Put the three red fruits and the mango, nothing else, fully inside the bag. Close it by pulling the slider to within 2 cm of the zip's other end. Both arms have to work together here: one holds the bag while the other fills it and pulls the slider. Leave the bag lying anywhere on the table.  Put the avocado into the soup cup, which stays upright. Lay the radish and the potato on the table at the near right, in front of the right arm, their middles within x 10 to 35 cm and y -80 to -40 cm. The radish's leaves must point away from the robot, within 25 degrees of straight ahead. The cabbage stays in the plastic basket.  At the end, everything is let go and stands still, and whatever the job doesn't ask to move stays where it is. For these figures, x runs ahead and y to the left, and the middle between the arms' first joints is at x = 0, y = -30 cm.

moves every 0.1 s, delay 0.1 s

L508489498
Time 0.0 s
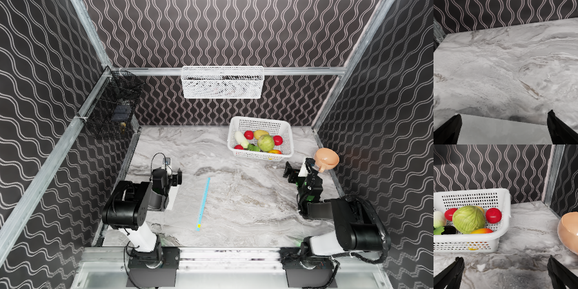C551 R598692377511520597599509487094 L440710381496543590599512499094

L516477496
L533469485497499507466
L545468476493496513466
L548489462486493523482
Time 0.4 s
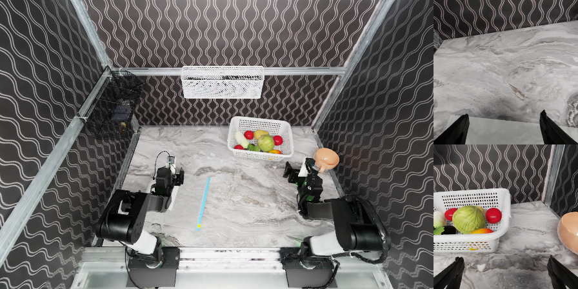C551 R598692377511520597599509487094 L449702378499542591599514494069

L540511451480488531500
L529528443476484537500
L522529441477482541500
L513523446481482540500
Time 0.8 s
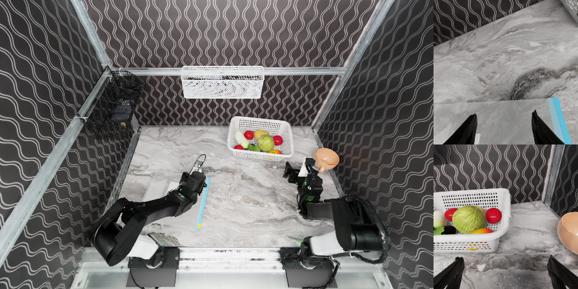C551 R598692377511520597599509487094 L475702366492555583593534486060

L506517449485484538500
L495510457489485534500
L490504463492488530500
L484498473495490525500
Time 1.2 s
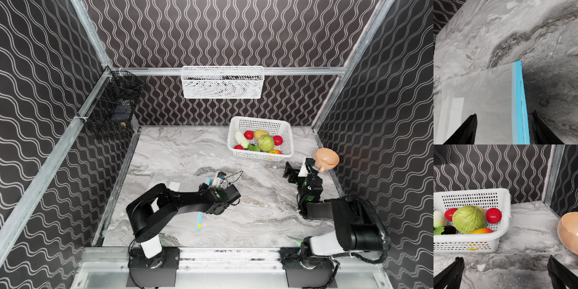C551 R598692377511520597599509487094 L488709353469564571581557484060

L483494480498493520500
L480492488500495516500
L481492494501497513500
L483492497502498512500
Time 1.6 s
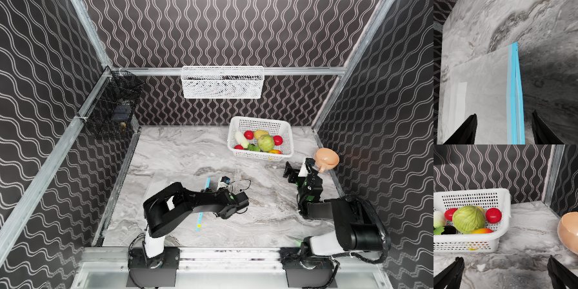C551 R598692377511520597599509487094 L489710347459564565576564486060

L486492499502499511500
L487493500502500510500
L488493500502500510500
L489494500502501509500
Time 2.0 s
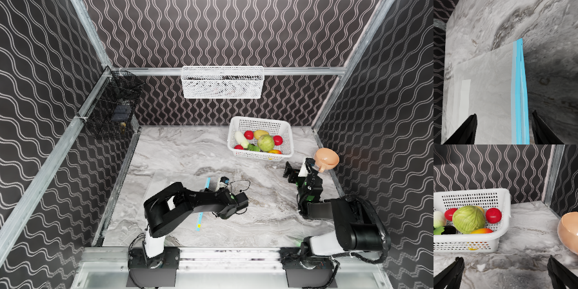C551 R598692377511520597599509487094 L487710347456562565574566487060

L492495499501501507500
L495497499501501504500
L497499499
hold
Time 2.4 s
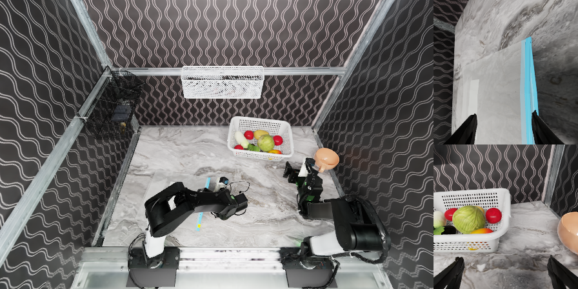C551 R598692377511520597599509487094 L485708347452558566570571488060

hold
L499501499
L499501499
L499501499
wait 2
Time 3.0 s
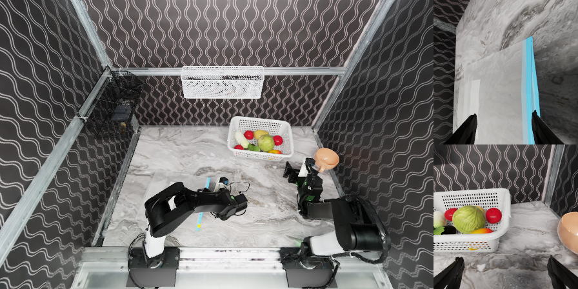C551 R598692377511520597599509487094 L485708347452558566569571488060

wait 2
L501503500
L501506500
L501508500
L502510500
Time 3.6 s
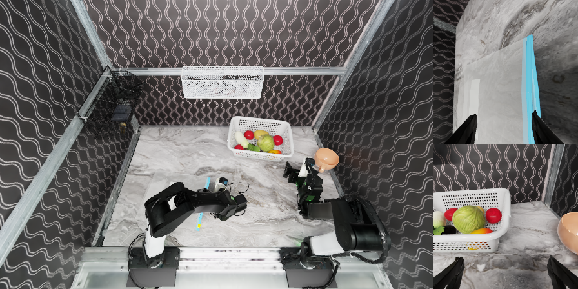C551 R598692377511520597599509487094 L484709347452558566569571488060

L502511500
L502512500
L502513501
L502513501
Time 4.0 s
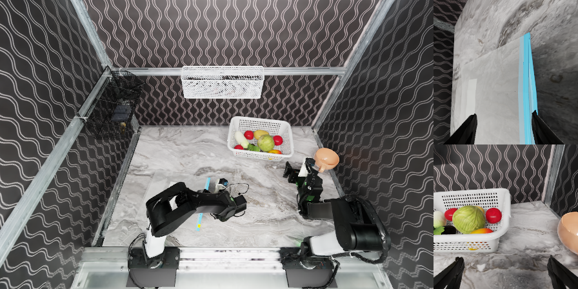C551 R598692377511520597599509487094 L485711346452558566569571488060

L502512501
L501512500
L501513501
L501512500
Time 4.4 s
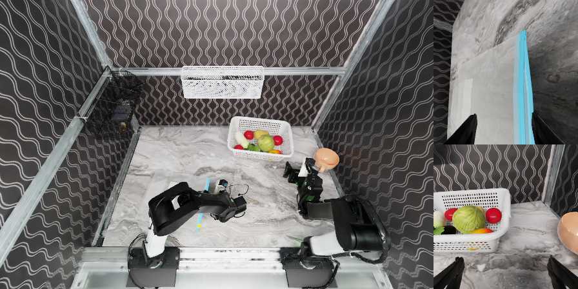C551 R598692377511520597599509487094 L485714346452558566569571488060

L502513501
L502513501
L502513501
L501513500
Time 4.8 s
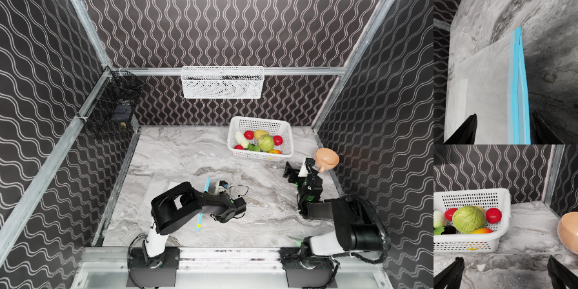C551 R598692377511520597599509487094 L485716347452558566569571488060

L501512500
L501512500
L501514500
L501517500
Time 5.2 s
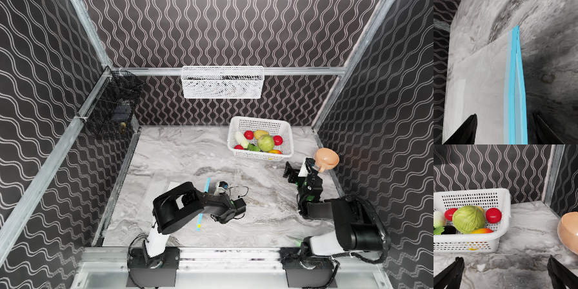C551 R598692377511520597599509487094 L485717347452557567569572489059

L500500500500500500500
L500500500500500500500
hold
hold
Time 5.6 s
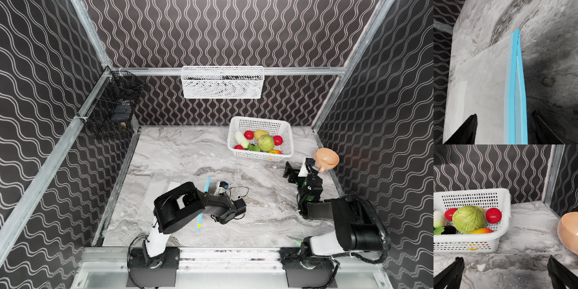C551 R598692377511520597599509487094 L485717347452555569568572490059

L499498499
L498495499
L490495501
L484495502
L487495503
L490496506
L492497507
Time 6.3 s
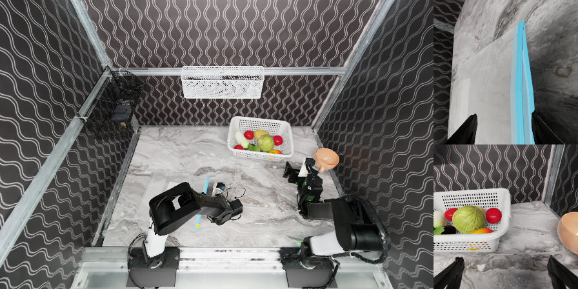C551 R598692377511520597599509487094 L481717346452555568567574488059

L490497506
L491497506
L492497506
L496497506
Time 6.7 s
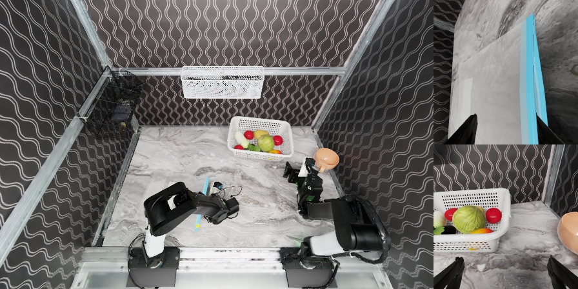C551 R598692377511520597599509487094 L478717347452555568567573488059

L496497506
L497497506
L496497506
L496497505
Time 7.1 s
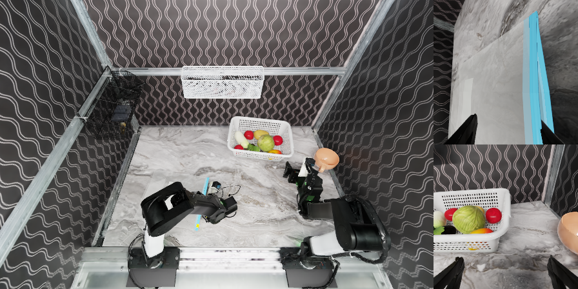C551 R598692377511520597599509487094 L476717347452555568567573487059

L498497505
L499497504
L499497504501499498460
L499497504501499498460
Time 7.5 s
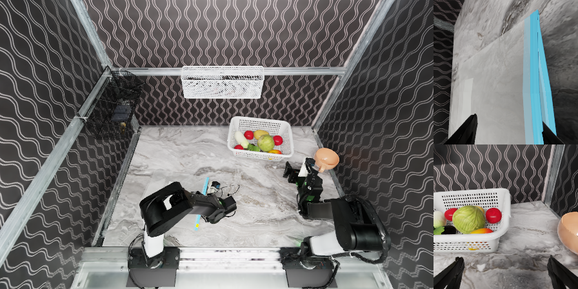C551 R598692377511520597599509487094 L476717347453555568567573487050

L499497504501499498460
L500497504501499498479
L501498503501499498494
hold
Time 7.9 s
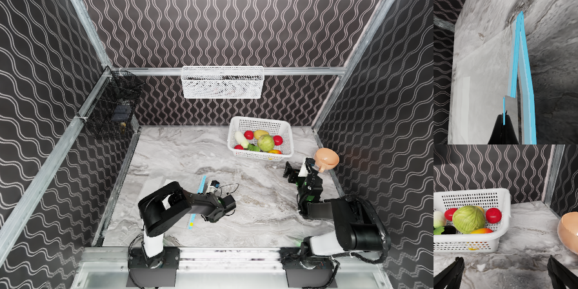C551 R598692377511520597599509487094 L475716348452555568568573488001

hold
hold
hold
hold
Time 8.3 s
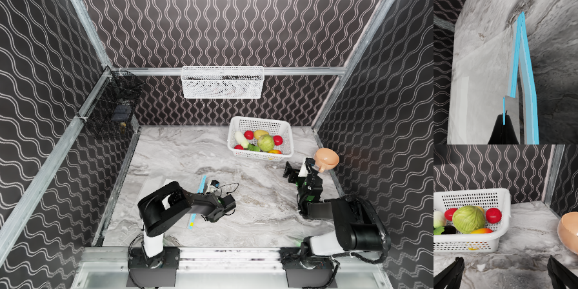C551 R598692377511520597599509487094 L475716349453555568568572489001

hold
hold
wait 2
R498487502499499500472 L500488505500501497499
R496475503498499500472 L499477510499503495499
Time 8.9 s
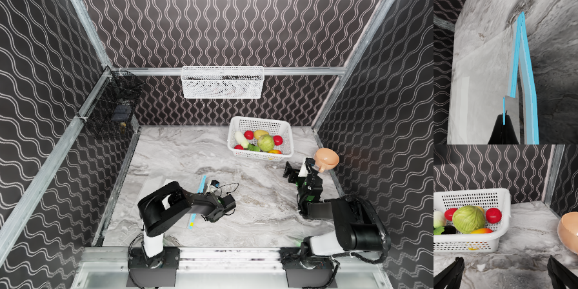C551 R598692376511521597599509487087 L475716349453555568568572489001

R492450508498498499485 L498464515497504492499
R488434512497497499500 L498460517495506492499
R479437518489494499500 L499462517493508493499
R472451522480492498500 L501464518492510493499
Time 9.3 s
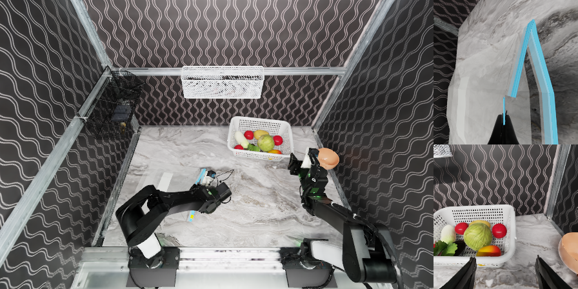C551 R595673380508516598599509490067 L473703354459559570576565490001

R460476530471488496500 L501467521490513492499
R452495535466486495500 L502468524489515491499
R447514539464484494500 L503471530488517488499
R445520538464482493500 L506475533488520486499
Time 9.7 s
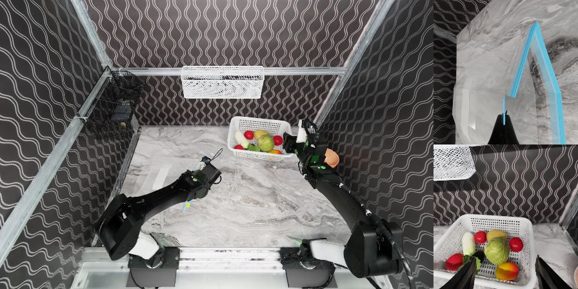C551 R582655394497532595600507501067 L469690362469566568581556483001

R443519537469481494500 L507480537488523484499
R442516536473480495500 L510482539488526482499
R442523533476480496500 L514482541489527480499
R444531532477480496500 L517484543489528480499
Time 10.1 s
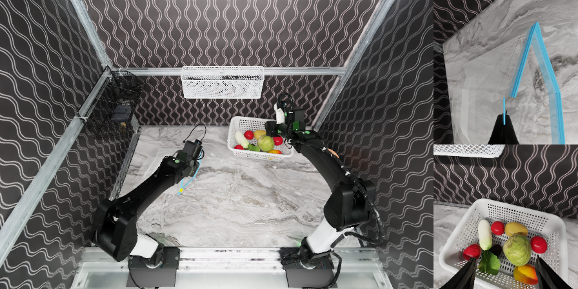C551 R564658412483557580598504517067 L464680375487576564586541469001

R453548523476483496500 L518488540488528480499
R461560516476485495500 L517489538489528479499
R474565504477489495500 L518489530491526481499
R482561498480491496500 L518491524492523482499
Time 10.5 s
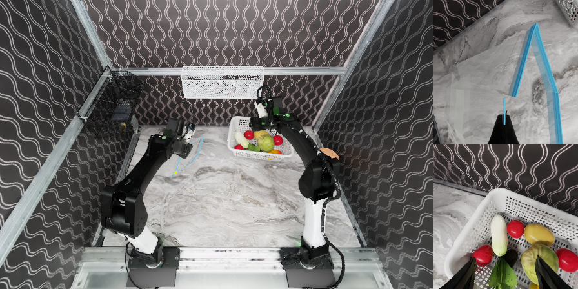C551 R549672425475573564595506531067 L462674390511582557585521452001

R488549494484493497500 L519495514494519486499
R490536495488494498500 L519497509495516489499
R491522497492495499500 L517501503497512492499
R491514497494496499500 L515501503499510494499
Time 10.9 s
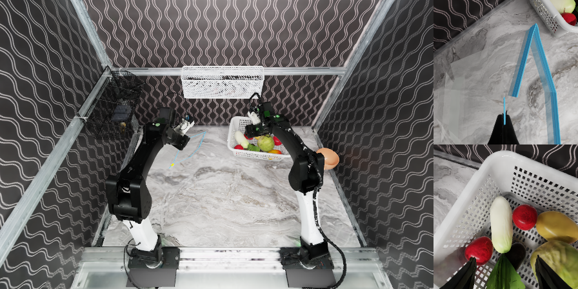C551 R547689426475583550594507534067 L463672395527583549580509441001

R492507495496496500500 L512502503500507495499
R493503495497497500500 L511502505500506496499
R494501494497497500500 L510501506501505496499
R494501495498497500500 L510501507501505496499
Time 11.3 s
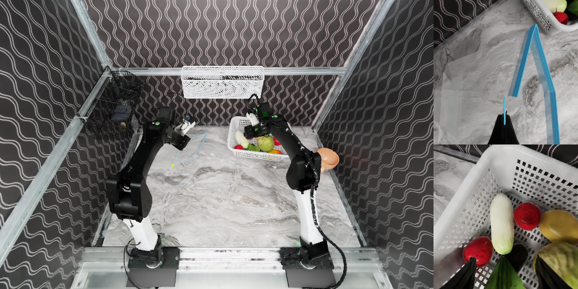C551 R546691426476584548594508534067 L464672394530583547578507438001

R494501496498497500500 L508501506501504497499
R494502496498497500500 L506499505502503497499
R495502496498497501500 L504497504502502498499
R497502497 L502497503
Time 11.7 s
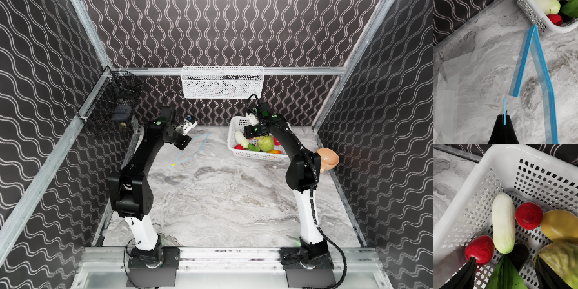C551 R545691425475585547593508536067 L466673395534583545576504435001

R499502498 L500498502
L499499502
hold
hold
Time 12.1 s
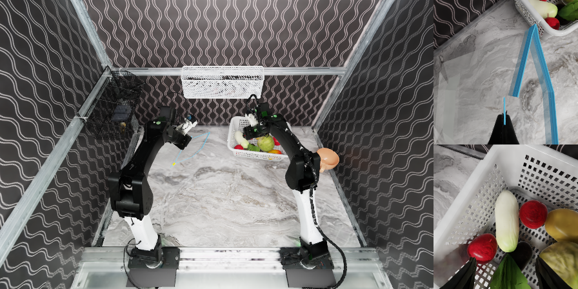C551 R544692424474585545592509537067 L466672396535582546576504435001

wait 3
R500512502499500499500
R499524503497500499500
R496537506496500499500
R494544508497499499500
R495532507
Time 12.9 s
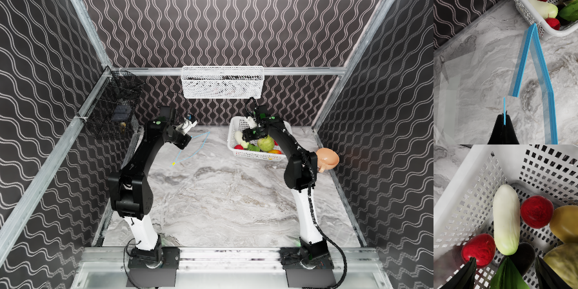C551 R544699425474587542592509537067 L466672396535582546576504435001

R493524510
R491519511
R490521512
R491515509
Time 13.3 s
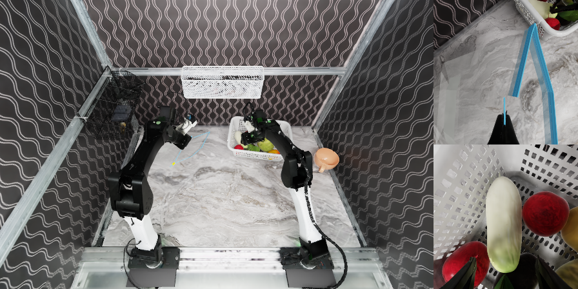C551 R543709427475588540592509537067 L466672396535582546576504435001

R491509509
R492505508
R492507508
R493508506
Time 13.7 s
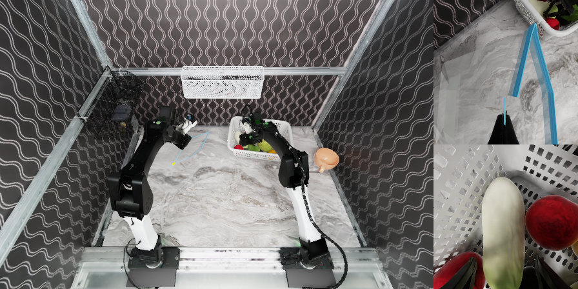C551 R542713430475588541592509538067 L466672396535582546576504435001

R493508505
R493506503
R493507503
R493509502
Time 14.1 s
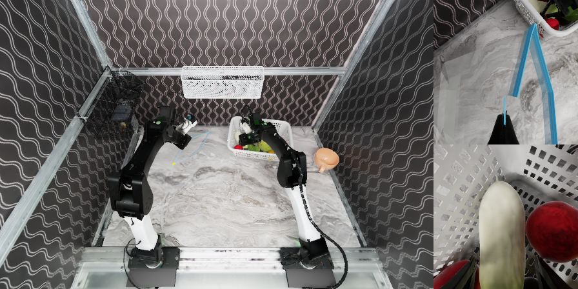C551 R541714431474587542592509538067 L466672396535582546576504435001

R493508502
R494508500
R495507498
R496506497
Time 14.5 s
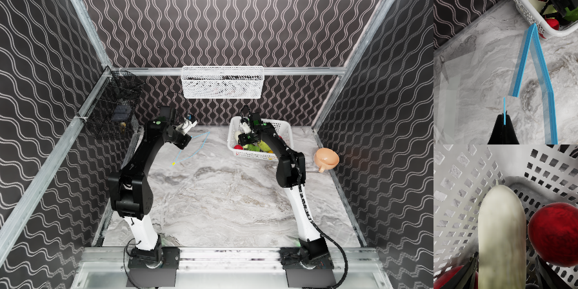C551 R540715433474587542592509538067 L466672396535582546576505435001

R495506497
R495506497
R496506497
R498506498498500500460
R499506497497501499460
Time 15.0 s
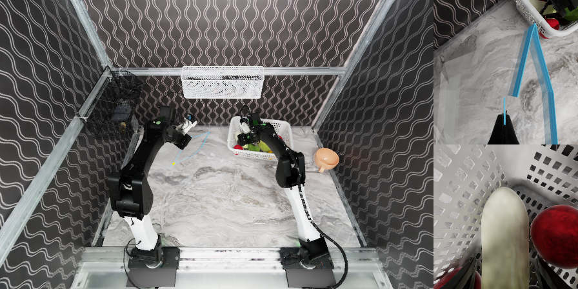C551 R539715433474586543592509538058 L466672396535582546576505435001

R501505498498501499460
R501504498498501499460
R502503497498500499460
R502503497498500500460
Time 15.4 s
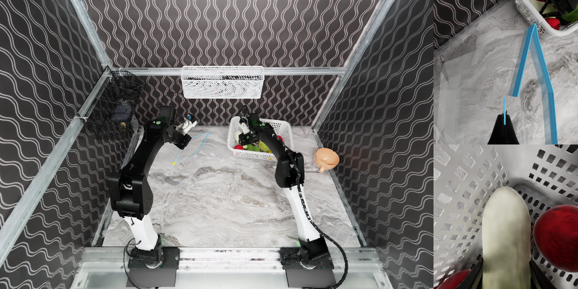C551 R539716433474587543592509538046 L466672396535582546576505435001

R502503497
R502503497
R502503498
R502503498
R501503497
R501503497
R501503498
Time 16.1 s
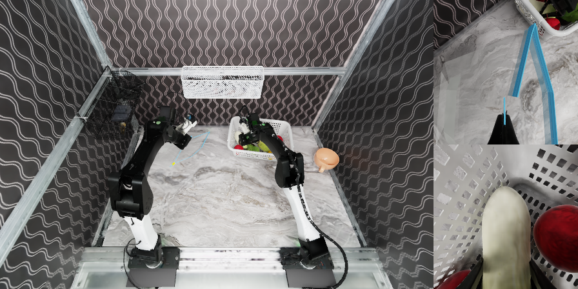C551 R539716433474587542592509538046 L466672396535582546576505435001

R501502498
R501502498
R501502498
R501502498
R501502499
hold
R501502499
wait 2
R507491500
R514481501
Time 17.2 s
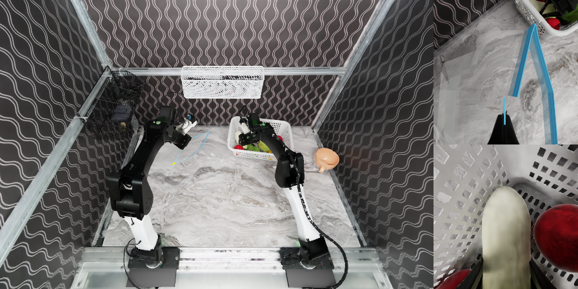C551 R539716432473587542592510538046 L466672396535582546576505435001

R517470500501500500490
R519460501504500500490
R519449503508500500490
R519437502511500500490
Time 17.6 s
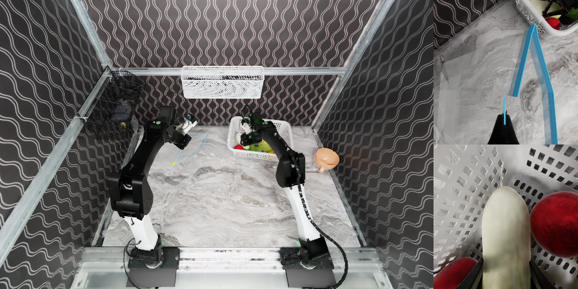C551 R542715430473589536592513538046 L466672396535582546576505435001

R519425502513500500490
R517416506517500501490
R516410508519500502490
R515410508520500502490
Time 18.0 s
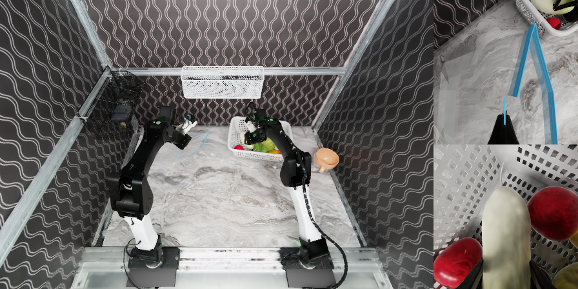C551 R547707426473590535592513537046 L466672396535582546576505435001

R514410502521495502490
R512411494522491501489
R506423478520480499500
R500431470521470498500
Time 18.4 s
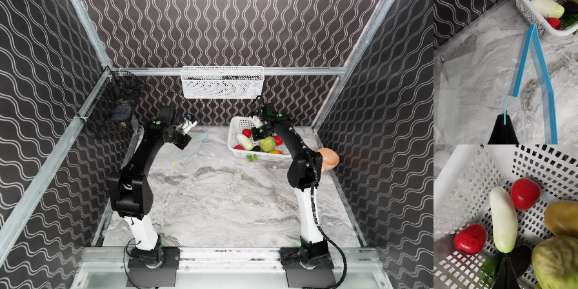C551 R551694422472588538590511542000 L466672396535582546576505435001

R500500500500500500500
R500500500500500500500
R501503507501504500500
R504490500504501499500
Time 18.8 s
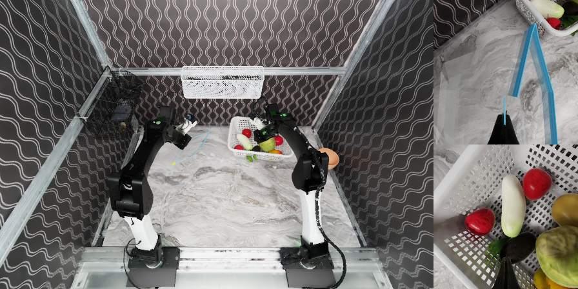C551 R552695415468590531586513550000 L466672396535582546576505435001

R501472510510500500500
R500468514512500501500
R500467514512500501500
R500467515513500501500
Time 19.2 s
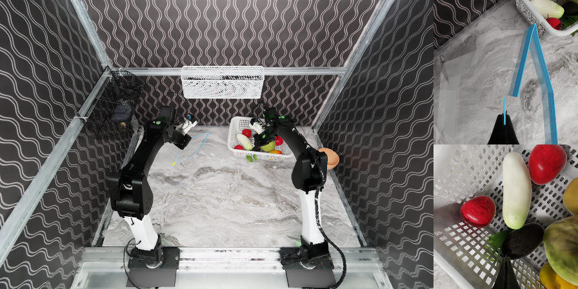C551 R552698413469592526586515549000 L466672396535582546576505435001

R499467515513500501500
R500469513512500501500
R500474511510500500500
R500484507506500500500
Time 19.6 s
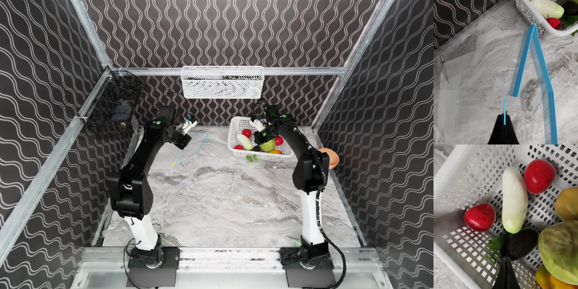C551 R552693415469589532586512550000 L466672396535582546576505435001

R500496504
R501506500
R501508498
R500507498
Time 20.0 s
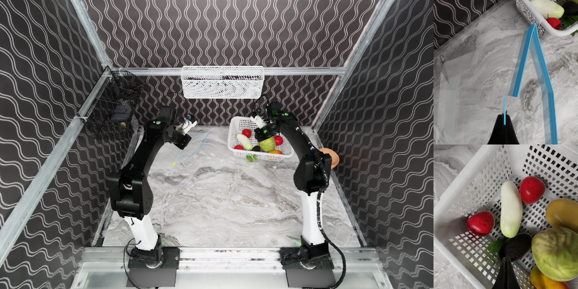C551 R552688417468587537586510550000 L466672396535582546576505435001

R496509506502499496540
R491510514505499493540
R487512524510498489540
R480515531513497487529
R479522534513497486521
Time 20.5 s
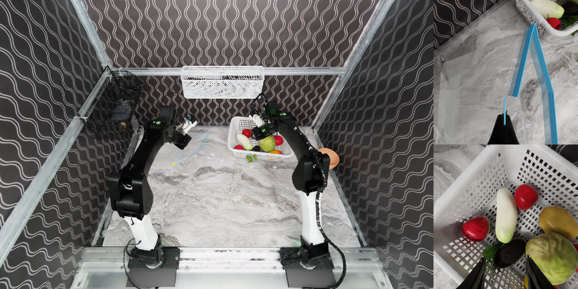C551 R550687421474586544586500552052 L466672396535582546576505435001

R483527535512498486507
R489531534509500489500
R492533531507501492500
R494535527504501495500
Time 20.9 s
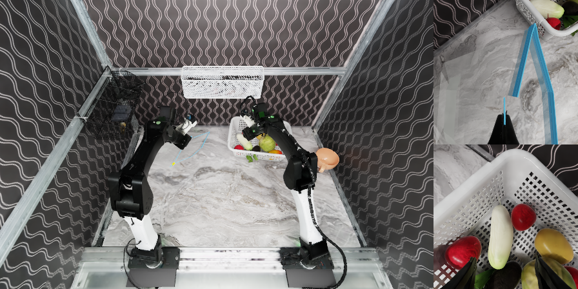C551 R544693429482583553583484554066 L466672396535582546576505435001

R495535522502500497500
R495530517
R495527513
R495524512
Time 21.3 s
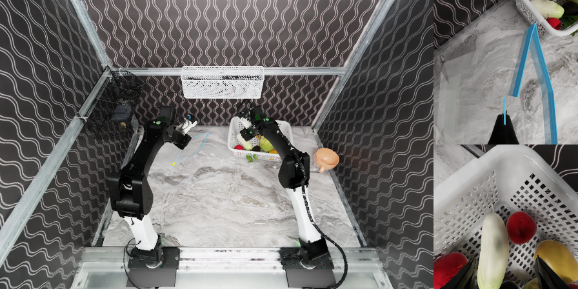C551 R543700435485582555582480553066 L466672396535582546576505435001

R495523511
R496523509
R496524507
R497521505
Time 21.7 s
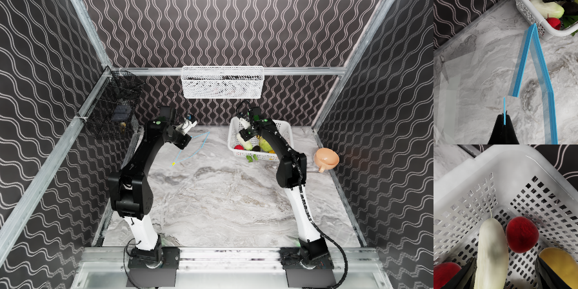C551 R542703438484581556582479553066 L466672396535582546576505435001

R497521505
R497521505
R497522505
R498523502
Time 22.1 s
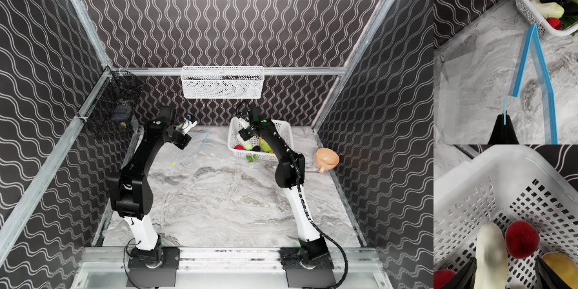C551 R542704439484581557582479553066 L466672396535582546576505435001

R498521500
R499518501
R498517501
R499518500
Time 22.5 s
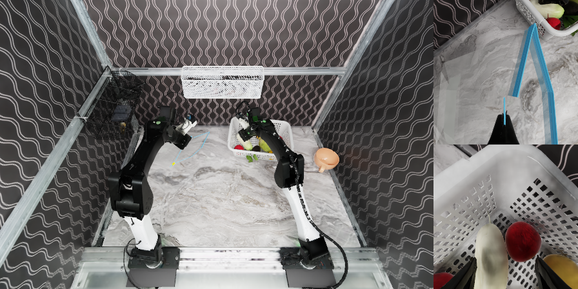C551 R541705440484581557582479553066 L466672396535582546576505435001

R499520498497501499500
R500518498497501499460
R499514498498501499460
R499510498498500500460
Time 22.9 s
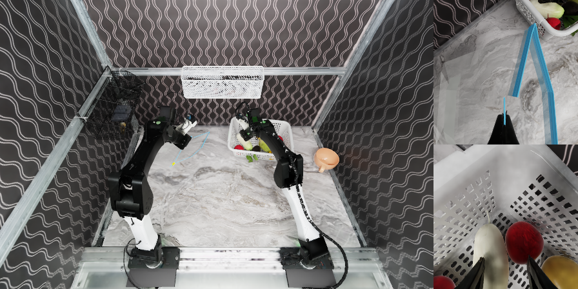C551 R542707440485581556582479553038 L466672396535582546576505435001

R499508498499500500472
R499506498499500500483
R499503499
R500501496
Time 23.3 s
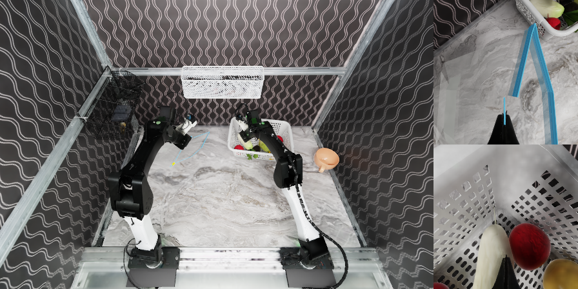C551 R541709441485581557582478552000 L466672396535582546576505435001

R500501496
R500501496
R500500496
R500501496
R500500496
R500500496
R500500496
R500500496
R500500496
R500500497
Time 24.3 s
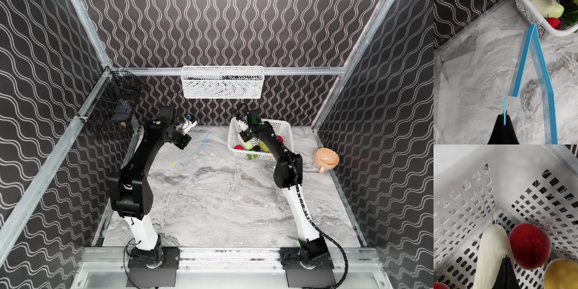C551 R541709441485581557582478552000 L466672396535582546576505435001

R499500497
R499500498
hold
hold
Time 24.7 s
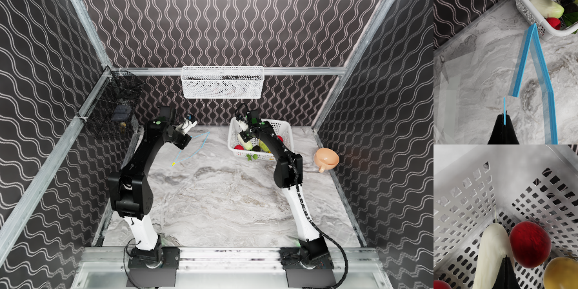C551 R542709440485581556582479552000 L466672396535582546576505435001

hold
R501494491499500500540
R503489482498500500540
R504492478496500500540
R502496486497500500529
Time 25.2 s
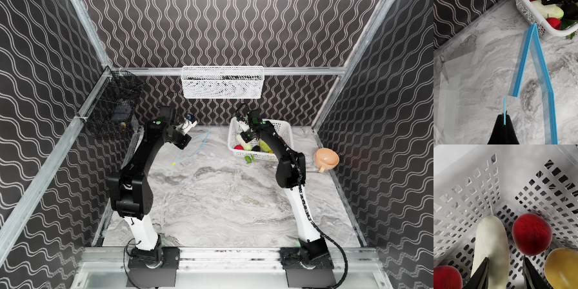C551 R542708435485584552582481554042 L466672396535582546576505435001

R503491498501501500521
R506485503504502500507
R505481505505502501500
R504479507506501501500
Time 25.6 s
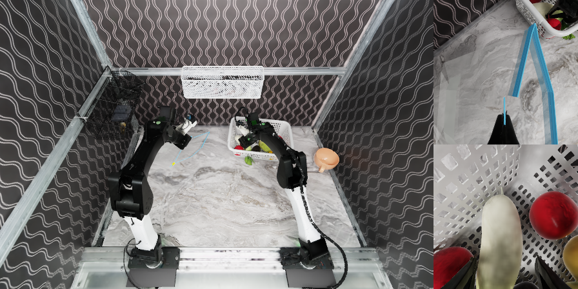C551 R542712429486589544581485556066 L466672396535582546576505435001

R504477508507501501500
R503477506506501501500
R503477507507501501500
R502477510508501502500
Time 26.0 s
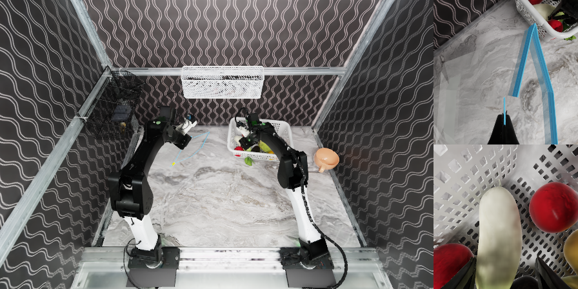C551 R543712426486590541581486557066 L466672396535582546576505435001

R501477512508501502500
R501477514509501502500
R500476515509501502500
R500476516510501502500
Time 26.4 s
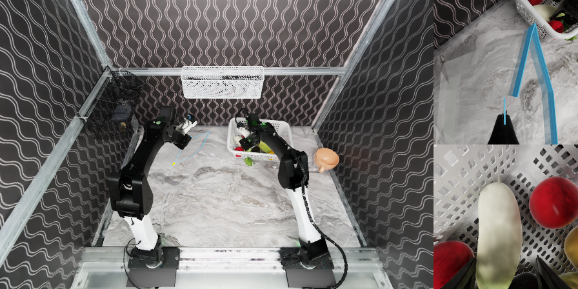C551 R543713425487591540581487557066 L466672396535582546576505435001

R500477516509501502500
R500478515509501502500
R500483514508501502500
R500487511506501501500
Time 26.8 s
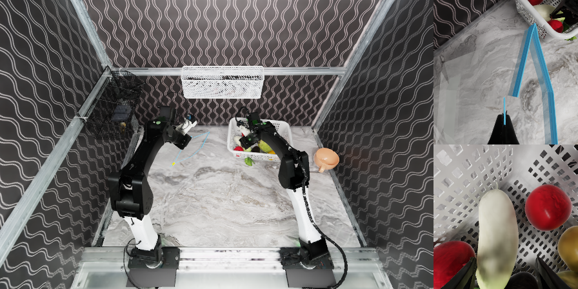C551 R543709427486589543582486556066 L466672396535582546576505435001

R500493507504500500500
R501498504
R501500502
hold
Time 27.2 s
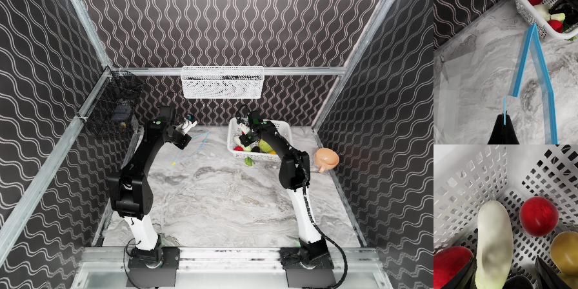C551 R542707429484587547582485555066 L466672396535582546576505435001

hold
R502502500
R502503499
R501503499
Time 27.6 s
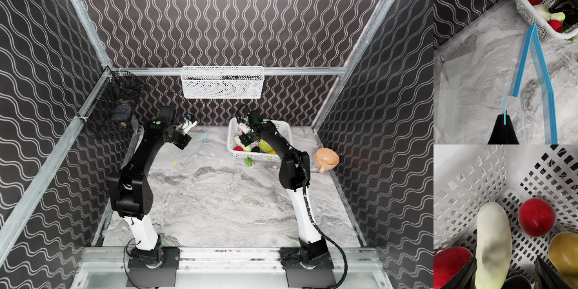C551 R542706429485587548582484555066 L466672396535582546576505435001

R500503499
R500503499
R500503499
R500503499
R500503499
R500503499
R500503499
R501503499
R500503499
R500503499
R499502499497500506500
R498501498496500511500
R496500498494500518500
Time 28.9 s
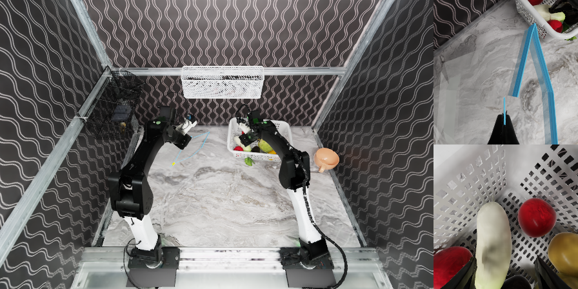C551 R542706429484587547582485556066 L466672396535582546576505435001

R496499498492500522500
R494500498492500522500
R490500497493499522500
R485507499494499517500
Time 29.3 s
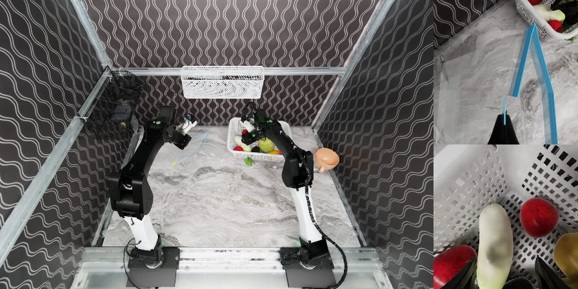C551 R543705429470585543583501555066 L466672396535582546576505435001

R482514502495499514500
R482522505496499509500
R484528508496499507500
R487527506497500505500
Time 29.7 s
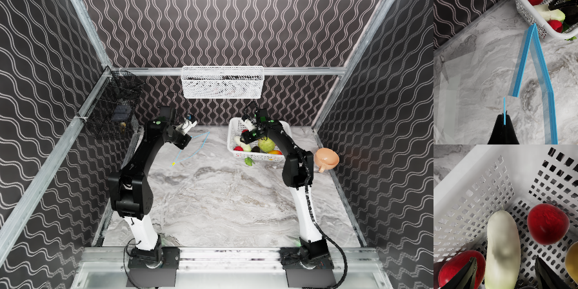C551 R541706431461582541582511555066 L466672396535582546576505435001

R489524504497500504500
R489520503498500503500
R488520503498499503500
R487522503497499503500
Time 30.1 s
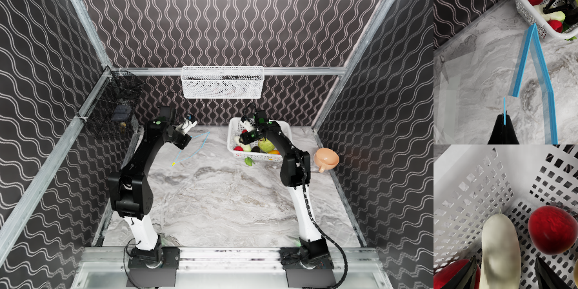C551 R540710432460582541583513555066 L466672396535582546576505435001

R488520502497499503500
R489519501497499503500
R489520499497499502500
R489519499497499502500
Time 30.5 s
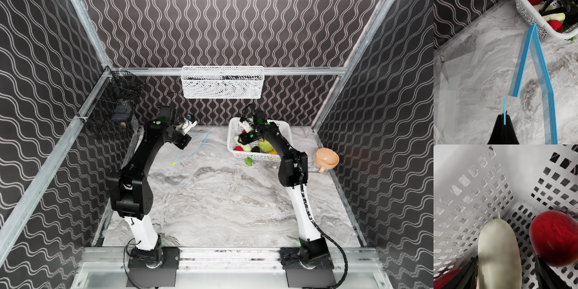C551 R538712434460582542583512555066 L466672396535582546576505435001

R490518498497499502500
R491517498497500502500
R493516498497500502500
R494516498497500502500
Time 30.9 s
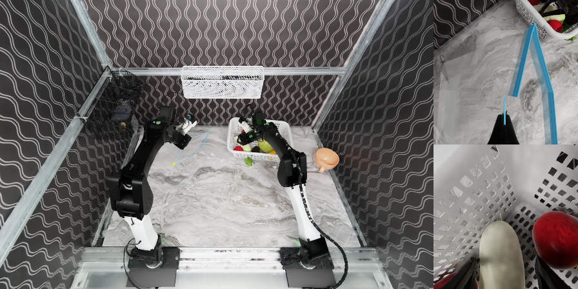C551 R537713434460582541582513555066 L466672396535582546576505435001

R494516498497500502500
R494515498497500502500
R495510498497499502460
R496504498499499501460
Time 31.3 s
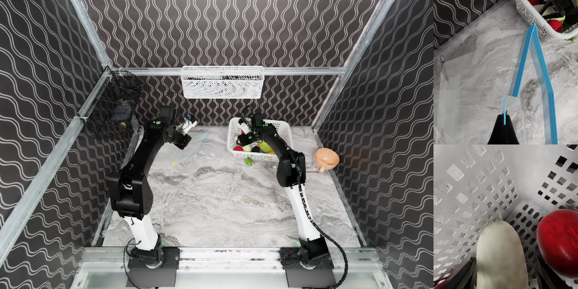C551 R536717434459582540583515555058 L466672396535582546576505435001

R498499499500499501460
R500498498500500500460
R500498498500500500460
R500498498500500500460
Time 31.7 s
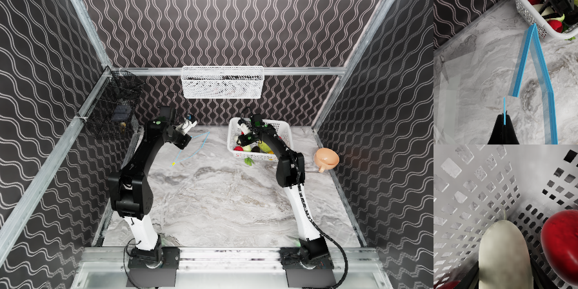C551 R536718434458582539582516555049 L466672396535582546576505435001

R500497498
R500497498
R500497498
R500497498
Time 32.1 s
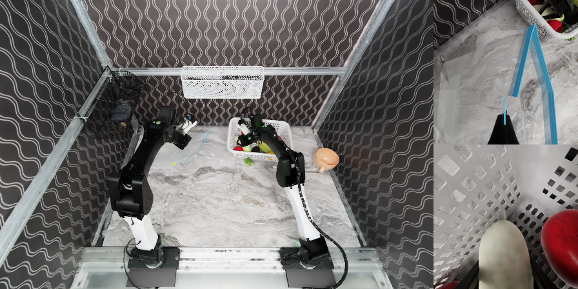C551 R536718434458582540582515555049 L466672396535582546576505435001

R500497498
R500497498
R500497499
R500497499
R500498499
R500497499
R501497499
R500498499
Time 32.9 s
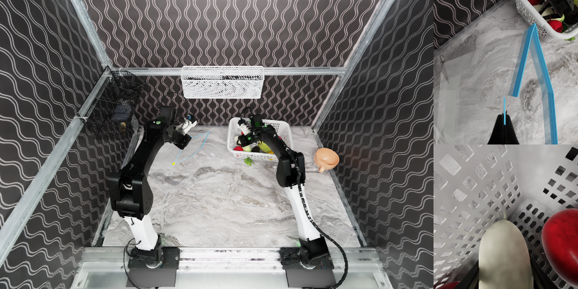C551 R536718434458582539582516555049 L466672396535582546576505435001

R501497500
R500497501
R500498501
R500498502
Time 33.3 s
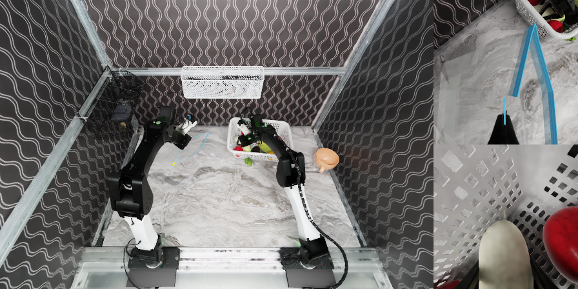C551 R536718433458582539582516555049 L466672396535582546576505435001

R500498502
R500498502
R500498503
R500498503
R500498503
R500498502
R500499502
R500499502
R500499502
R500498502
R500499502
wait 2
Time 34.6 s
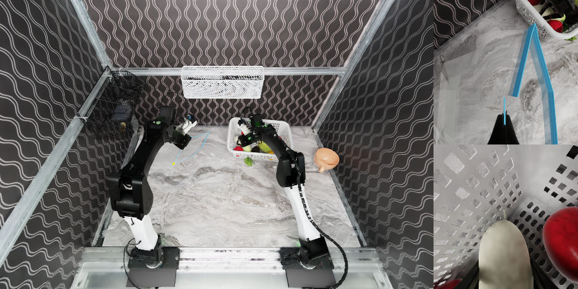C551 R536717433458582539582516555049 L466672396535582546576505435001

hold
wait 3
R503490501501500500490
R505479502503500501490
R509466498503500501490
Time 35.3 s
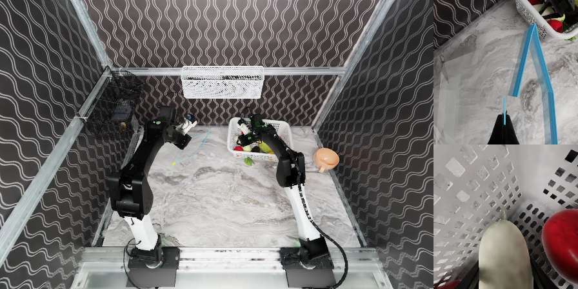C551 R536717434458582539582516555049 L466672396535582546576505435001

R512455495504500501490
R513452488
R516456485
R519463480
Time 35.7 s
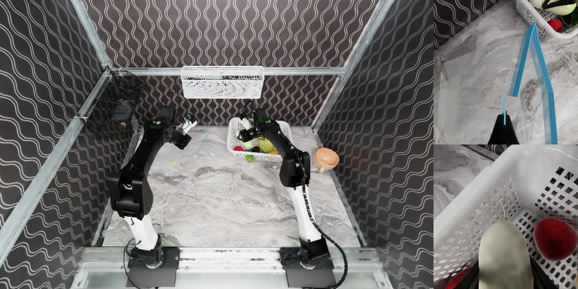C551 R536702433457579544582514556049 L466672396535582546576505435001

R520468477495499499490
R521469469493499498490
R521466465493499498490
R516469451492491494490
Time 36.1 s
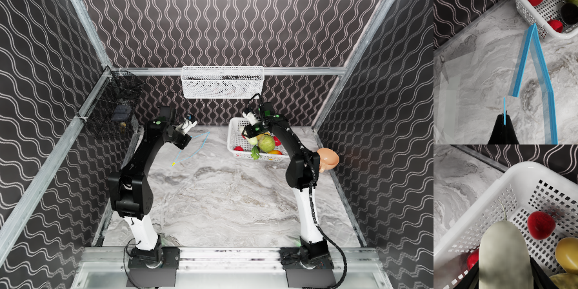C551 R541689427457579544582514555049 L466672396535582546576505435001

R511476440491484490490
R501497434490475485490
R495517432489469482490
R489531431489464480490
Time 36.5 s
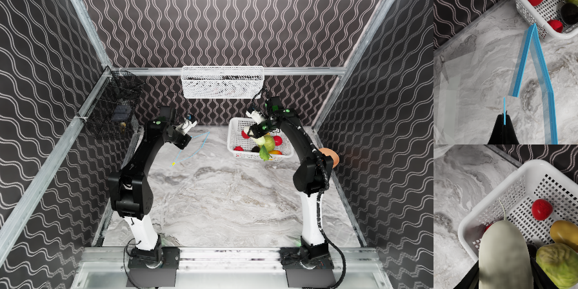C551 R544677413458583537575509566049 L466672396535582546576505435001

R486534431489462479490
R491530433491462479490
R496523436493462479490
R501520436493462480490
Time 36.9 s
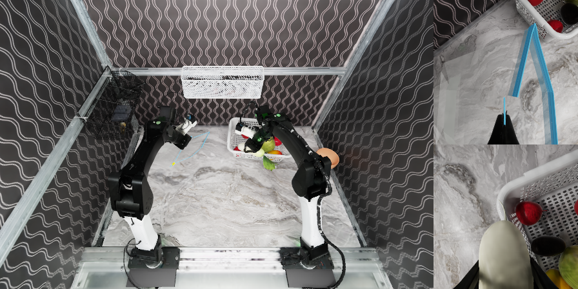C551 R536685394464592515547504588049 L466672396535582546576505435001

R503519437493461480490
R506520436491461480490
R509520436490461480490
R513520436489460481490
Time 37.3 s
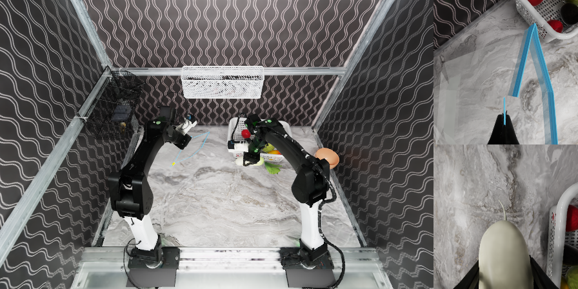C551 R532689377475597502512501599049 L466672396535582546576505435001

R515518436489460481490
R518516436488460482490
R519514436487459482490
R522513437486459482490
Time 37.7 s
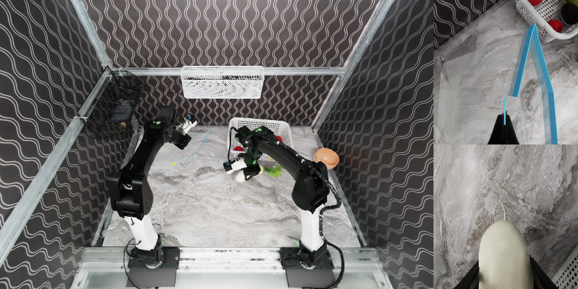C551 R531693359490599490474507596049 L466672396535582546576505435001

R525512438485459482490
R528510439484459483490
R530508440484459483490
R532506441483458483490
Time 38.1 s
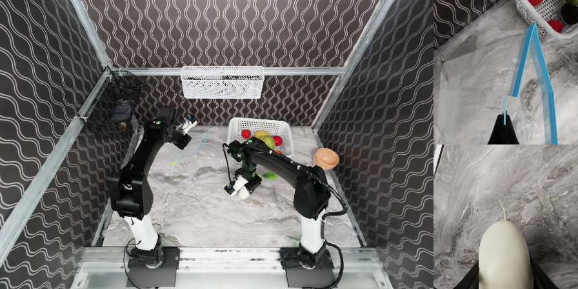C551 R533697343506598482440518578049 L466672396535582546576505435001

R533505442482458482490
R536504442480458482490
R538503442480457481490
R540506444480458481490
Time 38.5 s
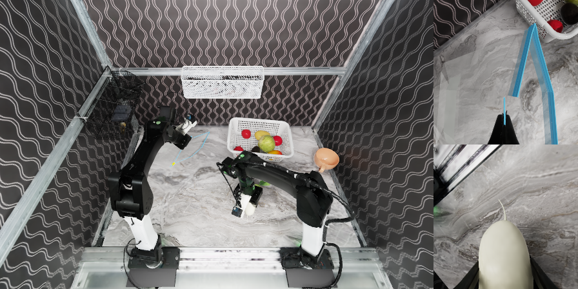C551 R536699326523595479416530545049 L466672396535582546576505435001

R539509447480459480490
R536520461483468480490
R531529474487476480490
R525534487491485483490
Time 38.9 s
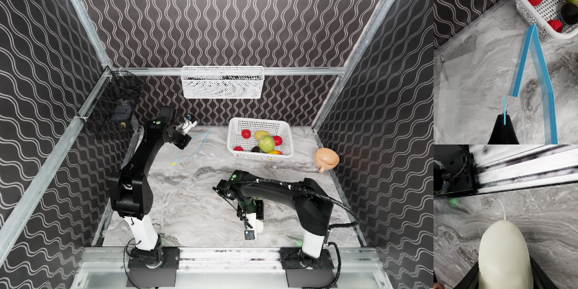C551 R541705311540590480410542508049 L466672396535582546576505435001

R520537494493490483490
R519530496495493485490
R518521496495494486490
R520511494495495486490
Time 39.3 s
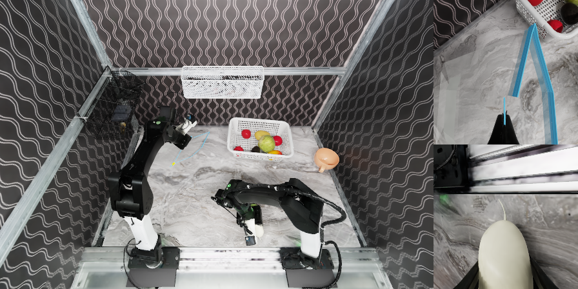C551 R542715311545587481411546501049 L466672396535582546576505435001

R521505493494496486490
R523502492494496485490
R524500492493496485490
R525500491493496485490
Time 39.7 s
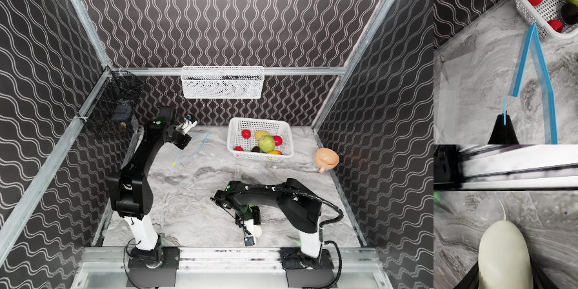C551 R541717311544588483411545501049 L466672396535582546576505435001

R525500491493497484490
R524498491493497486514
R520494492494498488514
R515491493496499492513
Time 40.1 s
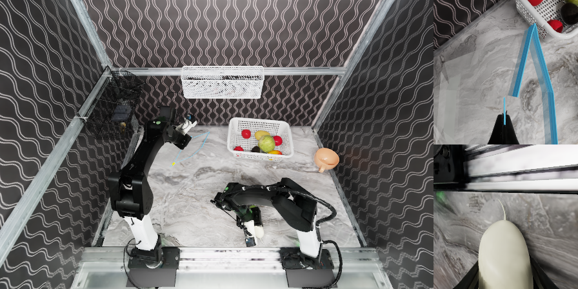C551 R544719311550584482414551498055 L466672396535582546576505435001

R511492495497499494500
R507494496498500496500
R504497497
R502498498
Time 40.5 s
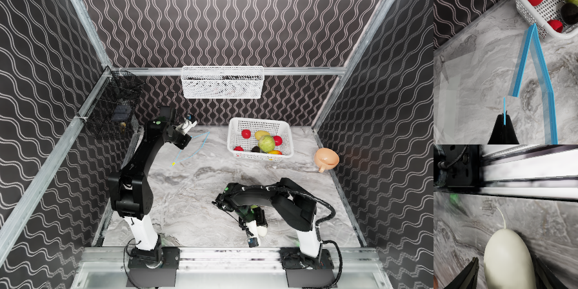C551 R547717309555581480417556495061 L466672396535582546576505435001

hold
hold
hold
hold
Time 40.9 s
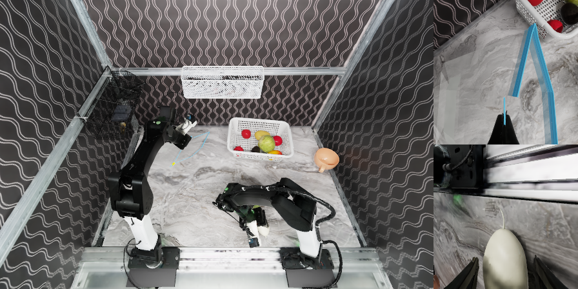C551 R547717309556580480418556495061 L466672396535582546576505435001

hold
hold
R492489503
R485477506
R479460511501505505500
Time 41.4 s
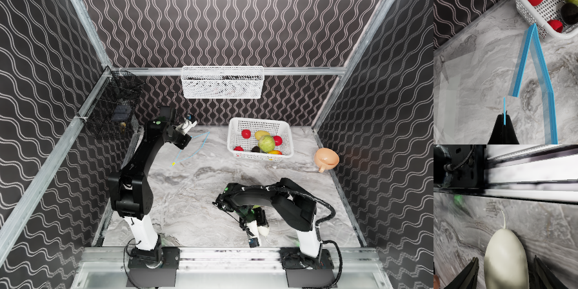C551 R547716309556580480418556495061 L466672396535582546576505435001

R478450514502510509500
R490455520505520507508
R503459524508530504508
R515466526510536499505
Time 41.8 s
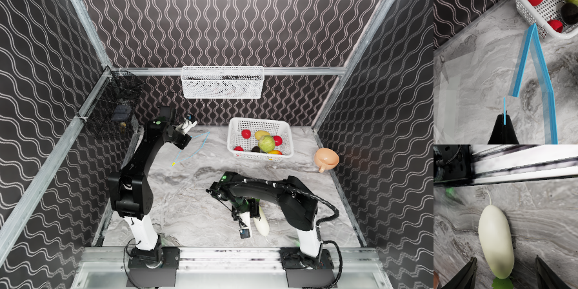C551 R537707317544588481411545507067 L466672396535582546576505435001

R518471525511538497500
R516474525512538496500
R514474526513539497500
R513475528514540498500
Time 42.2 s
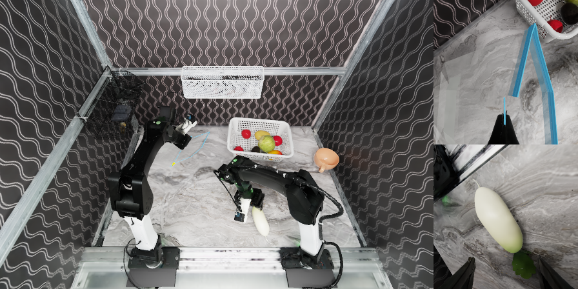C551 R539703328535591479420541544069 L466672396535582546576505435001

R513477529515540498500
R512478531516540499500
R509479533517540500500
R508480535518540501500
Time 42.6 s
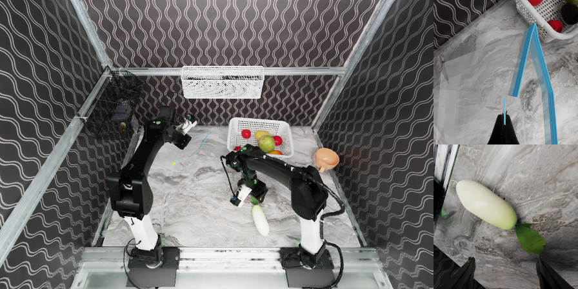C551 R542700338528594479444533576069 L466672396535582546576505435001

R506482537519540502500
R504483539519541503500
R501484542520541504500
R499485544521542505500
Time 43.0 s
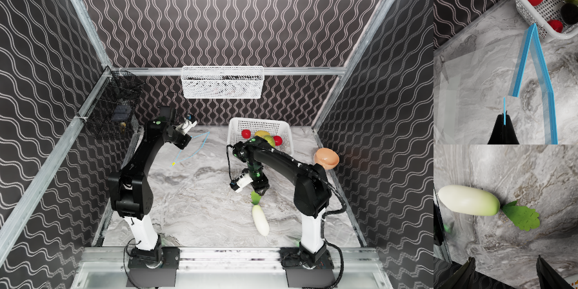C551 R546697347523596483478522595069 L466672396535582546576505435001

R498488546522542505500
R497490547522542505500
R496491550522542506500
R496492551522543507500
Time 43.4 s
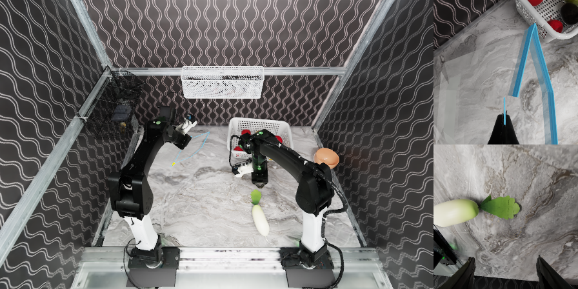C551 R548693356517598489517508598069 L466672396535582546576505435001

R497493552522543507500
R497492552522544508500
R496491552523544508500
R496490552523544509500
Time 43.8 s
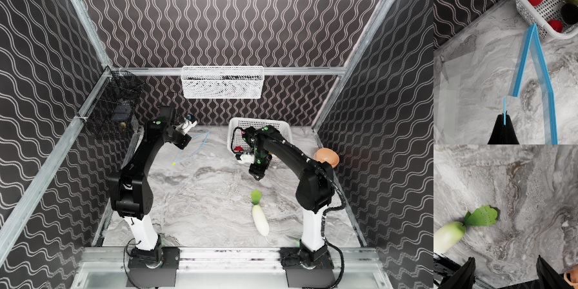C551 R550692365513599496554496584069 L466672396535582546576505435001

R496489553523544509500
R496488554524545510500
R497488556524545510500
R497487556525546510500
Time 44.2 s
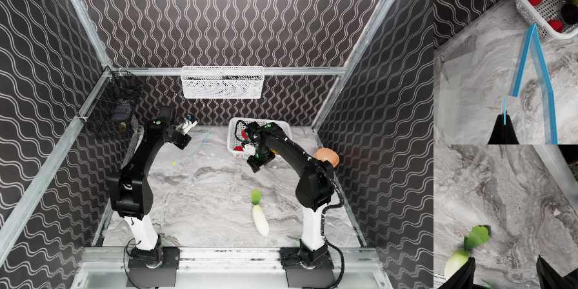C551 R551692373511599504582489556069 L466672396535582546576505435001

R498486557525546510500
R499485558525546510500
R500485560525546510500
R502487564525543510500
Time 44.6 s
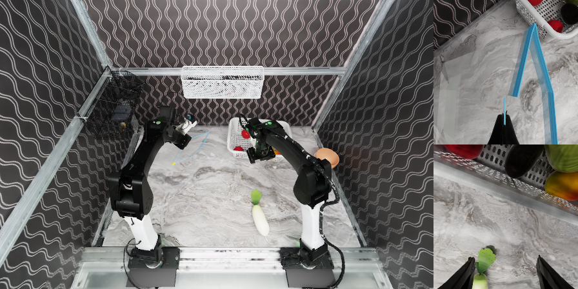C551 R552691382511599512598487516069 L466672396535582546576505435001

R503489567524540510500
R504494564520527509500
R503497561516514508500
R502496549513504507500
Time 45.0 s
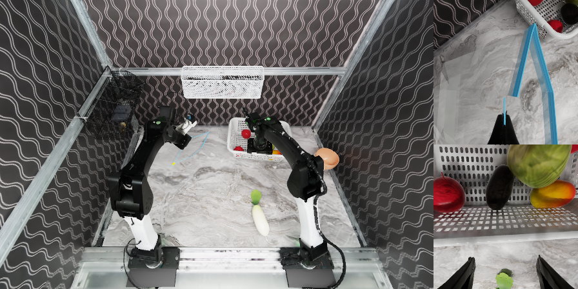C551 R554693395513597519598490483069 L466672396535582546576505435001

R500493541511499506500
R497489530510498505500
R495486527511498505500
R495486523511499505500
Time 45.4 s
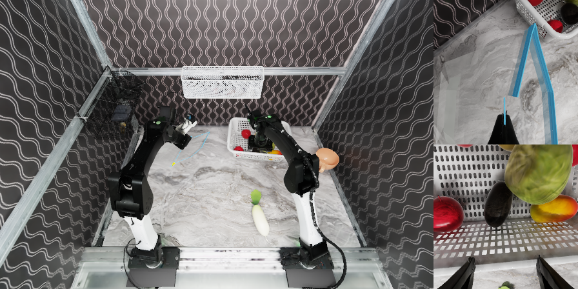C551 R556695401512597520598492482069 L466672396535582546576505435001

R495487523511500505500
R496487522511500504500
R496487523511501504500
R497487522510501504500
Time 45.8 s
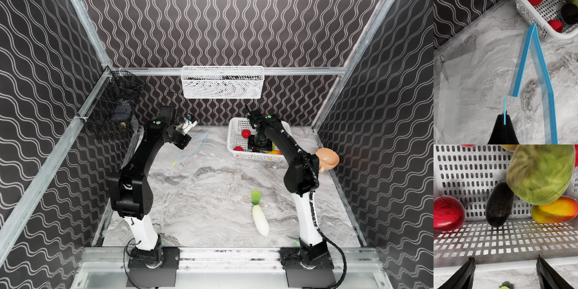C551 R555695401511597520598492483069 L466672396535582546576505435001

R497488519509501504500
R497492515507500503500
R497497508504500501500
R497499504
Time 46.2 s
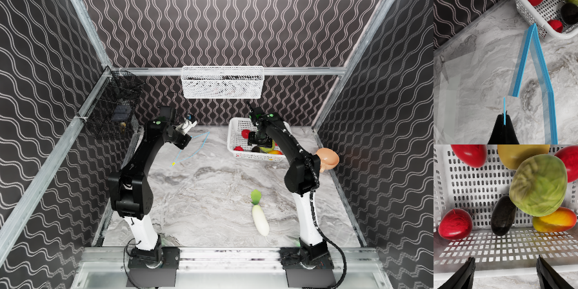C551 R555692405508596527598497482069 L466672396535582546576505435001

R498500501
hold
hold
hold
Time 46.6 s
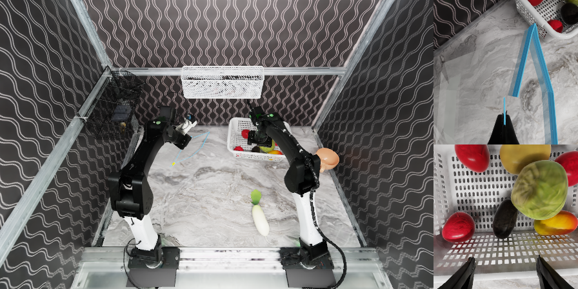C551 R555692406508596529598498482069 L466672396535582546576505435001

hold
hold
R502500499
R502501499
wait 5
R499512500497500500494
R498524502495500499494
R497538506493500499500
R497547509492500499500
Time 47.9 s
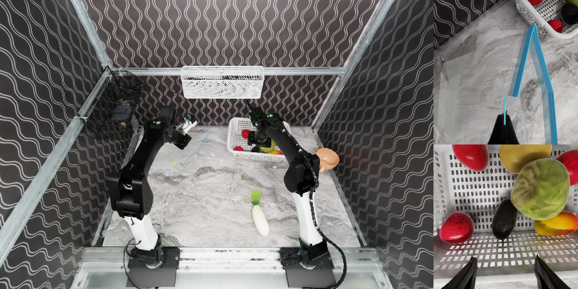C551 R555695406509596527598496482065 L466672396535582546576505435001

R497535509494500500500
R498525512
R499516514
R501515514
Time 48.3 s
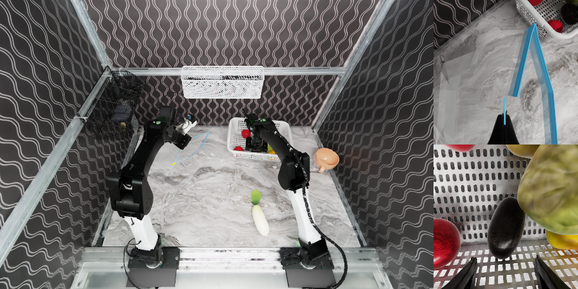C551 R554708408511597519598492482065 L466672396535582546576505435001

R500513512
R499513512
R498511511
R498511511
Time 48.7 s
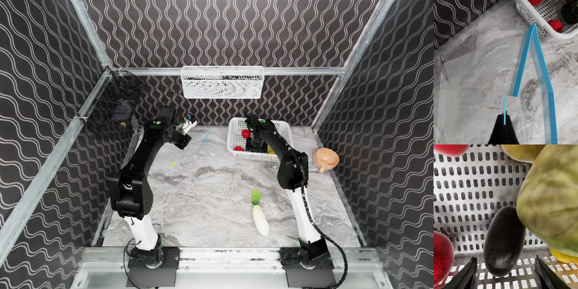C551 R555712411512597520598492481065 L466672396534582546576505435001

R498510510
R498510509
R498507508
R498507508
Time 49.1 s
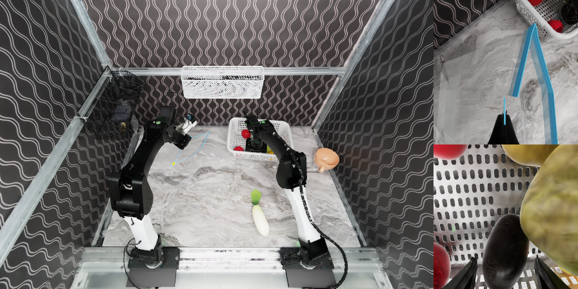C551 R555715413511597520598492481065 L466672396534582546576505435001

R498507509
R499507507
R498505506
R498503505
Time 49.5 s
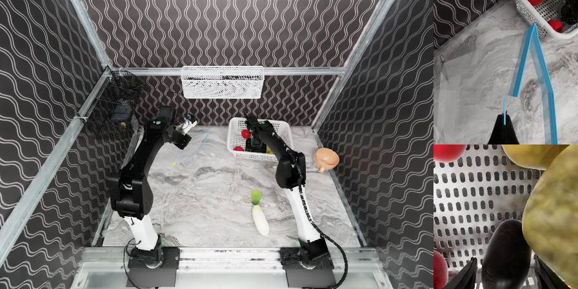C551 R556716414511597520598493481065 L466672396534582546576505435001

R498503504
R498503504
R498502504
R498502503
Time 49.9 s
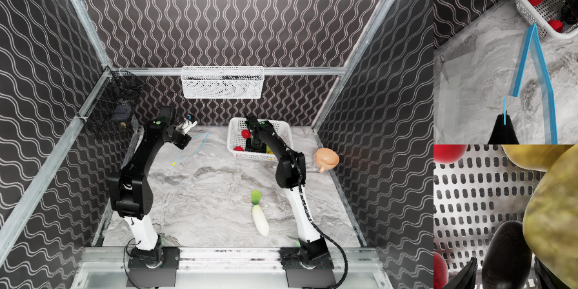C551 R555717414511597520598493481065 L466672396534582546576505435001

R499501502500500501460
R500501501500500501460
R500500500500500500460
R500500499500500500460
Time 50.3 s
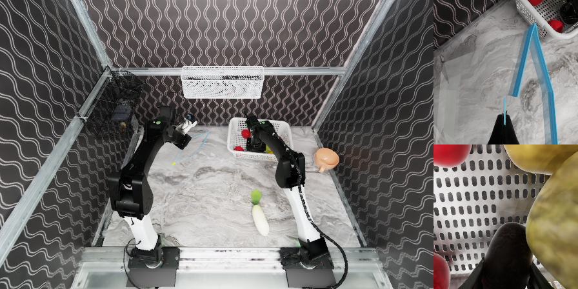C551 R555717415509597520598495482043 L466672396534582546576505435001

R500500499500500500460
R500500499500500500460
hold
hold
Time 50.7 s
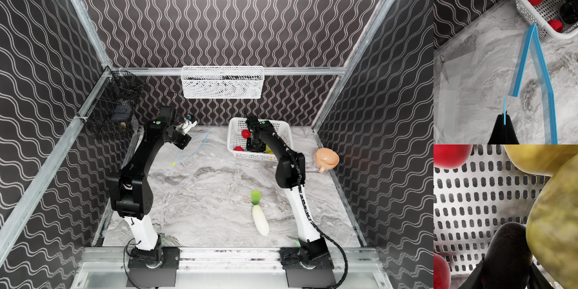C551 R555717415509597521598495482043 L466672396534582546576505435001

hold
hold
hold
R500498498
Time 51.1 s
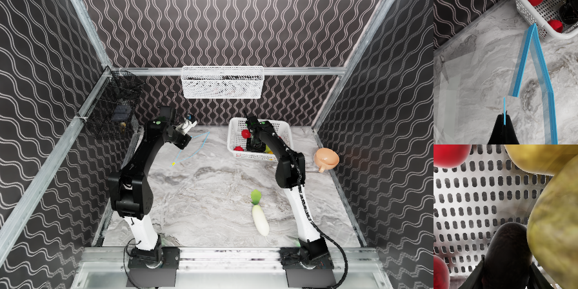C551 R555718415509597521598495482043 L466672396534582546576505435001

R500498498
R500498498
R500498498
R500498498
R500498498
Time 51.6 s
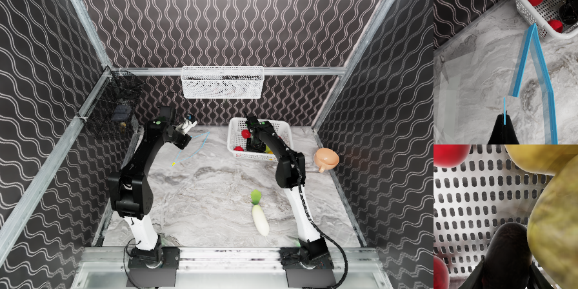C551 R555718415509597521598495482043 L466672396534582546576505435001

R500498498
R500498499
R500498499
R500498500
R500498500
hold
R500498500
R500498500
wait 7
R496493501
R492487502
R488483505504500501490
R487491505505500501490
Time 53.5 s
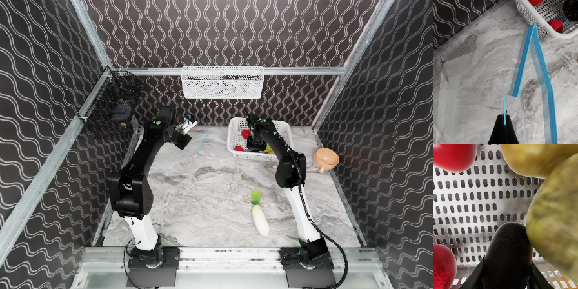C551 R555711415508597522598496482043 L466672396534582546576505435001

R488493507506500501490
R490477517512501503490
R494458529521501505490
R496444537527502507490
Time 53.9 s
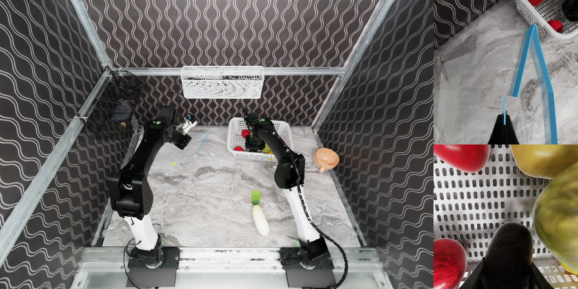C551 R552710415507597523598497483043 L466672396534582546576505435001

R509432532531502508490
R520426527533501508490
R543440515525501505490
R559451513520501503490
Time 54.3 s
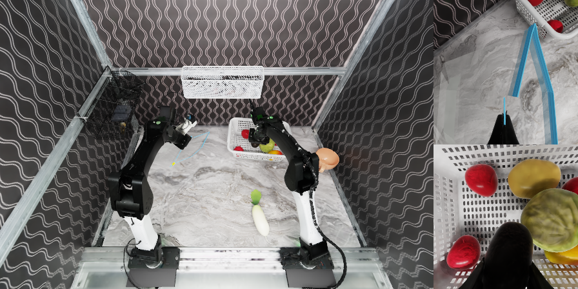C551 R556693416502591541598506482043 L466672396534582546576505435001

R568472508510500500490
R571491500501498498490
R569502495495496497490
R568508487491495497490
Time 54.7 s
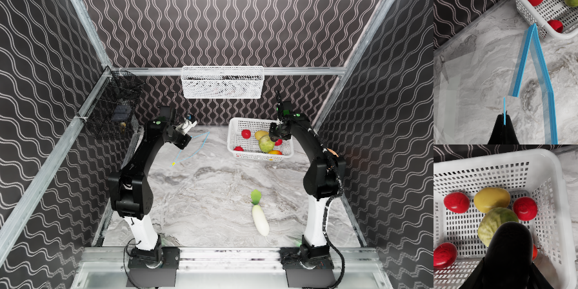C551 R580684415504588547597507478043 L466672396534582546576505435001

R569508482491495497490
R569506482491495497490
R569505483492495497490
R569504484493494497490
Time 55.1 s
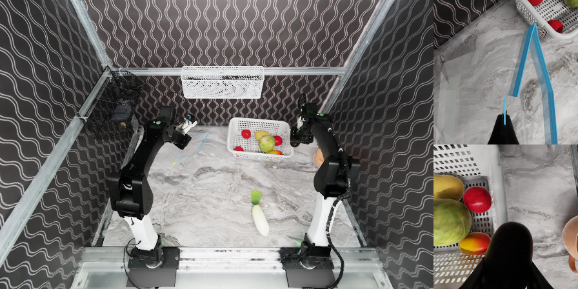C551 R605687408507593535597501476043 L466672396534582546576505435001

R569507487493494498490
R569514487492494498490
R562521489491494499490
R555525489491494499490
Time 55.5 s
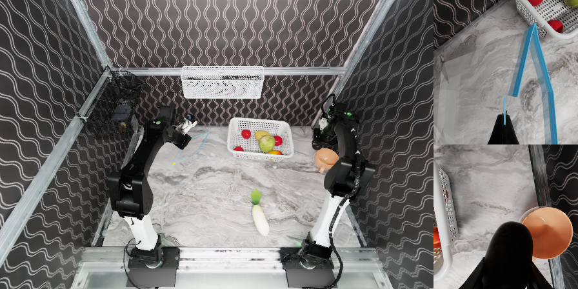C551 R630684401510595529597497476042 L466672396534582546576505435001

R543522493492494500490
R535518495494495500490
R524516499496495501490
R516516500497496501490
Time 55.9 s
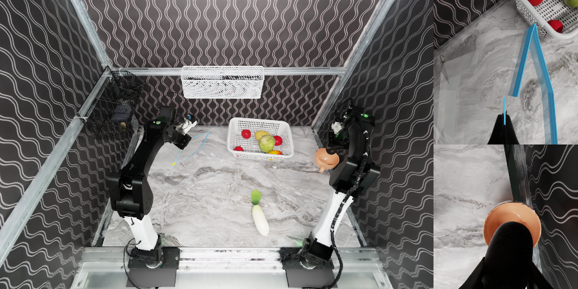C551 R645687397511597522597494478042 L466672396534582546576505435001

R508515503498497501490
R504515506499497501490
R503514508
R504514509
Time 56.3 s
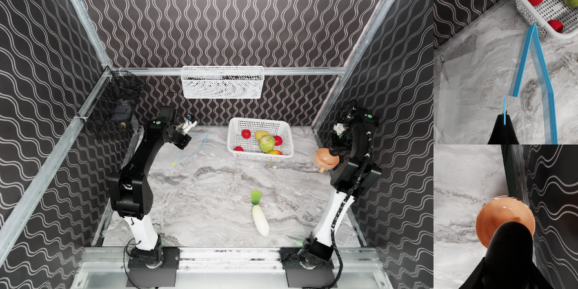C551 R647687395510598520598494480042 L466672396534582546576505435001

R504514510
R504514510
R504512509
R504507507
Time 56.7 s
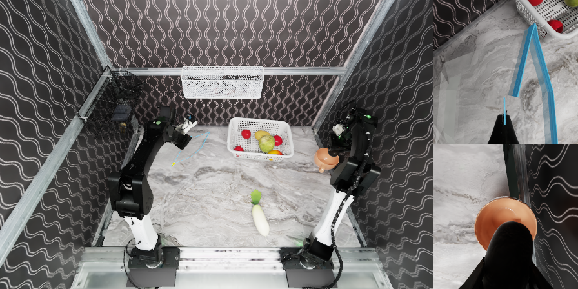C551 R647690396509598519598495482042 L466672396534582546576505435001

R503500505
R503497504
R502497502
R501497501
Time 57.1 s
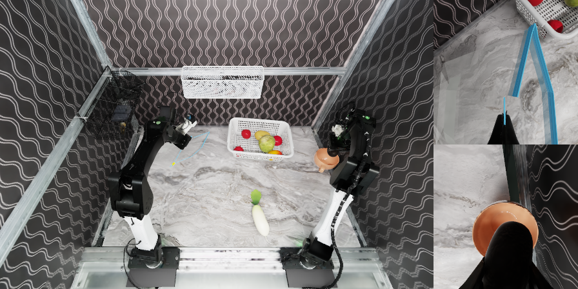C551 R648691397509598520598495482042 L466672396534582546576505435001

hold
hold
R499501498
R499502498
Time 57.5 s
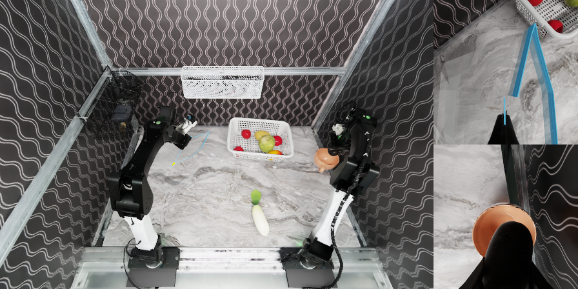C551 R648690398509597521598494482042 L466672396534582546576505435001

R499502498
R499502498
R499502498
R499502498
R499501498
R499501498
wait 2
R500498500
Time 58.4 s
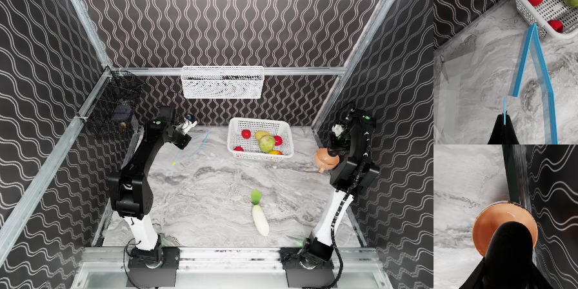C551 R648692397509598520598495482042 L466672396534582546576505435001

R500497501
R500497501
R501507501
R501517502
R501527503
R503525507503500498490
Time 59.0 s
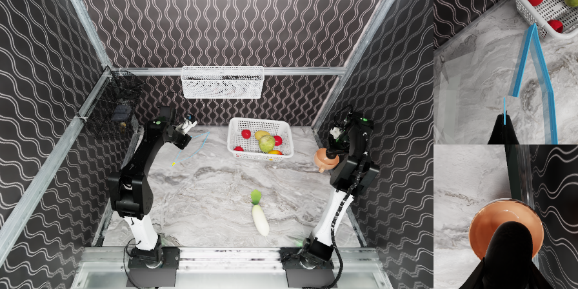C551 R647698396507598516598496482042 L466672396534582546576505435001

R505520511506500497490
R506517513507500496490
R506513513507500496490
R505511512507500497490
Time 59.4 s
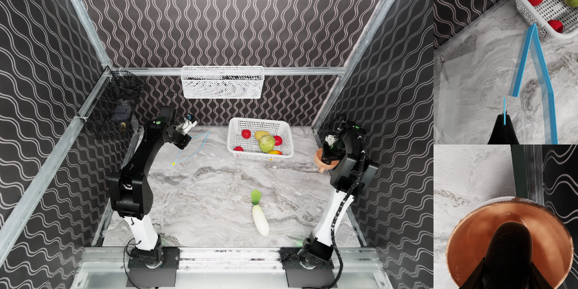C551 R647710396506599514598496482042 L466672396534582546576505435001

R505505511506501497490
R504502509505501497490
R503496508505501498490
R502495505503500498490
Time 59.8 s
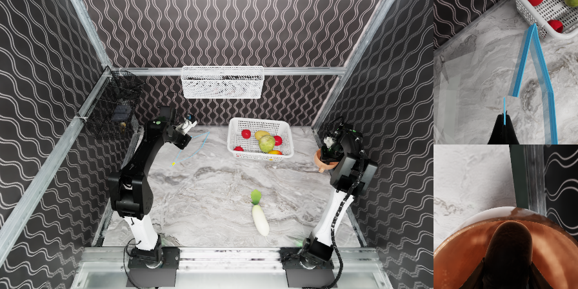C551 R648715398508598517598495482042 L466672396534582546576505435001

R501494504
R501493503
R501493503502501499514
R501493503502501499511
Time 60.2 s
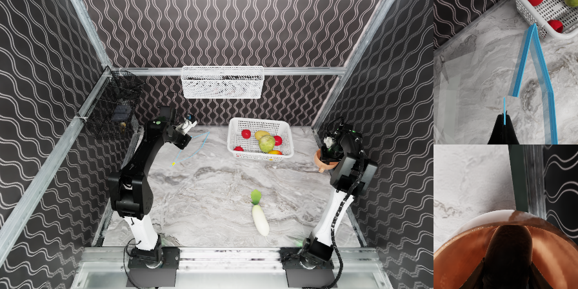C551 R648715398508598518598495482042 L466672396534582546576505435001

R501493503502500499510
R501493502
R500494502
R500494502
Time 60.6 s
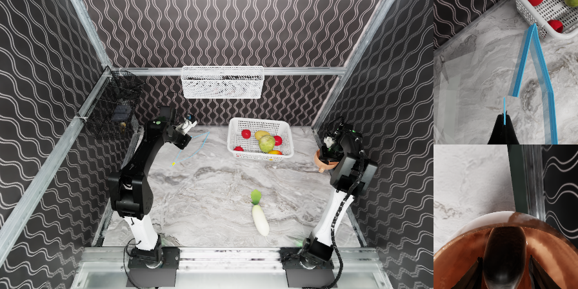C551 R648715399508598519598495482052 L466672396534582546576505435001

R500496501
hold
hold
hold
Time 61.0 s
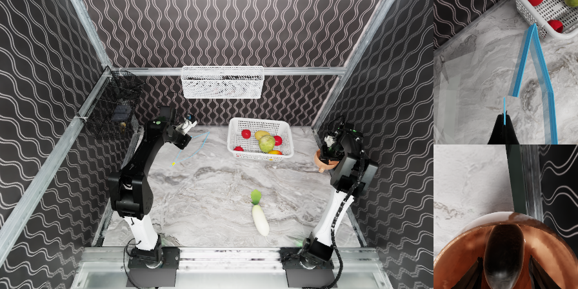C551 R649713399509598520598495482052 L466672396534582546576505435001

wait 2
R499487499
R499473498
R498454496
R498440494
R479442493500499503521
R460450492499497507521
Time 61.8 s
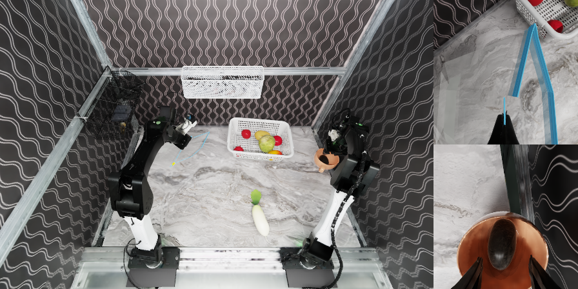C551 R649700400511597523598494481057 L466672396534582546576505435001

R436470494499494513512
R417483501501492516500
R408491505502491518500
R408494506503492519500
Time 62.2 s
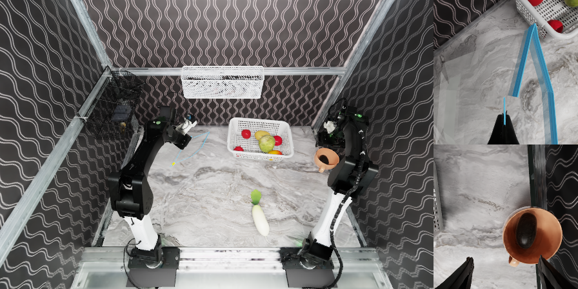C551 R632687400501596526599502488073 L466672396534582546576505435001

R412494511504493519500
R414494512505493519500
R414494514505493520500
R413493514505493520500
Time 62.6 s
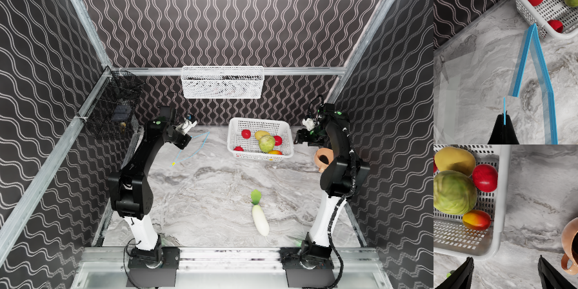C551 R604684403483594529598518498073 L466672396534582546576505435001

R413492515504492521500
R413493514504492521500
R413496514502492521500
R414500515500492521500
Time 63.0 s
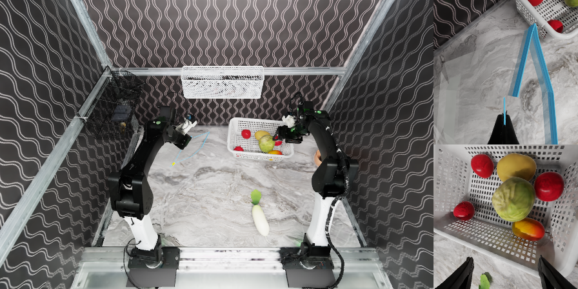C551 R577681406464588531593535508073 L466672396534582546576505435001

R422512515496493518500
R431525516492494515500
R449538513488496511500
R462543510485497508500
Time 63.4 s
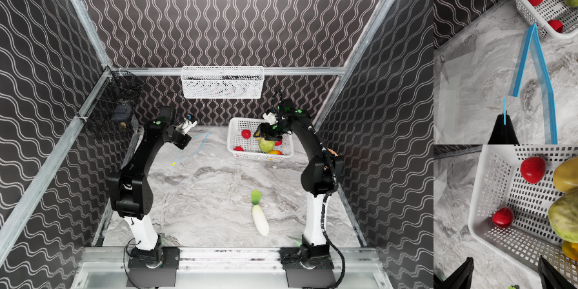C551 R553681410449582527586549515073 L466672396534582546576505435001

R476536505487498505500
R484529501489498503500
R489521495491498502500
R491516496493498502500
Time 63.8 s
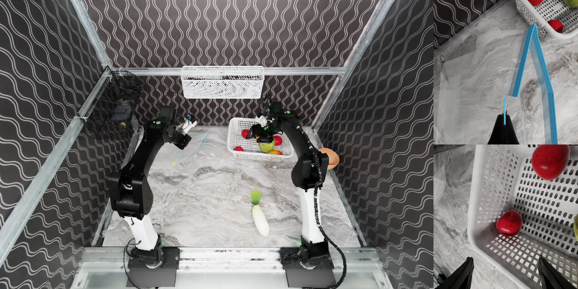C551 R546689412446582520584553512073 L466672396534582546576505435001

R493516496494498502500
R493517497494499502500
R493518498494499502500
R493519498494498502500
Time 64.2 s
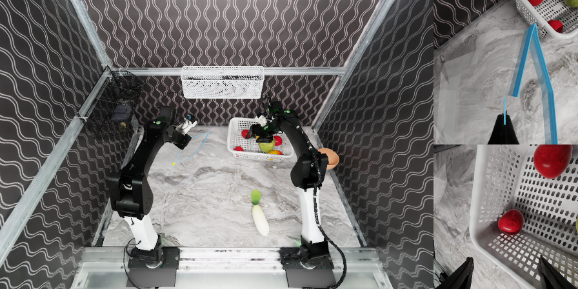C551 R546688412446582519584553511073 L466672396534582546576505435001

R494516498495498502500
R496510498497499501500
R498502498
R499498499
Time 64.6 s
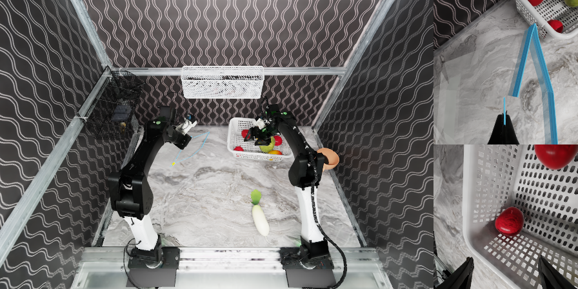C551 R544693412445582514583555509073 L466672396534582546576505435001

R500498500
R501498500
R501497501
R501497501
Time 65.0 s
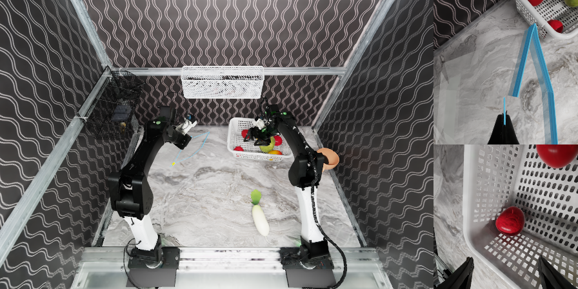C551 R544694411444582513583555509073 L466672396534582546576505435001

R501496501
R501496501
R501496500
R501496500
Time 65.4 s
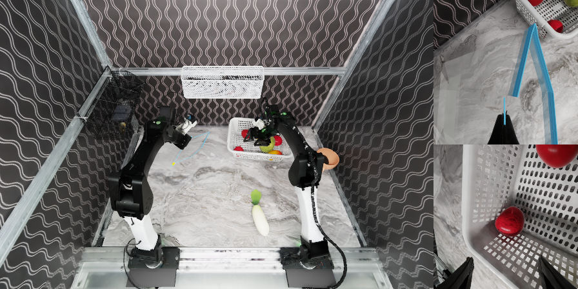C551 R544694411444582514583555509073 L466672396534582546576505435001

R501496500
R501494501
R501494501
R501495501
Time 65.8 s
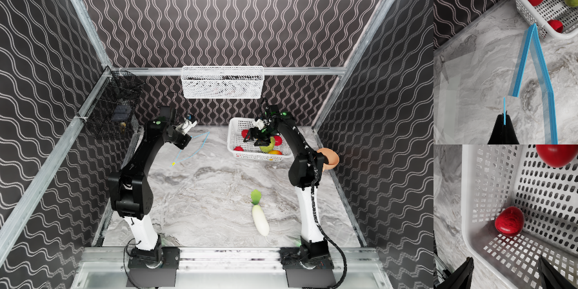C551 R544694411444582514583555509073 L466672396534582546576505435001

R501497501
R501498501
R500498500
R497509503501500502500
R493520505501500504500
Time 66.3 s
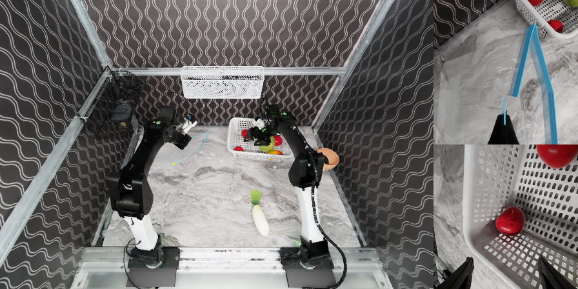C551 R544693411444582514583555509073 L466672396534582546576505435001

R486534507501501506500
R482541510500501507500
R483532510501501506500
R479525512502500505500
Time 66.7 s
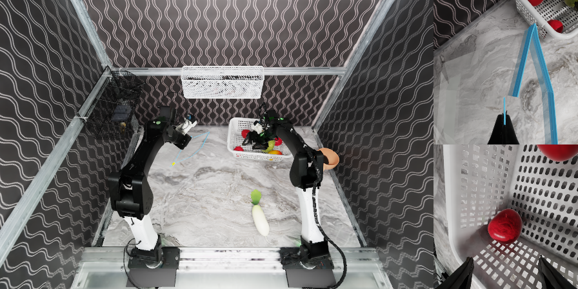C551 R542701412442580515581558508073 L466672396534582546576505435001

R478528509501500504500
R479534506498500503500
R484536502496500502500
R487538502495500501500
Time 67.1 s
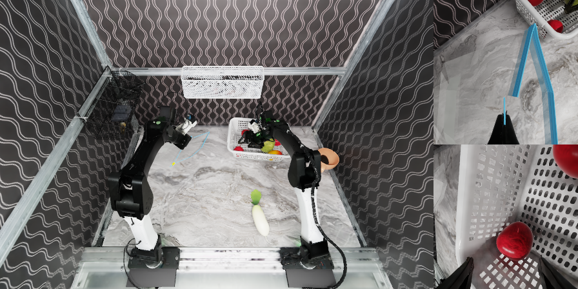C551 R537702415439577519579560513073 L466672396534582546576505435001

R489539501494501500500
R489540500494500500500
R489540499494500500500
R490538499494500499500
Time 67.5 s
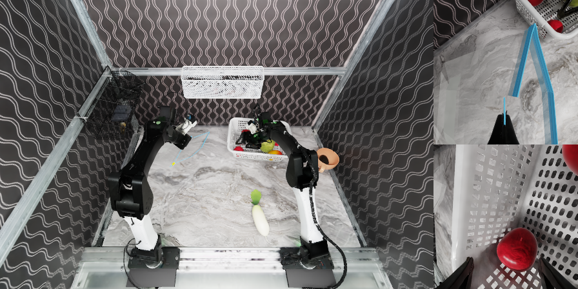C551 R534705416438576519578561512073 L466672396534582546576505435001

R493535499494500499500
R493535499494500499500
R492534500495501499500
R493530501496501500500
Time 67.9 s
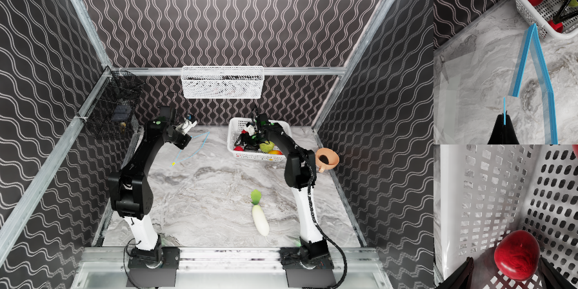C551 R533708416438576518578561512073 L466672396534582546576505435001

R494527501497500499500
R496528500496500499500
R497529499495500499500
R497529499495500499500
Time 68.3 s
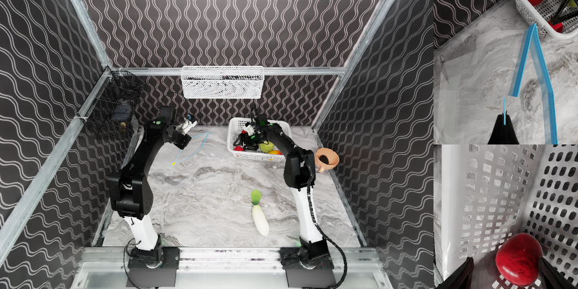C551 R532708416438576519578561512073 L466672396534582546576505435001

R497528499495500499500
R498524498496500499500
R498514499498500499460
R499502501500500500460
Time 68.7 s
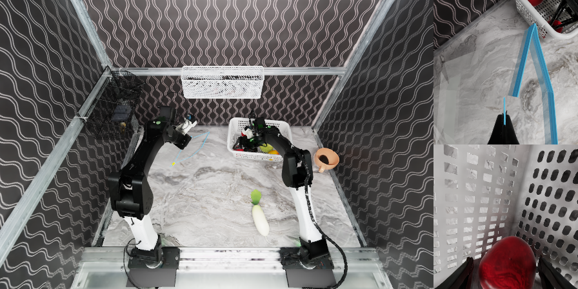C551 R531715416438577515579561509066 L466672396534582546576505435001

R500497502501501500460
R501498501501501500460
R501498501501500500460
hold
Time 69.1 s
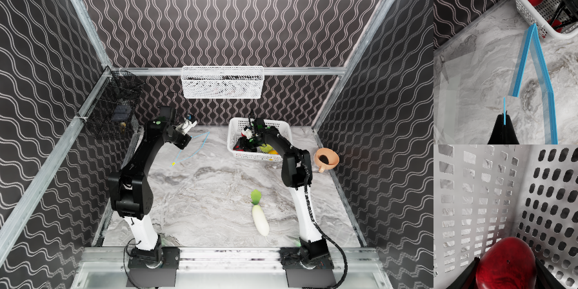C551 R531716416438577516579561509058 L466672396534582546576505435001

hold
hold
hold
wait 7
R501498500
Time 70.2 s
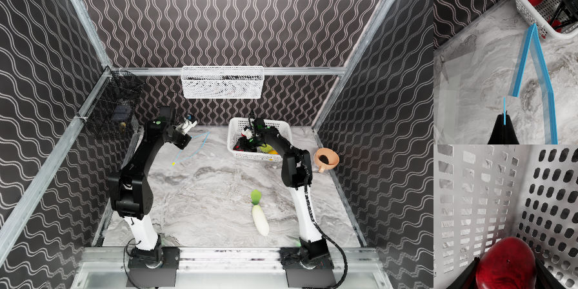C551 R531716416438577516579561510058 L466672396534582546576505435001

R501498500
R507487503
R513477507
R516462506
R519455504503501501490
R519460495501500501490
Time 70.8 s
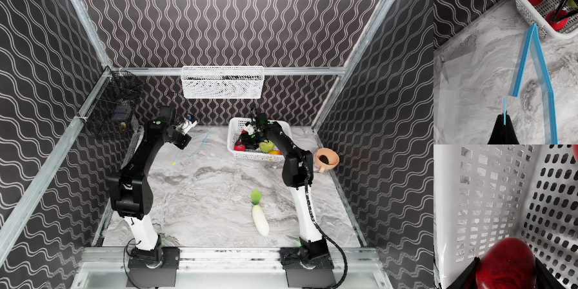C551 R533707418438577518579561512058 L466672396534582546576505435001

R516456489501500502490
R505436488509499505490
R495418489516499508490
R477414483521499509490
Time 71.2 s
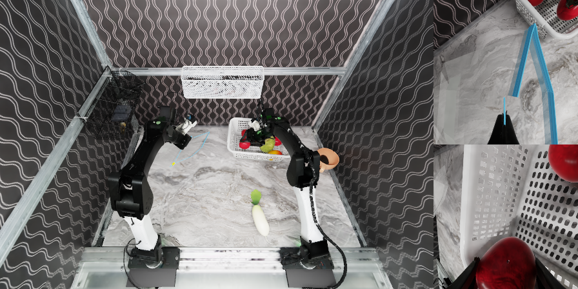C551 R539697415439577519579560511058 L466672396534582546576505435001

R462418482523500509490
R445434476522501508490
R435445476521502507490
R434453477523505508490
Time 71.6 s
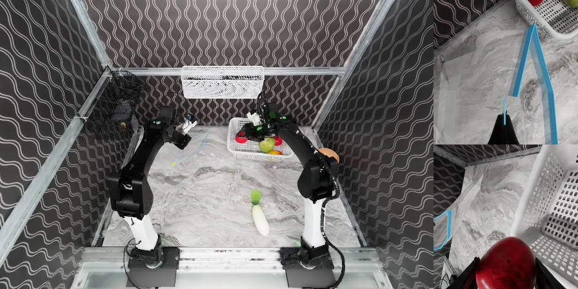C551 R528674404434568531575561525058 L466672396534582546576505435001

R438452481526507509490
R440452485528508510490
R439447489530509512490
R438457497525509511490
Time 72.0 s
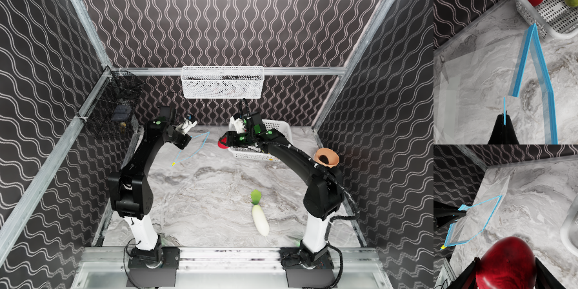C551 R507666391432560542573557537058 L466672396534582546576505435001

R438468503519509510490
R444485512513508508490
R447501520509508507490
R457517527506507506490
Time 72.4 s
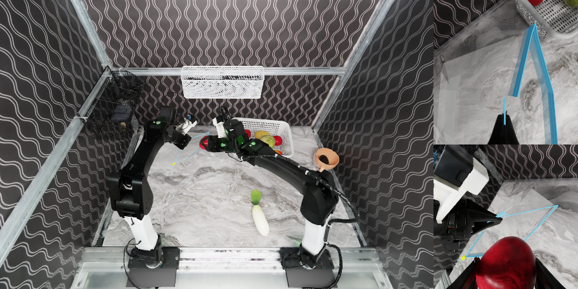C551 R488661386430549551571554545058 L466672396534582546576505435001

R465523528505506507490
R472523526505505507490
R475521524505504507490
R475521520504503506490
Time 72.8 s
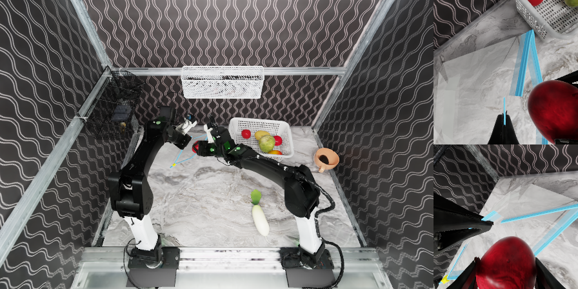C551 R479674390432551553573553542058 L466672396534582546576505435001

R475524518503502504490
R474524518502502503490
R474523519502502503490
R474519520502502503490
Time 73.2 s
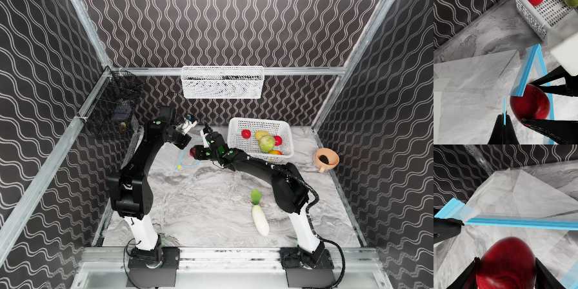C551 R475687393434554552575552541058 L466672396534582546576505435001

R475519519501503502490
R480513517501503502490
R485511513501503502490
R490506509501502502490
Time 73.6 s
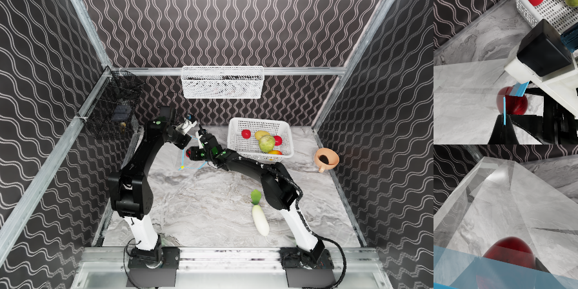C551 R469693397434555552575551541058 L466672396534582546576505435001

R492502508501502503490
R493500507501502503490
R493500507501502503490
R493500507501502503514
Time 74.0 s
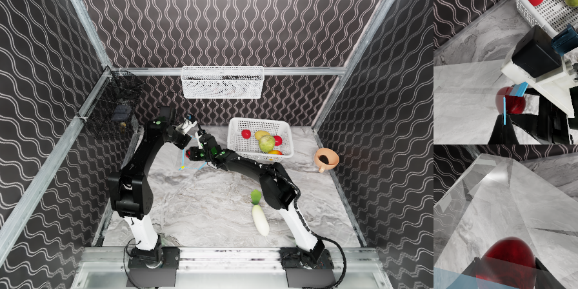C551 R469694397435555552576551541058 L466672396534582546576505435001

R493500507501502503514
R494501506501502502513
R497501505
R498499504
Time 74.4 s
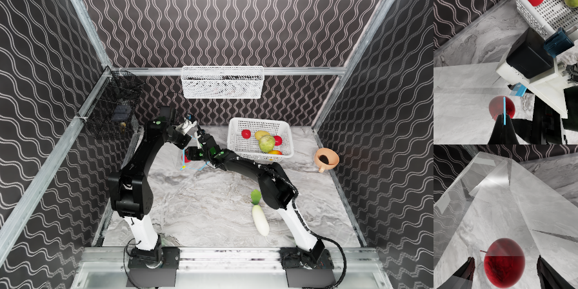C551 R467695398434554553575552540070 L466672396534582546576505435001

R499498503
R500498502
hold
hold
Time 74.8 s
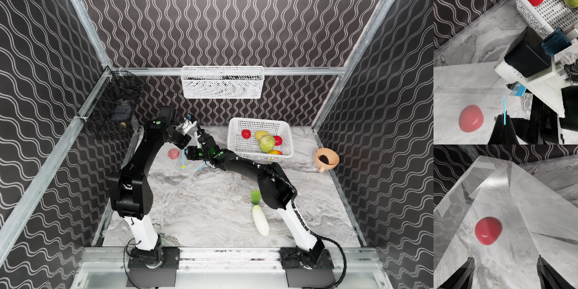C551 R467694399435553554575553540070 L466672396534582546576505435001

hold
hold
hold
hold
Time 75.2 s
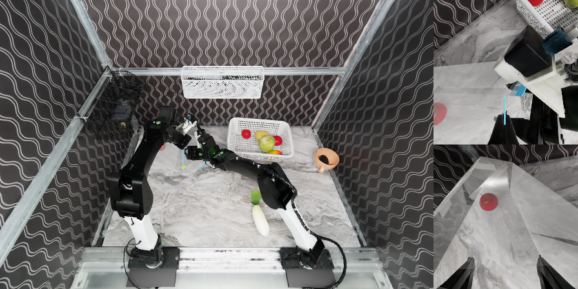C551 R467694399435553554575553540071 L466672396534582546576505435001

hold
hold
hold
R507493493501500500500
R515484486502499500500
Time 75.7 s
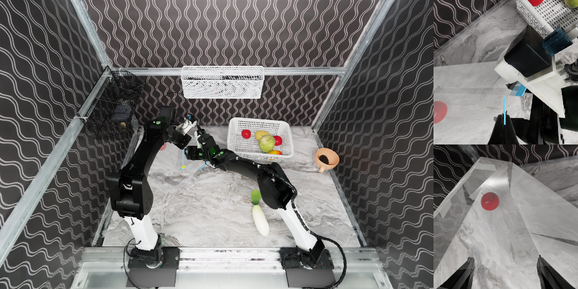C551 R467694399434553554575553540071 L466672396534582546576505435001

R527472475503498498500
R536458467504497495500
R545450461505493488500 L498499502
R551445460507490483500 L498499502
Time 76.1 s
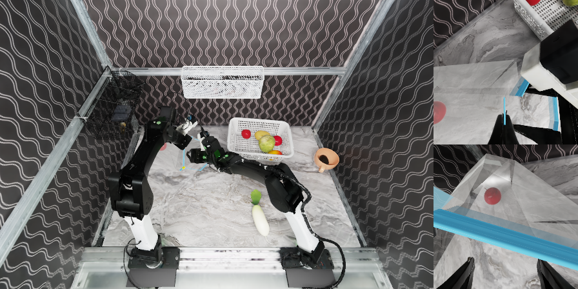C551 R473690391434554553575550542071 L467672395535582545575504434001

R563455476507493478509 L498499502
R574472492506496473509 L498499502
R577501518504504473505 L499499502
R575522534501509473500
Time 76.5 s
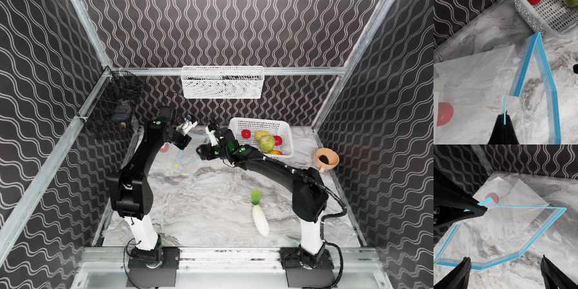C551 R489673387441558556580533550079 L466672396535582545575504434001

R569528542501511476500
R564526546502512478500
R560525549502512480500
R559523550502513480500
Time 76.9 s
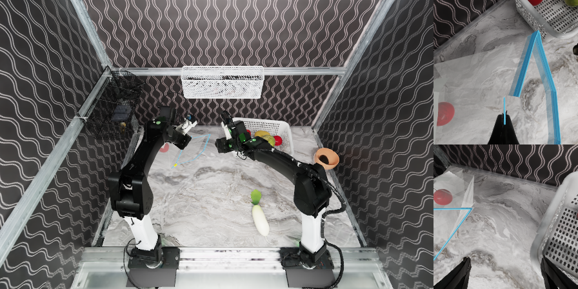C551 R511680403463567564591514539079 L466672396534582546576505435001

R559520550503513481500
R558518549503513482500
R554516543503512483500
R549514539502511484500
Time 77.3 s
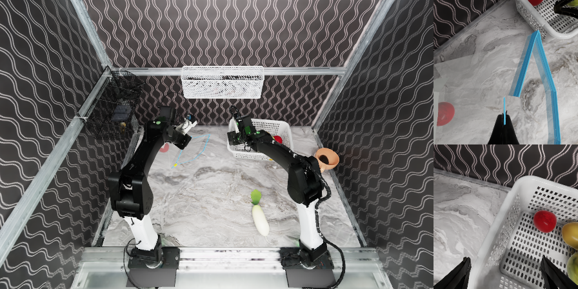C551 R528687420484569571597497525079 L466672396534582546576505435001

R540510530501509487500
R533508524501507489500
R524505515500505491500
R518504509499504493500
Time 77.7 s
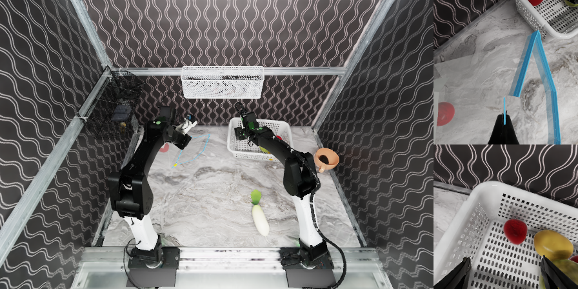C551 R540690432499567574598485515079 L466672396534582546576505435001

R511502503498502495500
R507501500498501496500
R506501498498501497500
R505502498498501498500
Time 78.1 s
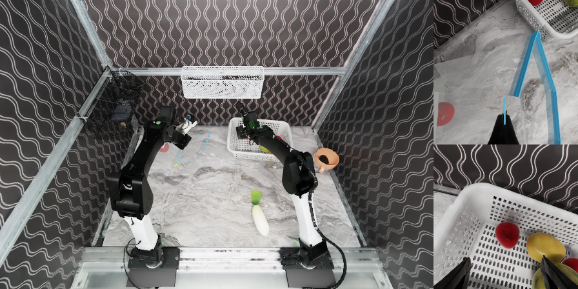C551 R542690434503566575597482513079 L466672396534582546576505435001

R505503497498501498500
R504503497497500498500
R504503498
R503502498
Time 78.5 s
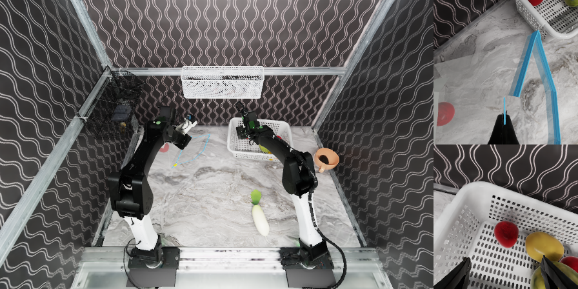C551 R543691433504567574597481513079 L466672396534582546576505435001

R502501499
hold
hold
hold
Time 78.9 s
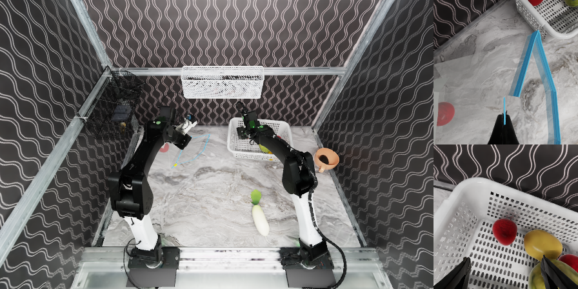C551 R544691433504568573597480513079 L466672396534582546576505435001

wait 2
R500511506501500500500
R501524511501500499500
R502536517501500498500
R503542521502500497500
R502531519503500498500
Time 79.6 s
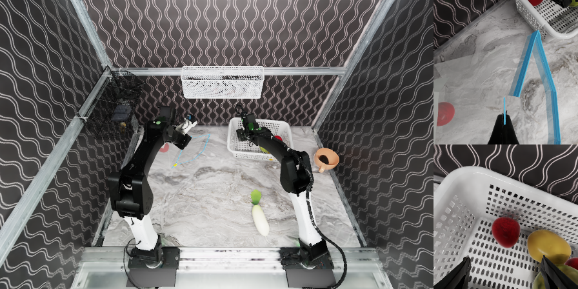C551 R544700435506569572597478514079 L466672396534582546576505435001

R501519523505500499500
R499507527506500501500
R499503528506500501500
R500502519504500501500
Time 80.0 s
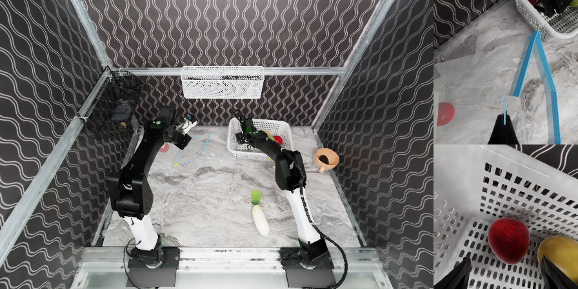C551 R545710441507569572596476514079 L466672396534582546576505435001

R501506513
R500507511
R499508511
R500510508
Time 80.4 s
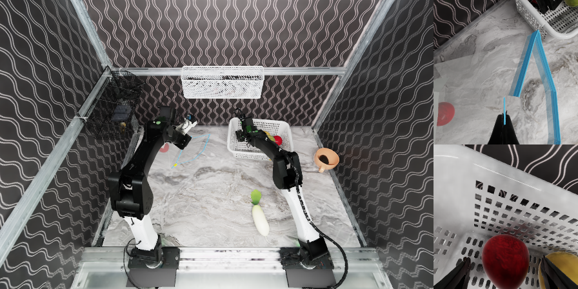C551 R545711447507566574596476512079 L466672396534582546576505435001

R500511505
R499508504
R499507504
R499507505
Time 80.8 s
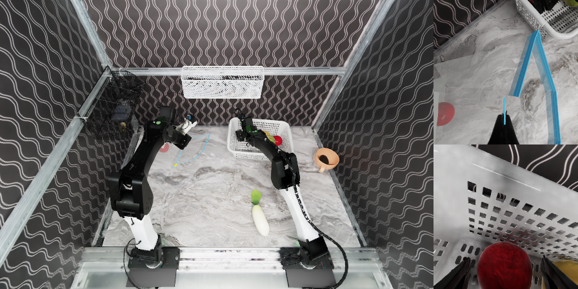C551 R545713449508566574596476512079 L466672396534582546576505435001

R499508505
R499507502
R499507499
R498504498
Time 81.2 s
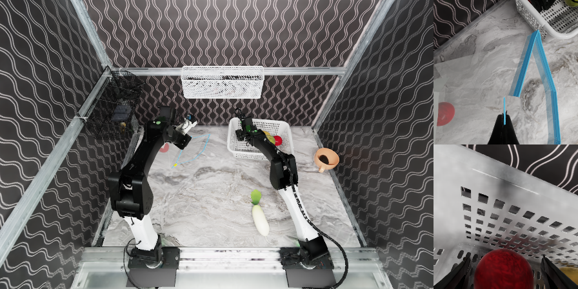C551 R546715451508566575596475512079 L466672396534582546576505435001

R498503499
R498503499
R497502499
R498502499500499501460
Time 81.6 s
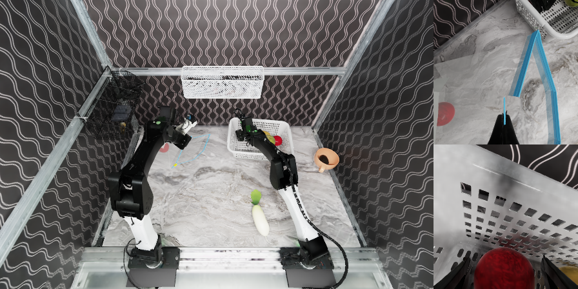C551 R545715451508567574596476512079 L466672396534582546576505435001

R499502500500500501460
R499502500500500500460
R500502500500500500460
R500502500500500500460
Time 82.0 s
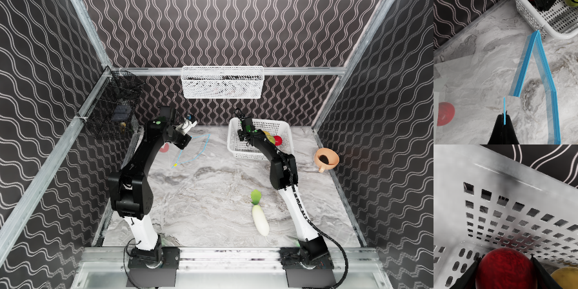C551 R545715451507567574596476513054 L466672396534582546576505435001

R500502500500500500460
hold
hold
hold
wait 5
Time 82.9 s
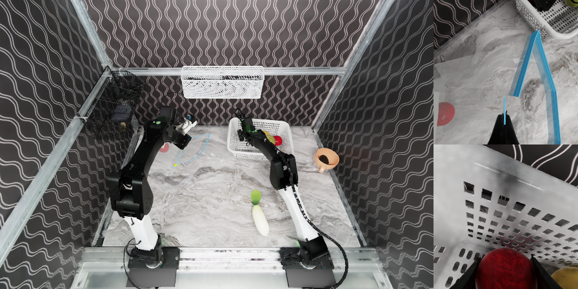C551 R545715451507567574596476513054 L466672396534582546576505435001

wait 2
R500488494
R500476488
R500460481
R501446475
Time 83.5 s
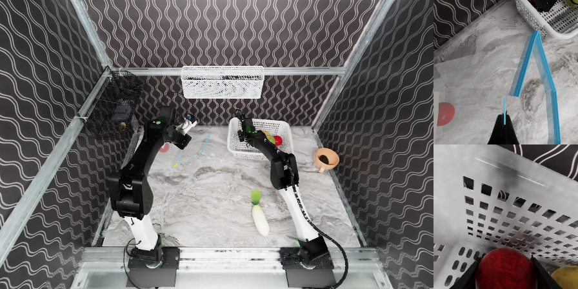C551 R546715449507567574596476513054 L466672396534582546576505435001

R498432473501500502490
R494420473503500504490
R475416464504496512490
R459420454503493520490
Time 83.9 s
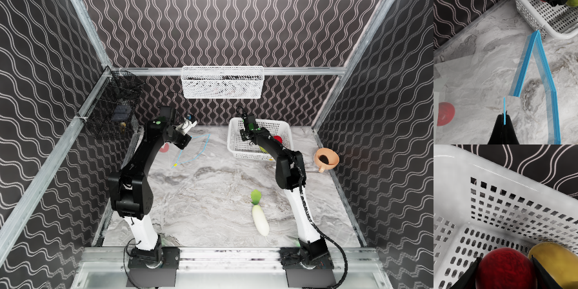C551 R547705442507569572596477514054 L466672396534582546576505435001

R445429444501489526490
R438432443501488530490
R437433444501488533490
R437432446501488534490
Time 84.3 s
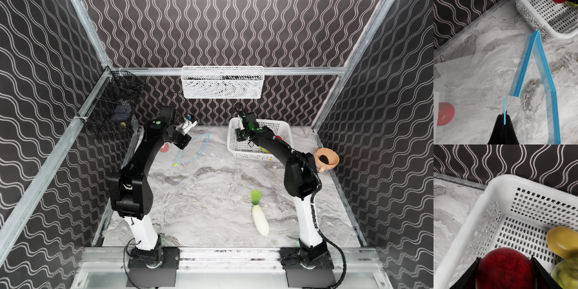C551 R533690426486570569597497523054 L466672396534582546576505435001

R438429446502488535490
R437427446502488535490
R437427444502488536490
R438426444502488536490
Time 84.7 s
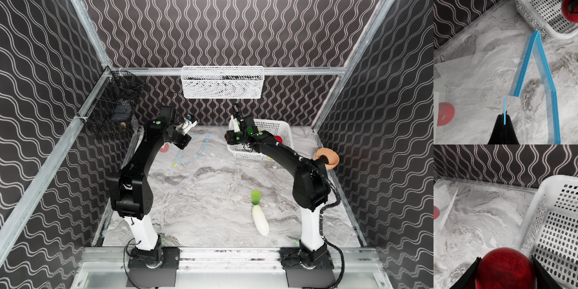C551 R516677409459564565591525533054 L466672396534582546576505435001

R436434449501489532490
R434440455501490529490
R433457469502494521490
R434472480502497514490
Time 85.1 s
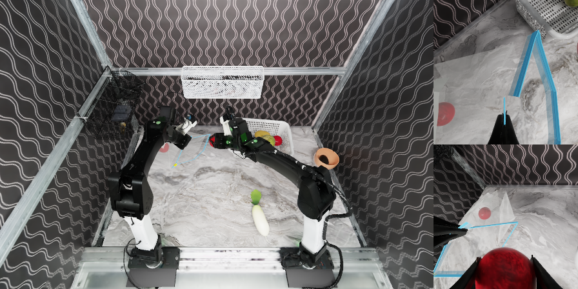C551 R496666394437552558577549541054 L466672396534582546576505435001

R444490497503500510490
R455507510503502507490
R470519515503503505490
R476518517503503505490
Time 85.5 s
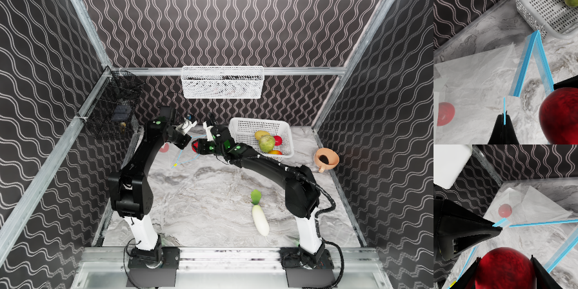C551 R478672390431549554572554543054 L466672396534582546576505435001

R479513516504502505490
R481510514504502504490
R480509513503501503490
R479510513503501502490
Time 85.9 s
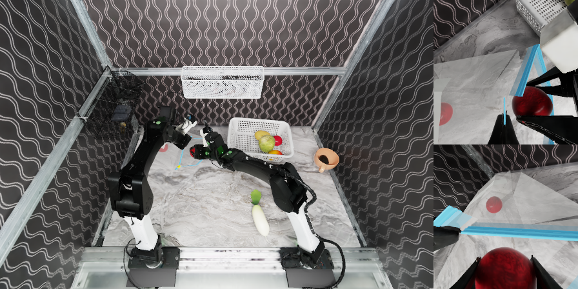C551 R474687395433552554574553540054 L466672396534582546576505435001

R478510513502501501490
R478510512501501500490
R483504509
R488499506501501500490
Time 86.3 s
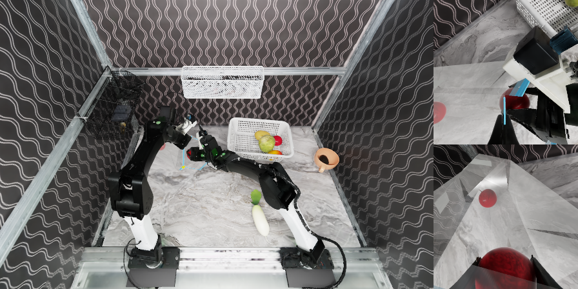C551 R468696399434553554575553540054 L466672396534582546576505435001

R492496501
R494496500
R495497498
R495497497
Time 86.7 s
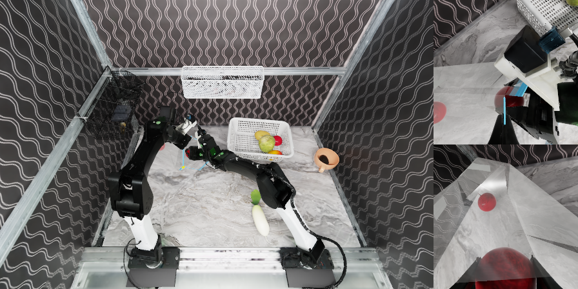C551 R467696400434552555575553540054 L466672396534582546576505435001

R495497497499499499514
R495497497499499499514
R496497496499499499513
R498500497
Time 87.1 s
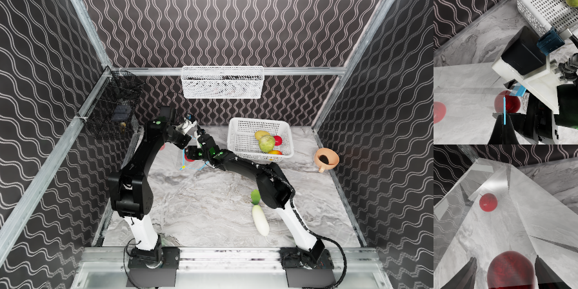C551 R466695400434552555575553540066 L466672396534582546576505435001

R499500498
R499500498
R498500499
R498499499
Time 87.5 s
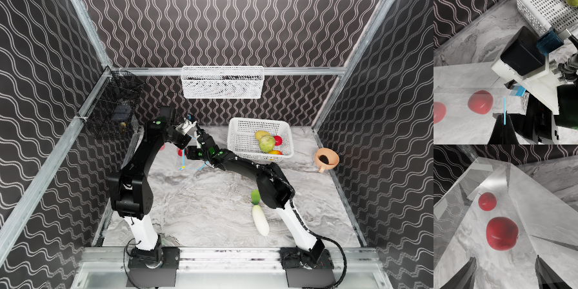C551 R466695400435553554576552539066 L466672396534582546576505435001

hold
hold
hold
hold
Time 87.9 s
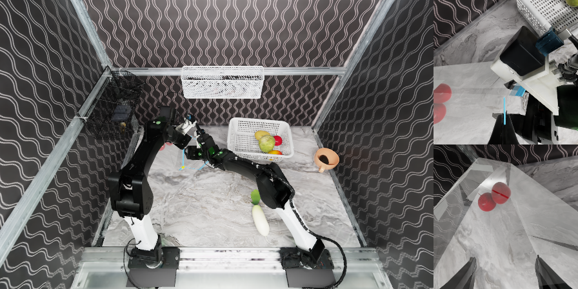C551 R466695400435553554576552539066 L466672396534582546576505435001

hold
hold
hold
hold
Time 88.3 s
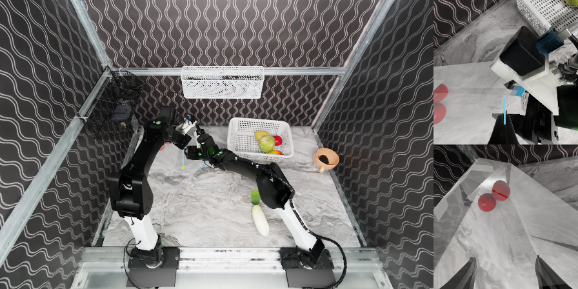C551 R466695400435553554576552539066 L466672396534582546576505435001

R508491492501500500500
R516483485502499500500
R528471474503498499500
R537456468505497498500
R548447463506494490500 L497499504
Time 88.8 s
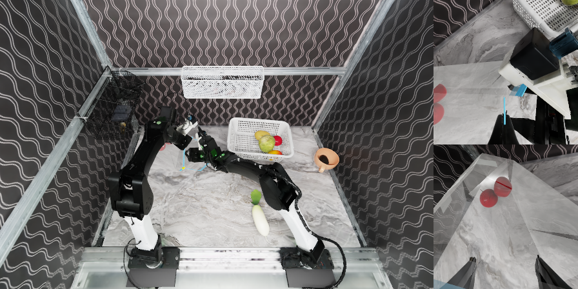C551 R470694395435554553576551540066 L467672395536582544575503433001

R555441461508491485500 L495500503502497502499
R568446474506498485511 L495501502501497502499
R581458485502505486511 L495502500500497502499
R588483507496518491506 L495502498
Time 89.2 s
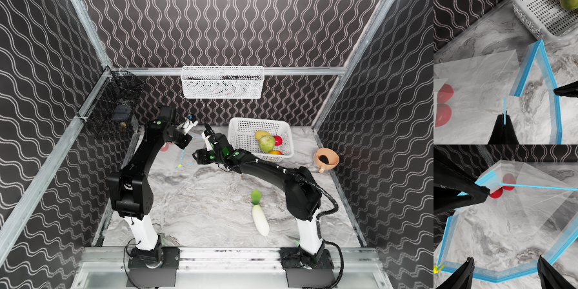C551 R483678383438559551578541548074 L468671396536581546575505434001

R593505526491529495500 L496503498
R593517535488536499500 L497503497
R590517536488539502500 L497502497
R588509534489540504500 L498501497
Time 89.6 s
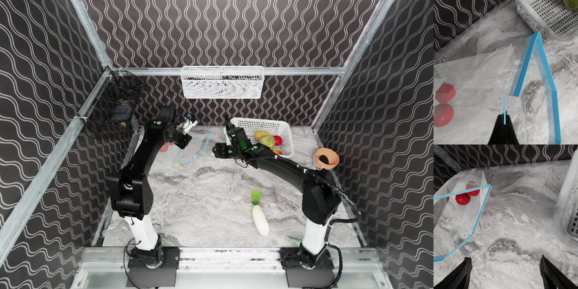C551 R509679390456567559589539523077 L467672397534581547576505435001

R587504534490541506500 L499499498
R587505534490542506500 L499499498
R586505536490542506500 L499499498
R585506537491542506500 L500499498
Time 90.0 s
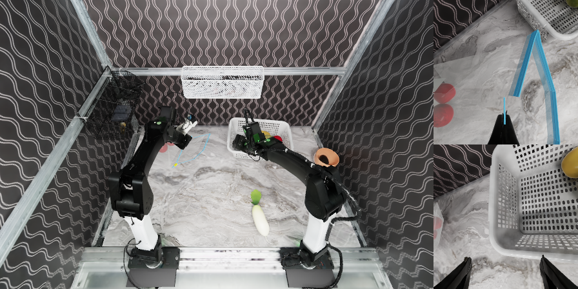C551 R534684401477574564589542482077 L466672397534582547576506435001

R585511535490542506500 L500499498
R585514531488542505500 L500500498
R584513530488541505500
R578511525489538504500
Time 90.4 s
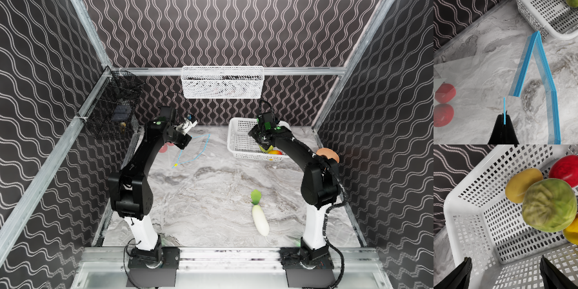C551 R557687415498579561571544445077 L466672396534582547576505435001

R573511519489535503500
R562510511490530502500
R553509505490526501500
R541507497491519500500
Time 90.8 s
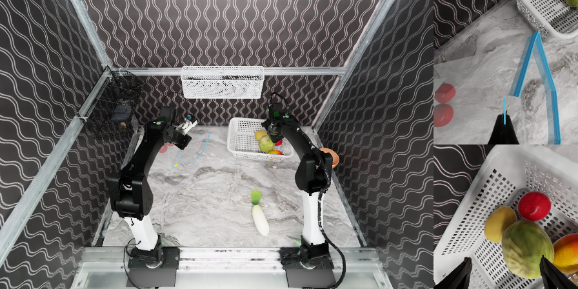C551 R576690426512584553548542423077 L466672396534582546576505435001

R532505494493515500500
R523503490494510499500
R519500491496507498500
R516499493497506498500
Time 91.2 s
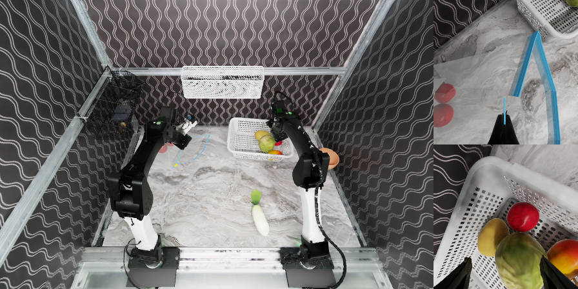C551 R581692426516587547538539416077 L466672396534582546576505435001

R516498494498505498500
R516498496499505497500
R516499495499504497500
R514498496499504498500
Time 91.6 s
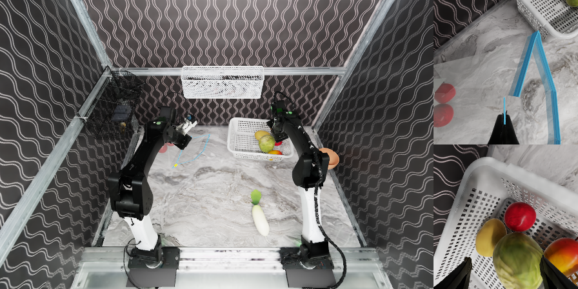C551 R582692426517587545536537415077 L466672396534582546576505435001

R510499496499503498500
R505499497
R500498498
R498498499
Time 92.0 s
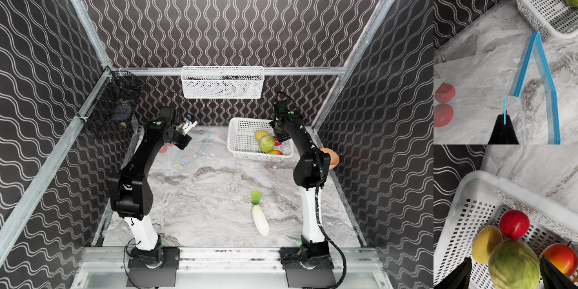C551 R586692425520588544534536413077 L466672396534582546576505435001

R498498500
R498498500
R499498500
R499498500
R499498500
R499498500
hold
R500498500
R500498500
R500498500
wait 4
R501509502499499501500
R502520504497498501500
R503533508496498501500
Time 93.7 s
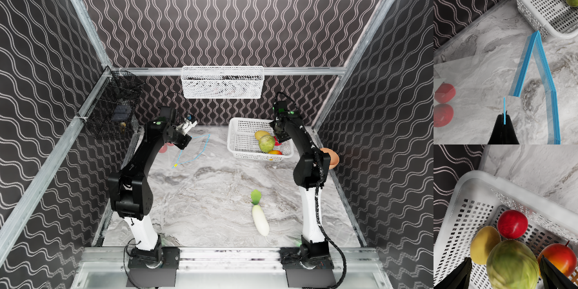C551 R586693424521588543534535413077 L466672396534582546576505435001

R504542513496497501500
R504543512496498501500
R504547513495498501500
R503542513497498501500
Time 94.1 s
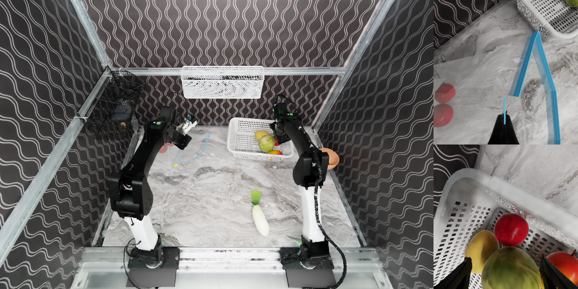C551 R587699426520589542534533412077 L466672396534582546576505435001

R502538515498498501500
R502529514
R502526513
R501522512
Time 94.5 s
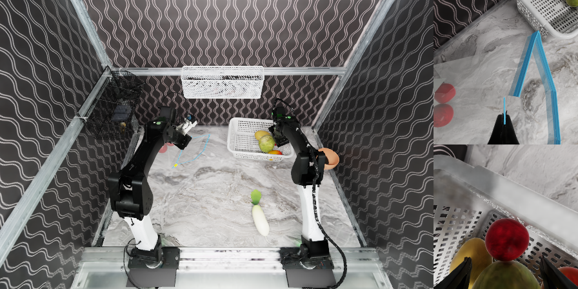C551 R588707428520590539535531411077 L466672396534582546576505435001

R501520513
R501521512
R501522512
R501520509
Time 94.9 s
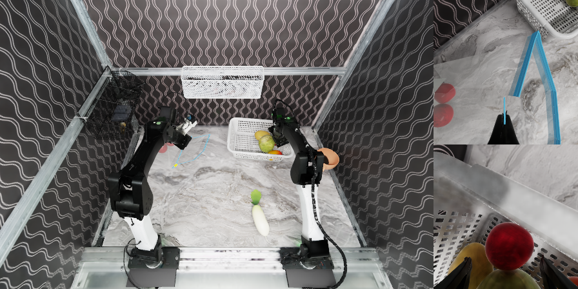C551 R589709430520589540535532412077 L466672396534582546576505435001

R501520509
R501520509
R501518509
R501517508
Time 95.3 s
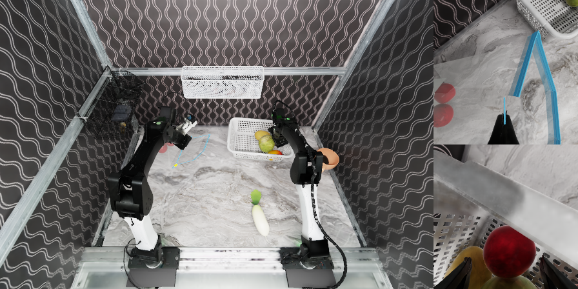C551 R589711431520589540535532412077 L466672396534582546576505435001

R500516507
R500514506
R500514506
R500514504
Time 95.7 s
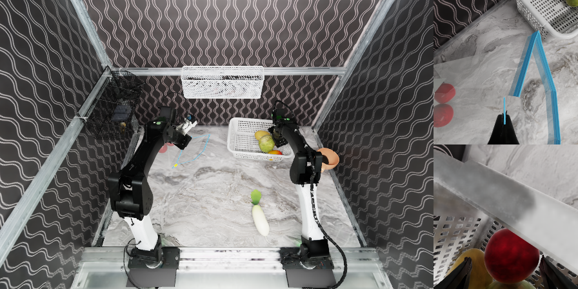C551 R590712432520589540535532412077 L466672396534582546576505435001

R500509502
R500506501499499500460
R500505500499499500460
R500504499499500500460
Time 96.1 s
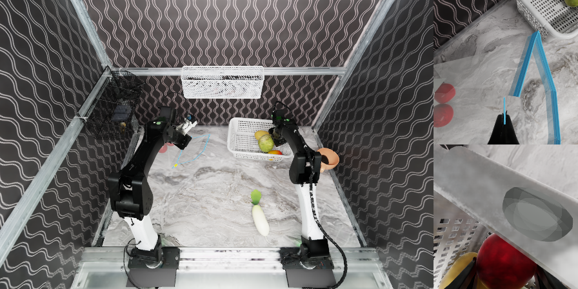C551 R590714433519589541536532412059 L466672396534582546576505435001

R499503498499500500460
R499503498499500500460
R499503498499500500460
R499503498
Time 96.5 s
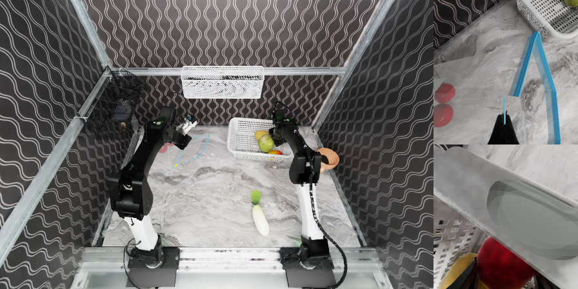C551 R590715433519589541536532412058 L466672396534582546576505435001

R499503498
R499503498
R499503498
R499503498
R500502498
R500502498
R500502499
R500502498
R500502499
R500502499
R500501499
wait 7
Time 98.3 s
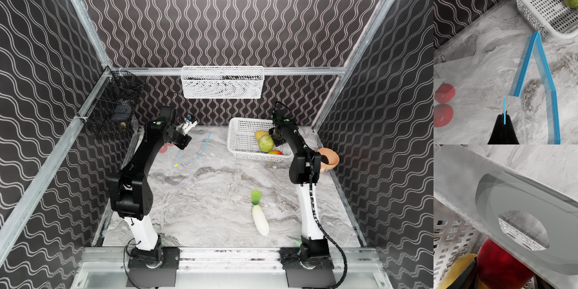C551 R590715433519590540536532412058 L466672396534582546576505435001

R500495503501500500490
R500489507503500500490
R501481511506500500490
R500475515509500500490
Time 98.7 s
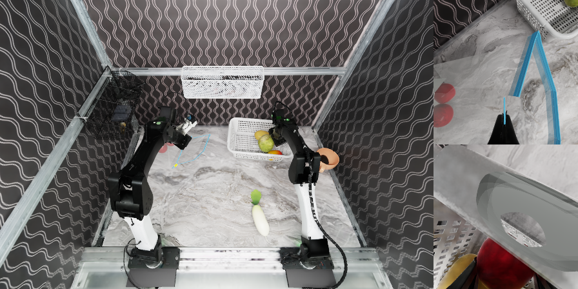C551 R590715433519590540536531412058 L466672396534582546576505435001

R500460512511500500490
R500445510513500500490
R499429506516499500490
R498412502520499500490
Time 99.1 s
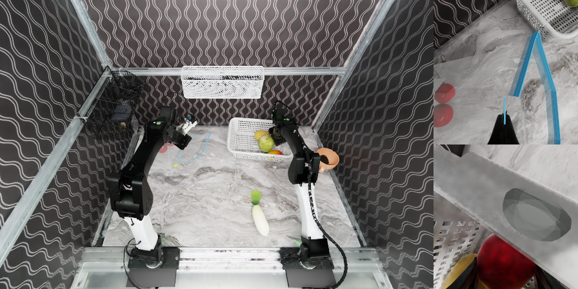C551 R590714434519590540536532412058 L466672396534582546576505435001

R487392498526494500490
R475378499532489501490
R454385495533480500490
R437398491532474500490
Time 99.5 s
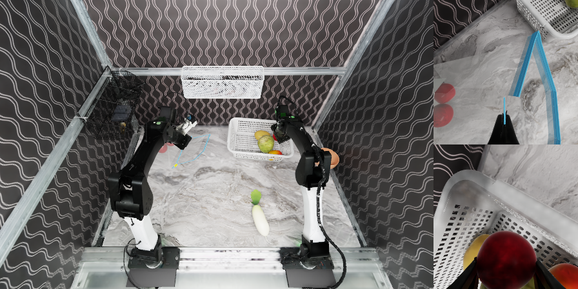C551 R587697428517586549539540417058 L466672396534582546576505435001

R426419484528469500490
R423431481526467500490
R424435479526466500490
R425433478527465501490
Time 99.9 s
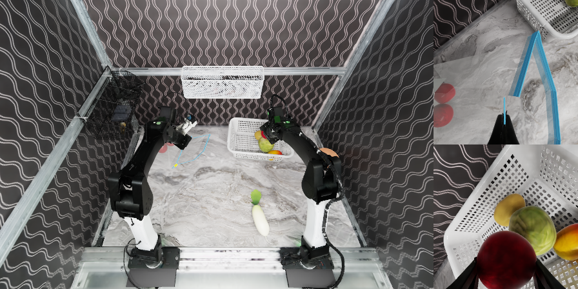C551 R565685419500578562561550438058 L466672396534582546576505435001

R424430476528465502490
R423429475529465503490
R422430472529464504490
R422432470529464504490
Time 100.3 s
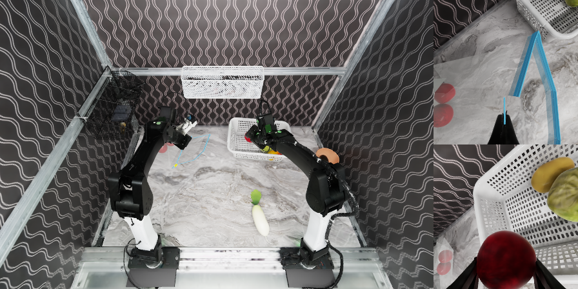C551 R542679408477571567577555468058 L466672396534582546576505435001

R422432469530464505490
R422432467530465505490
R423432466530465506490
R424432465529466507490
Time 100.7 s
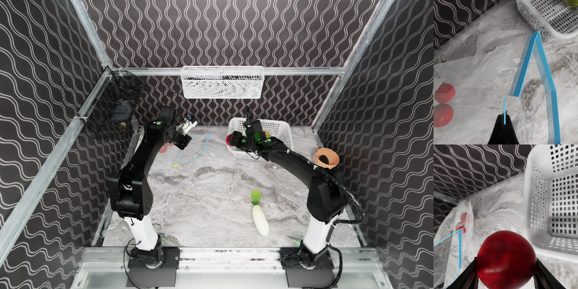C551 R518674398454563563582557504058 L466672396534582546576505435001

R426439471526472508490
R428446478523479508490
R431457491519487508490
R435469501516493508490
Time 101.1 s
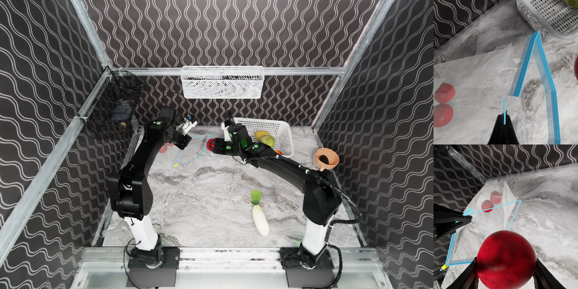C551 R495670388437555554577555533058 L466672396534582546576505435001

R450482510514498509490
R462489517513500510490
R472491520513501510490
R475490521512501511490
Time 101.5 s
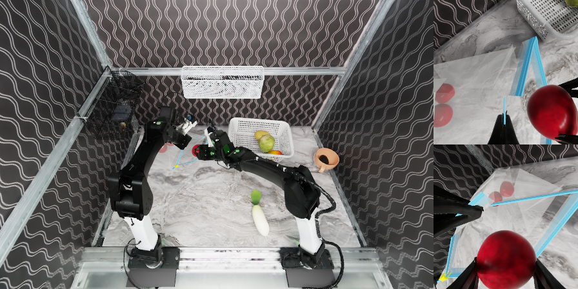C551 R480680387435556551576553538058 L466672396534582546576505435001

R476488518512501510490
R476487516511500510490
R474486516510500509490
R473487518509500508490
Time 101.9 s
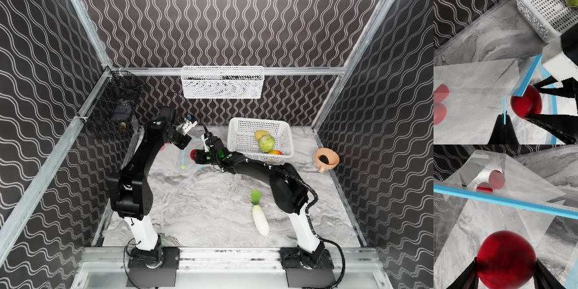C551 R476694391437558551577552537058 L466672396534582546576505435001

R473486520508500507490
R477492519506501505490 L502500499
R483493516505501503490 L503499498
R489496511503501502490 L507498498499502497499
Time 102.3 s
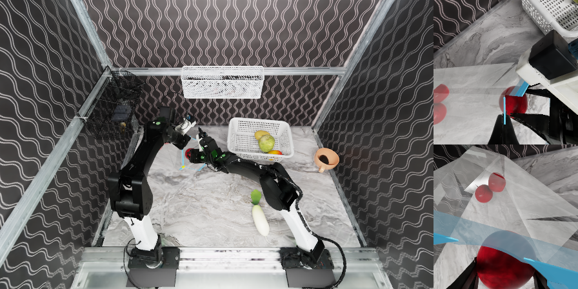C551 R469696396435555553576552539058 L464673397531582548577508437001

R495496507 L508498497499503497499
R498498503 L510497497499504497499
R499497501 L508497499500503498499
R500494501 L504496502
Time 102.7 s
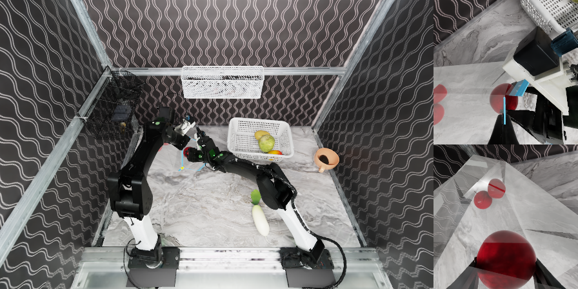C551 R467697398435554554576552539058 L465673395532583545577505436001

R499493501502499501514 L502495504
R499492501502499501514 L502495504
R499493501502499501513 L502496504
R501497500 L499496504
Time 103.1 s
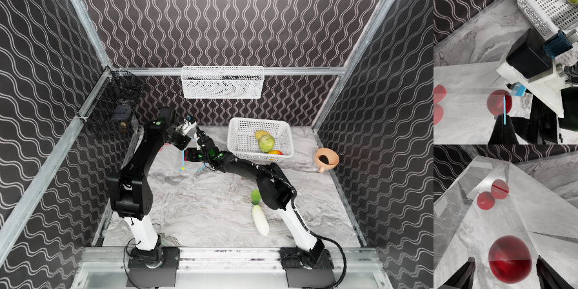C551 R466696398434553554575553539070 L466673395534583545576504436001

R501497500 L499497504
R500497499 L499497504
R500497499 L499497504
R501498499 L498497504
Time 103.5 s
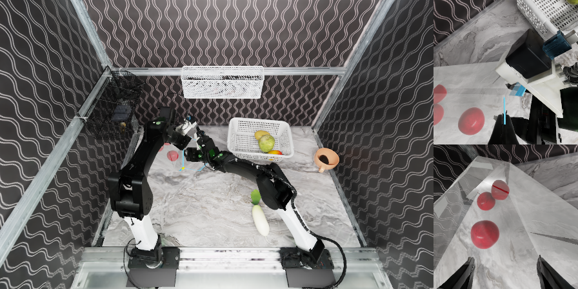C551 R466696398435553554575553539070 L466673395534583545576504435001

R501498499 L498498503
L499498503
L499498502
L499498502
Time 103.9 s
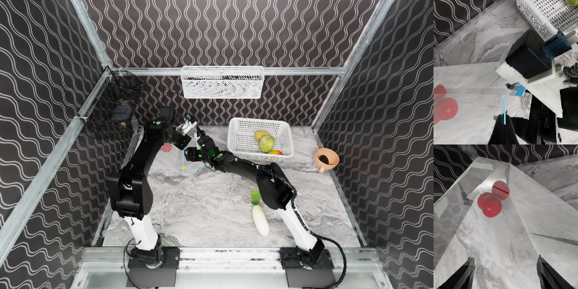C551 R466696398435552555575552540070 L466673395534583545576504435001

L499498502
L499498502
L499499502
L499498502
L499499502
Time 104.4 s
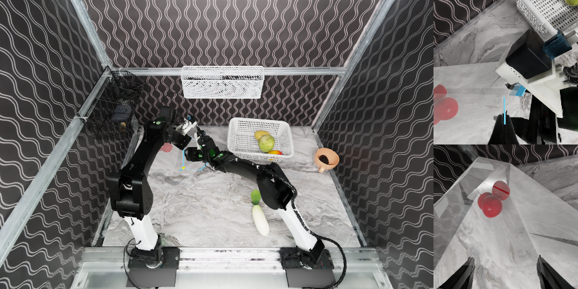C551 R467695398435552555575552540070 L466673395534582545576504435001

L499499502
L499499502
L499499502
L499499502
L498499501
L498499501
L499500501
R507492493
R514483487501499500500
R523470479502498498500 L498500501
R528460476504497498500 L495500502
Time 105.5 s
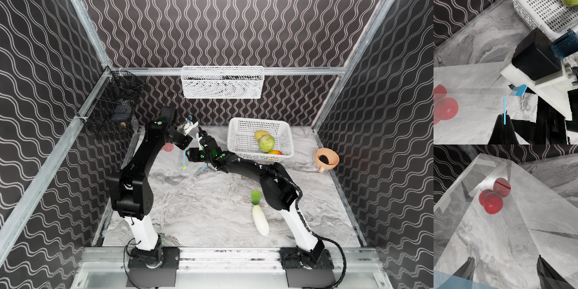C551 R470694395436554554576551540070 L468672396535582545575505434001

R535451472507494493500 L495501500
R538436471510491491500 L495507493496499501499
R548432480513486487491 L496510489494499501499
R557438489514483483491 L498510489494500501499
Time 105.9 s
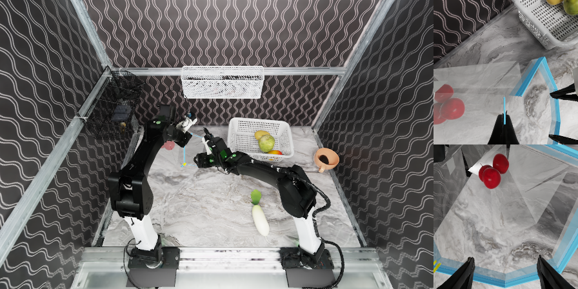C551 R483687383440564548579539546069 L467670399535579550576508435001

R567463508512481479495 L498510489494500501499
R572485521510479477500 L499509490494500501499
R570497528508477476500 L499508492495500501499
R566494530509475477500 L499506494497500501499
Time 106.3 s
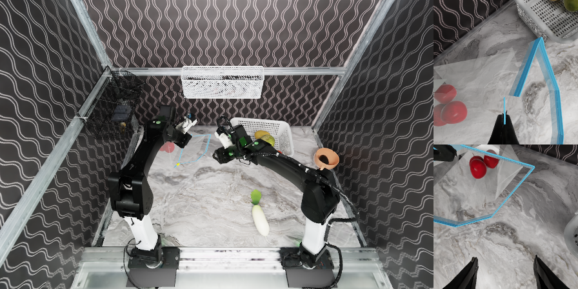C551 R507679384449575542577518562063 L466671397535581548576506435001

R561492532510474478500 L500504497
R560499532510473478500 L500503498
R563506532509473476500
R565507532509474476500
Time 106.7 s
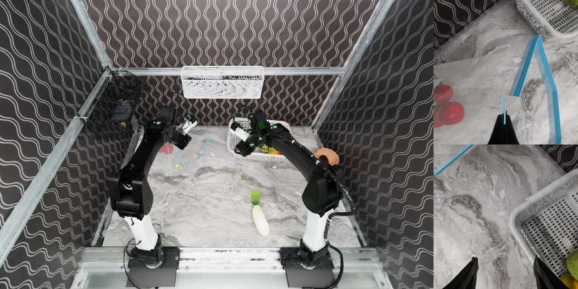C551 R530678393460584536563497578063 L466672396534582546576505435001

R566505534511474475500
R567504536512475475500
R568506537512476474500
R569508539512477474500
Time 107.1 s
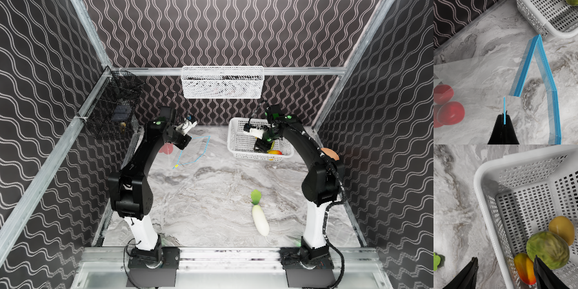C551 R552682400473591532539480590063 L466672396534582546576505435001

R562512536509479476500
R556514534507481478500
R543515530505484482500
R535516526503488485500
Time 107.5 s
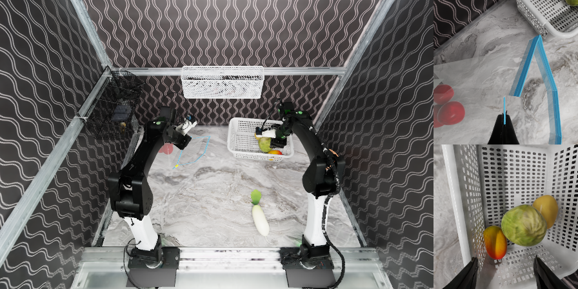C551 R571687408486594531514470594063 L466672396534582546576505435001

R524512521502492489500
R517508519503495492500
R511502516504498495500
R508498515504500497500
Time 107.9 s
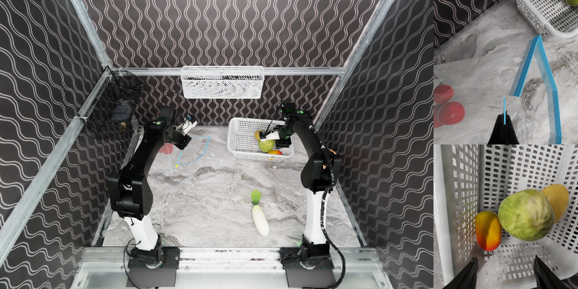C551 R577692410492596528500472596063 L466672396534582546576505435001

R506496516505502498500
R506497516505503499500
R506498515505503499500
R506499515505504499500
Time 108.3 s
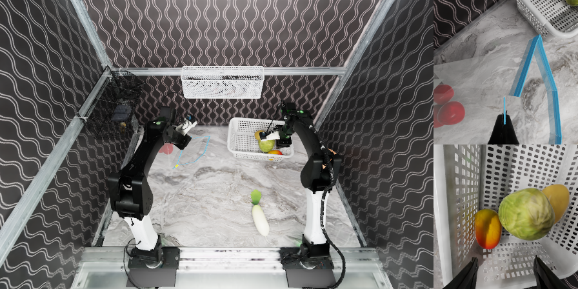C551 R577692410493596528498472596063 L466672396534582546576505435001

R505498514504503499500
R503498511504503500500
R501498508503502500500
R500499503
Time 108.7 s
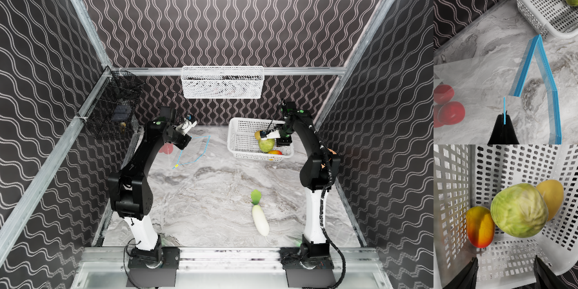C551 R578692413495595531499469595063 L466672396534582546576505435001

hold
hold
hold
hold
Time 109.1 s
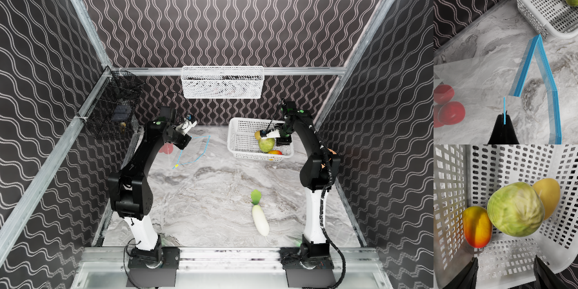C551 R579692414495595532500468595063 L466672396534582546576505435001

hold
R503506494495500500495
R506512489490501499495
R509519484484501498500
R512525479480501497500
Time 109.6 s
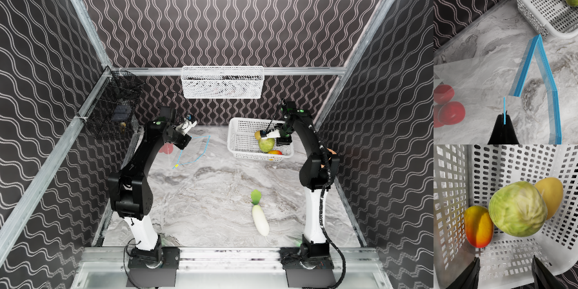C551 R579693414495596529501471596059 L466672396534582546576506435001

R512530478480501497500
R510531477481500498500
R507529479484500499500
R505527485487499499500
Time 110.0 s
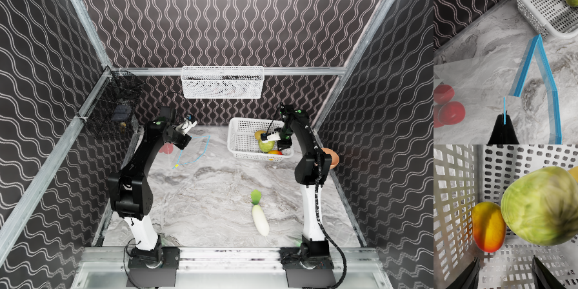C551 R582702412498599515502485599059 L466672396534582546576506435001

R504523488490499499500
R503522491492499499500
R503514491494499500500
R503515492494499500500
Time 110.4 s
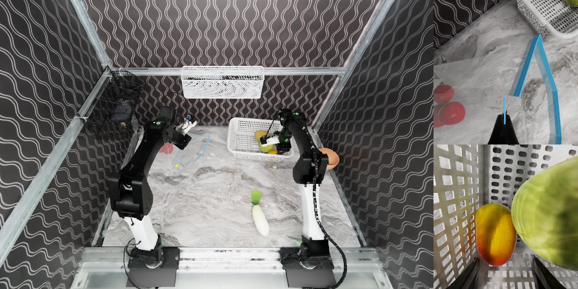C551 R583708410498600508503492600059 L466672396534582546576506435001

R503517494494499500500
R502516495495498500500
R501515496496498500500
R501511497497498500500
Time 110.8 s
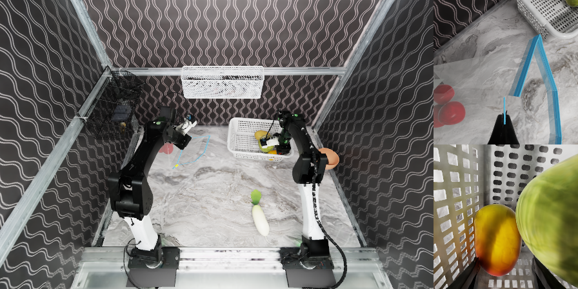C551 R584712410498600506503494600059 L466672396534582546576506435001

R502513498497498500500
R502513497497498500500
R502514497496498500500
R501516498497498500500
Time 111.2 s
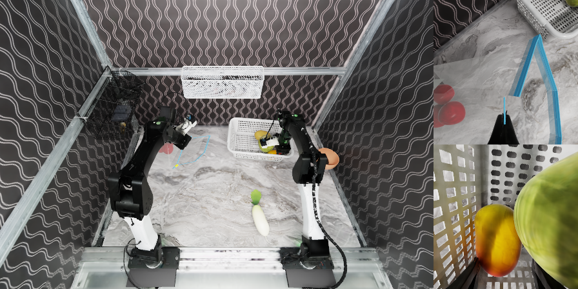C551 R584712410498600506503494600059 L466672396534582546576506435001

R501514497497498500500
R501513498497498500500
R501511497497498500500
R501509496497498500500
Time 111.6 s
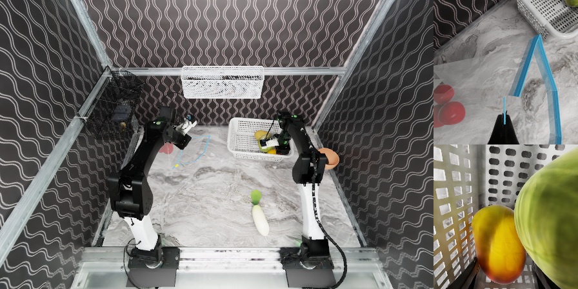C551 R584714411499600506503494600059 L466672396534582546576506435001

R501506496497498500460
R501505496497498500460
R501505496497498500460
R501504495497499500460
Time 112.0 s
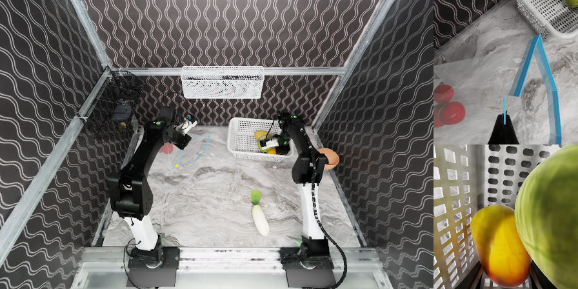C551 R584715411499600505502495600047 L466672396534582546576506435001

R500503495498499500460
R500503495
R500503495
R500502495
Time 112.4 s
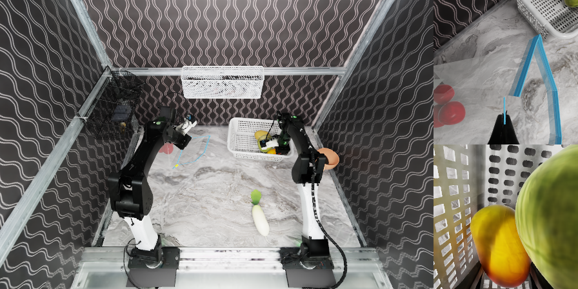C551 R584716411498600505501495600047 L466672396534582546576506435001

R500502495
R500502495
R500502495
R500502495
R500502495
R500502495
R500502495
R503494493
R505486491
R509475489500501500490
R512464487
R510448490506501500490
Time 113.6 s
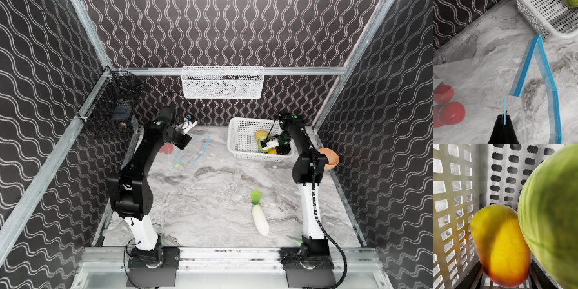C551 R585715410498600504501496600047 L466672396534582546576505435001

R506434495512500500490
R491421499517503503490
R477416503521506507490
R455431498515514516490
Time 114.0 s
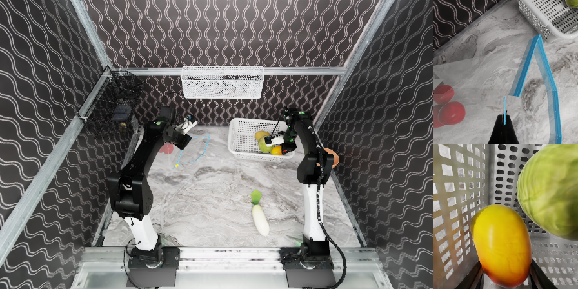C551 R588702408498599510503490599047 L466672396534582546576505435001

R435447491509520525490
R420458487504524531490
R416460484502526535490
R417454486503528537490
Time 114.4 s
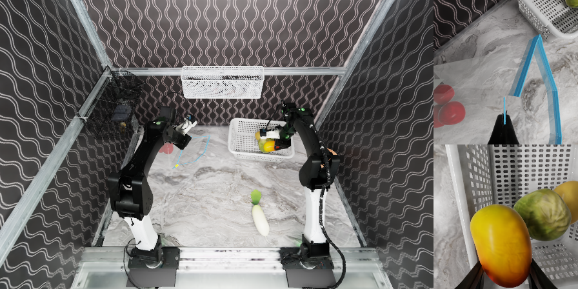C551 R572691403483597515522489597047 L466672396534582546576505435001

R418448489504530538490
R417445492505530539490
R415444493505530539490
R415445493505530540490
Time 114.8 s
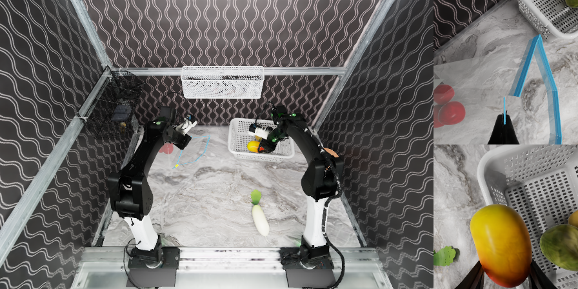C551 R550685396461590519549503587047 L466672396534582546576505435001

R416443495505530541490
R418439496505530542490
R418435498506530543490
R419432499507531544490
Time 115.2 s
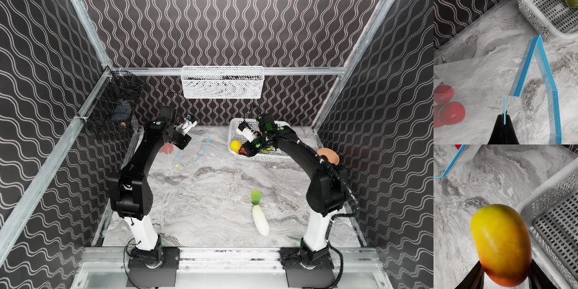C551 R527680389444577530568523570047 L466672396534582546576505435001

R420430499507531544490
R422433502508529539490
R424436504508526536490
R430448508508520528490
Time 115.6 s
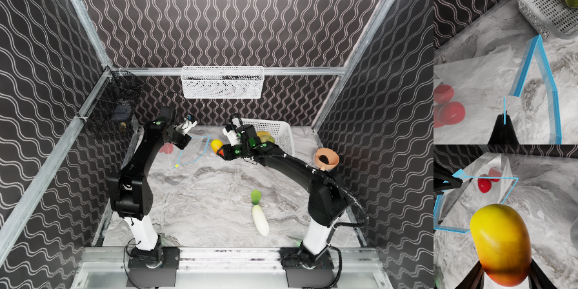C551 R503674383434561544574544551047 L466672396534582546576505435001

R434466511507515521490
R446483519507511516490
R455491522509508514490
R466494523510506513490
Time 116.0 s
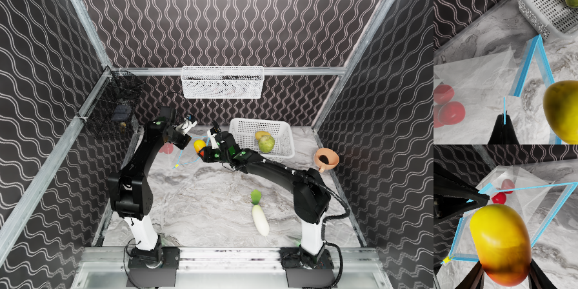C551 R484677382434556550575551542047 L466672396534582546576505435001

R469494523510504513490
R471494519509503512490
R471494516509502511490
R470493517508501510490
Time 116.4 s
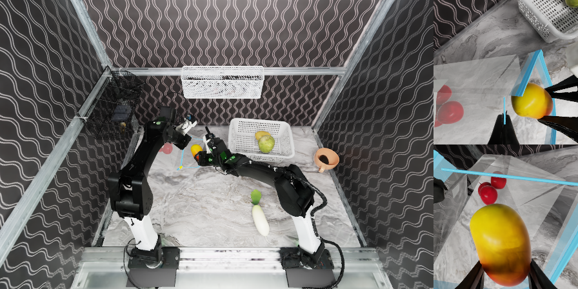C551 R479691387437557552577550539047 L466672396534582546576505435001

R469493520507501509490
R469491522506501508490
R471496521504501506490
R477497516502501505490
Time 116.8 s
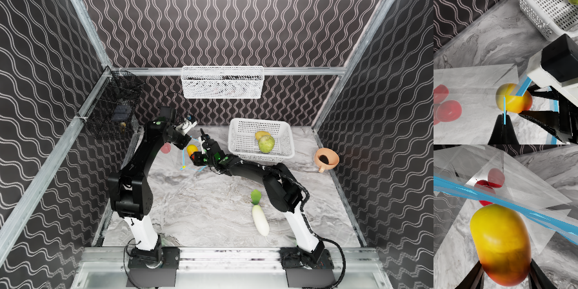C551 R472697393436555553577551539047 L465672396532582547576507435001

R483499510501500503490 L503499499
R489499502 L506498499500502497499
R492500499 L508498499500503497499
R493500498 L508498499500503497499
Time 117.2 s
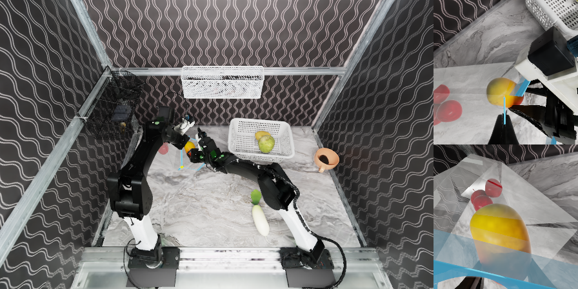C551 R469697397436554555577551539047 L463673396530583547578507438001

R493500498 L508498499500503497499
R493500498500499502514 L508498499500503497499
R493500498500499502514 L508498499500503497499
R494499497500499502513 L505497502
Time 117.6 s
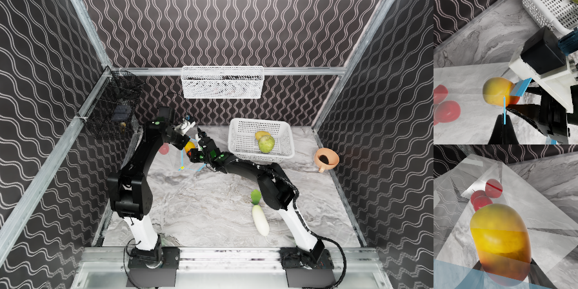C551 R468697397436553555577551539053 L465673396532583546577505436001

R497502498 L501497503
R498502497 L499496505
R498502497 L498497505
R498502497 L498497505
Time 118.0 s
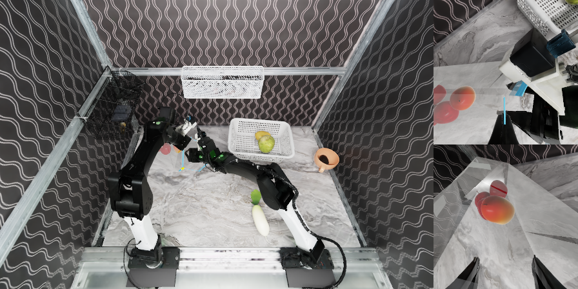C551 R467696397435552555576552539059 L466673395534583544576504435001

R498502497 L498497505
R499502497 L498497505
R499502497 L498497505
R499502497 L498497505
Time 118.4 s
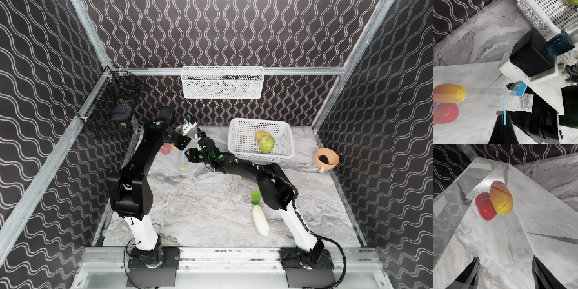C551 R467696398435552556576552539059 L466673395534583544576503435001

R499502497 L498497505
R499502497 L498497505
R499502497 L498497505
R499502497 L498497505
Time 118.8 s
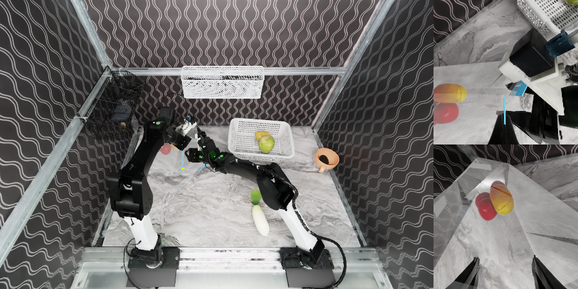C551 R467696398435552556576552539059 L466673395534583544576503435001

R499502497 L498497504
R499502497 L499497504
R499502497 L499497504
R499502497 L499497504
R506492493 L499497504
R513483488501498499500 L500497504
R523469480 L500497504
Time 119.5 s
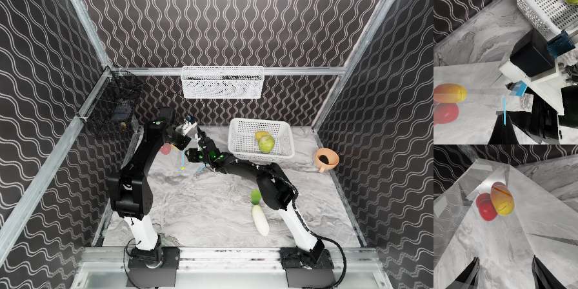C551 R467696397435551556575553539059 L466673395534583544575504435001

R531457474 L499497504
R536449464494501502500 L497497504
R541440459489505508500 L495504498
R534434460484511516500 L493514489493499503499
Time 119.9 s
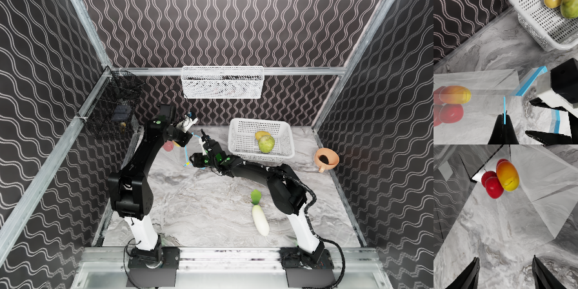C551 R476694386436558549577552539059 L468669399537578551575507434001

R523432462480515522500 L493515487492499504499
R503442472479519526500 L494526487489499501499
R490454479477521528500 L495536486487500498499
R479465487477523529500 L496547487485500495499
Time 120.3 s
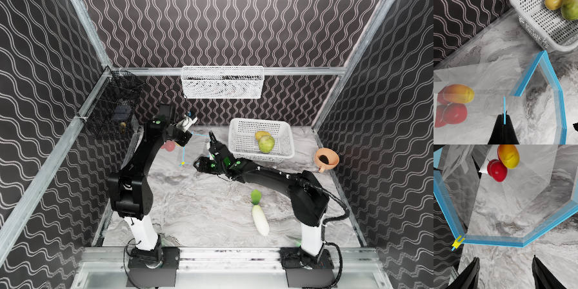C551 R480686370433561541572567518059 L467669399537578551576506435001

R474469493477524530500 L498555489484500492499
R472467501481523529500 L500552492485500492499
R473470507484523528500 L501547493486501492499
R477470512488521525500 L502535493489501494499
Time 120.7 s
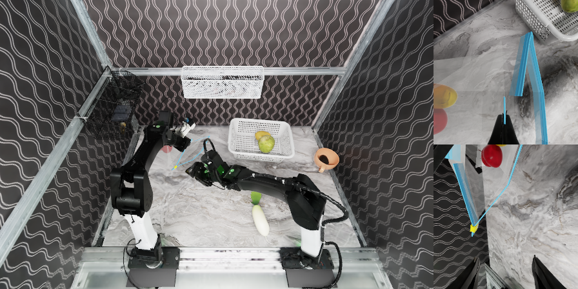C551 R472688359428560535560579488059 L466680398543580543576494435001

R480465516491520523500 L502528491491501495499
R486460520496517521500 L503522490492501497499
R489458522500515518500 L503520490492501498499
R493455524503512516500 L503518489492501498499
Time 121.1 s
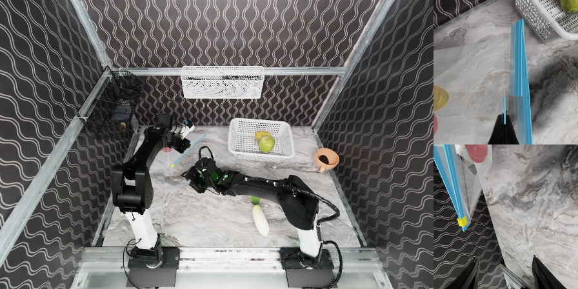C551 R467691356427559534550581469059 L466684399546579542576490435001

R495455525505510514500 L503519489492501498499
R496456525507509513500 L502519489492501499499
R496456525507509512500 L502520488491501499499
R497457525508508512500 L502518488491501499499
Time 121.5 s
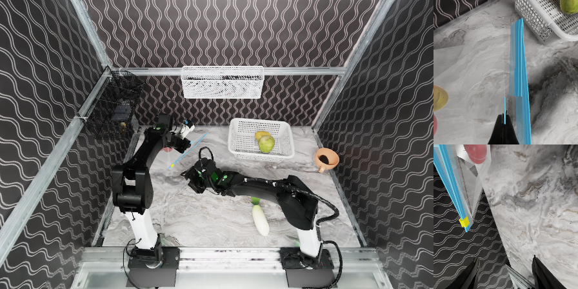C551 R466691356426558535547581465059 L466685399546578541576489435001

R497458524507508511500 L501515489492501500499
R497460522507507510500 L500511490494500500499
R498467515506505508500 L499509492495500501499
R501478510504503505500 L499507493496500501499
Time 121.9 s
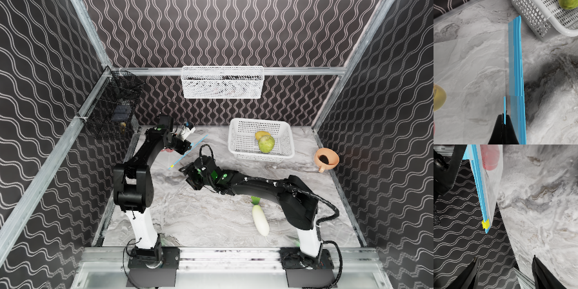C551 R464685359424551540540585467059 L467687398548579538574487435001

R503489505502502503500 L499505494496499500499
R503491502 L499505495496499500499
R502493499 L499504496497499500499
R502494498 L499504497497499500499
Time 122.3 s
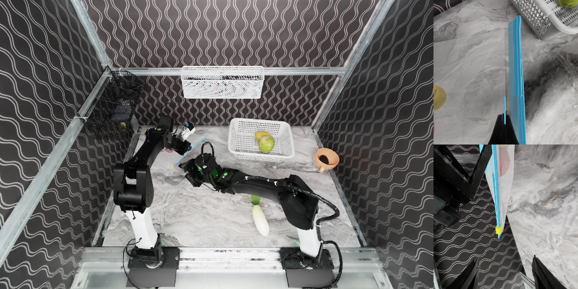C551 R464682361424548544536587468059 L467687397548580537574487434001

R501496498 L499503497
R501500498 L499503497
R501504498 L499503497
R501505498 L499503498
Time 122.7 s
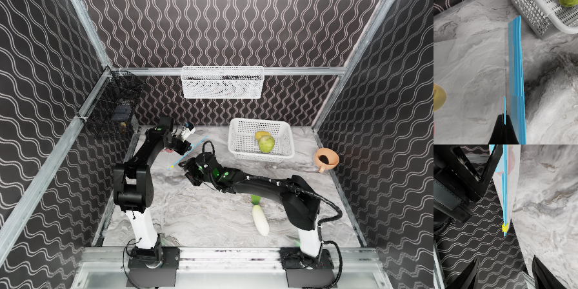C551 R464680361423546544535588469059 L467688397548580537574487434001

R501505498 L499503498
R501505498 L499503498
R501505498 L499502498
R500504499 L499502498
R500502499 L500502498
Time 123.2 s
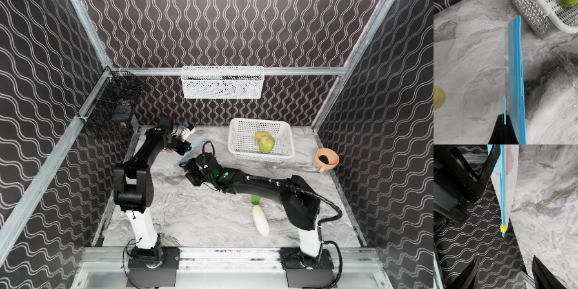C551 R464680361423547544536588468059 L467688397548580537574486434001

L500502498
L499501499
L499501499
hold
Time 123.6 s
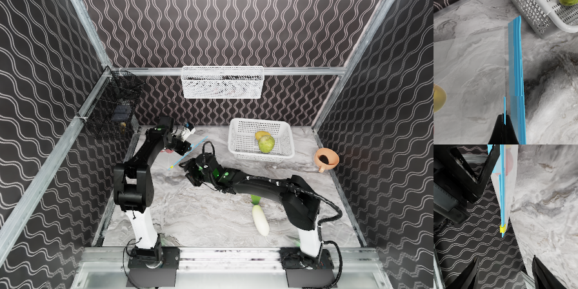C551 R465681361423547544536588468059 L467688397548580536574486434001

hold
hold
hold
hold
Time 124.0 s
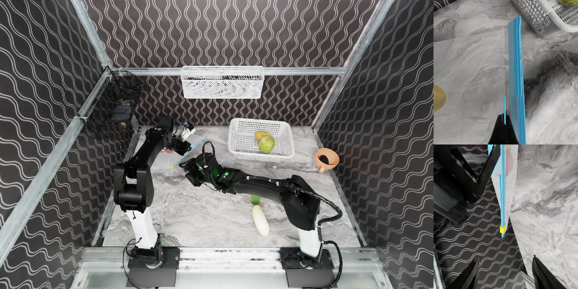C551 R465681361423547544536588468059 L467688397547580536574486434001

hold
R489504505
R477507510
R467510514
R465516515
R472523512498500497500
R478523508497500496500
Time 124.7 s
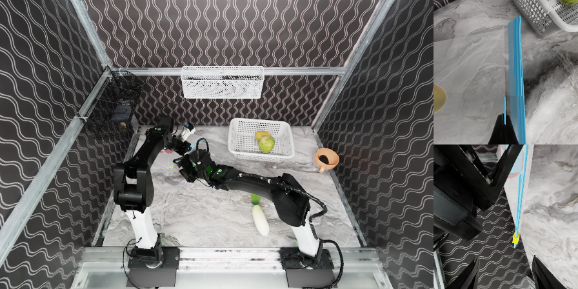C551 R457680366422544545533589470059 L467688397547580536574485435001

R481520506498500497500
R483517505498500497500
R485517504
R486517503498500498500
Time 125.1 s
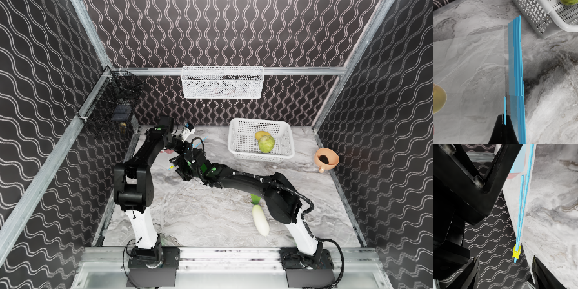C551 R452682369423545545534589469059 L467688397547580536574485435001

R489517501
R488517501498500498500
R487516502
R486515502
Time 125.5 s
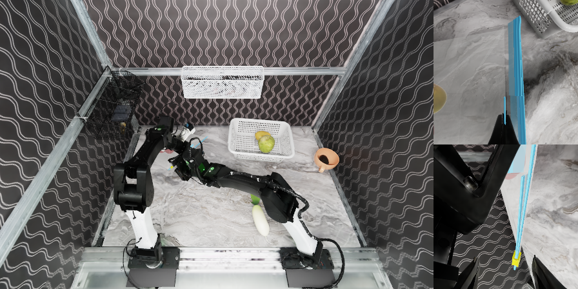C551 R451684370423545544534589469059 L467688397547580536575485435001

R489515500
R492515499498500497500
R493515498498500497500
R492514498
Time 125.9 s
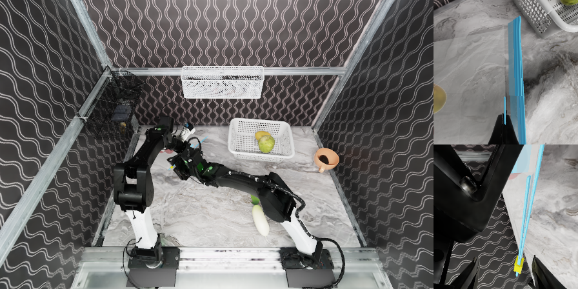C551 R449684371423545544534589469059 L467688397547580536575485435001

R492514498498500498460
R493514498498500498460
R495513498498500498460
R496501500500500501479 L503500500
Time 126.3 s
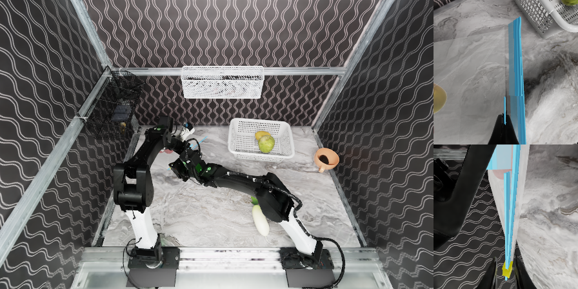C551 R448688370424548543536587468015 L466688397547581536575485436001

R498497501501501501491 L503500500
R498497501501500501491 L503500500
R498497501501500501491 L503500500
R498497501 L503500500
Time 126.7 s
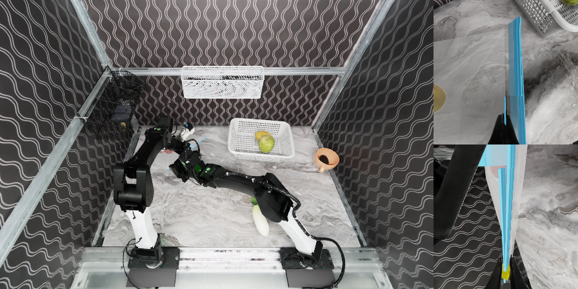C551 R448688370424548543537587467010 L466688397547581536575485436001

R499497501 L503500500
R499497501 L503499500
R499497501 L502499500
R499497501
R499497501
R499497501
R499497501
R499497501
R499497501
R499497501
R499497501
R499497501
R499497501
R499497501
R499497501
R499497501
R499497501
R499497501
R499497501
R499497501
R499497500
R499497500
R499497501
R499497501
R499497500
R500497500
R500497500
R506497507
R506497507
R506497506
R504497504
R504497504
R504497504
R504497504
R504498503
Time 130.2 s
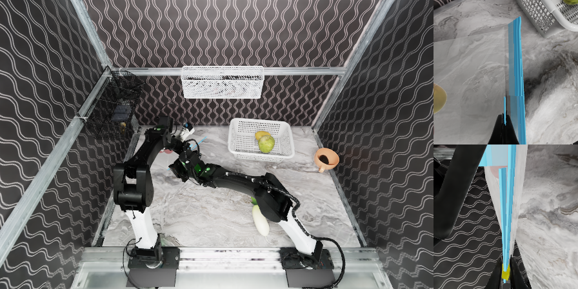C551 R448689370424548543537587467010 L466689397547581536575485436001

R504498503
R504498503
R503498502
R503498502
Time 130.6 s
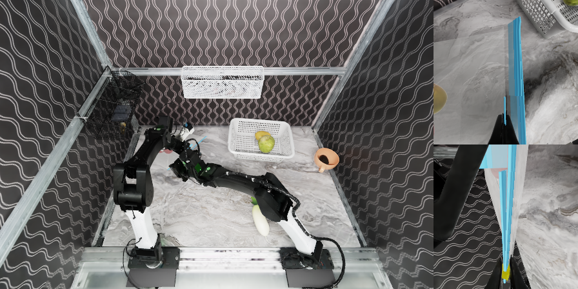C551 R448689371423548542537587468010 L465688397547580537576486436001

R503498501 L501500499
R503498501 L502500498
R502498500 L502500498
R502498500 L502499498
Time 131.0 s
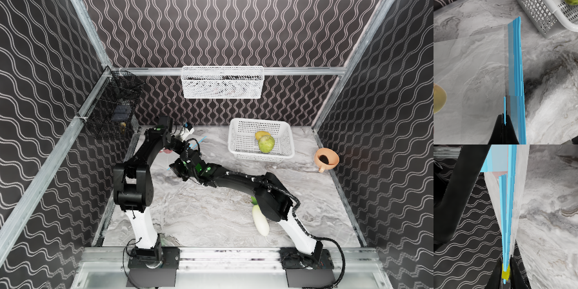C551 R448689371423547542536588468010 L465689397546581537576486436001

R502498500 L502500498
R502498500 L502500499
R502498500 L502499499
R502498500 L502500499
R502498500 L502499499
R502498500
R502498500
R501498500
R501498500
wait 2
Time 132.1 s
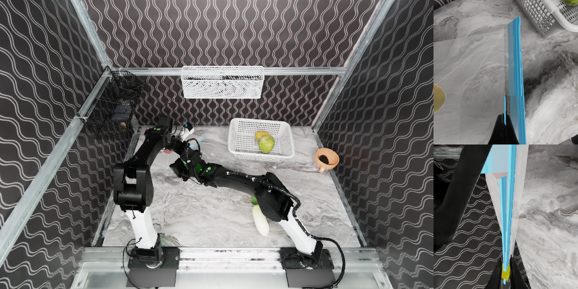C551 R448689371423548542537587468010 L465689397547580536575485436001

hold
hold
hold
hold
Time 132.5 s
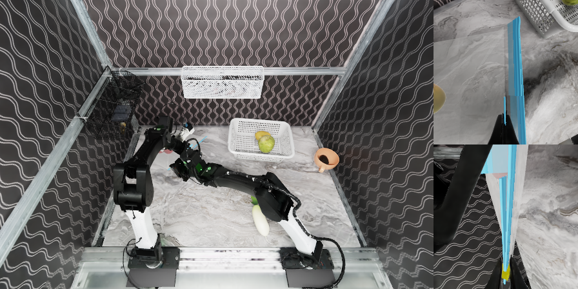C551 R448688371423548542537587468010 L466688397547580536575485436001

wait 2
R501499503503501503491 L500500500496499495499
R502498504506502506491 L500500500491499489499
R509499513506501506491 L500500500491499489499
R515500522505501505490 L499502500492498491499
R518501528504500503490 L497503498494498493499
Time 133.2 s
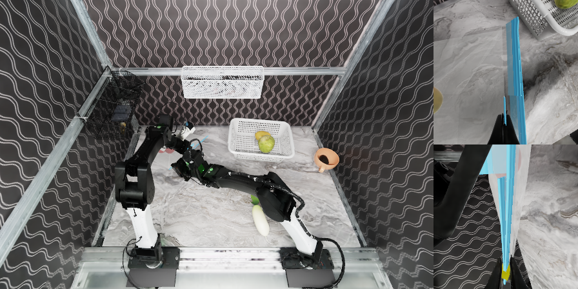C551 R450688371422545544534589470010 L467688397551580533573480435002

R524502535503500502490 L496503496494498494499
R525502536503502501490 L496504495494498495499
R526503537502504501490 L495505494494499495499
R524504535502506500490 L494507492494500496499
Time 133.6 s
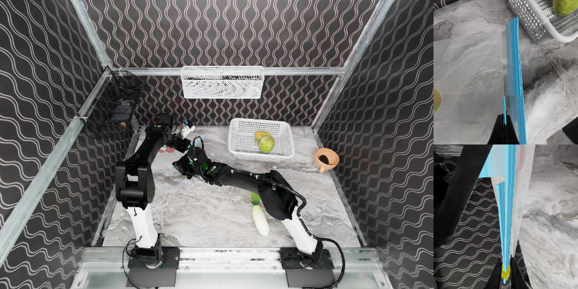C551 R452687373419543539534590472010 L468687399552578534574478436002

R523504535502508500490 L494508491494500497499
R522505534502509500490 L493509491494500497514
R522505534502509500490 L493509491494500497512
R522505534502509500490 L492510491494500499508
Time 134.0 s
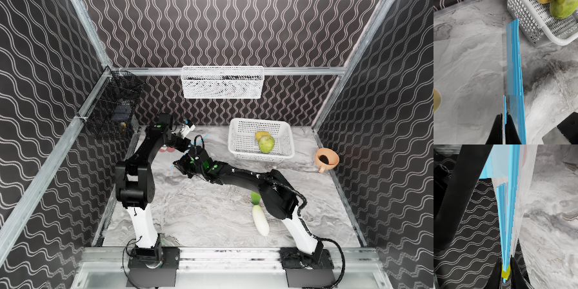C551 R453687374418542539533590472010 L469686398556576533573474437009

R517505527502507499490 L488512495496499503500
R505501511503503500490 L485514499499499507500
R494499497503499501491 L483514502500499508500
R488498490503496501491 L474504503504499510500
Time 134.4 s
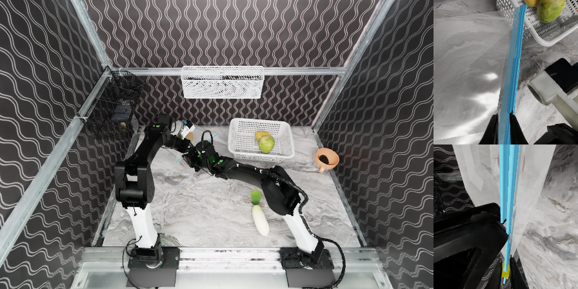C551 R461689384424544547532589469010 L471685395561574528570465438013

R489497491502496502491 L466494504507500512500
R491497494502496502491 L455481501514500515529
R493497497502497502491 L447468498520500518529
R495499497 L449469480529502522515
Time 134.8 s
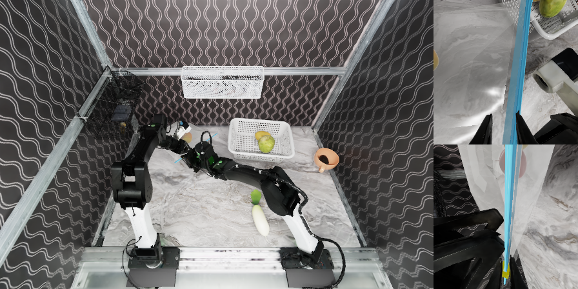C551 R459687383423542548532591472009 L464684393559575528571468437033

R497505497 L454477464535504525500
R502510499495500498492 L460482454540506527500
R508509508496503498492 L464484453540507528500
R508507510497504499492 L469489465541507528511
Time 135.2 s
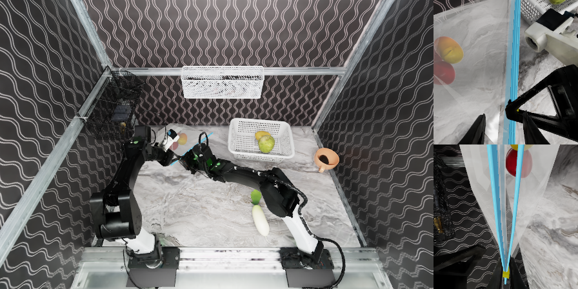C551 R456686380419539545531592476008 L452679376547575546573496432041

R507512505495503498493 L470485483547506529511
R504518497493501496493 L473478506553505530506
R502520493493500495493 L480473519557505530500
R501520493493499495493 L485472529557504530500
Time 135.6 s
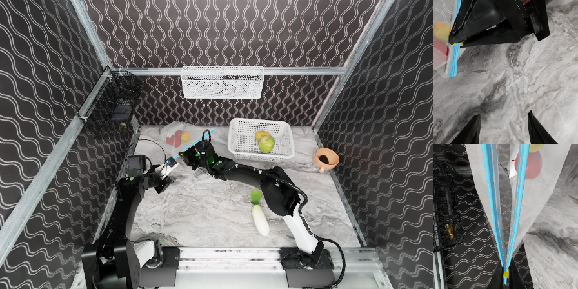C551 R458683384420535549527594477007 L449687357540570559565524428051

R502519494494499495493 L488471531557503529500
R502517495495499495493 L490464533556502527500
R501513496497499496493 L490456533555500525500
R500509497498499497493 L490448533552499522500
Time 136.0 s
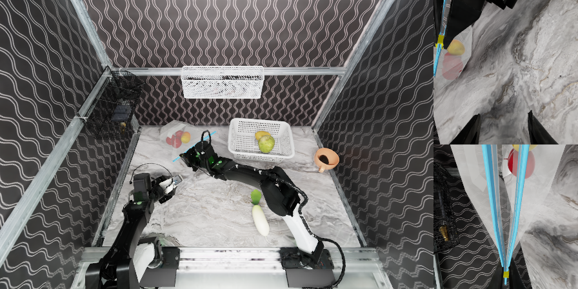C551 R459686383421539547530592473007 L450697355535556575551555434051

R500506499 L490444531549498519500
R499503500 L489441529543497516500
R499502501 L489442526538496513500
L489442524533495510500
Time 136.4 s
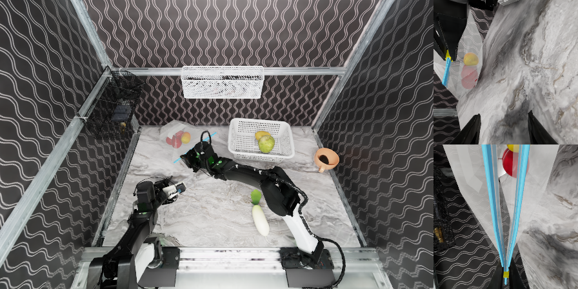C551 R459687383422542547531591472007 L451699357533543584541574447051

R499502500 L489446522529495508500
R499503500 L489449520525495506500
R499503500 L489452519523494506500
R499503501 L489454517522494505500
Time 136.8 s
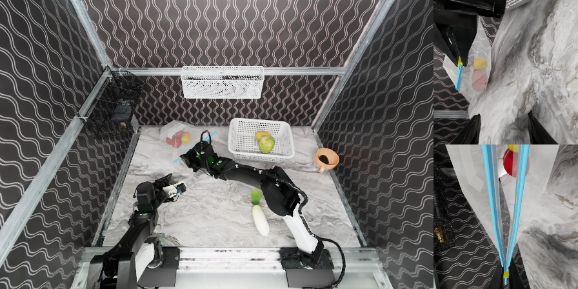C551 R459687383422541547531591472007 L450696358532537587538579453051

R499502500 L490456516521495505500
R500501500 L493459514519497503500
L496464511516498502500
L498470509513499501500
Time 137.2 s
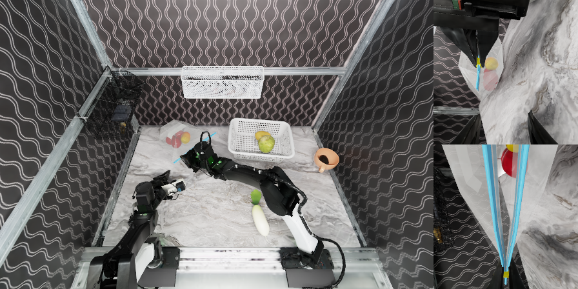C551 R459688383422542547532590472007 L449692360528530591536584461051

L499475508511500501500
L499481506508500501500
L500488504505500500500
L501496501
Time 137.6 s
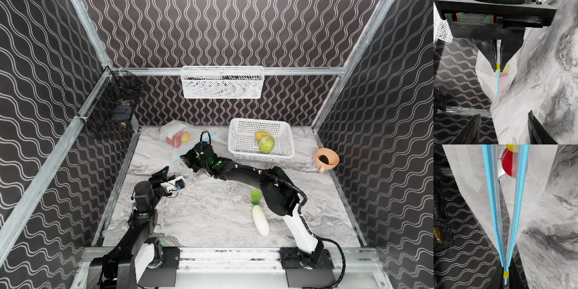C551 R459688383422542547532590472007 L448686362527522594536588469051

L500500500
L500502500
L500504499
L500503499
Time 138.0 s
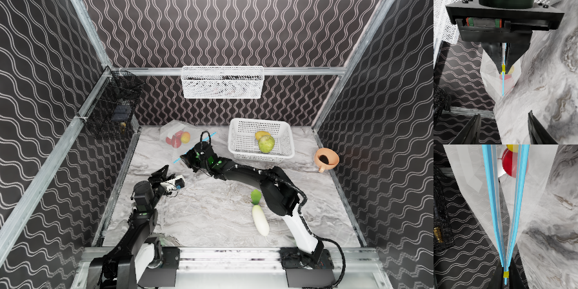C551 R459687383422542547532591472007 L448684362527520594535589471052

L500503499
L500503499
L501503499
L500503499
L500503499
L500503499
L501503499
L501503499
L500502500
L500502500
hold
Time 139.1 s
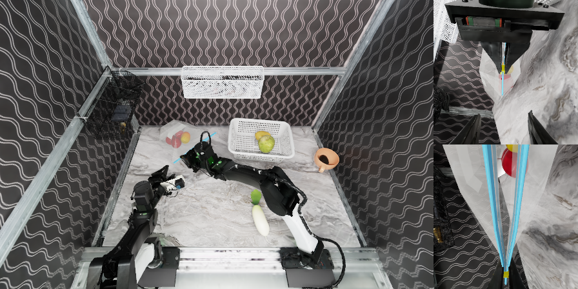C551 R459688383422542547532591472007 L448685362527521594536588470052

hold
L504501509500503499495
L509501519501505499495
L511497526503507498500
L513489528507507498500
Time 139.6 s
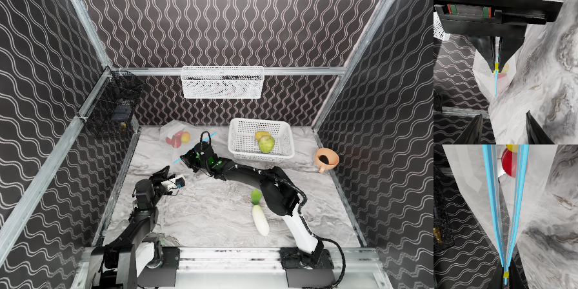C551 R459688383422542547532591472007 L449689365528526592537586465047

L512478524511507498500
L510474518512506499500
L507479514510504499500
L506484512508504499500
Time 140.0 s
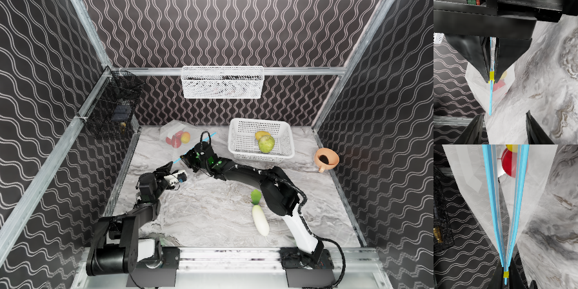C551 R459688383422542547532591472007 L451690371532524592537586465047

L505489513506503500500
L504490512506503500500
L504489511506503500500
L504490511506503500500
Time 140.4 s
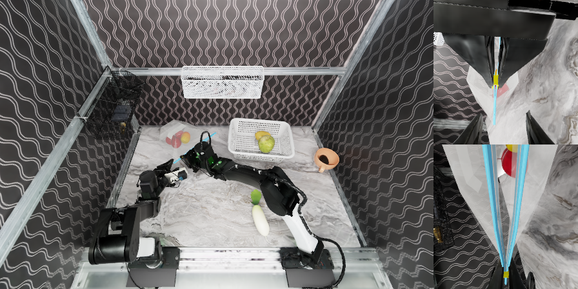C551 R459688383422542547532591472007 L451690375533522592537586466047

L503490511505502500500
L503489509505502500500
L503489506505502500500
L503489504505502500500
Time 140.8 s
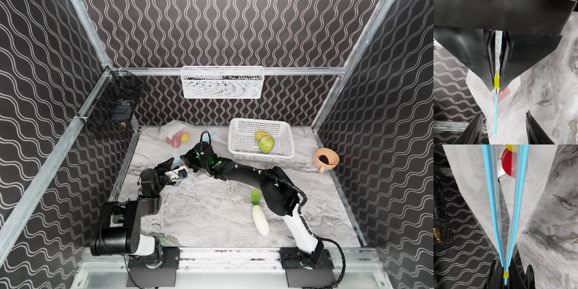C551 R459688383422542547532591472007 L451690377534522592537587466047

L503491503504502500500
L503491502504502500500
L503491502504502500500
L503492502503502500460
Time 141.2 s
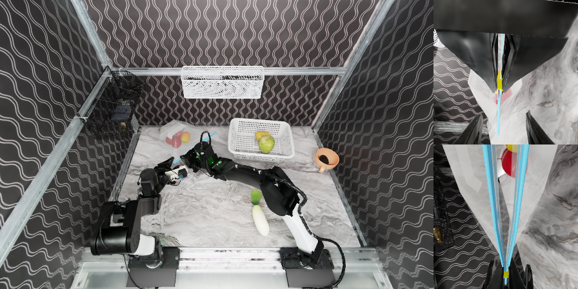C551 R459688383422542547532591472007 L451689377534520592536587467047

L502494502502501500460
L501498501501501500473
L501500500500500500494
hold
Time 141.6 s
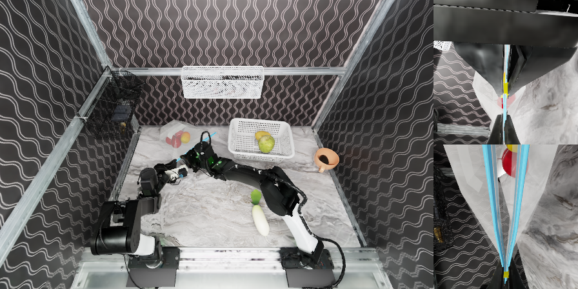C551 R459688383422541547531591472007 L452687378535518592536588469003

hold
hold
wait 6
R508499510
R517499520
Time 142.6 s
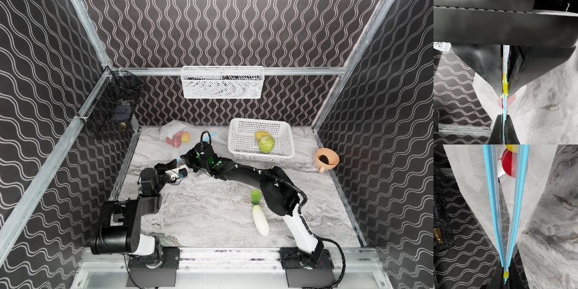C551 R459688383422542547531591472007 L452687378535518592535588469002

R523499528
R531498538
R530497537
R530496539 L501498499
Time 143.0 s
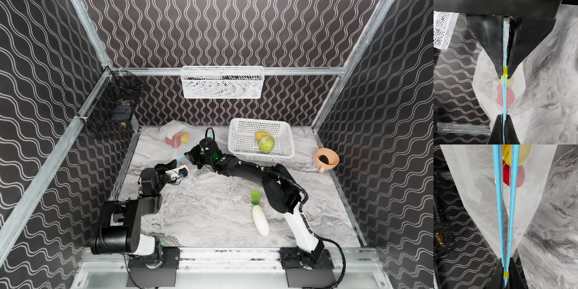C551 R464688389421542544532590471007 L451688378534519592536588468002

R530495541 L501496499
R528495540503501500494 L501496499
R528495543503501501494 L502496499
R529497545503502501494 L503498499
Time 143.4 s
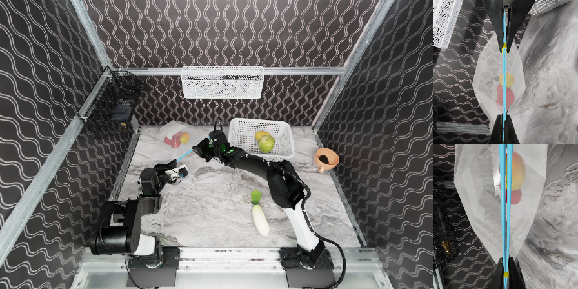C551 R473687397421543543533590470007 L451688378534519592536588469002

R525500543503502501494 L503499499
R527502546503502501494 L503502498
R528504548503503502494 L502503498
R526504545503503502494 L503503498
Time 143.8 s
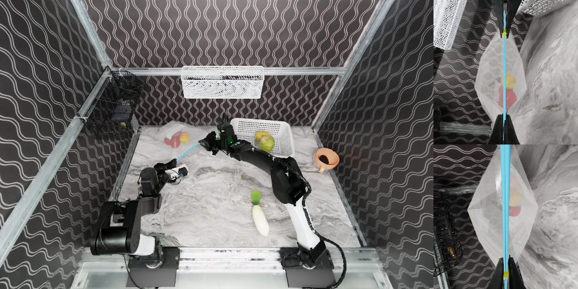C551 R480685406420543542533590471007 L451687378534517593536588470002

R525504544503504501494 L503503498
R522504541503504501494 L503503498
R520504538503505501494 L503503498
R515504532504505501494 L503503498
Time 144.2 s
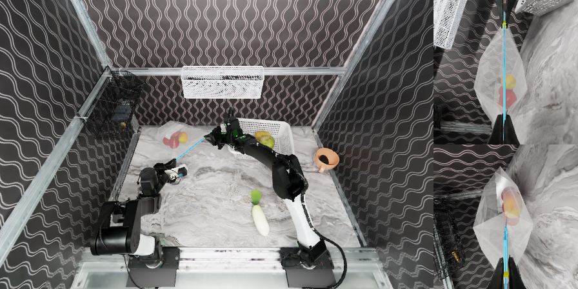C551 R486685413420543541533590471007 L451687378533517593536588470002

R514504530504505501494 L503503498
R513504530504505501494 L503503498
R512504530504505501494 L502503498
R512503530505506501494 L502503499
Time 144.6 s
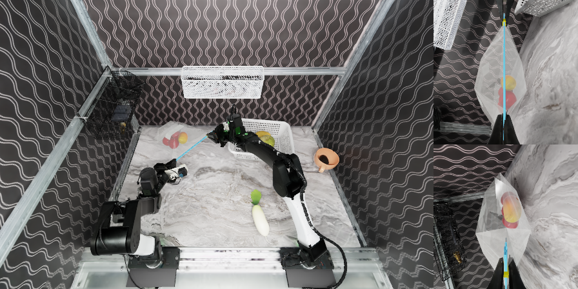C551 R489685416419544540533589470007 L451687378534517592536588470002

R512503528505506501494 L501503499
R511503528505506501494 L501503499
R512502529505506501494 L501503499
R511502529505506501494 L500502499
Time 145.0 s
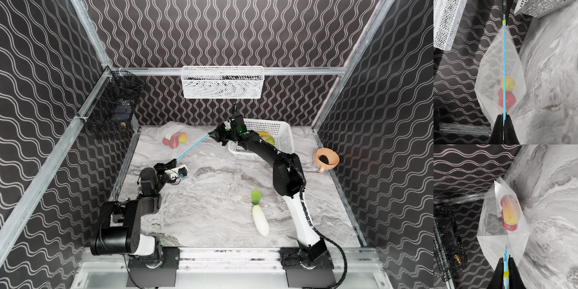C551 R491686418419544539534589469007 L451687378534518592536588470002

R510502527505506501494 L500502499
R508502525506506501494 L500503499
R506502523506506501494 L500502499
R506502523506506501494 L500502499
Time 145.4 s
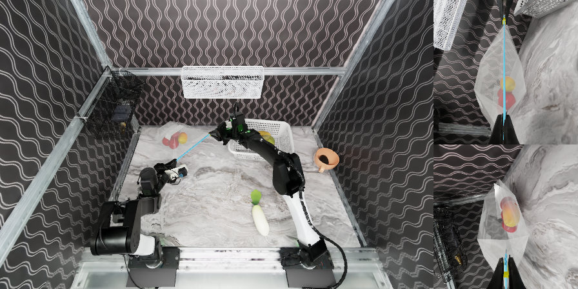C551 R492686420419544539534589469007 L451687378535518592536588469002

R506502523506506501494 L500502499
R506502523506506501494 L500502499
R505501521506506501494
R504498517506505501494
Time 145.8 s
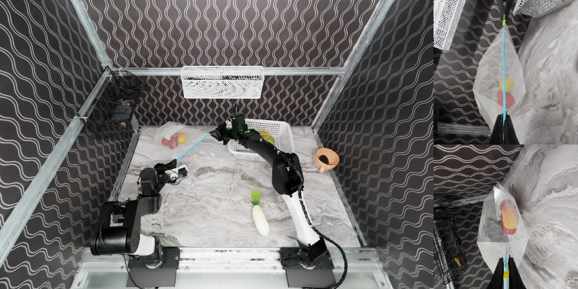C551 R493687421419544540533589469007 L451687378535519592536588469002

R503494514506505501494
R502492510505504501493 L500498501
R502492508504503501493 L500498501
R502493507504503500493
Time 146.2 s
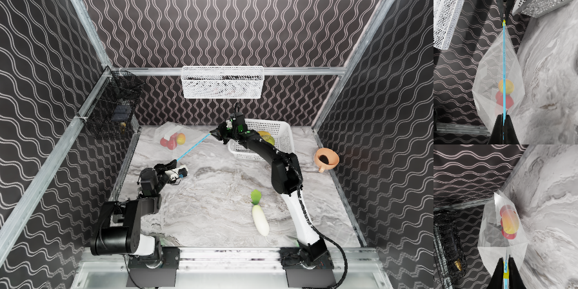C551 R493688424420543542532590470007 L451688378535519592536588468002

R502494506503503500493
R502494506503503500493
R502494506503503500493
R502495506503503500521
R503495506503502500521
R503496503501501500516
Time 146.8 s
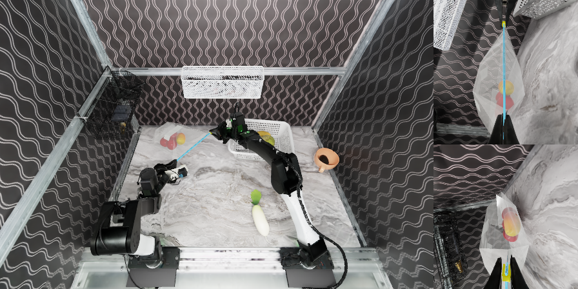C551 R494687426422541547531591473018 L452687377537518591538587468002

R497501491496496500500 L495501503501497504499
R490506482493493500500 L492501504502495504499
R489512480492492500500 L489497506503494504499
R497506471491492500500 L489497506503494503499
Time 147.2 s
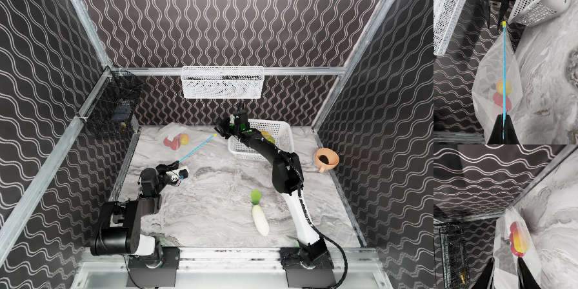C551 R498683431425537555529593477026 L454688376541519589537586465002

R506499464492493499500 L490496505503495503499
R521489459495494494540 L491496505503495502499
R530467460502493491540 L494496504502497501499
R532461470509490483530 L497497503
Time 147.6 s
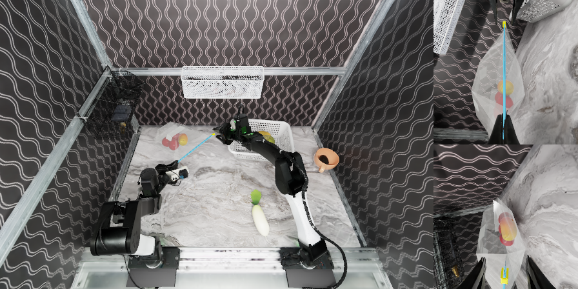C551 R500688423424545548534589471055 L453688377538519591535588467002

R532470478512488475511 L498499502
R532490485511488468506 L506511503498497500499
R532505487510489463500 L513522504496494500499
R533509486509489461500 L519534504494491500499
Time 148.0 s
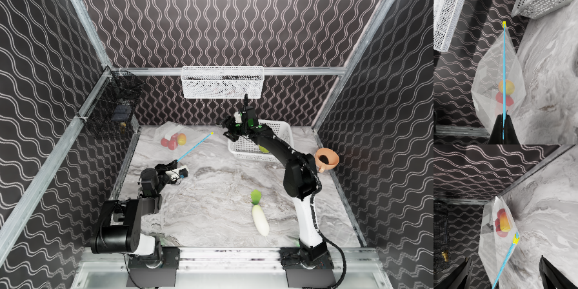C551 R507675419429552549554584490075 L453689378535519592535588468002

R534513487509489460500 L520538503493489499499
R535518488507489459500 L517537504493486499499
R536524490505488458500 L515534505495484499499
R537530492503488457500 L512534505494484498499
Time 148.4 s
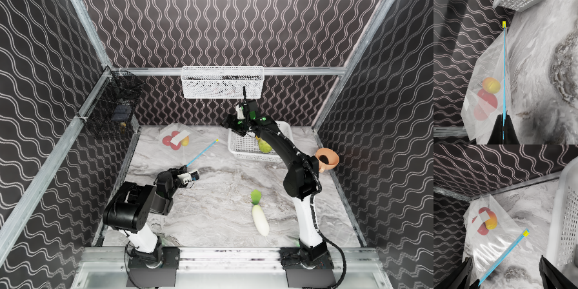C551 R515670419445564553579560509075 L463702379529528592535586463002

R538535492501489456500 L509535506492484497499
R540536491499489456500 L502529504492486496499
R539534491499489456500 L499529500491488496499
R538531492500489457500 L494527495490491497499
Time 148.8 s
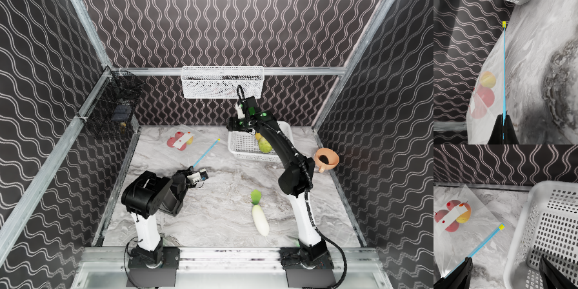C551 R523673421467576556594525522075 L469707381521526594538587468002

R538530492499489457500 L493526494489493497499
R538529494499490457500 L491525493488494498499
R538528498500490457500 L492526493488495498499
R539528499498491456500 L493526492488496498525
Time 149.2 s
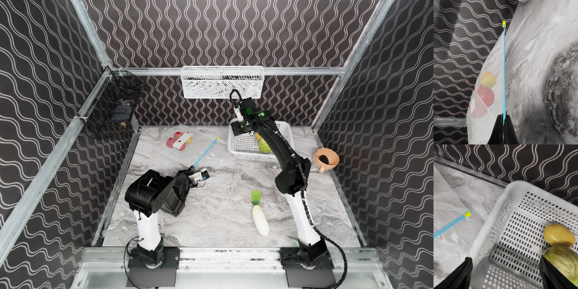C551 R532676422491580559594487533075 L470707382517525595540587470002

R539529499497492456500 L494526492488497498525
R539528501495492455500 L496521493491498499517
R540527501493492454500 L498508496496500500500
R539528502492492455500 L500495490
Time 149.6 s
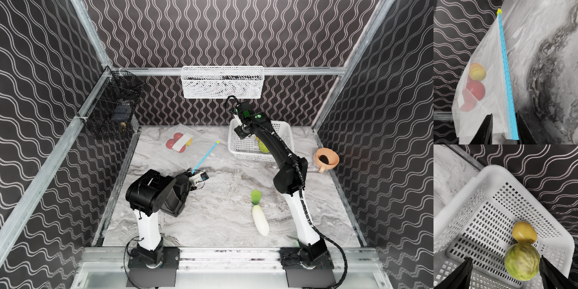C551 R541680425516576563578451539075 L468715380514536592543582462025

R539526501490493455500 L501486482
R537521500491494459500 L501468479499499499500
R534520501492494462500 L501449483498497496500
R530518500494495468500 L501442489495495494500
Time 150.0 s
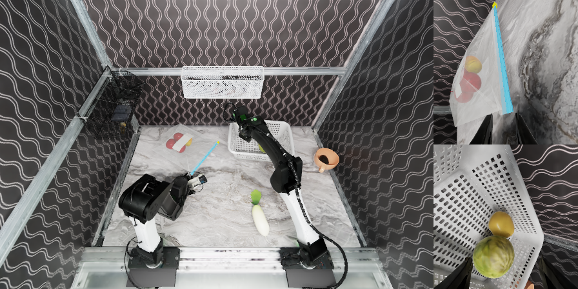C551 R549686427539568562550428548075 L466711374513539591544580460025

R526512499495497473500 L498454491488494495500
R521497500499498481500 L497475492483495498500
R517484501503499487500 L497488490482496500500
R514486497502501491500 L497499488484498501500
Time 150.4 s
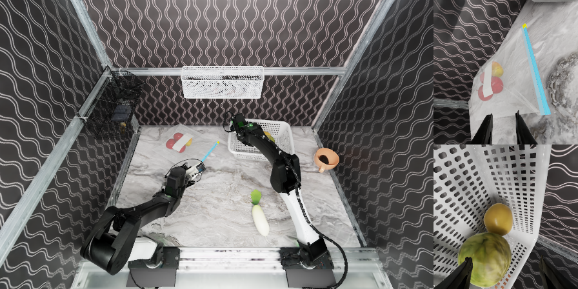C551 R553694429550561562528421555075 L466692374510540591553575461025

R512486494501502494500 L499498491489499501500
R511485494500502496500 L501495495495500501500
R511487492500502497500 L503490499
R511488492499503497500 L504486502
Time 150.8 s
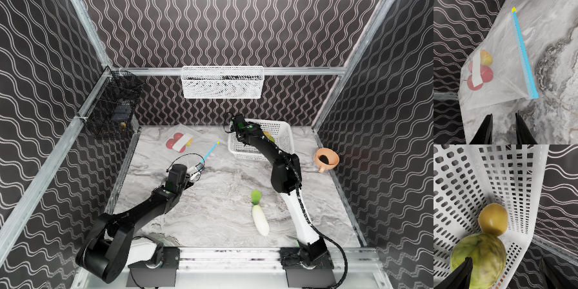C551 R554694429552557564524419554075 L464695371507553584554569452025

R509489492499503498500 L505482504504502499500
R507493495 L506480505505502499500
R505497496 L506479505506502499500
R503497498 L506482505506502499500
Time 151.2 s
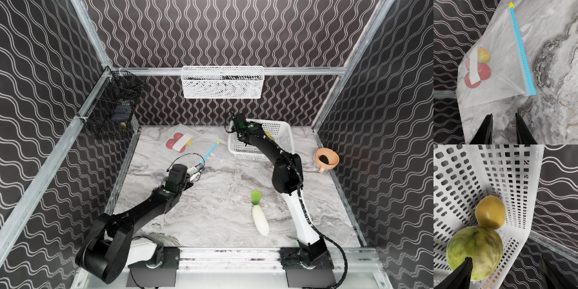C551 R556692428554557562522419554075 L464695370507554584554569451025

R501498500 L504489503504502499500
R500497501 L502495502
R499498501 L502496502
L502496502
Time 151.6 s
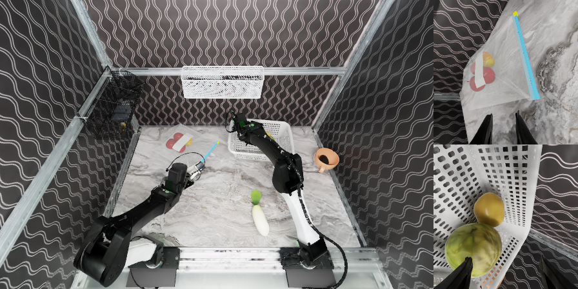C551 R556691427555557562523419554075 L465692371508552585554570453025

R499502500 L501497502
R499502500 L501498501
R499502500
R499502500
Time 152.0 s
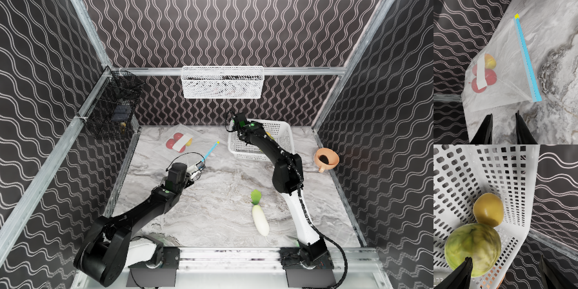C551 R556690428555557562523419554075 L465691371508551586554570453025

R499502500
R499502500
R499502500
R499502500
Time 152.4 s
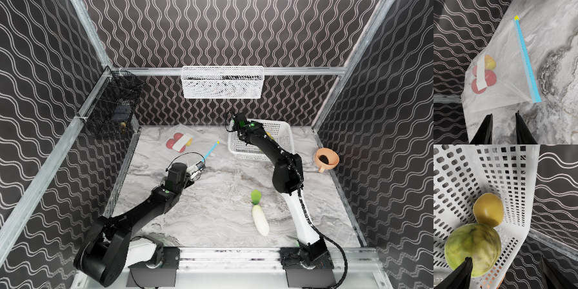C551 R556690428555557562523419554075 L466691371509551586554570453025

hold
R499502500
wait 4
R503513506498499497493
R507523512496499495493
R510534517495498493500
R513545521494499492500
R514550519494499493500
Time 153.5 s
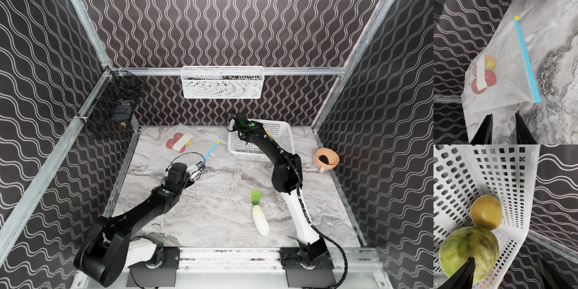C551 R558693430555556562521419554070 L466691371509551586554570453025

R512545518495499494500
R511537516497499496500
R510533517499499497500
R509531516
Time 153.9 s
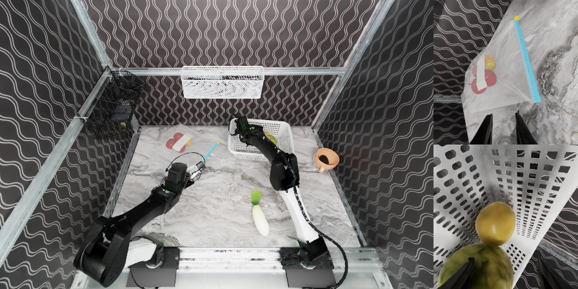C551 R562704435558556559518420558070 L466691371509550586554570453025

R508530516
R505526512
R505523511
R504522510
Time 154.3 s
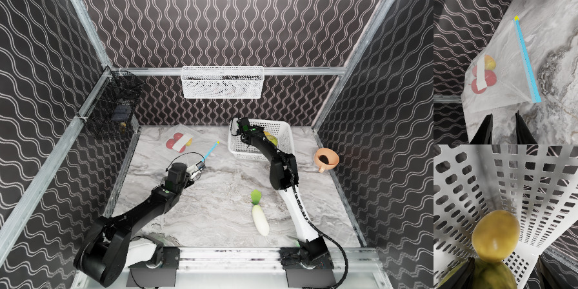C551 R564708438558555560517420557070 L466691371509550586554570453025

R503521510
R504523509
R505524508
R506525508498499500500
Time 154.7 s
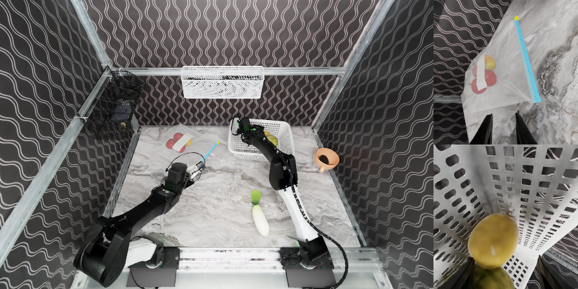C551 R565709440558554561517419556070 L466691371509550586554570453025

R506525508
R506524508
R504523507
R503521505
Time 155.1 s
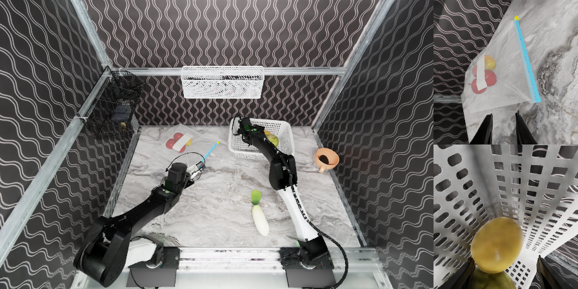C551 R566710441558554560517419556070 L466691371509550586554570453025

R502519504
R502518504
R502518504
R502518504
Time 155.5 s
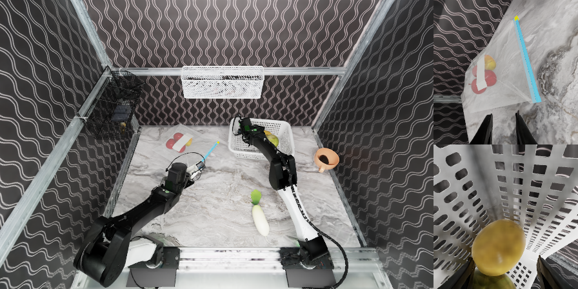C551 R566711442558554560517419556070 L466691371509550586554570453025

R501516503
R500511501
R498504500
R498502499
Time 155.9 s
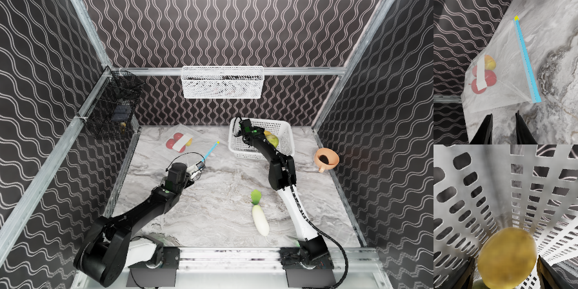C551 R567715443558555560517420557069 L466691371509550586554570453025

R499502499
R499502499
R499502498
R500502498
R499502498
R500502498
R500502498
R500502498
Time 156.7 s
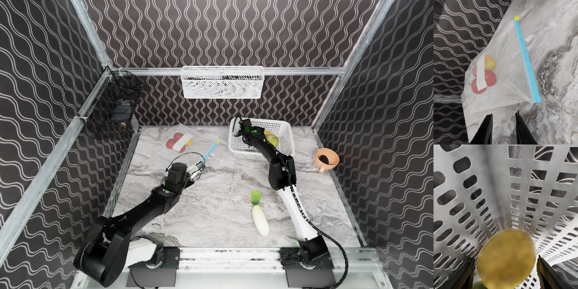C551 R567715443558555561517419557069 L466691371509550586554570453025

R500502498
R500502498
R501502498
R500502498
R500502498
R500502498
R501502498
R501502498
R500502498
R498502498498498501500
R496502498498497503500
R496502499497496505500
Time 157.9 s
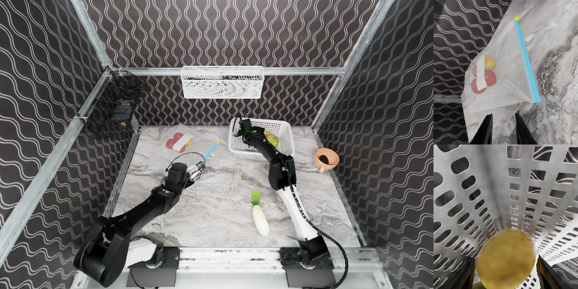C551 R567715443558554561517419556069 L466691371509551586554570453025

R494502500496494507500
R493502501495493509500
R492502501495492510500
R492503501495491511500
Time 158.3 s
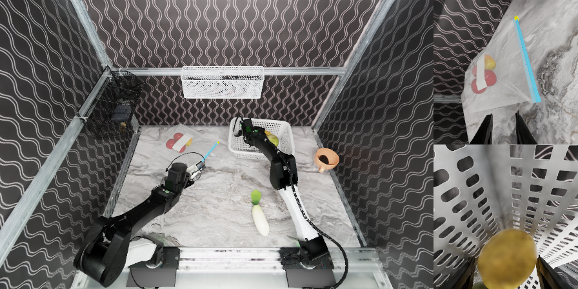C551 R567715443554558561519421558069 L466691371509551586554570453025

R493502501495491511500
R493502502495491511505
R494501503495492510505
R496501503496493509500
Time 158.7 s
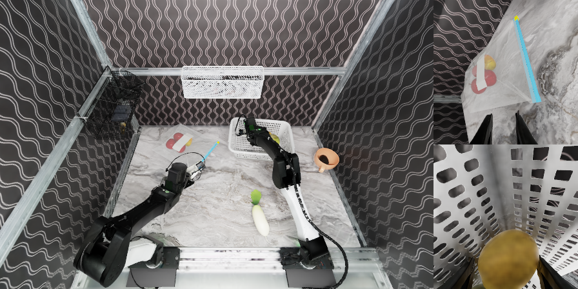C551 R567715443546564561522425563071 L466691371509551586554570453025

R497502503496494508500
R498501504498495506500
R500500506499497505500
R500500505500498503500
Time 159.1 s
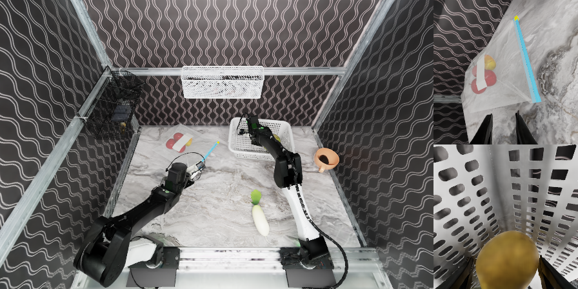C551 R568715443541568560524428565072 L466691371509551586554570453025

R500500505500498503500
R500500506
R500499506
R500499506
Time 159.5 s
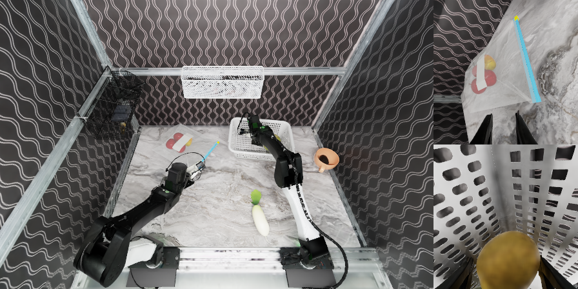C551 R568716443538570560524430567073 L466691371509551586554570453025

R499499506
R499499506
R500499505
R500499504
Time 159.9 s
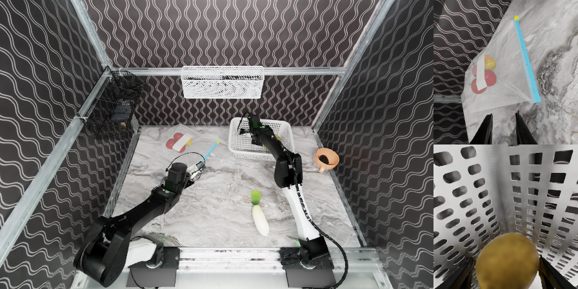C551 R567716444537571560524430567073 L466691371509551586554570453025

R501499503
R500499503
R501499503
R501499502
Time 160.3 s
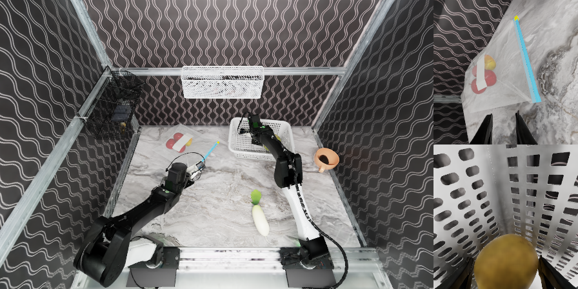C551 R567716444537571560524430567073 L466691371509551586554570453025

hold
hold
hold
hold
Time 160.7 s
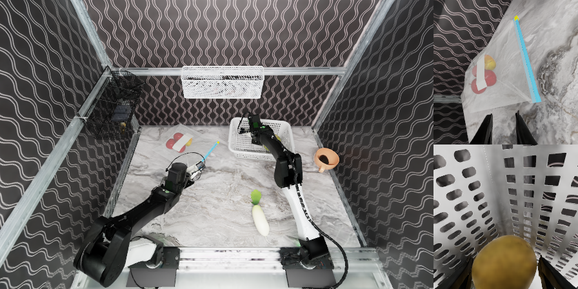C551 R567715445537570561525429567073 L466691371509551586554570453025

R500500500500501499460
R500500500500501500460
R500498500501501500460
R500498498500501500460
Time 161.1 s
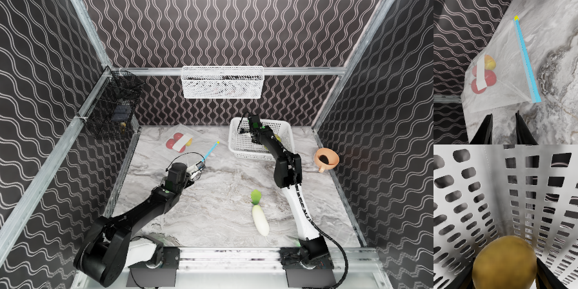C551 R567716445537570561524429566061 L466691371509551586554570453025

R500498498500501500460
R500497498500501500460
R500498498
R500498498
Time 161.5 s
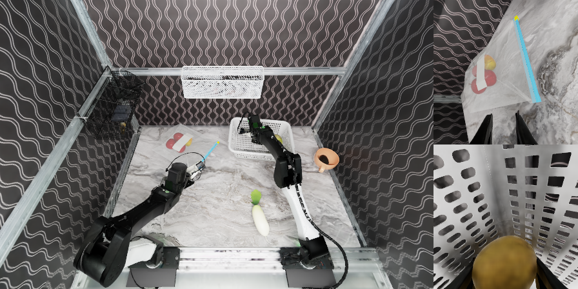C551 R567716445537570561525429566061 L466691371509551586554570453025

R500498499
R501498499
R501498499
R500498499
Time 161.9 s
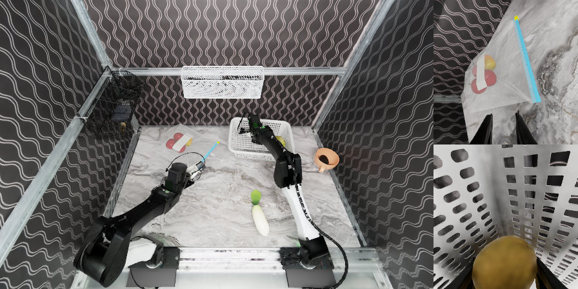C551 R567716445537570561525429566061 L466691371509551586554570453025

R500498499
R500498499
R500498500
R500498500
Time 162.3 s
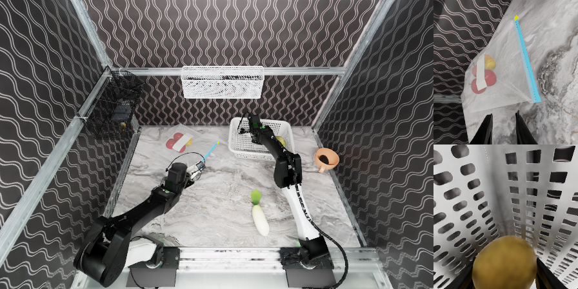C551 R568716445538570560525429566061 L466691371509551586554570453025

R500498501
R499498501
R499498501
R499498501
R499498501
R499498501
R499498501
R500498501
R499498501
R499498501
R499498501
R500498501
R499498501
R499498501
R499498501
R500498501
R500498501
R497490498
R493481494
R492467488
R491454482
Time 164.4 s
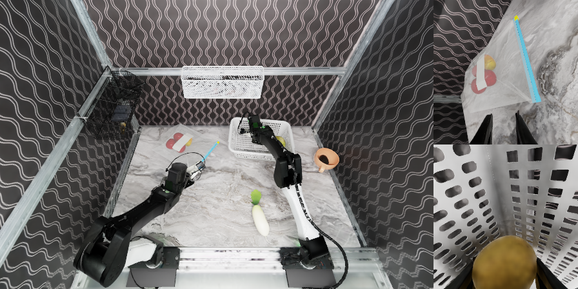C551 R568716444538571560525430567061 L466691371509551586554570453025

R489442477
R489437474
R494434472505501500490
R500434469506502500490
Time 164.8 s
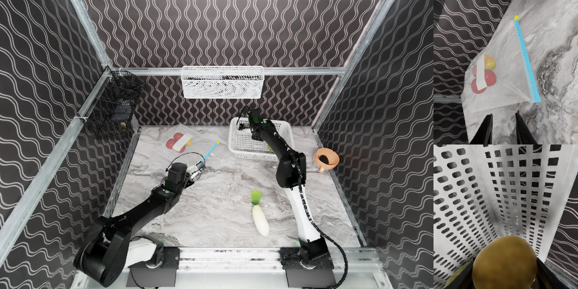C551 R564699439536570561525429566061 L466691371509551586554570453025

R510437461507503501490
R517436456509503502490
R525457443504504501490
R529475437499504501490
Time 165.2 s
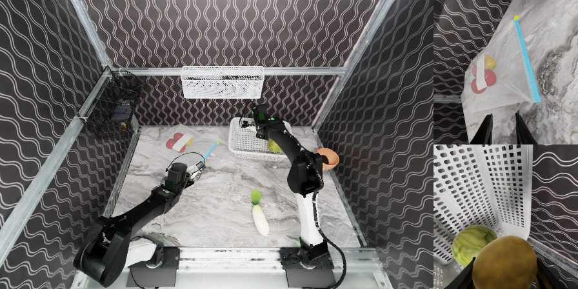C551 R567682424535569563526428564061 L466691371509551586554570453025

R531499433493505501490
R531515432489505501490
R533526430487505501490
R533529427487504501490
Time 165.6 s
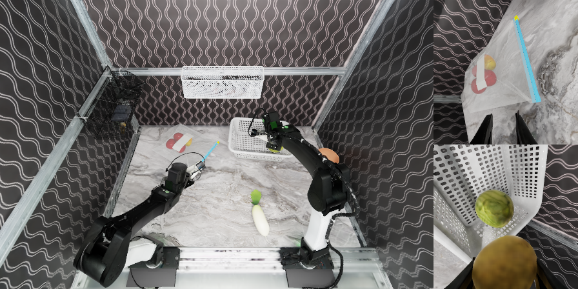C551 R576679402537573557528433568061 L466691371509551586554570453025

R532530426489504502490
R531530427491503502490
R529533429493503503490
R528535433494503503490
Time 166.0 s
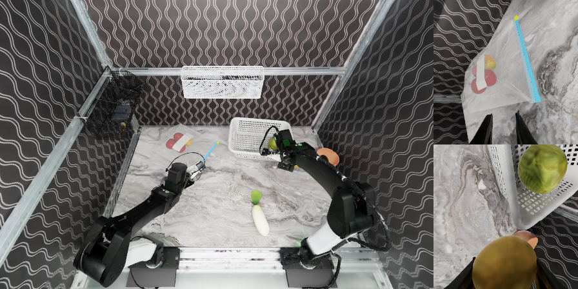C551 R587688377538580545532442575061 L466691371509551586554570453025

R523540445496502502490
R518545455496501502490
R510547473
R505546486
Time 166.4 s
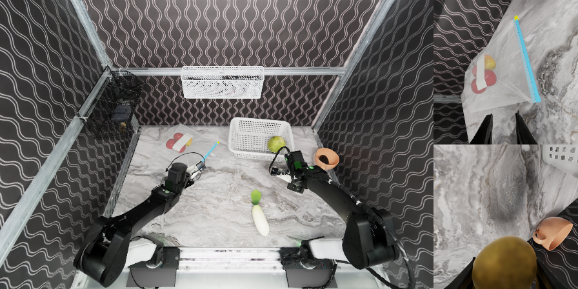C551 R595701357538584539536448577061 L466691371509551586554570453025

R501540497
R500537501
R500530502
R501525501
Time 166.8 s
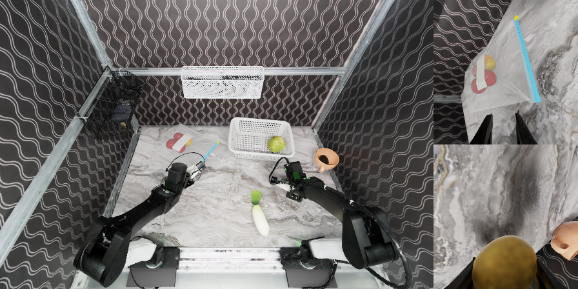C551 R596712354537584539536448578061 L466691371509551586554570453025

R501516501
R501512499
R502510497
R502510495497500499490
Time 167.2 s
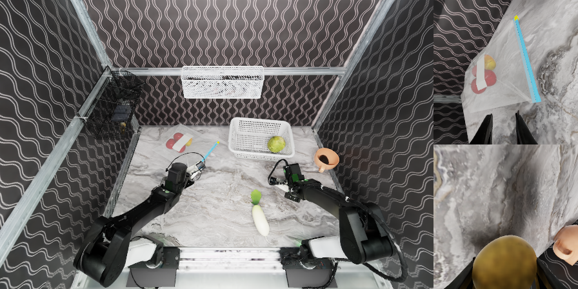C551 R595715356536583542536446576061 L466691371509551586554570453025

R503511493496500499490
R503511493496500498490
R502509493496500499522
R502505496498500499522
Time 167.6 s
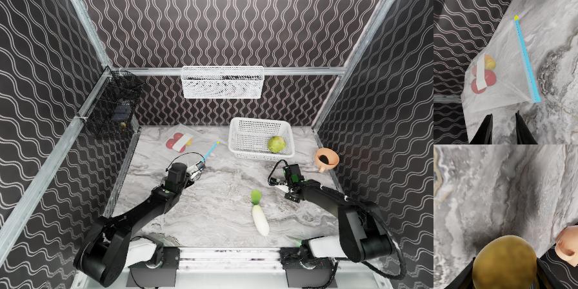C551 R595716355537584540536447577061 L466691371509551586554570453025

R501502498499500499519
R501501498
hold
hold
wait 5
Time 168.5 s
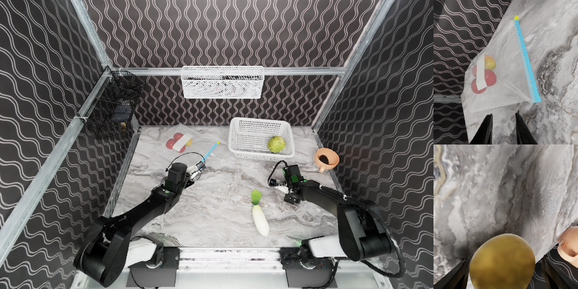C551 R596717355537584540536448577081 L466691371509551586554570453025

hold
R496492494
R491483489
R489466487
R487451490
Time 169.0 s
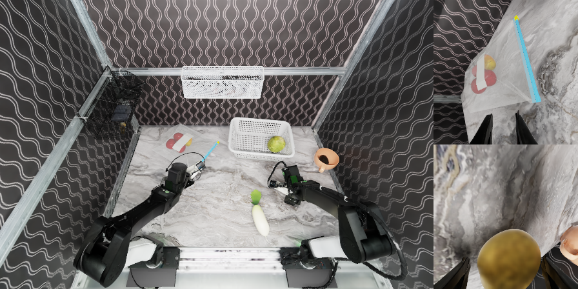C551 R595716352538585538534449579081 L466691371509551586554570453025

R489441495503502501500
R491440494502503501500
R495449491
R497457489
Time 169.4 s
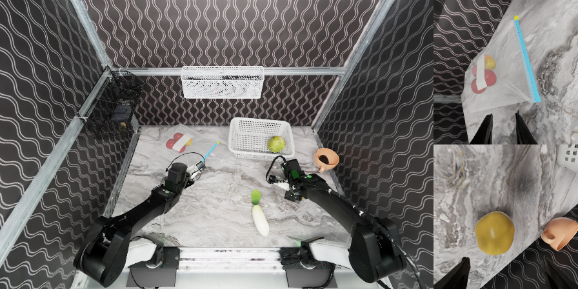C551 R591700351537583541534447577081 L466691371509551586554570453025

R499469490
R499476492
R499483495
R498486498
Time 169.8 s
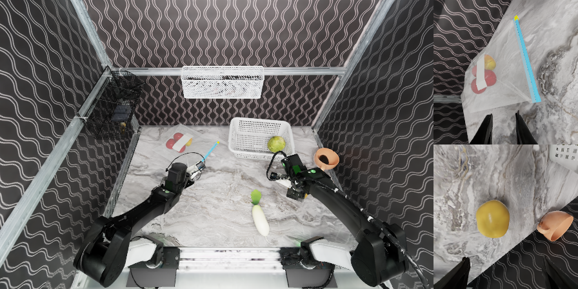C551 R590693349538584537535449579081 L466691371509551586554570453025

R498487501503501502500
R498487503504501502500
R497487504505501502500
R497487505505501502500
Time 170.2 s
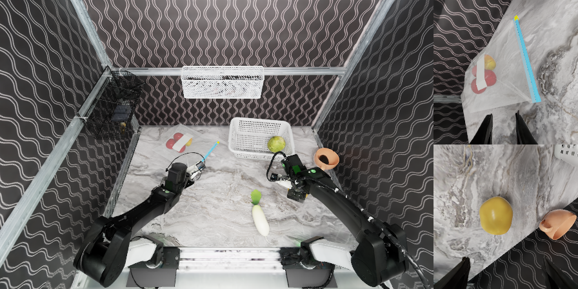C551 R591692348539585536535450580081 L466691371509551586554570453025

R498488504504500502500
R499493503
R499498501
hold
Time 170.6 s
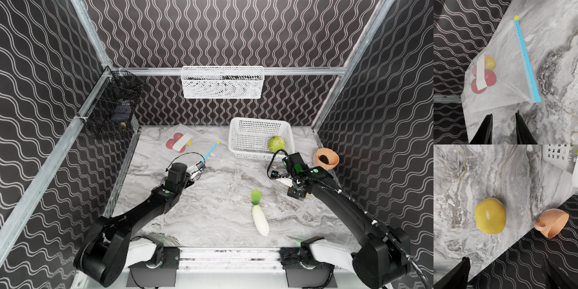C551 R590689349538584539536448577081 L466691371509551586554570453025

hold
hold
hold
hold
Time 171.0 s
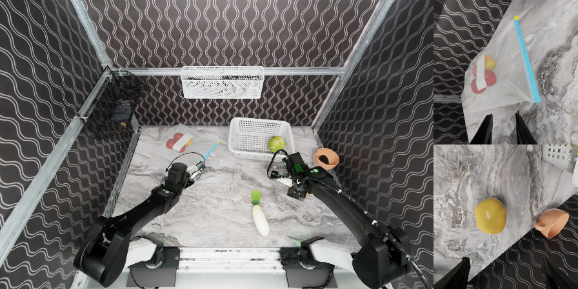C551 R590689349538584539536448577081 L466691371509551586554570453025

hold
hold
hold
hold
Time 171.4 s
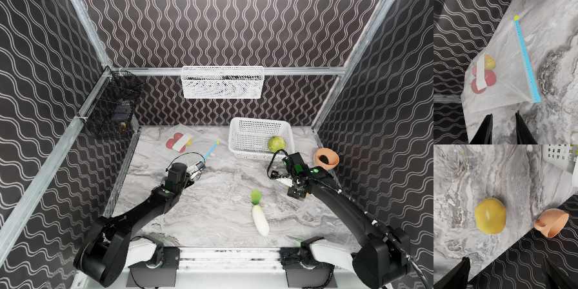C551 R590689349538584539536448577081 L466691371509551586554570453025

hold
hold
hold
hold
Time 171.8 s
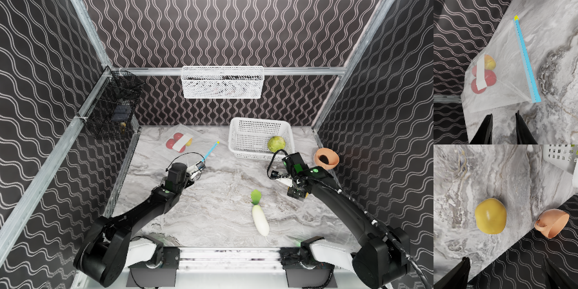C551 R590689349538584539536448578081 L466691371509551586554570453025

done
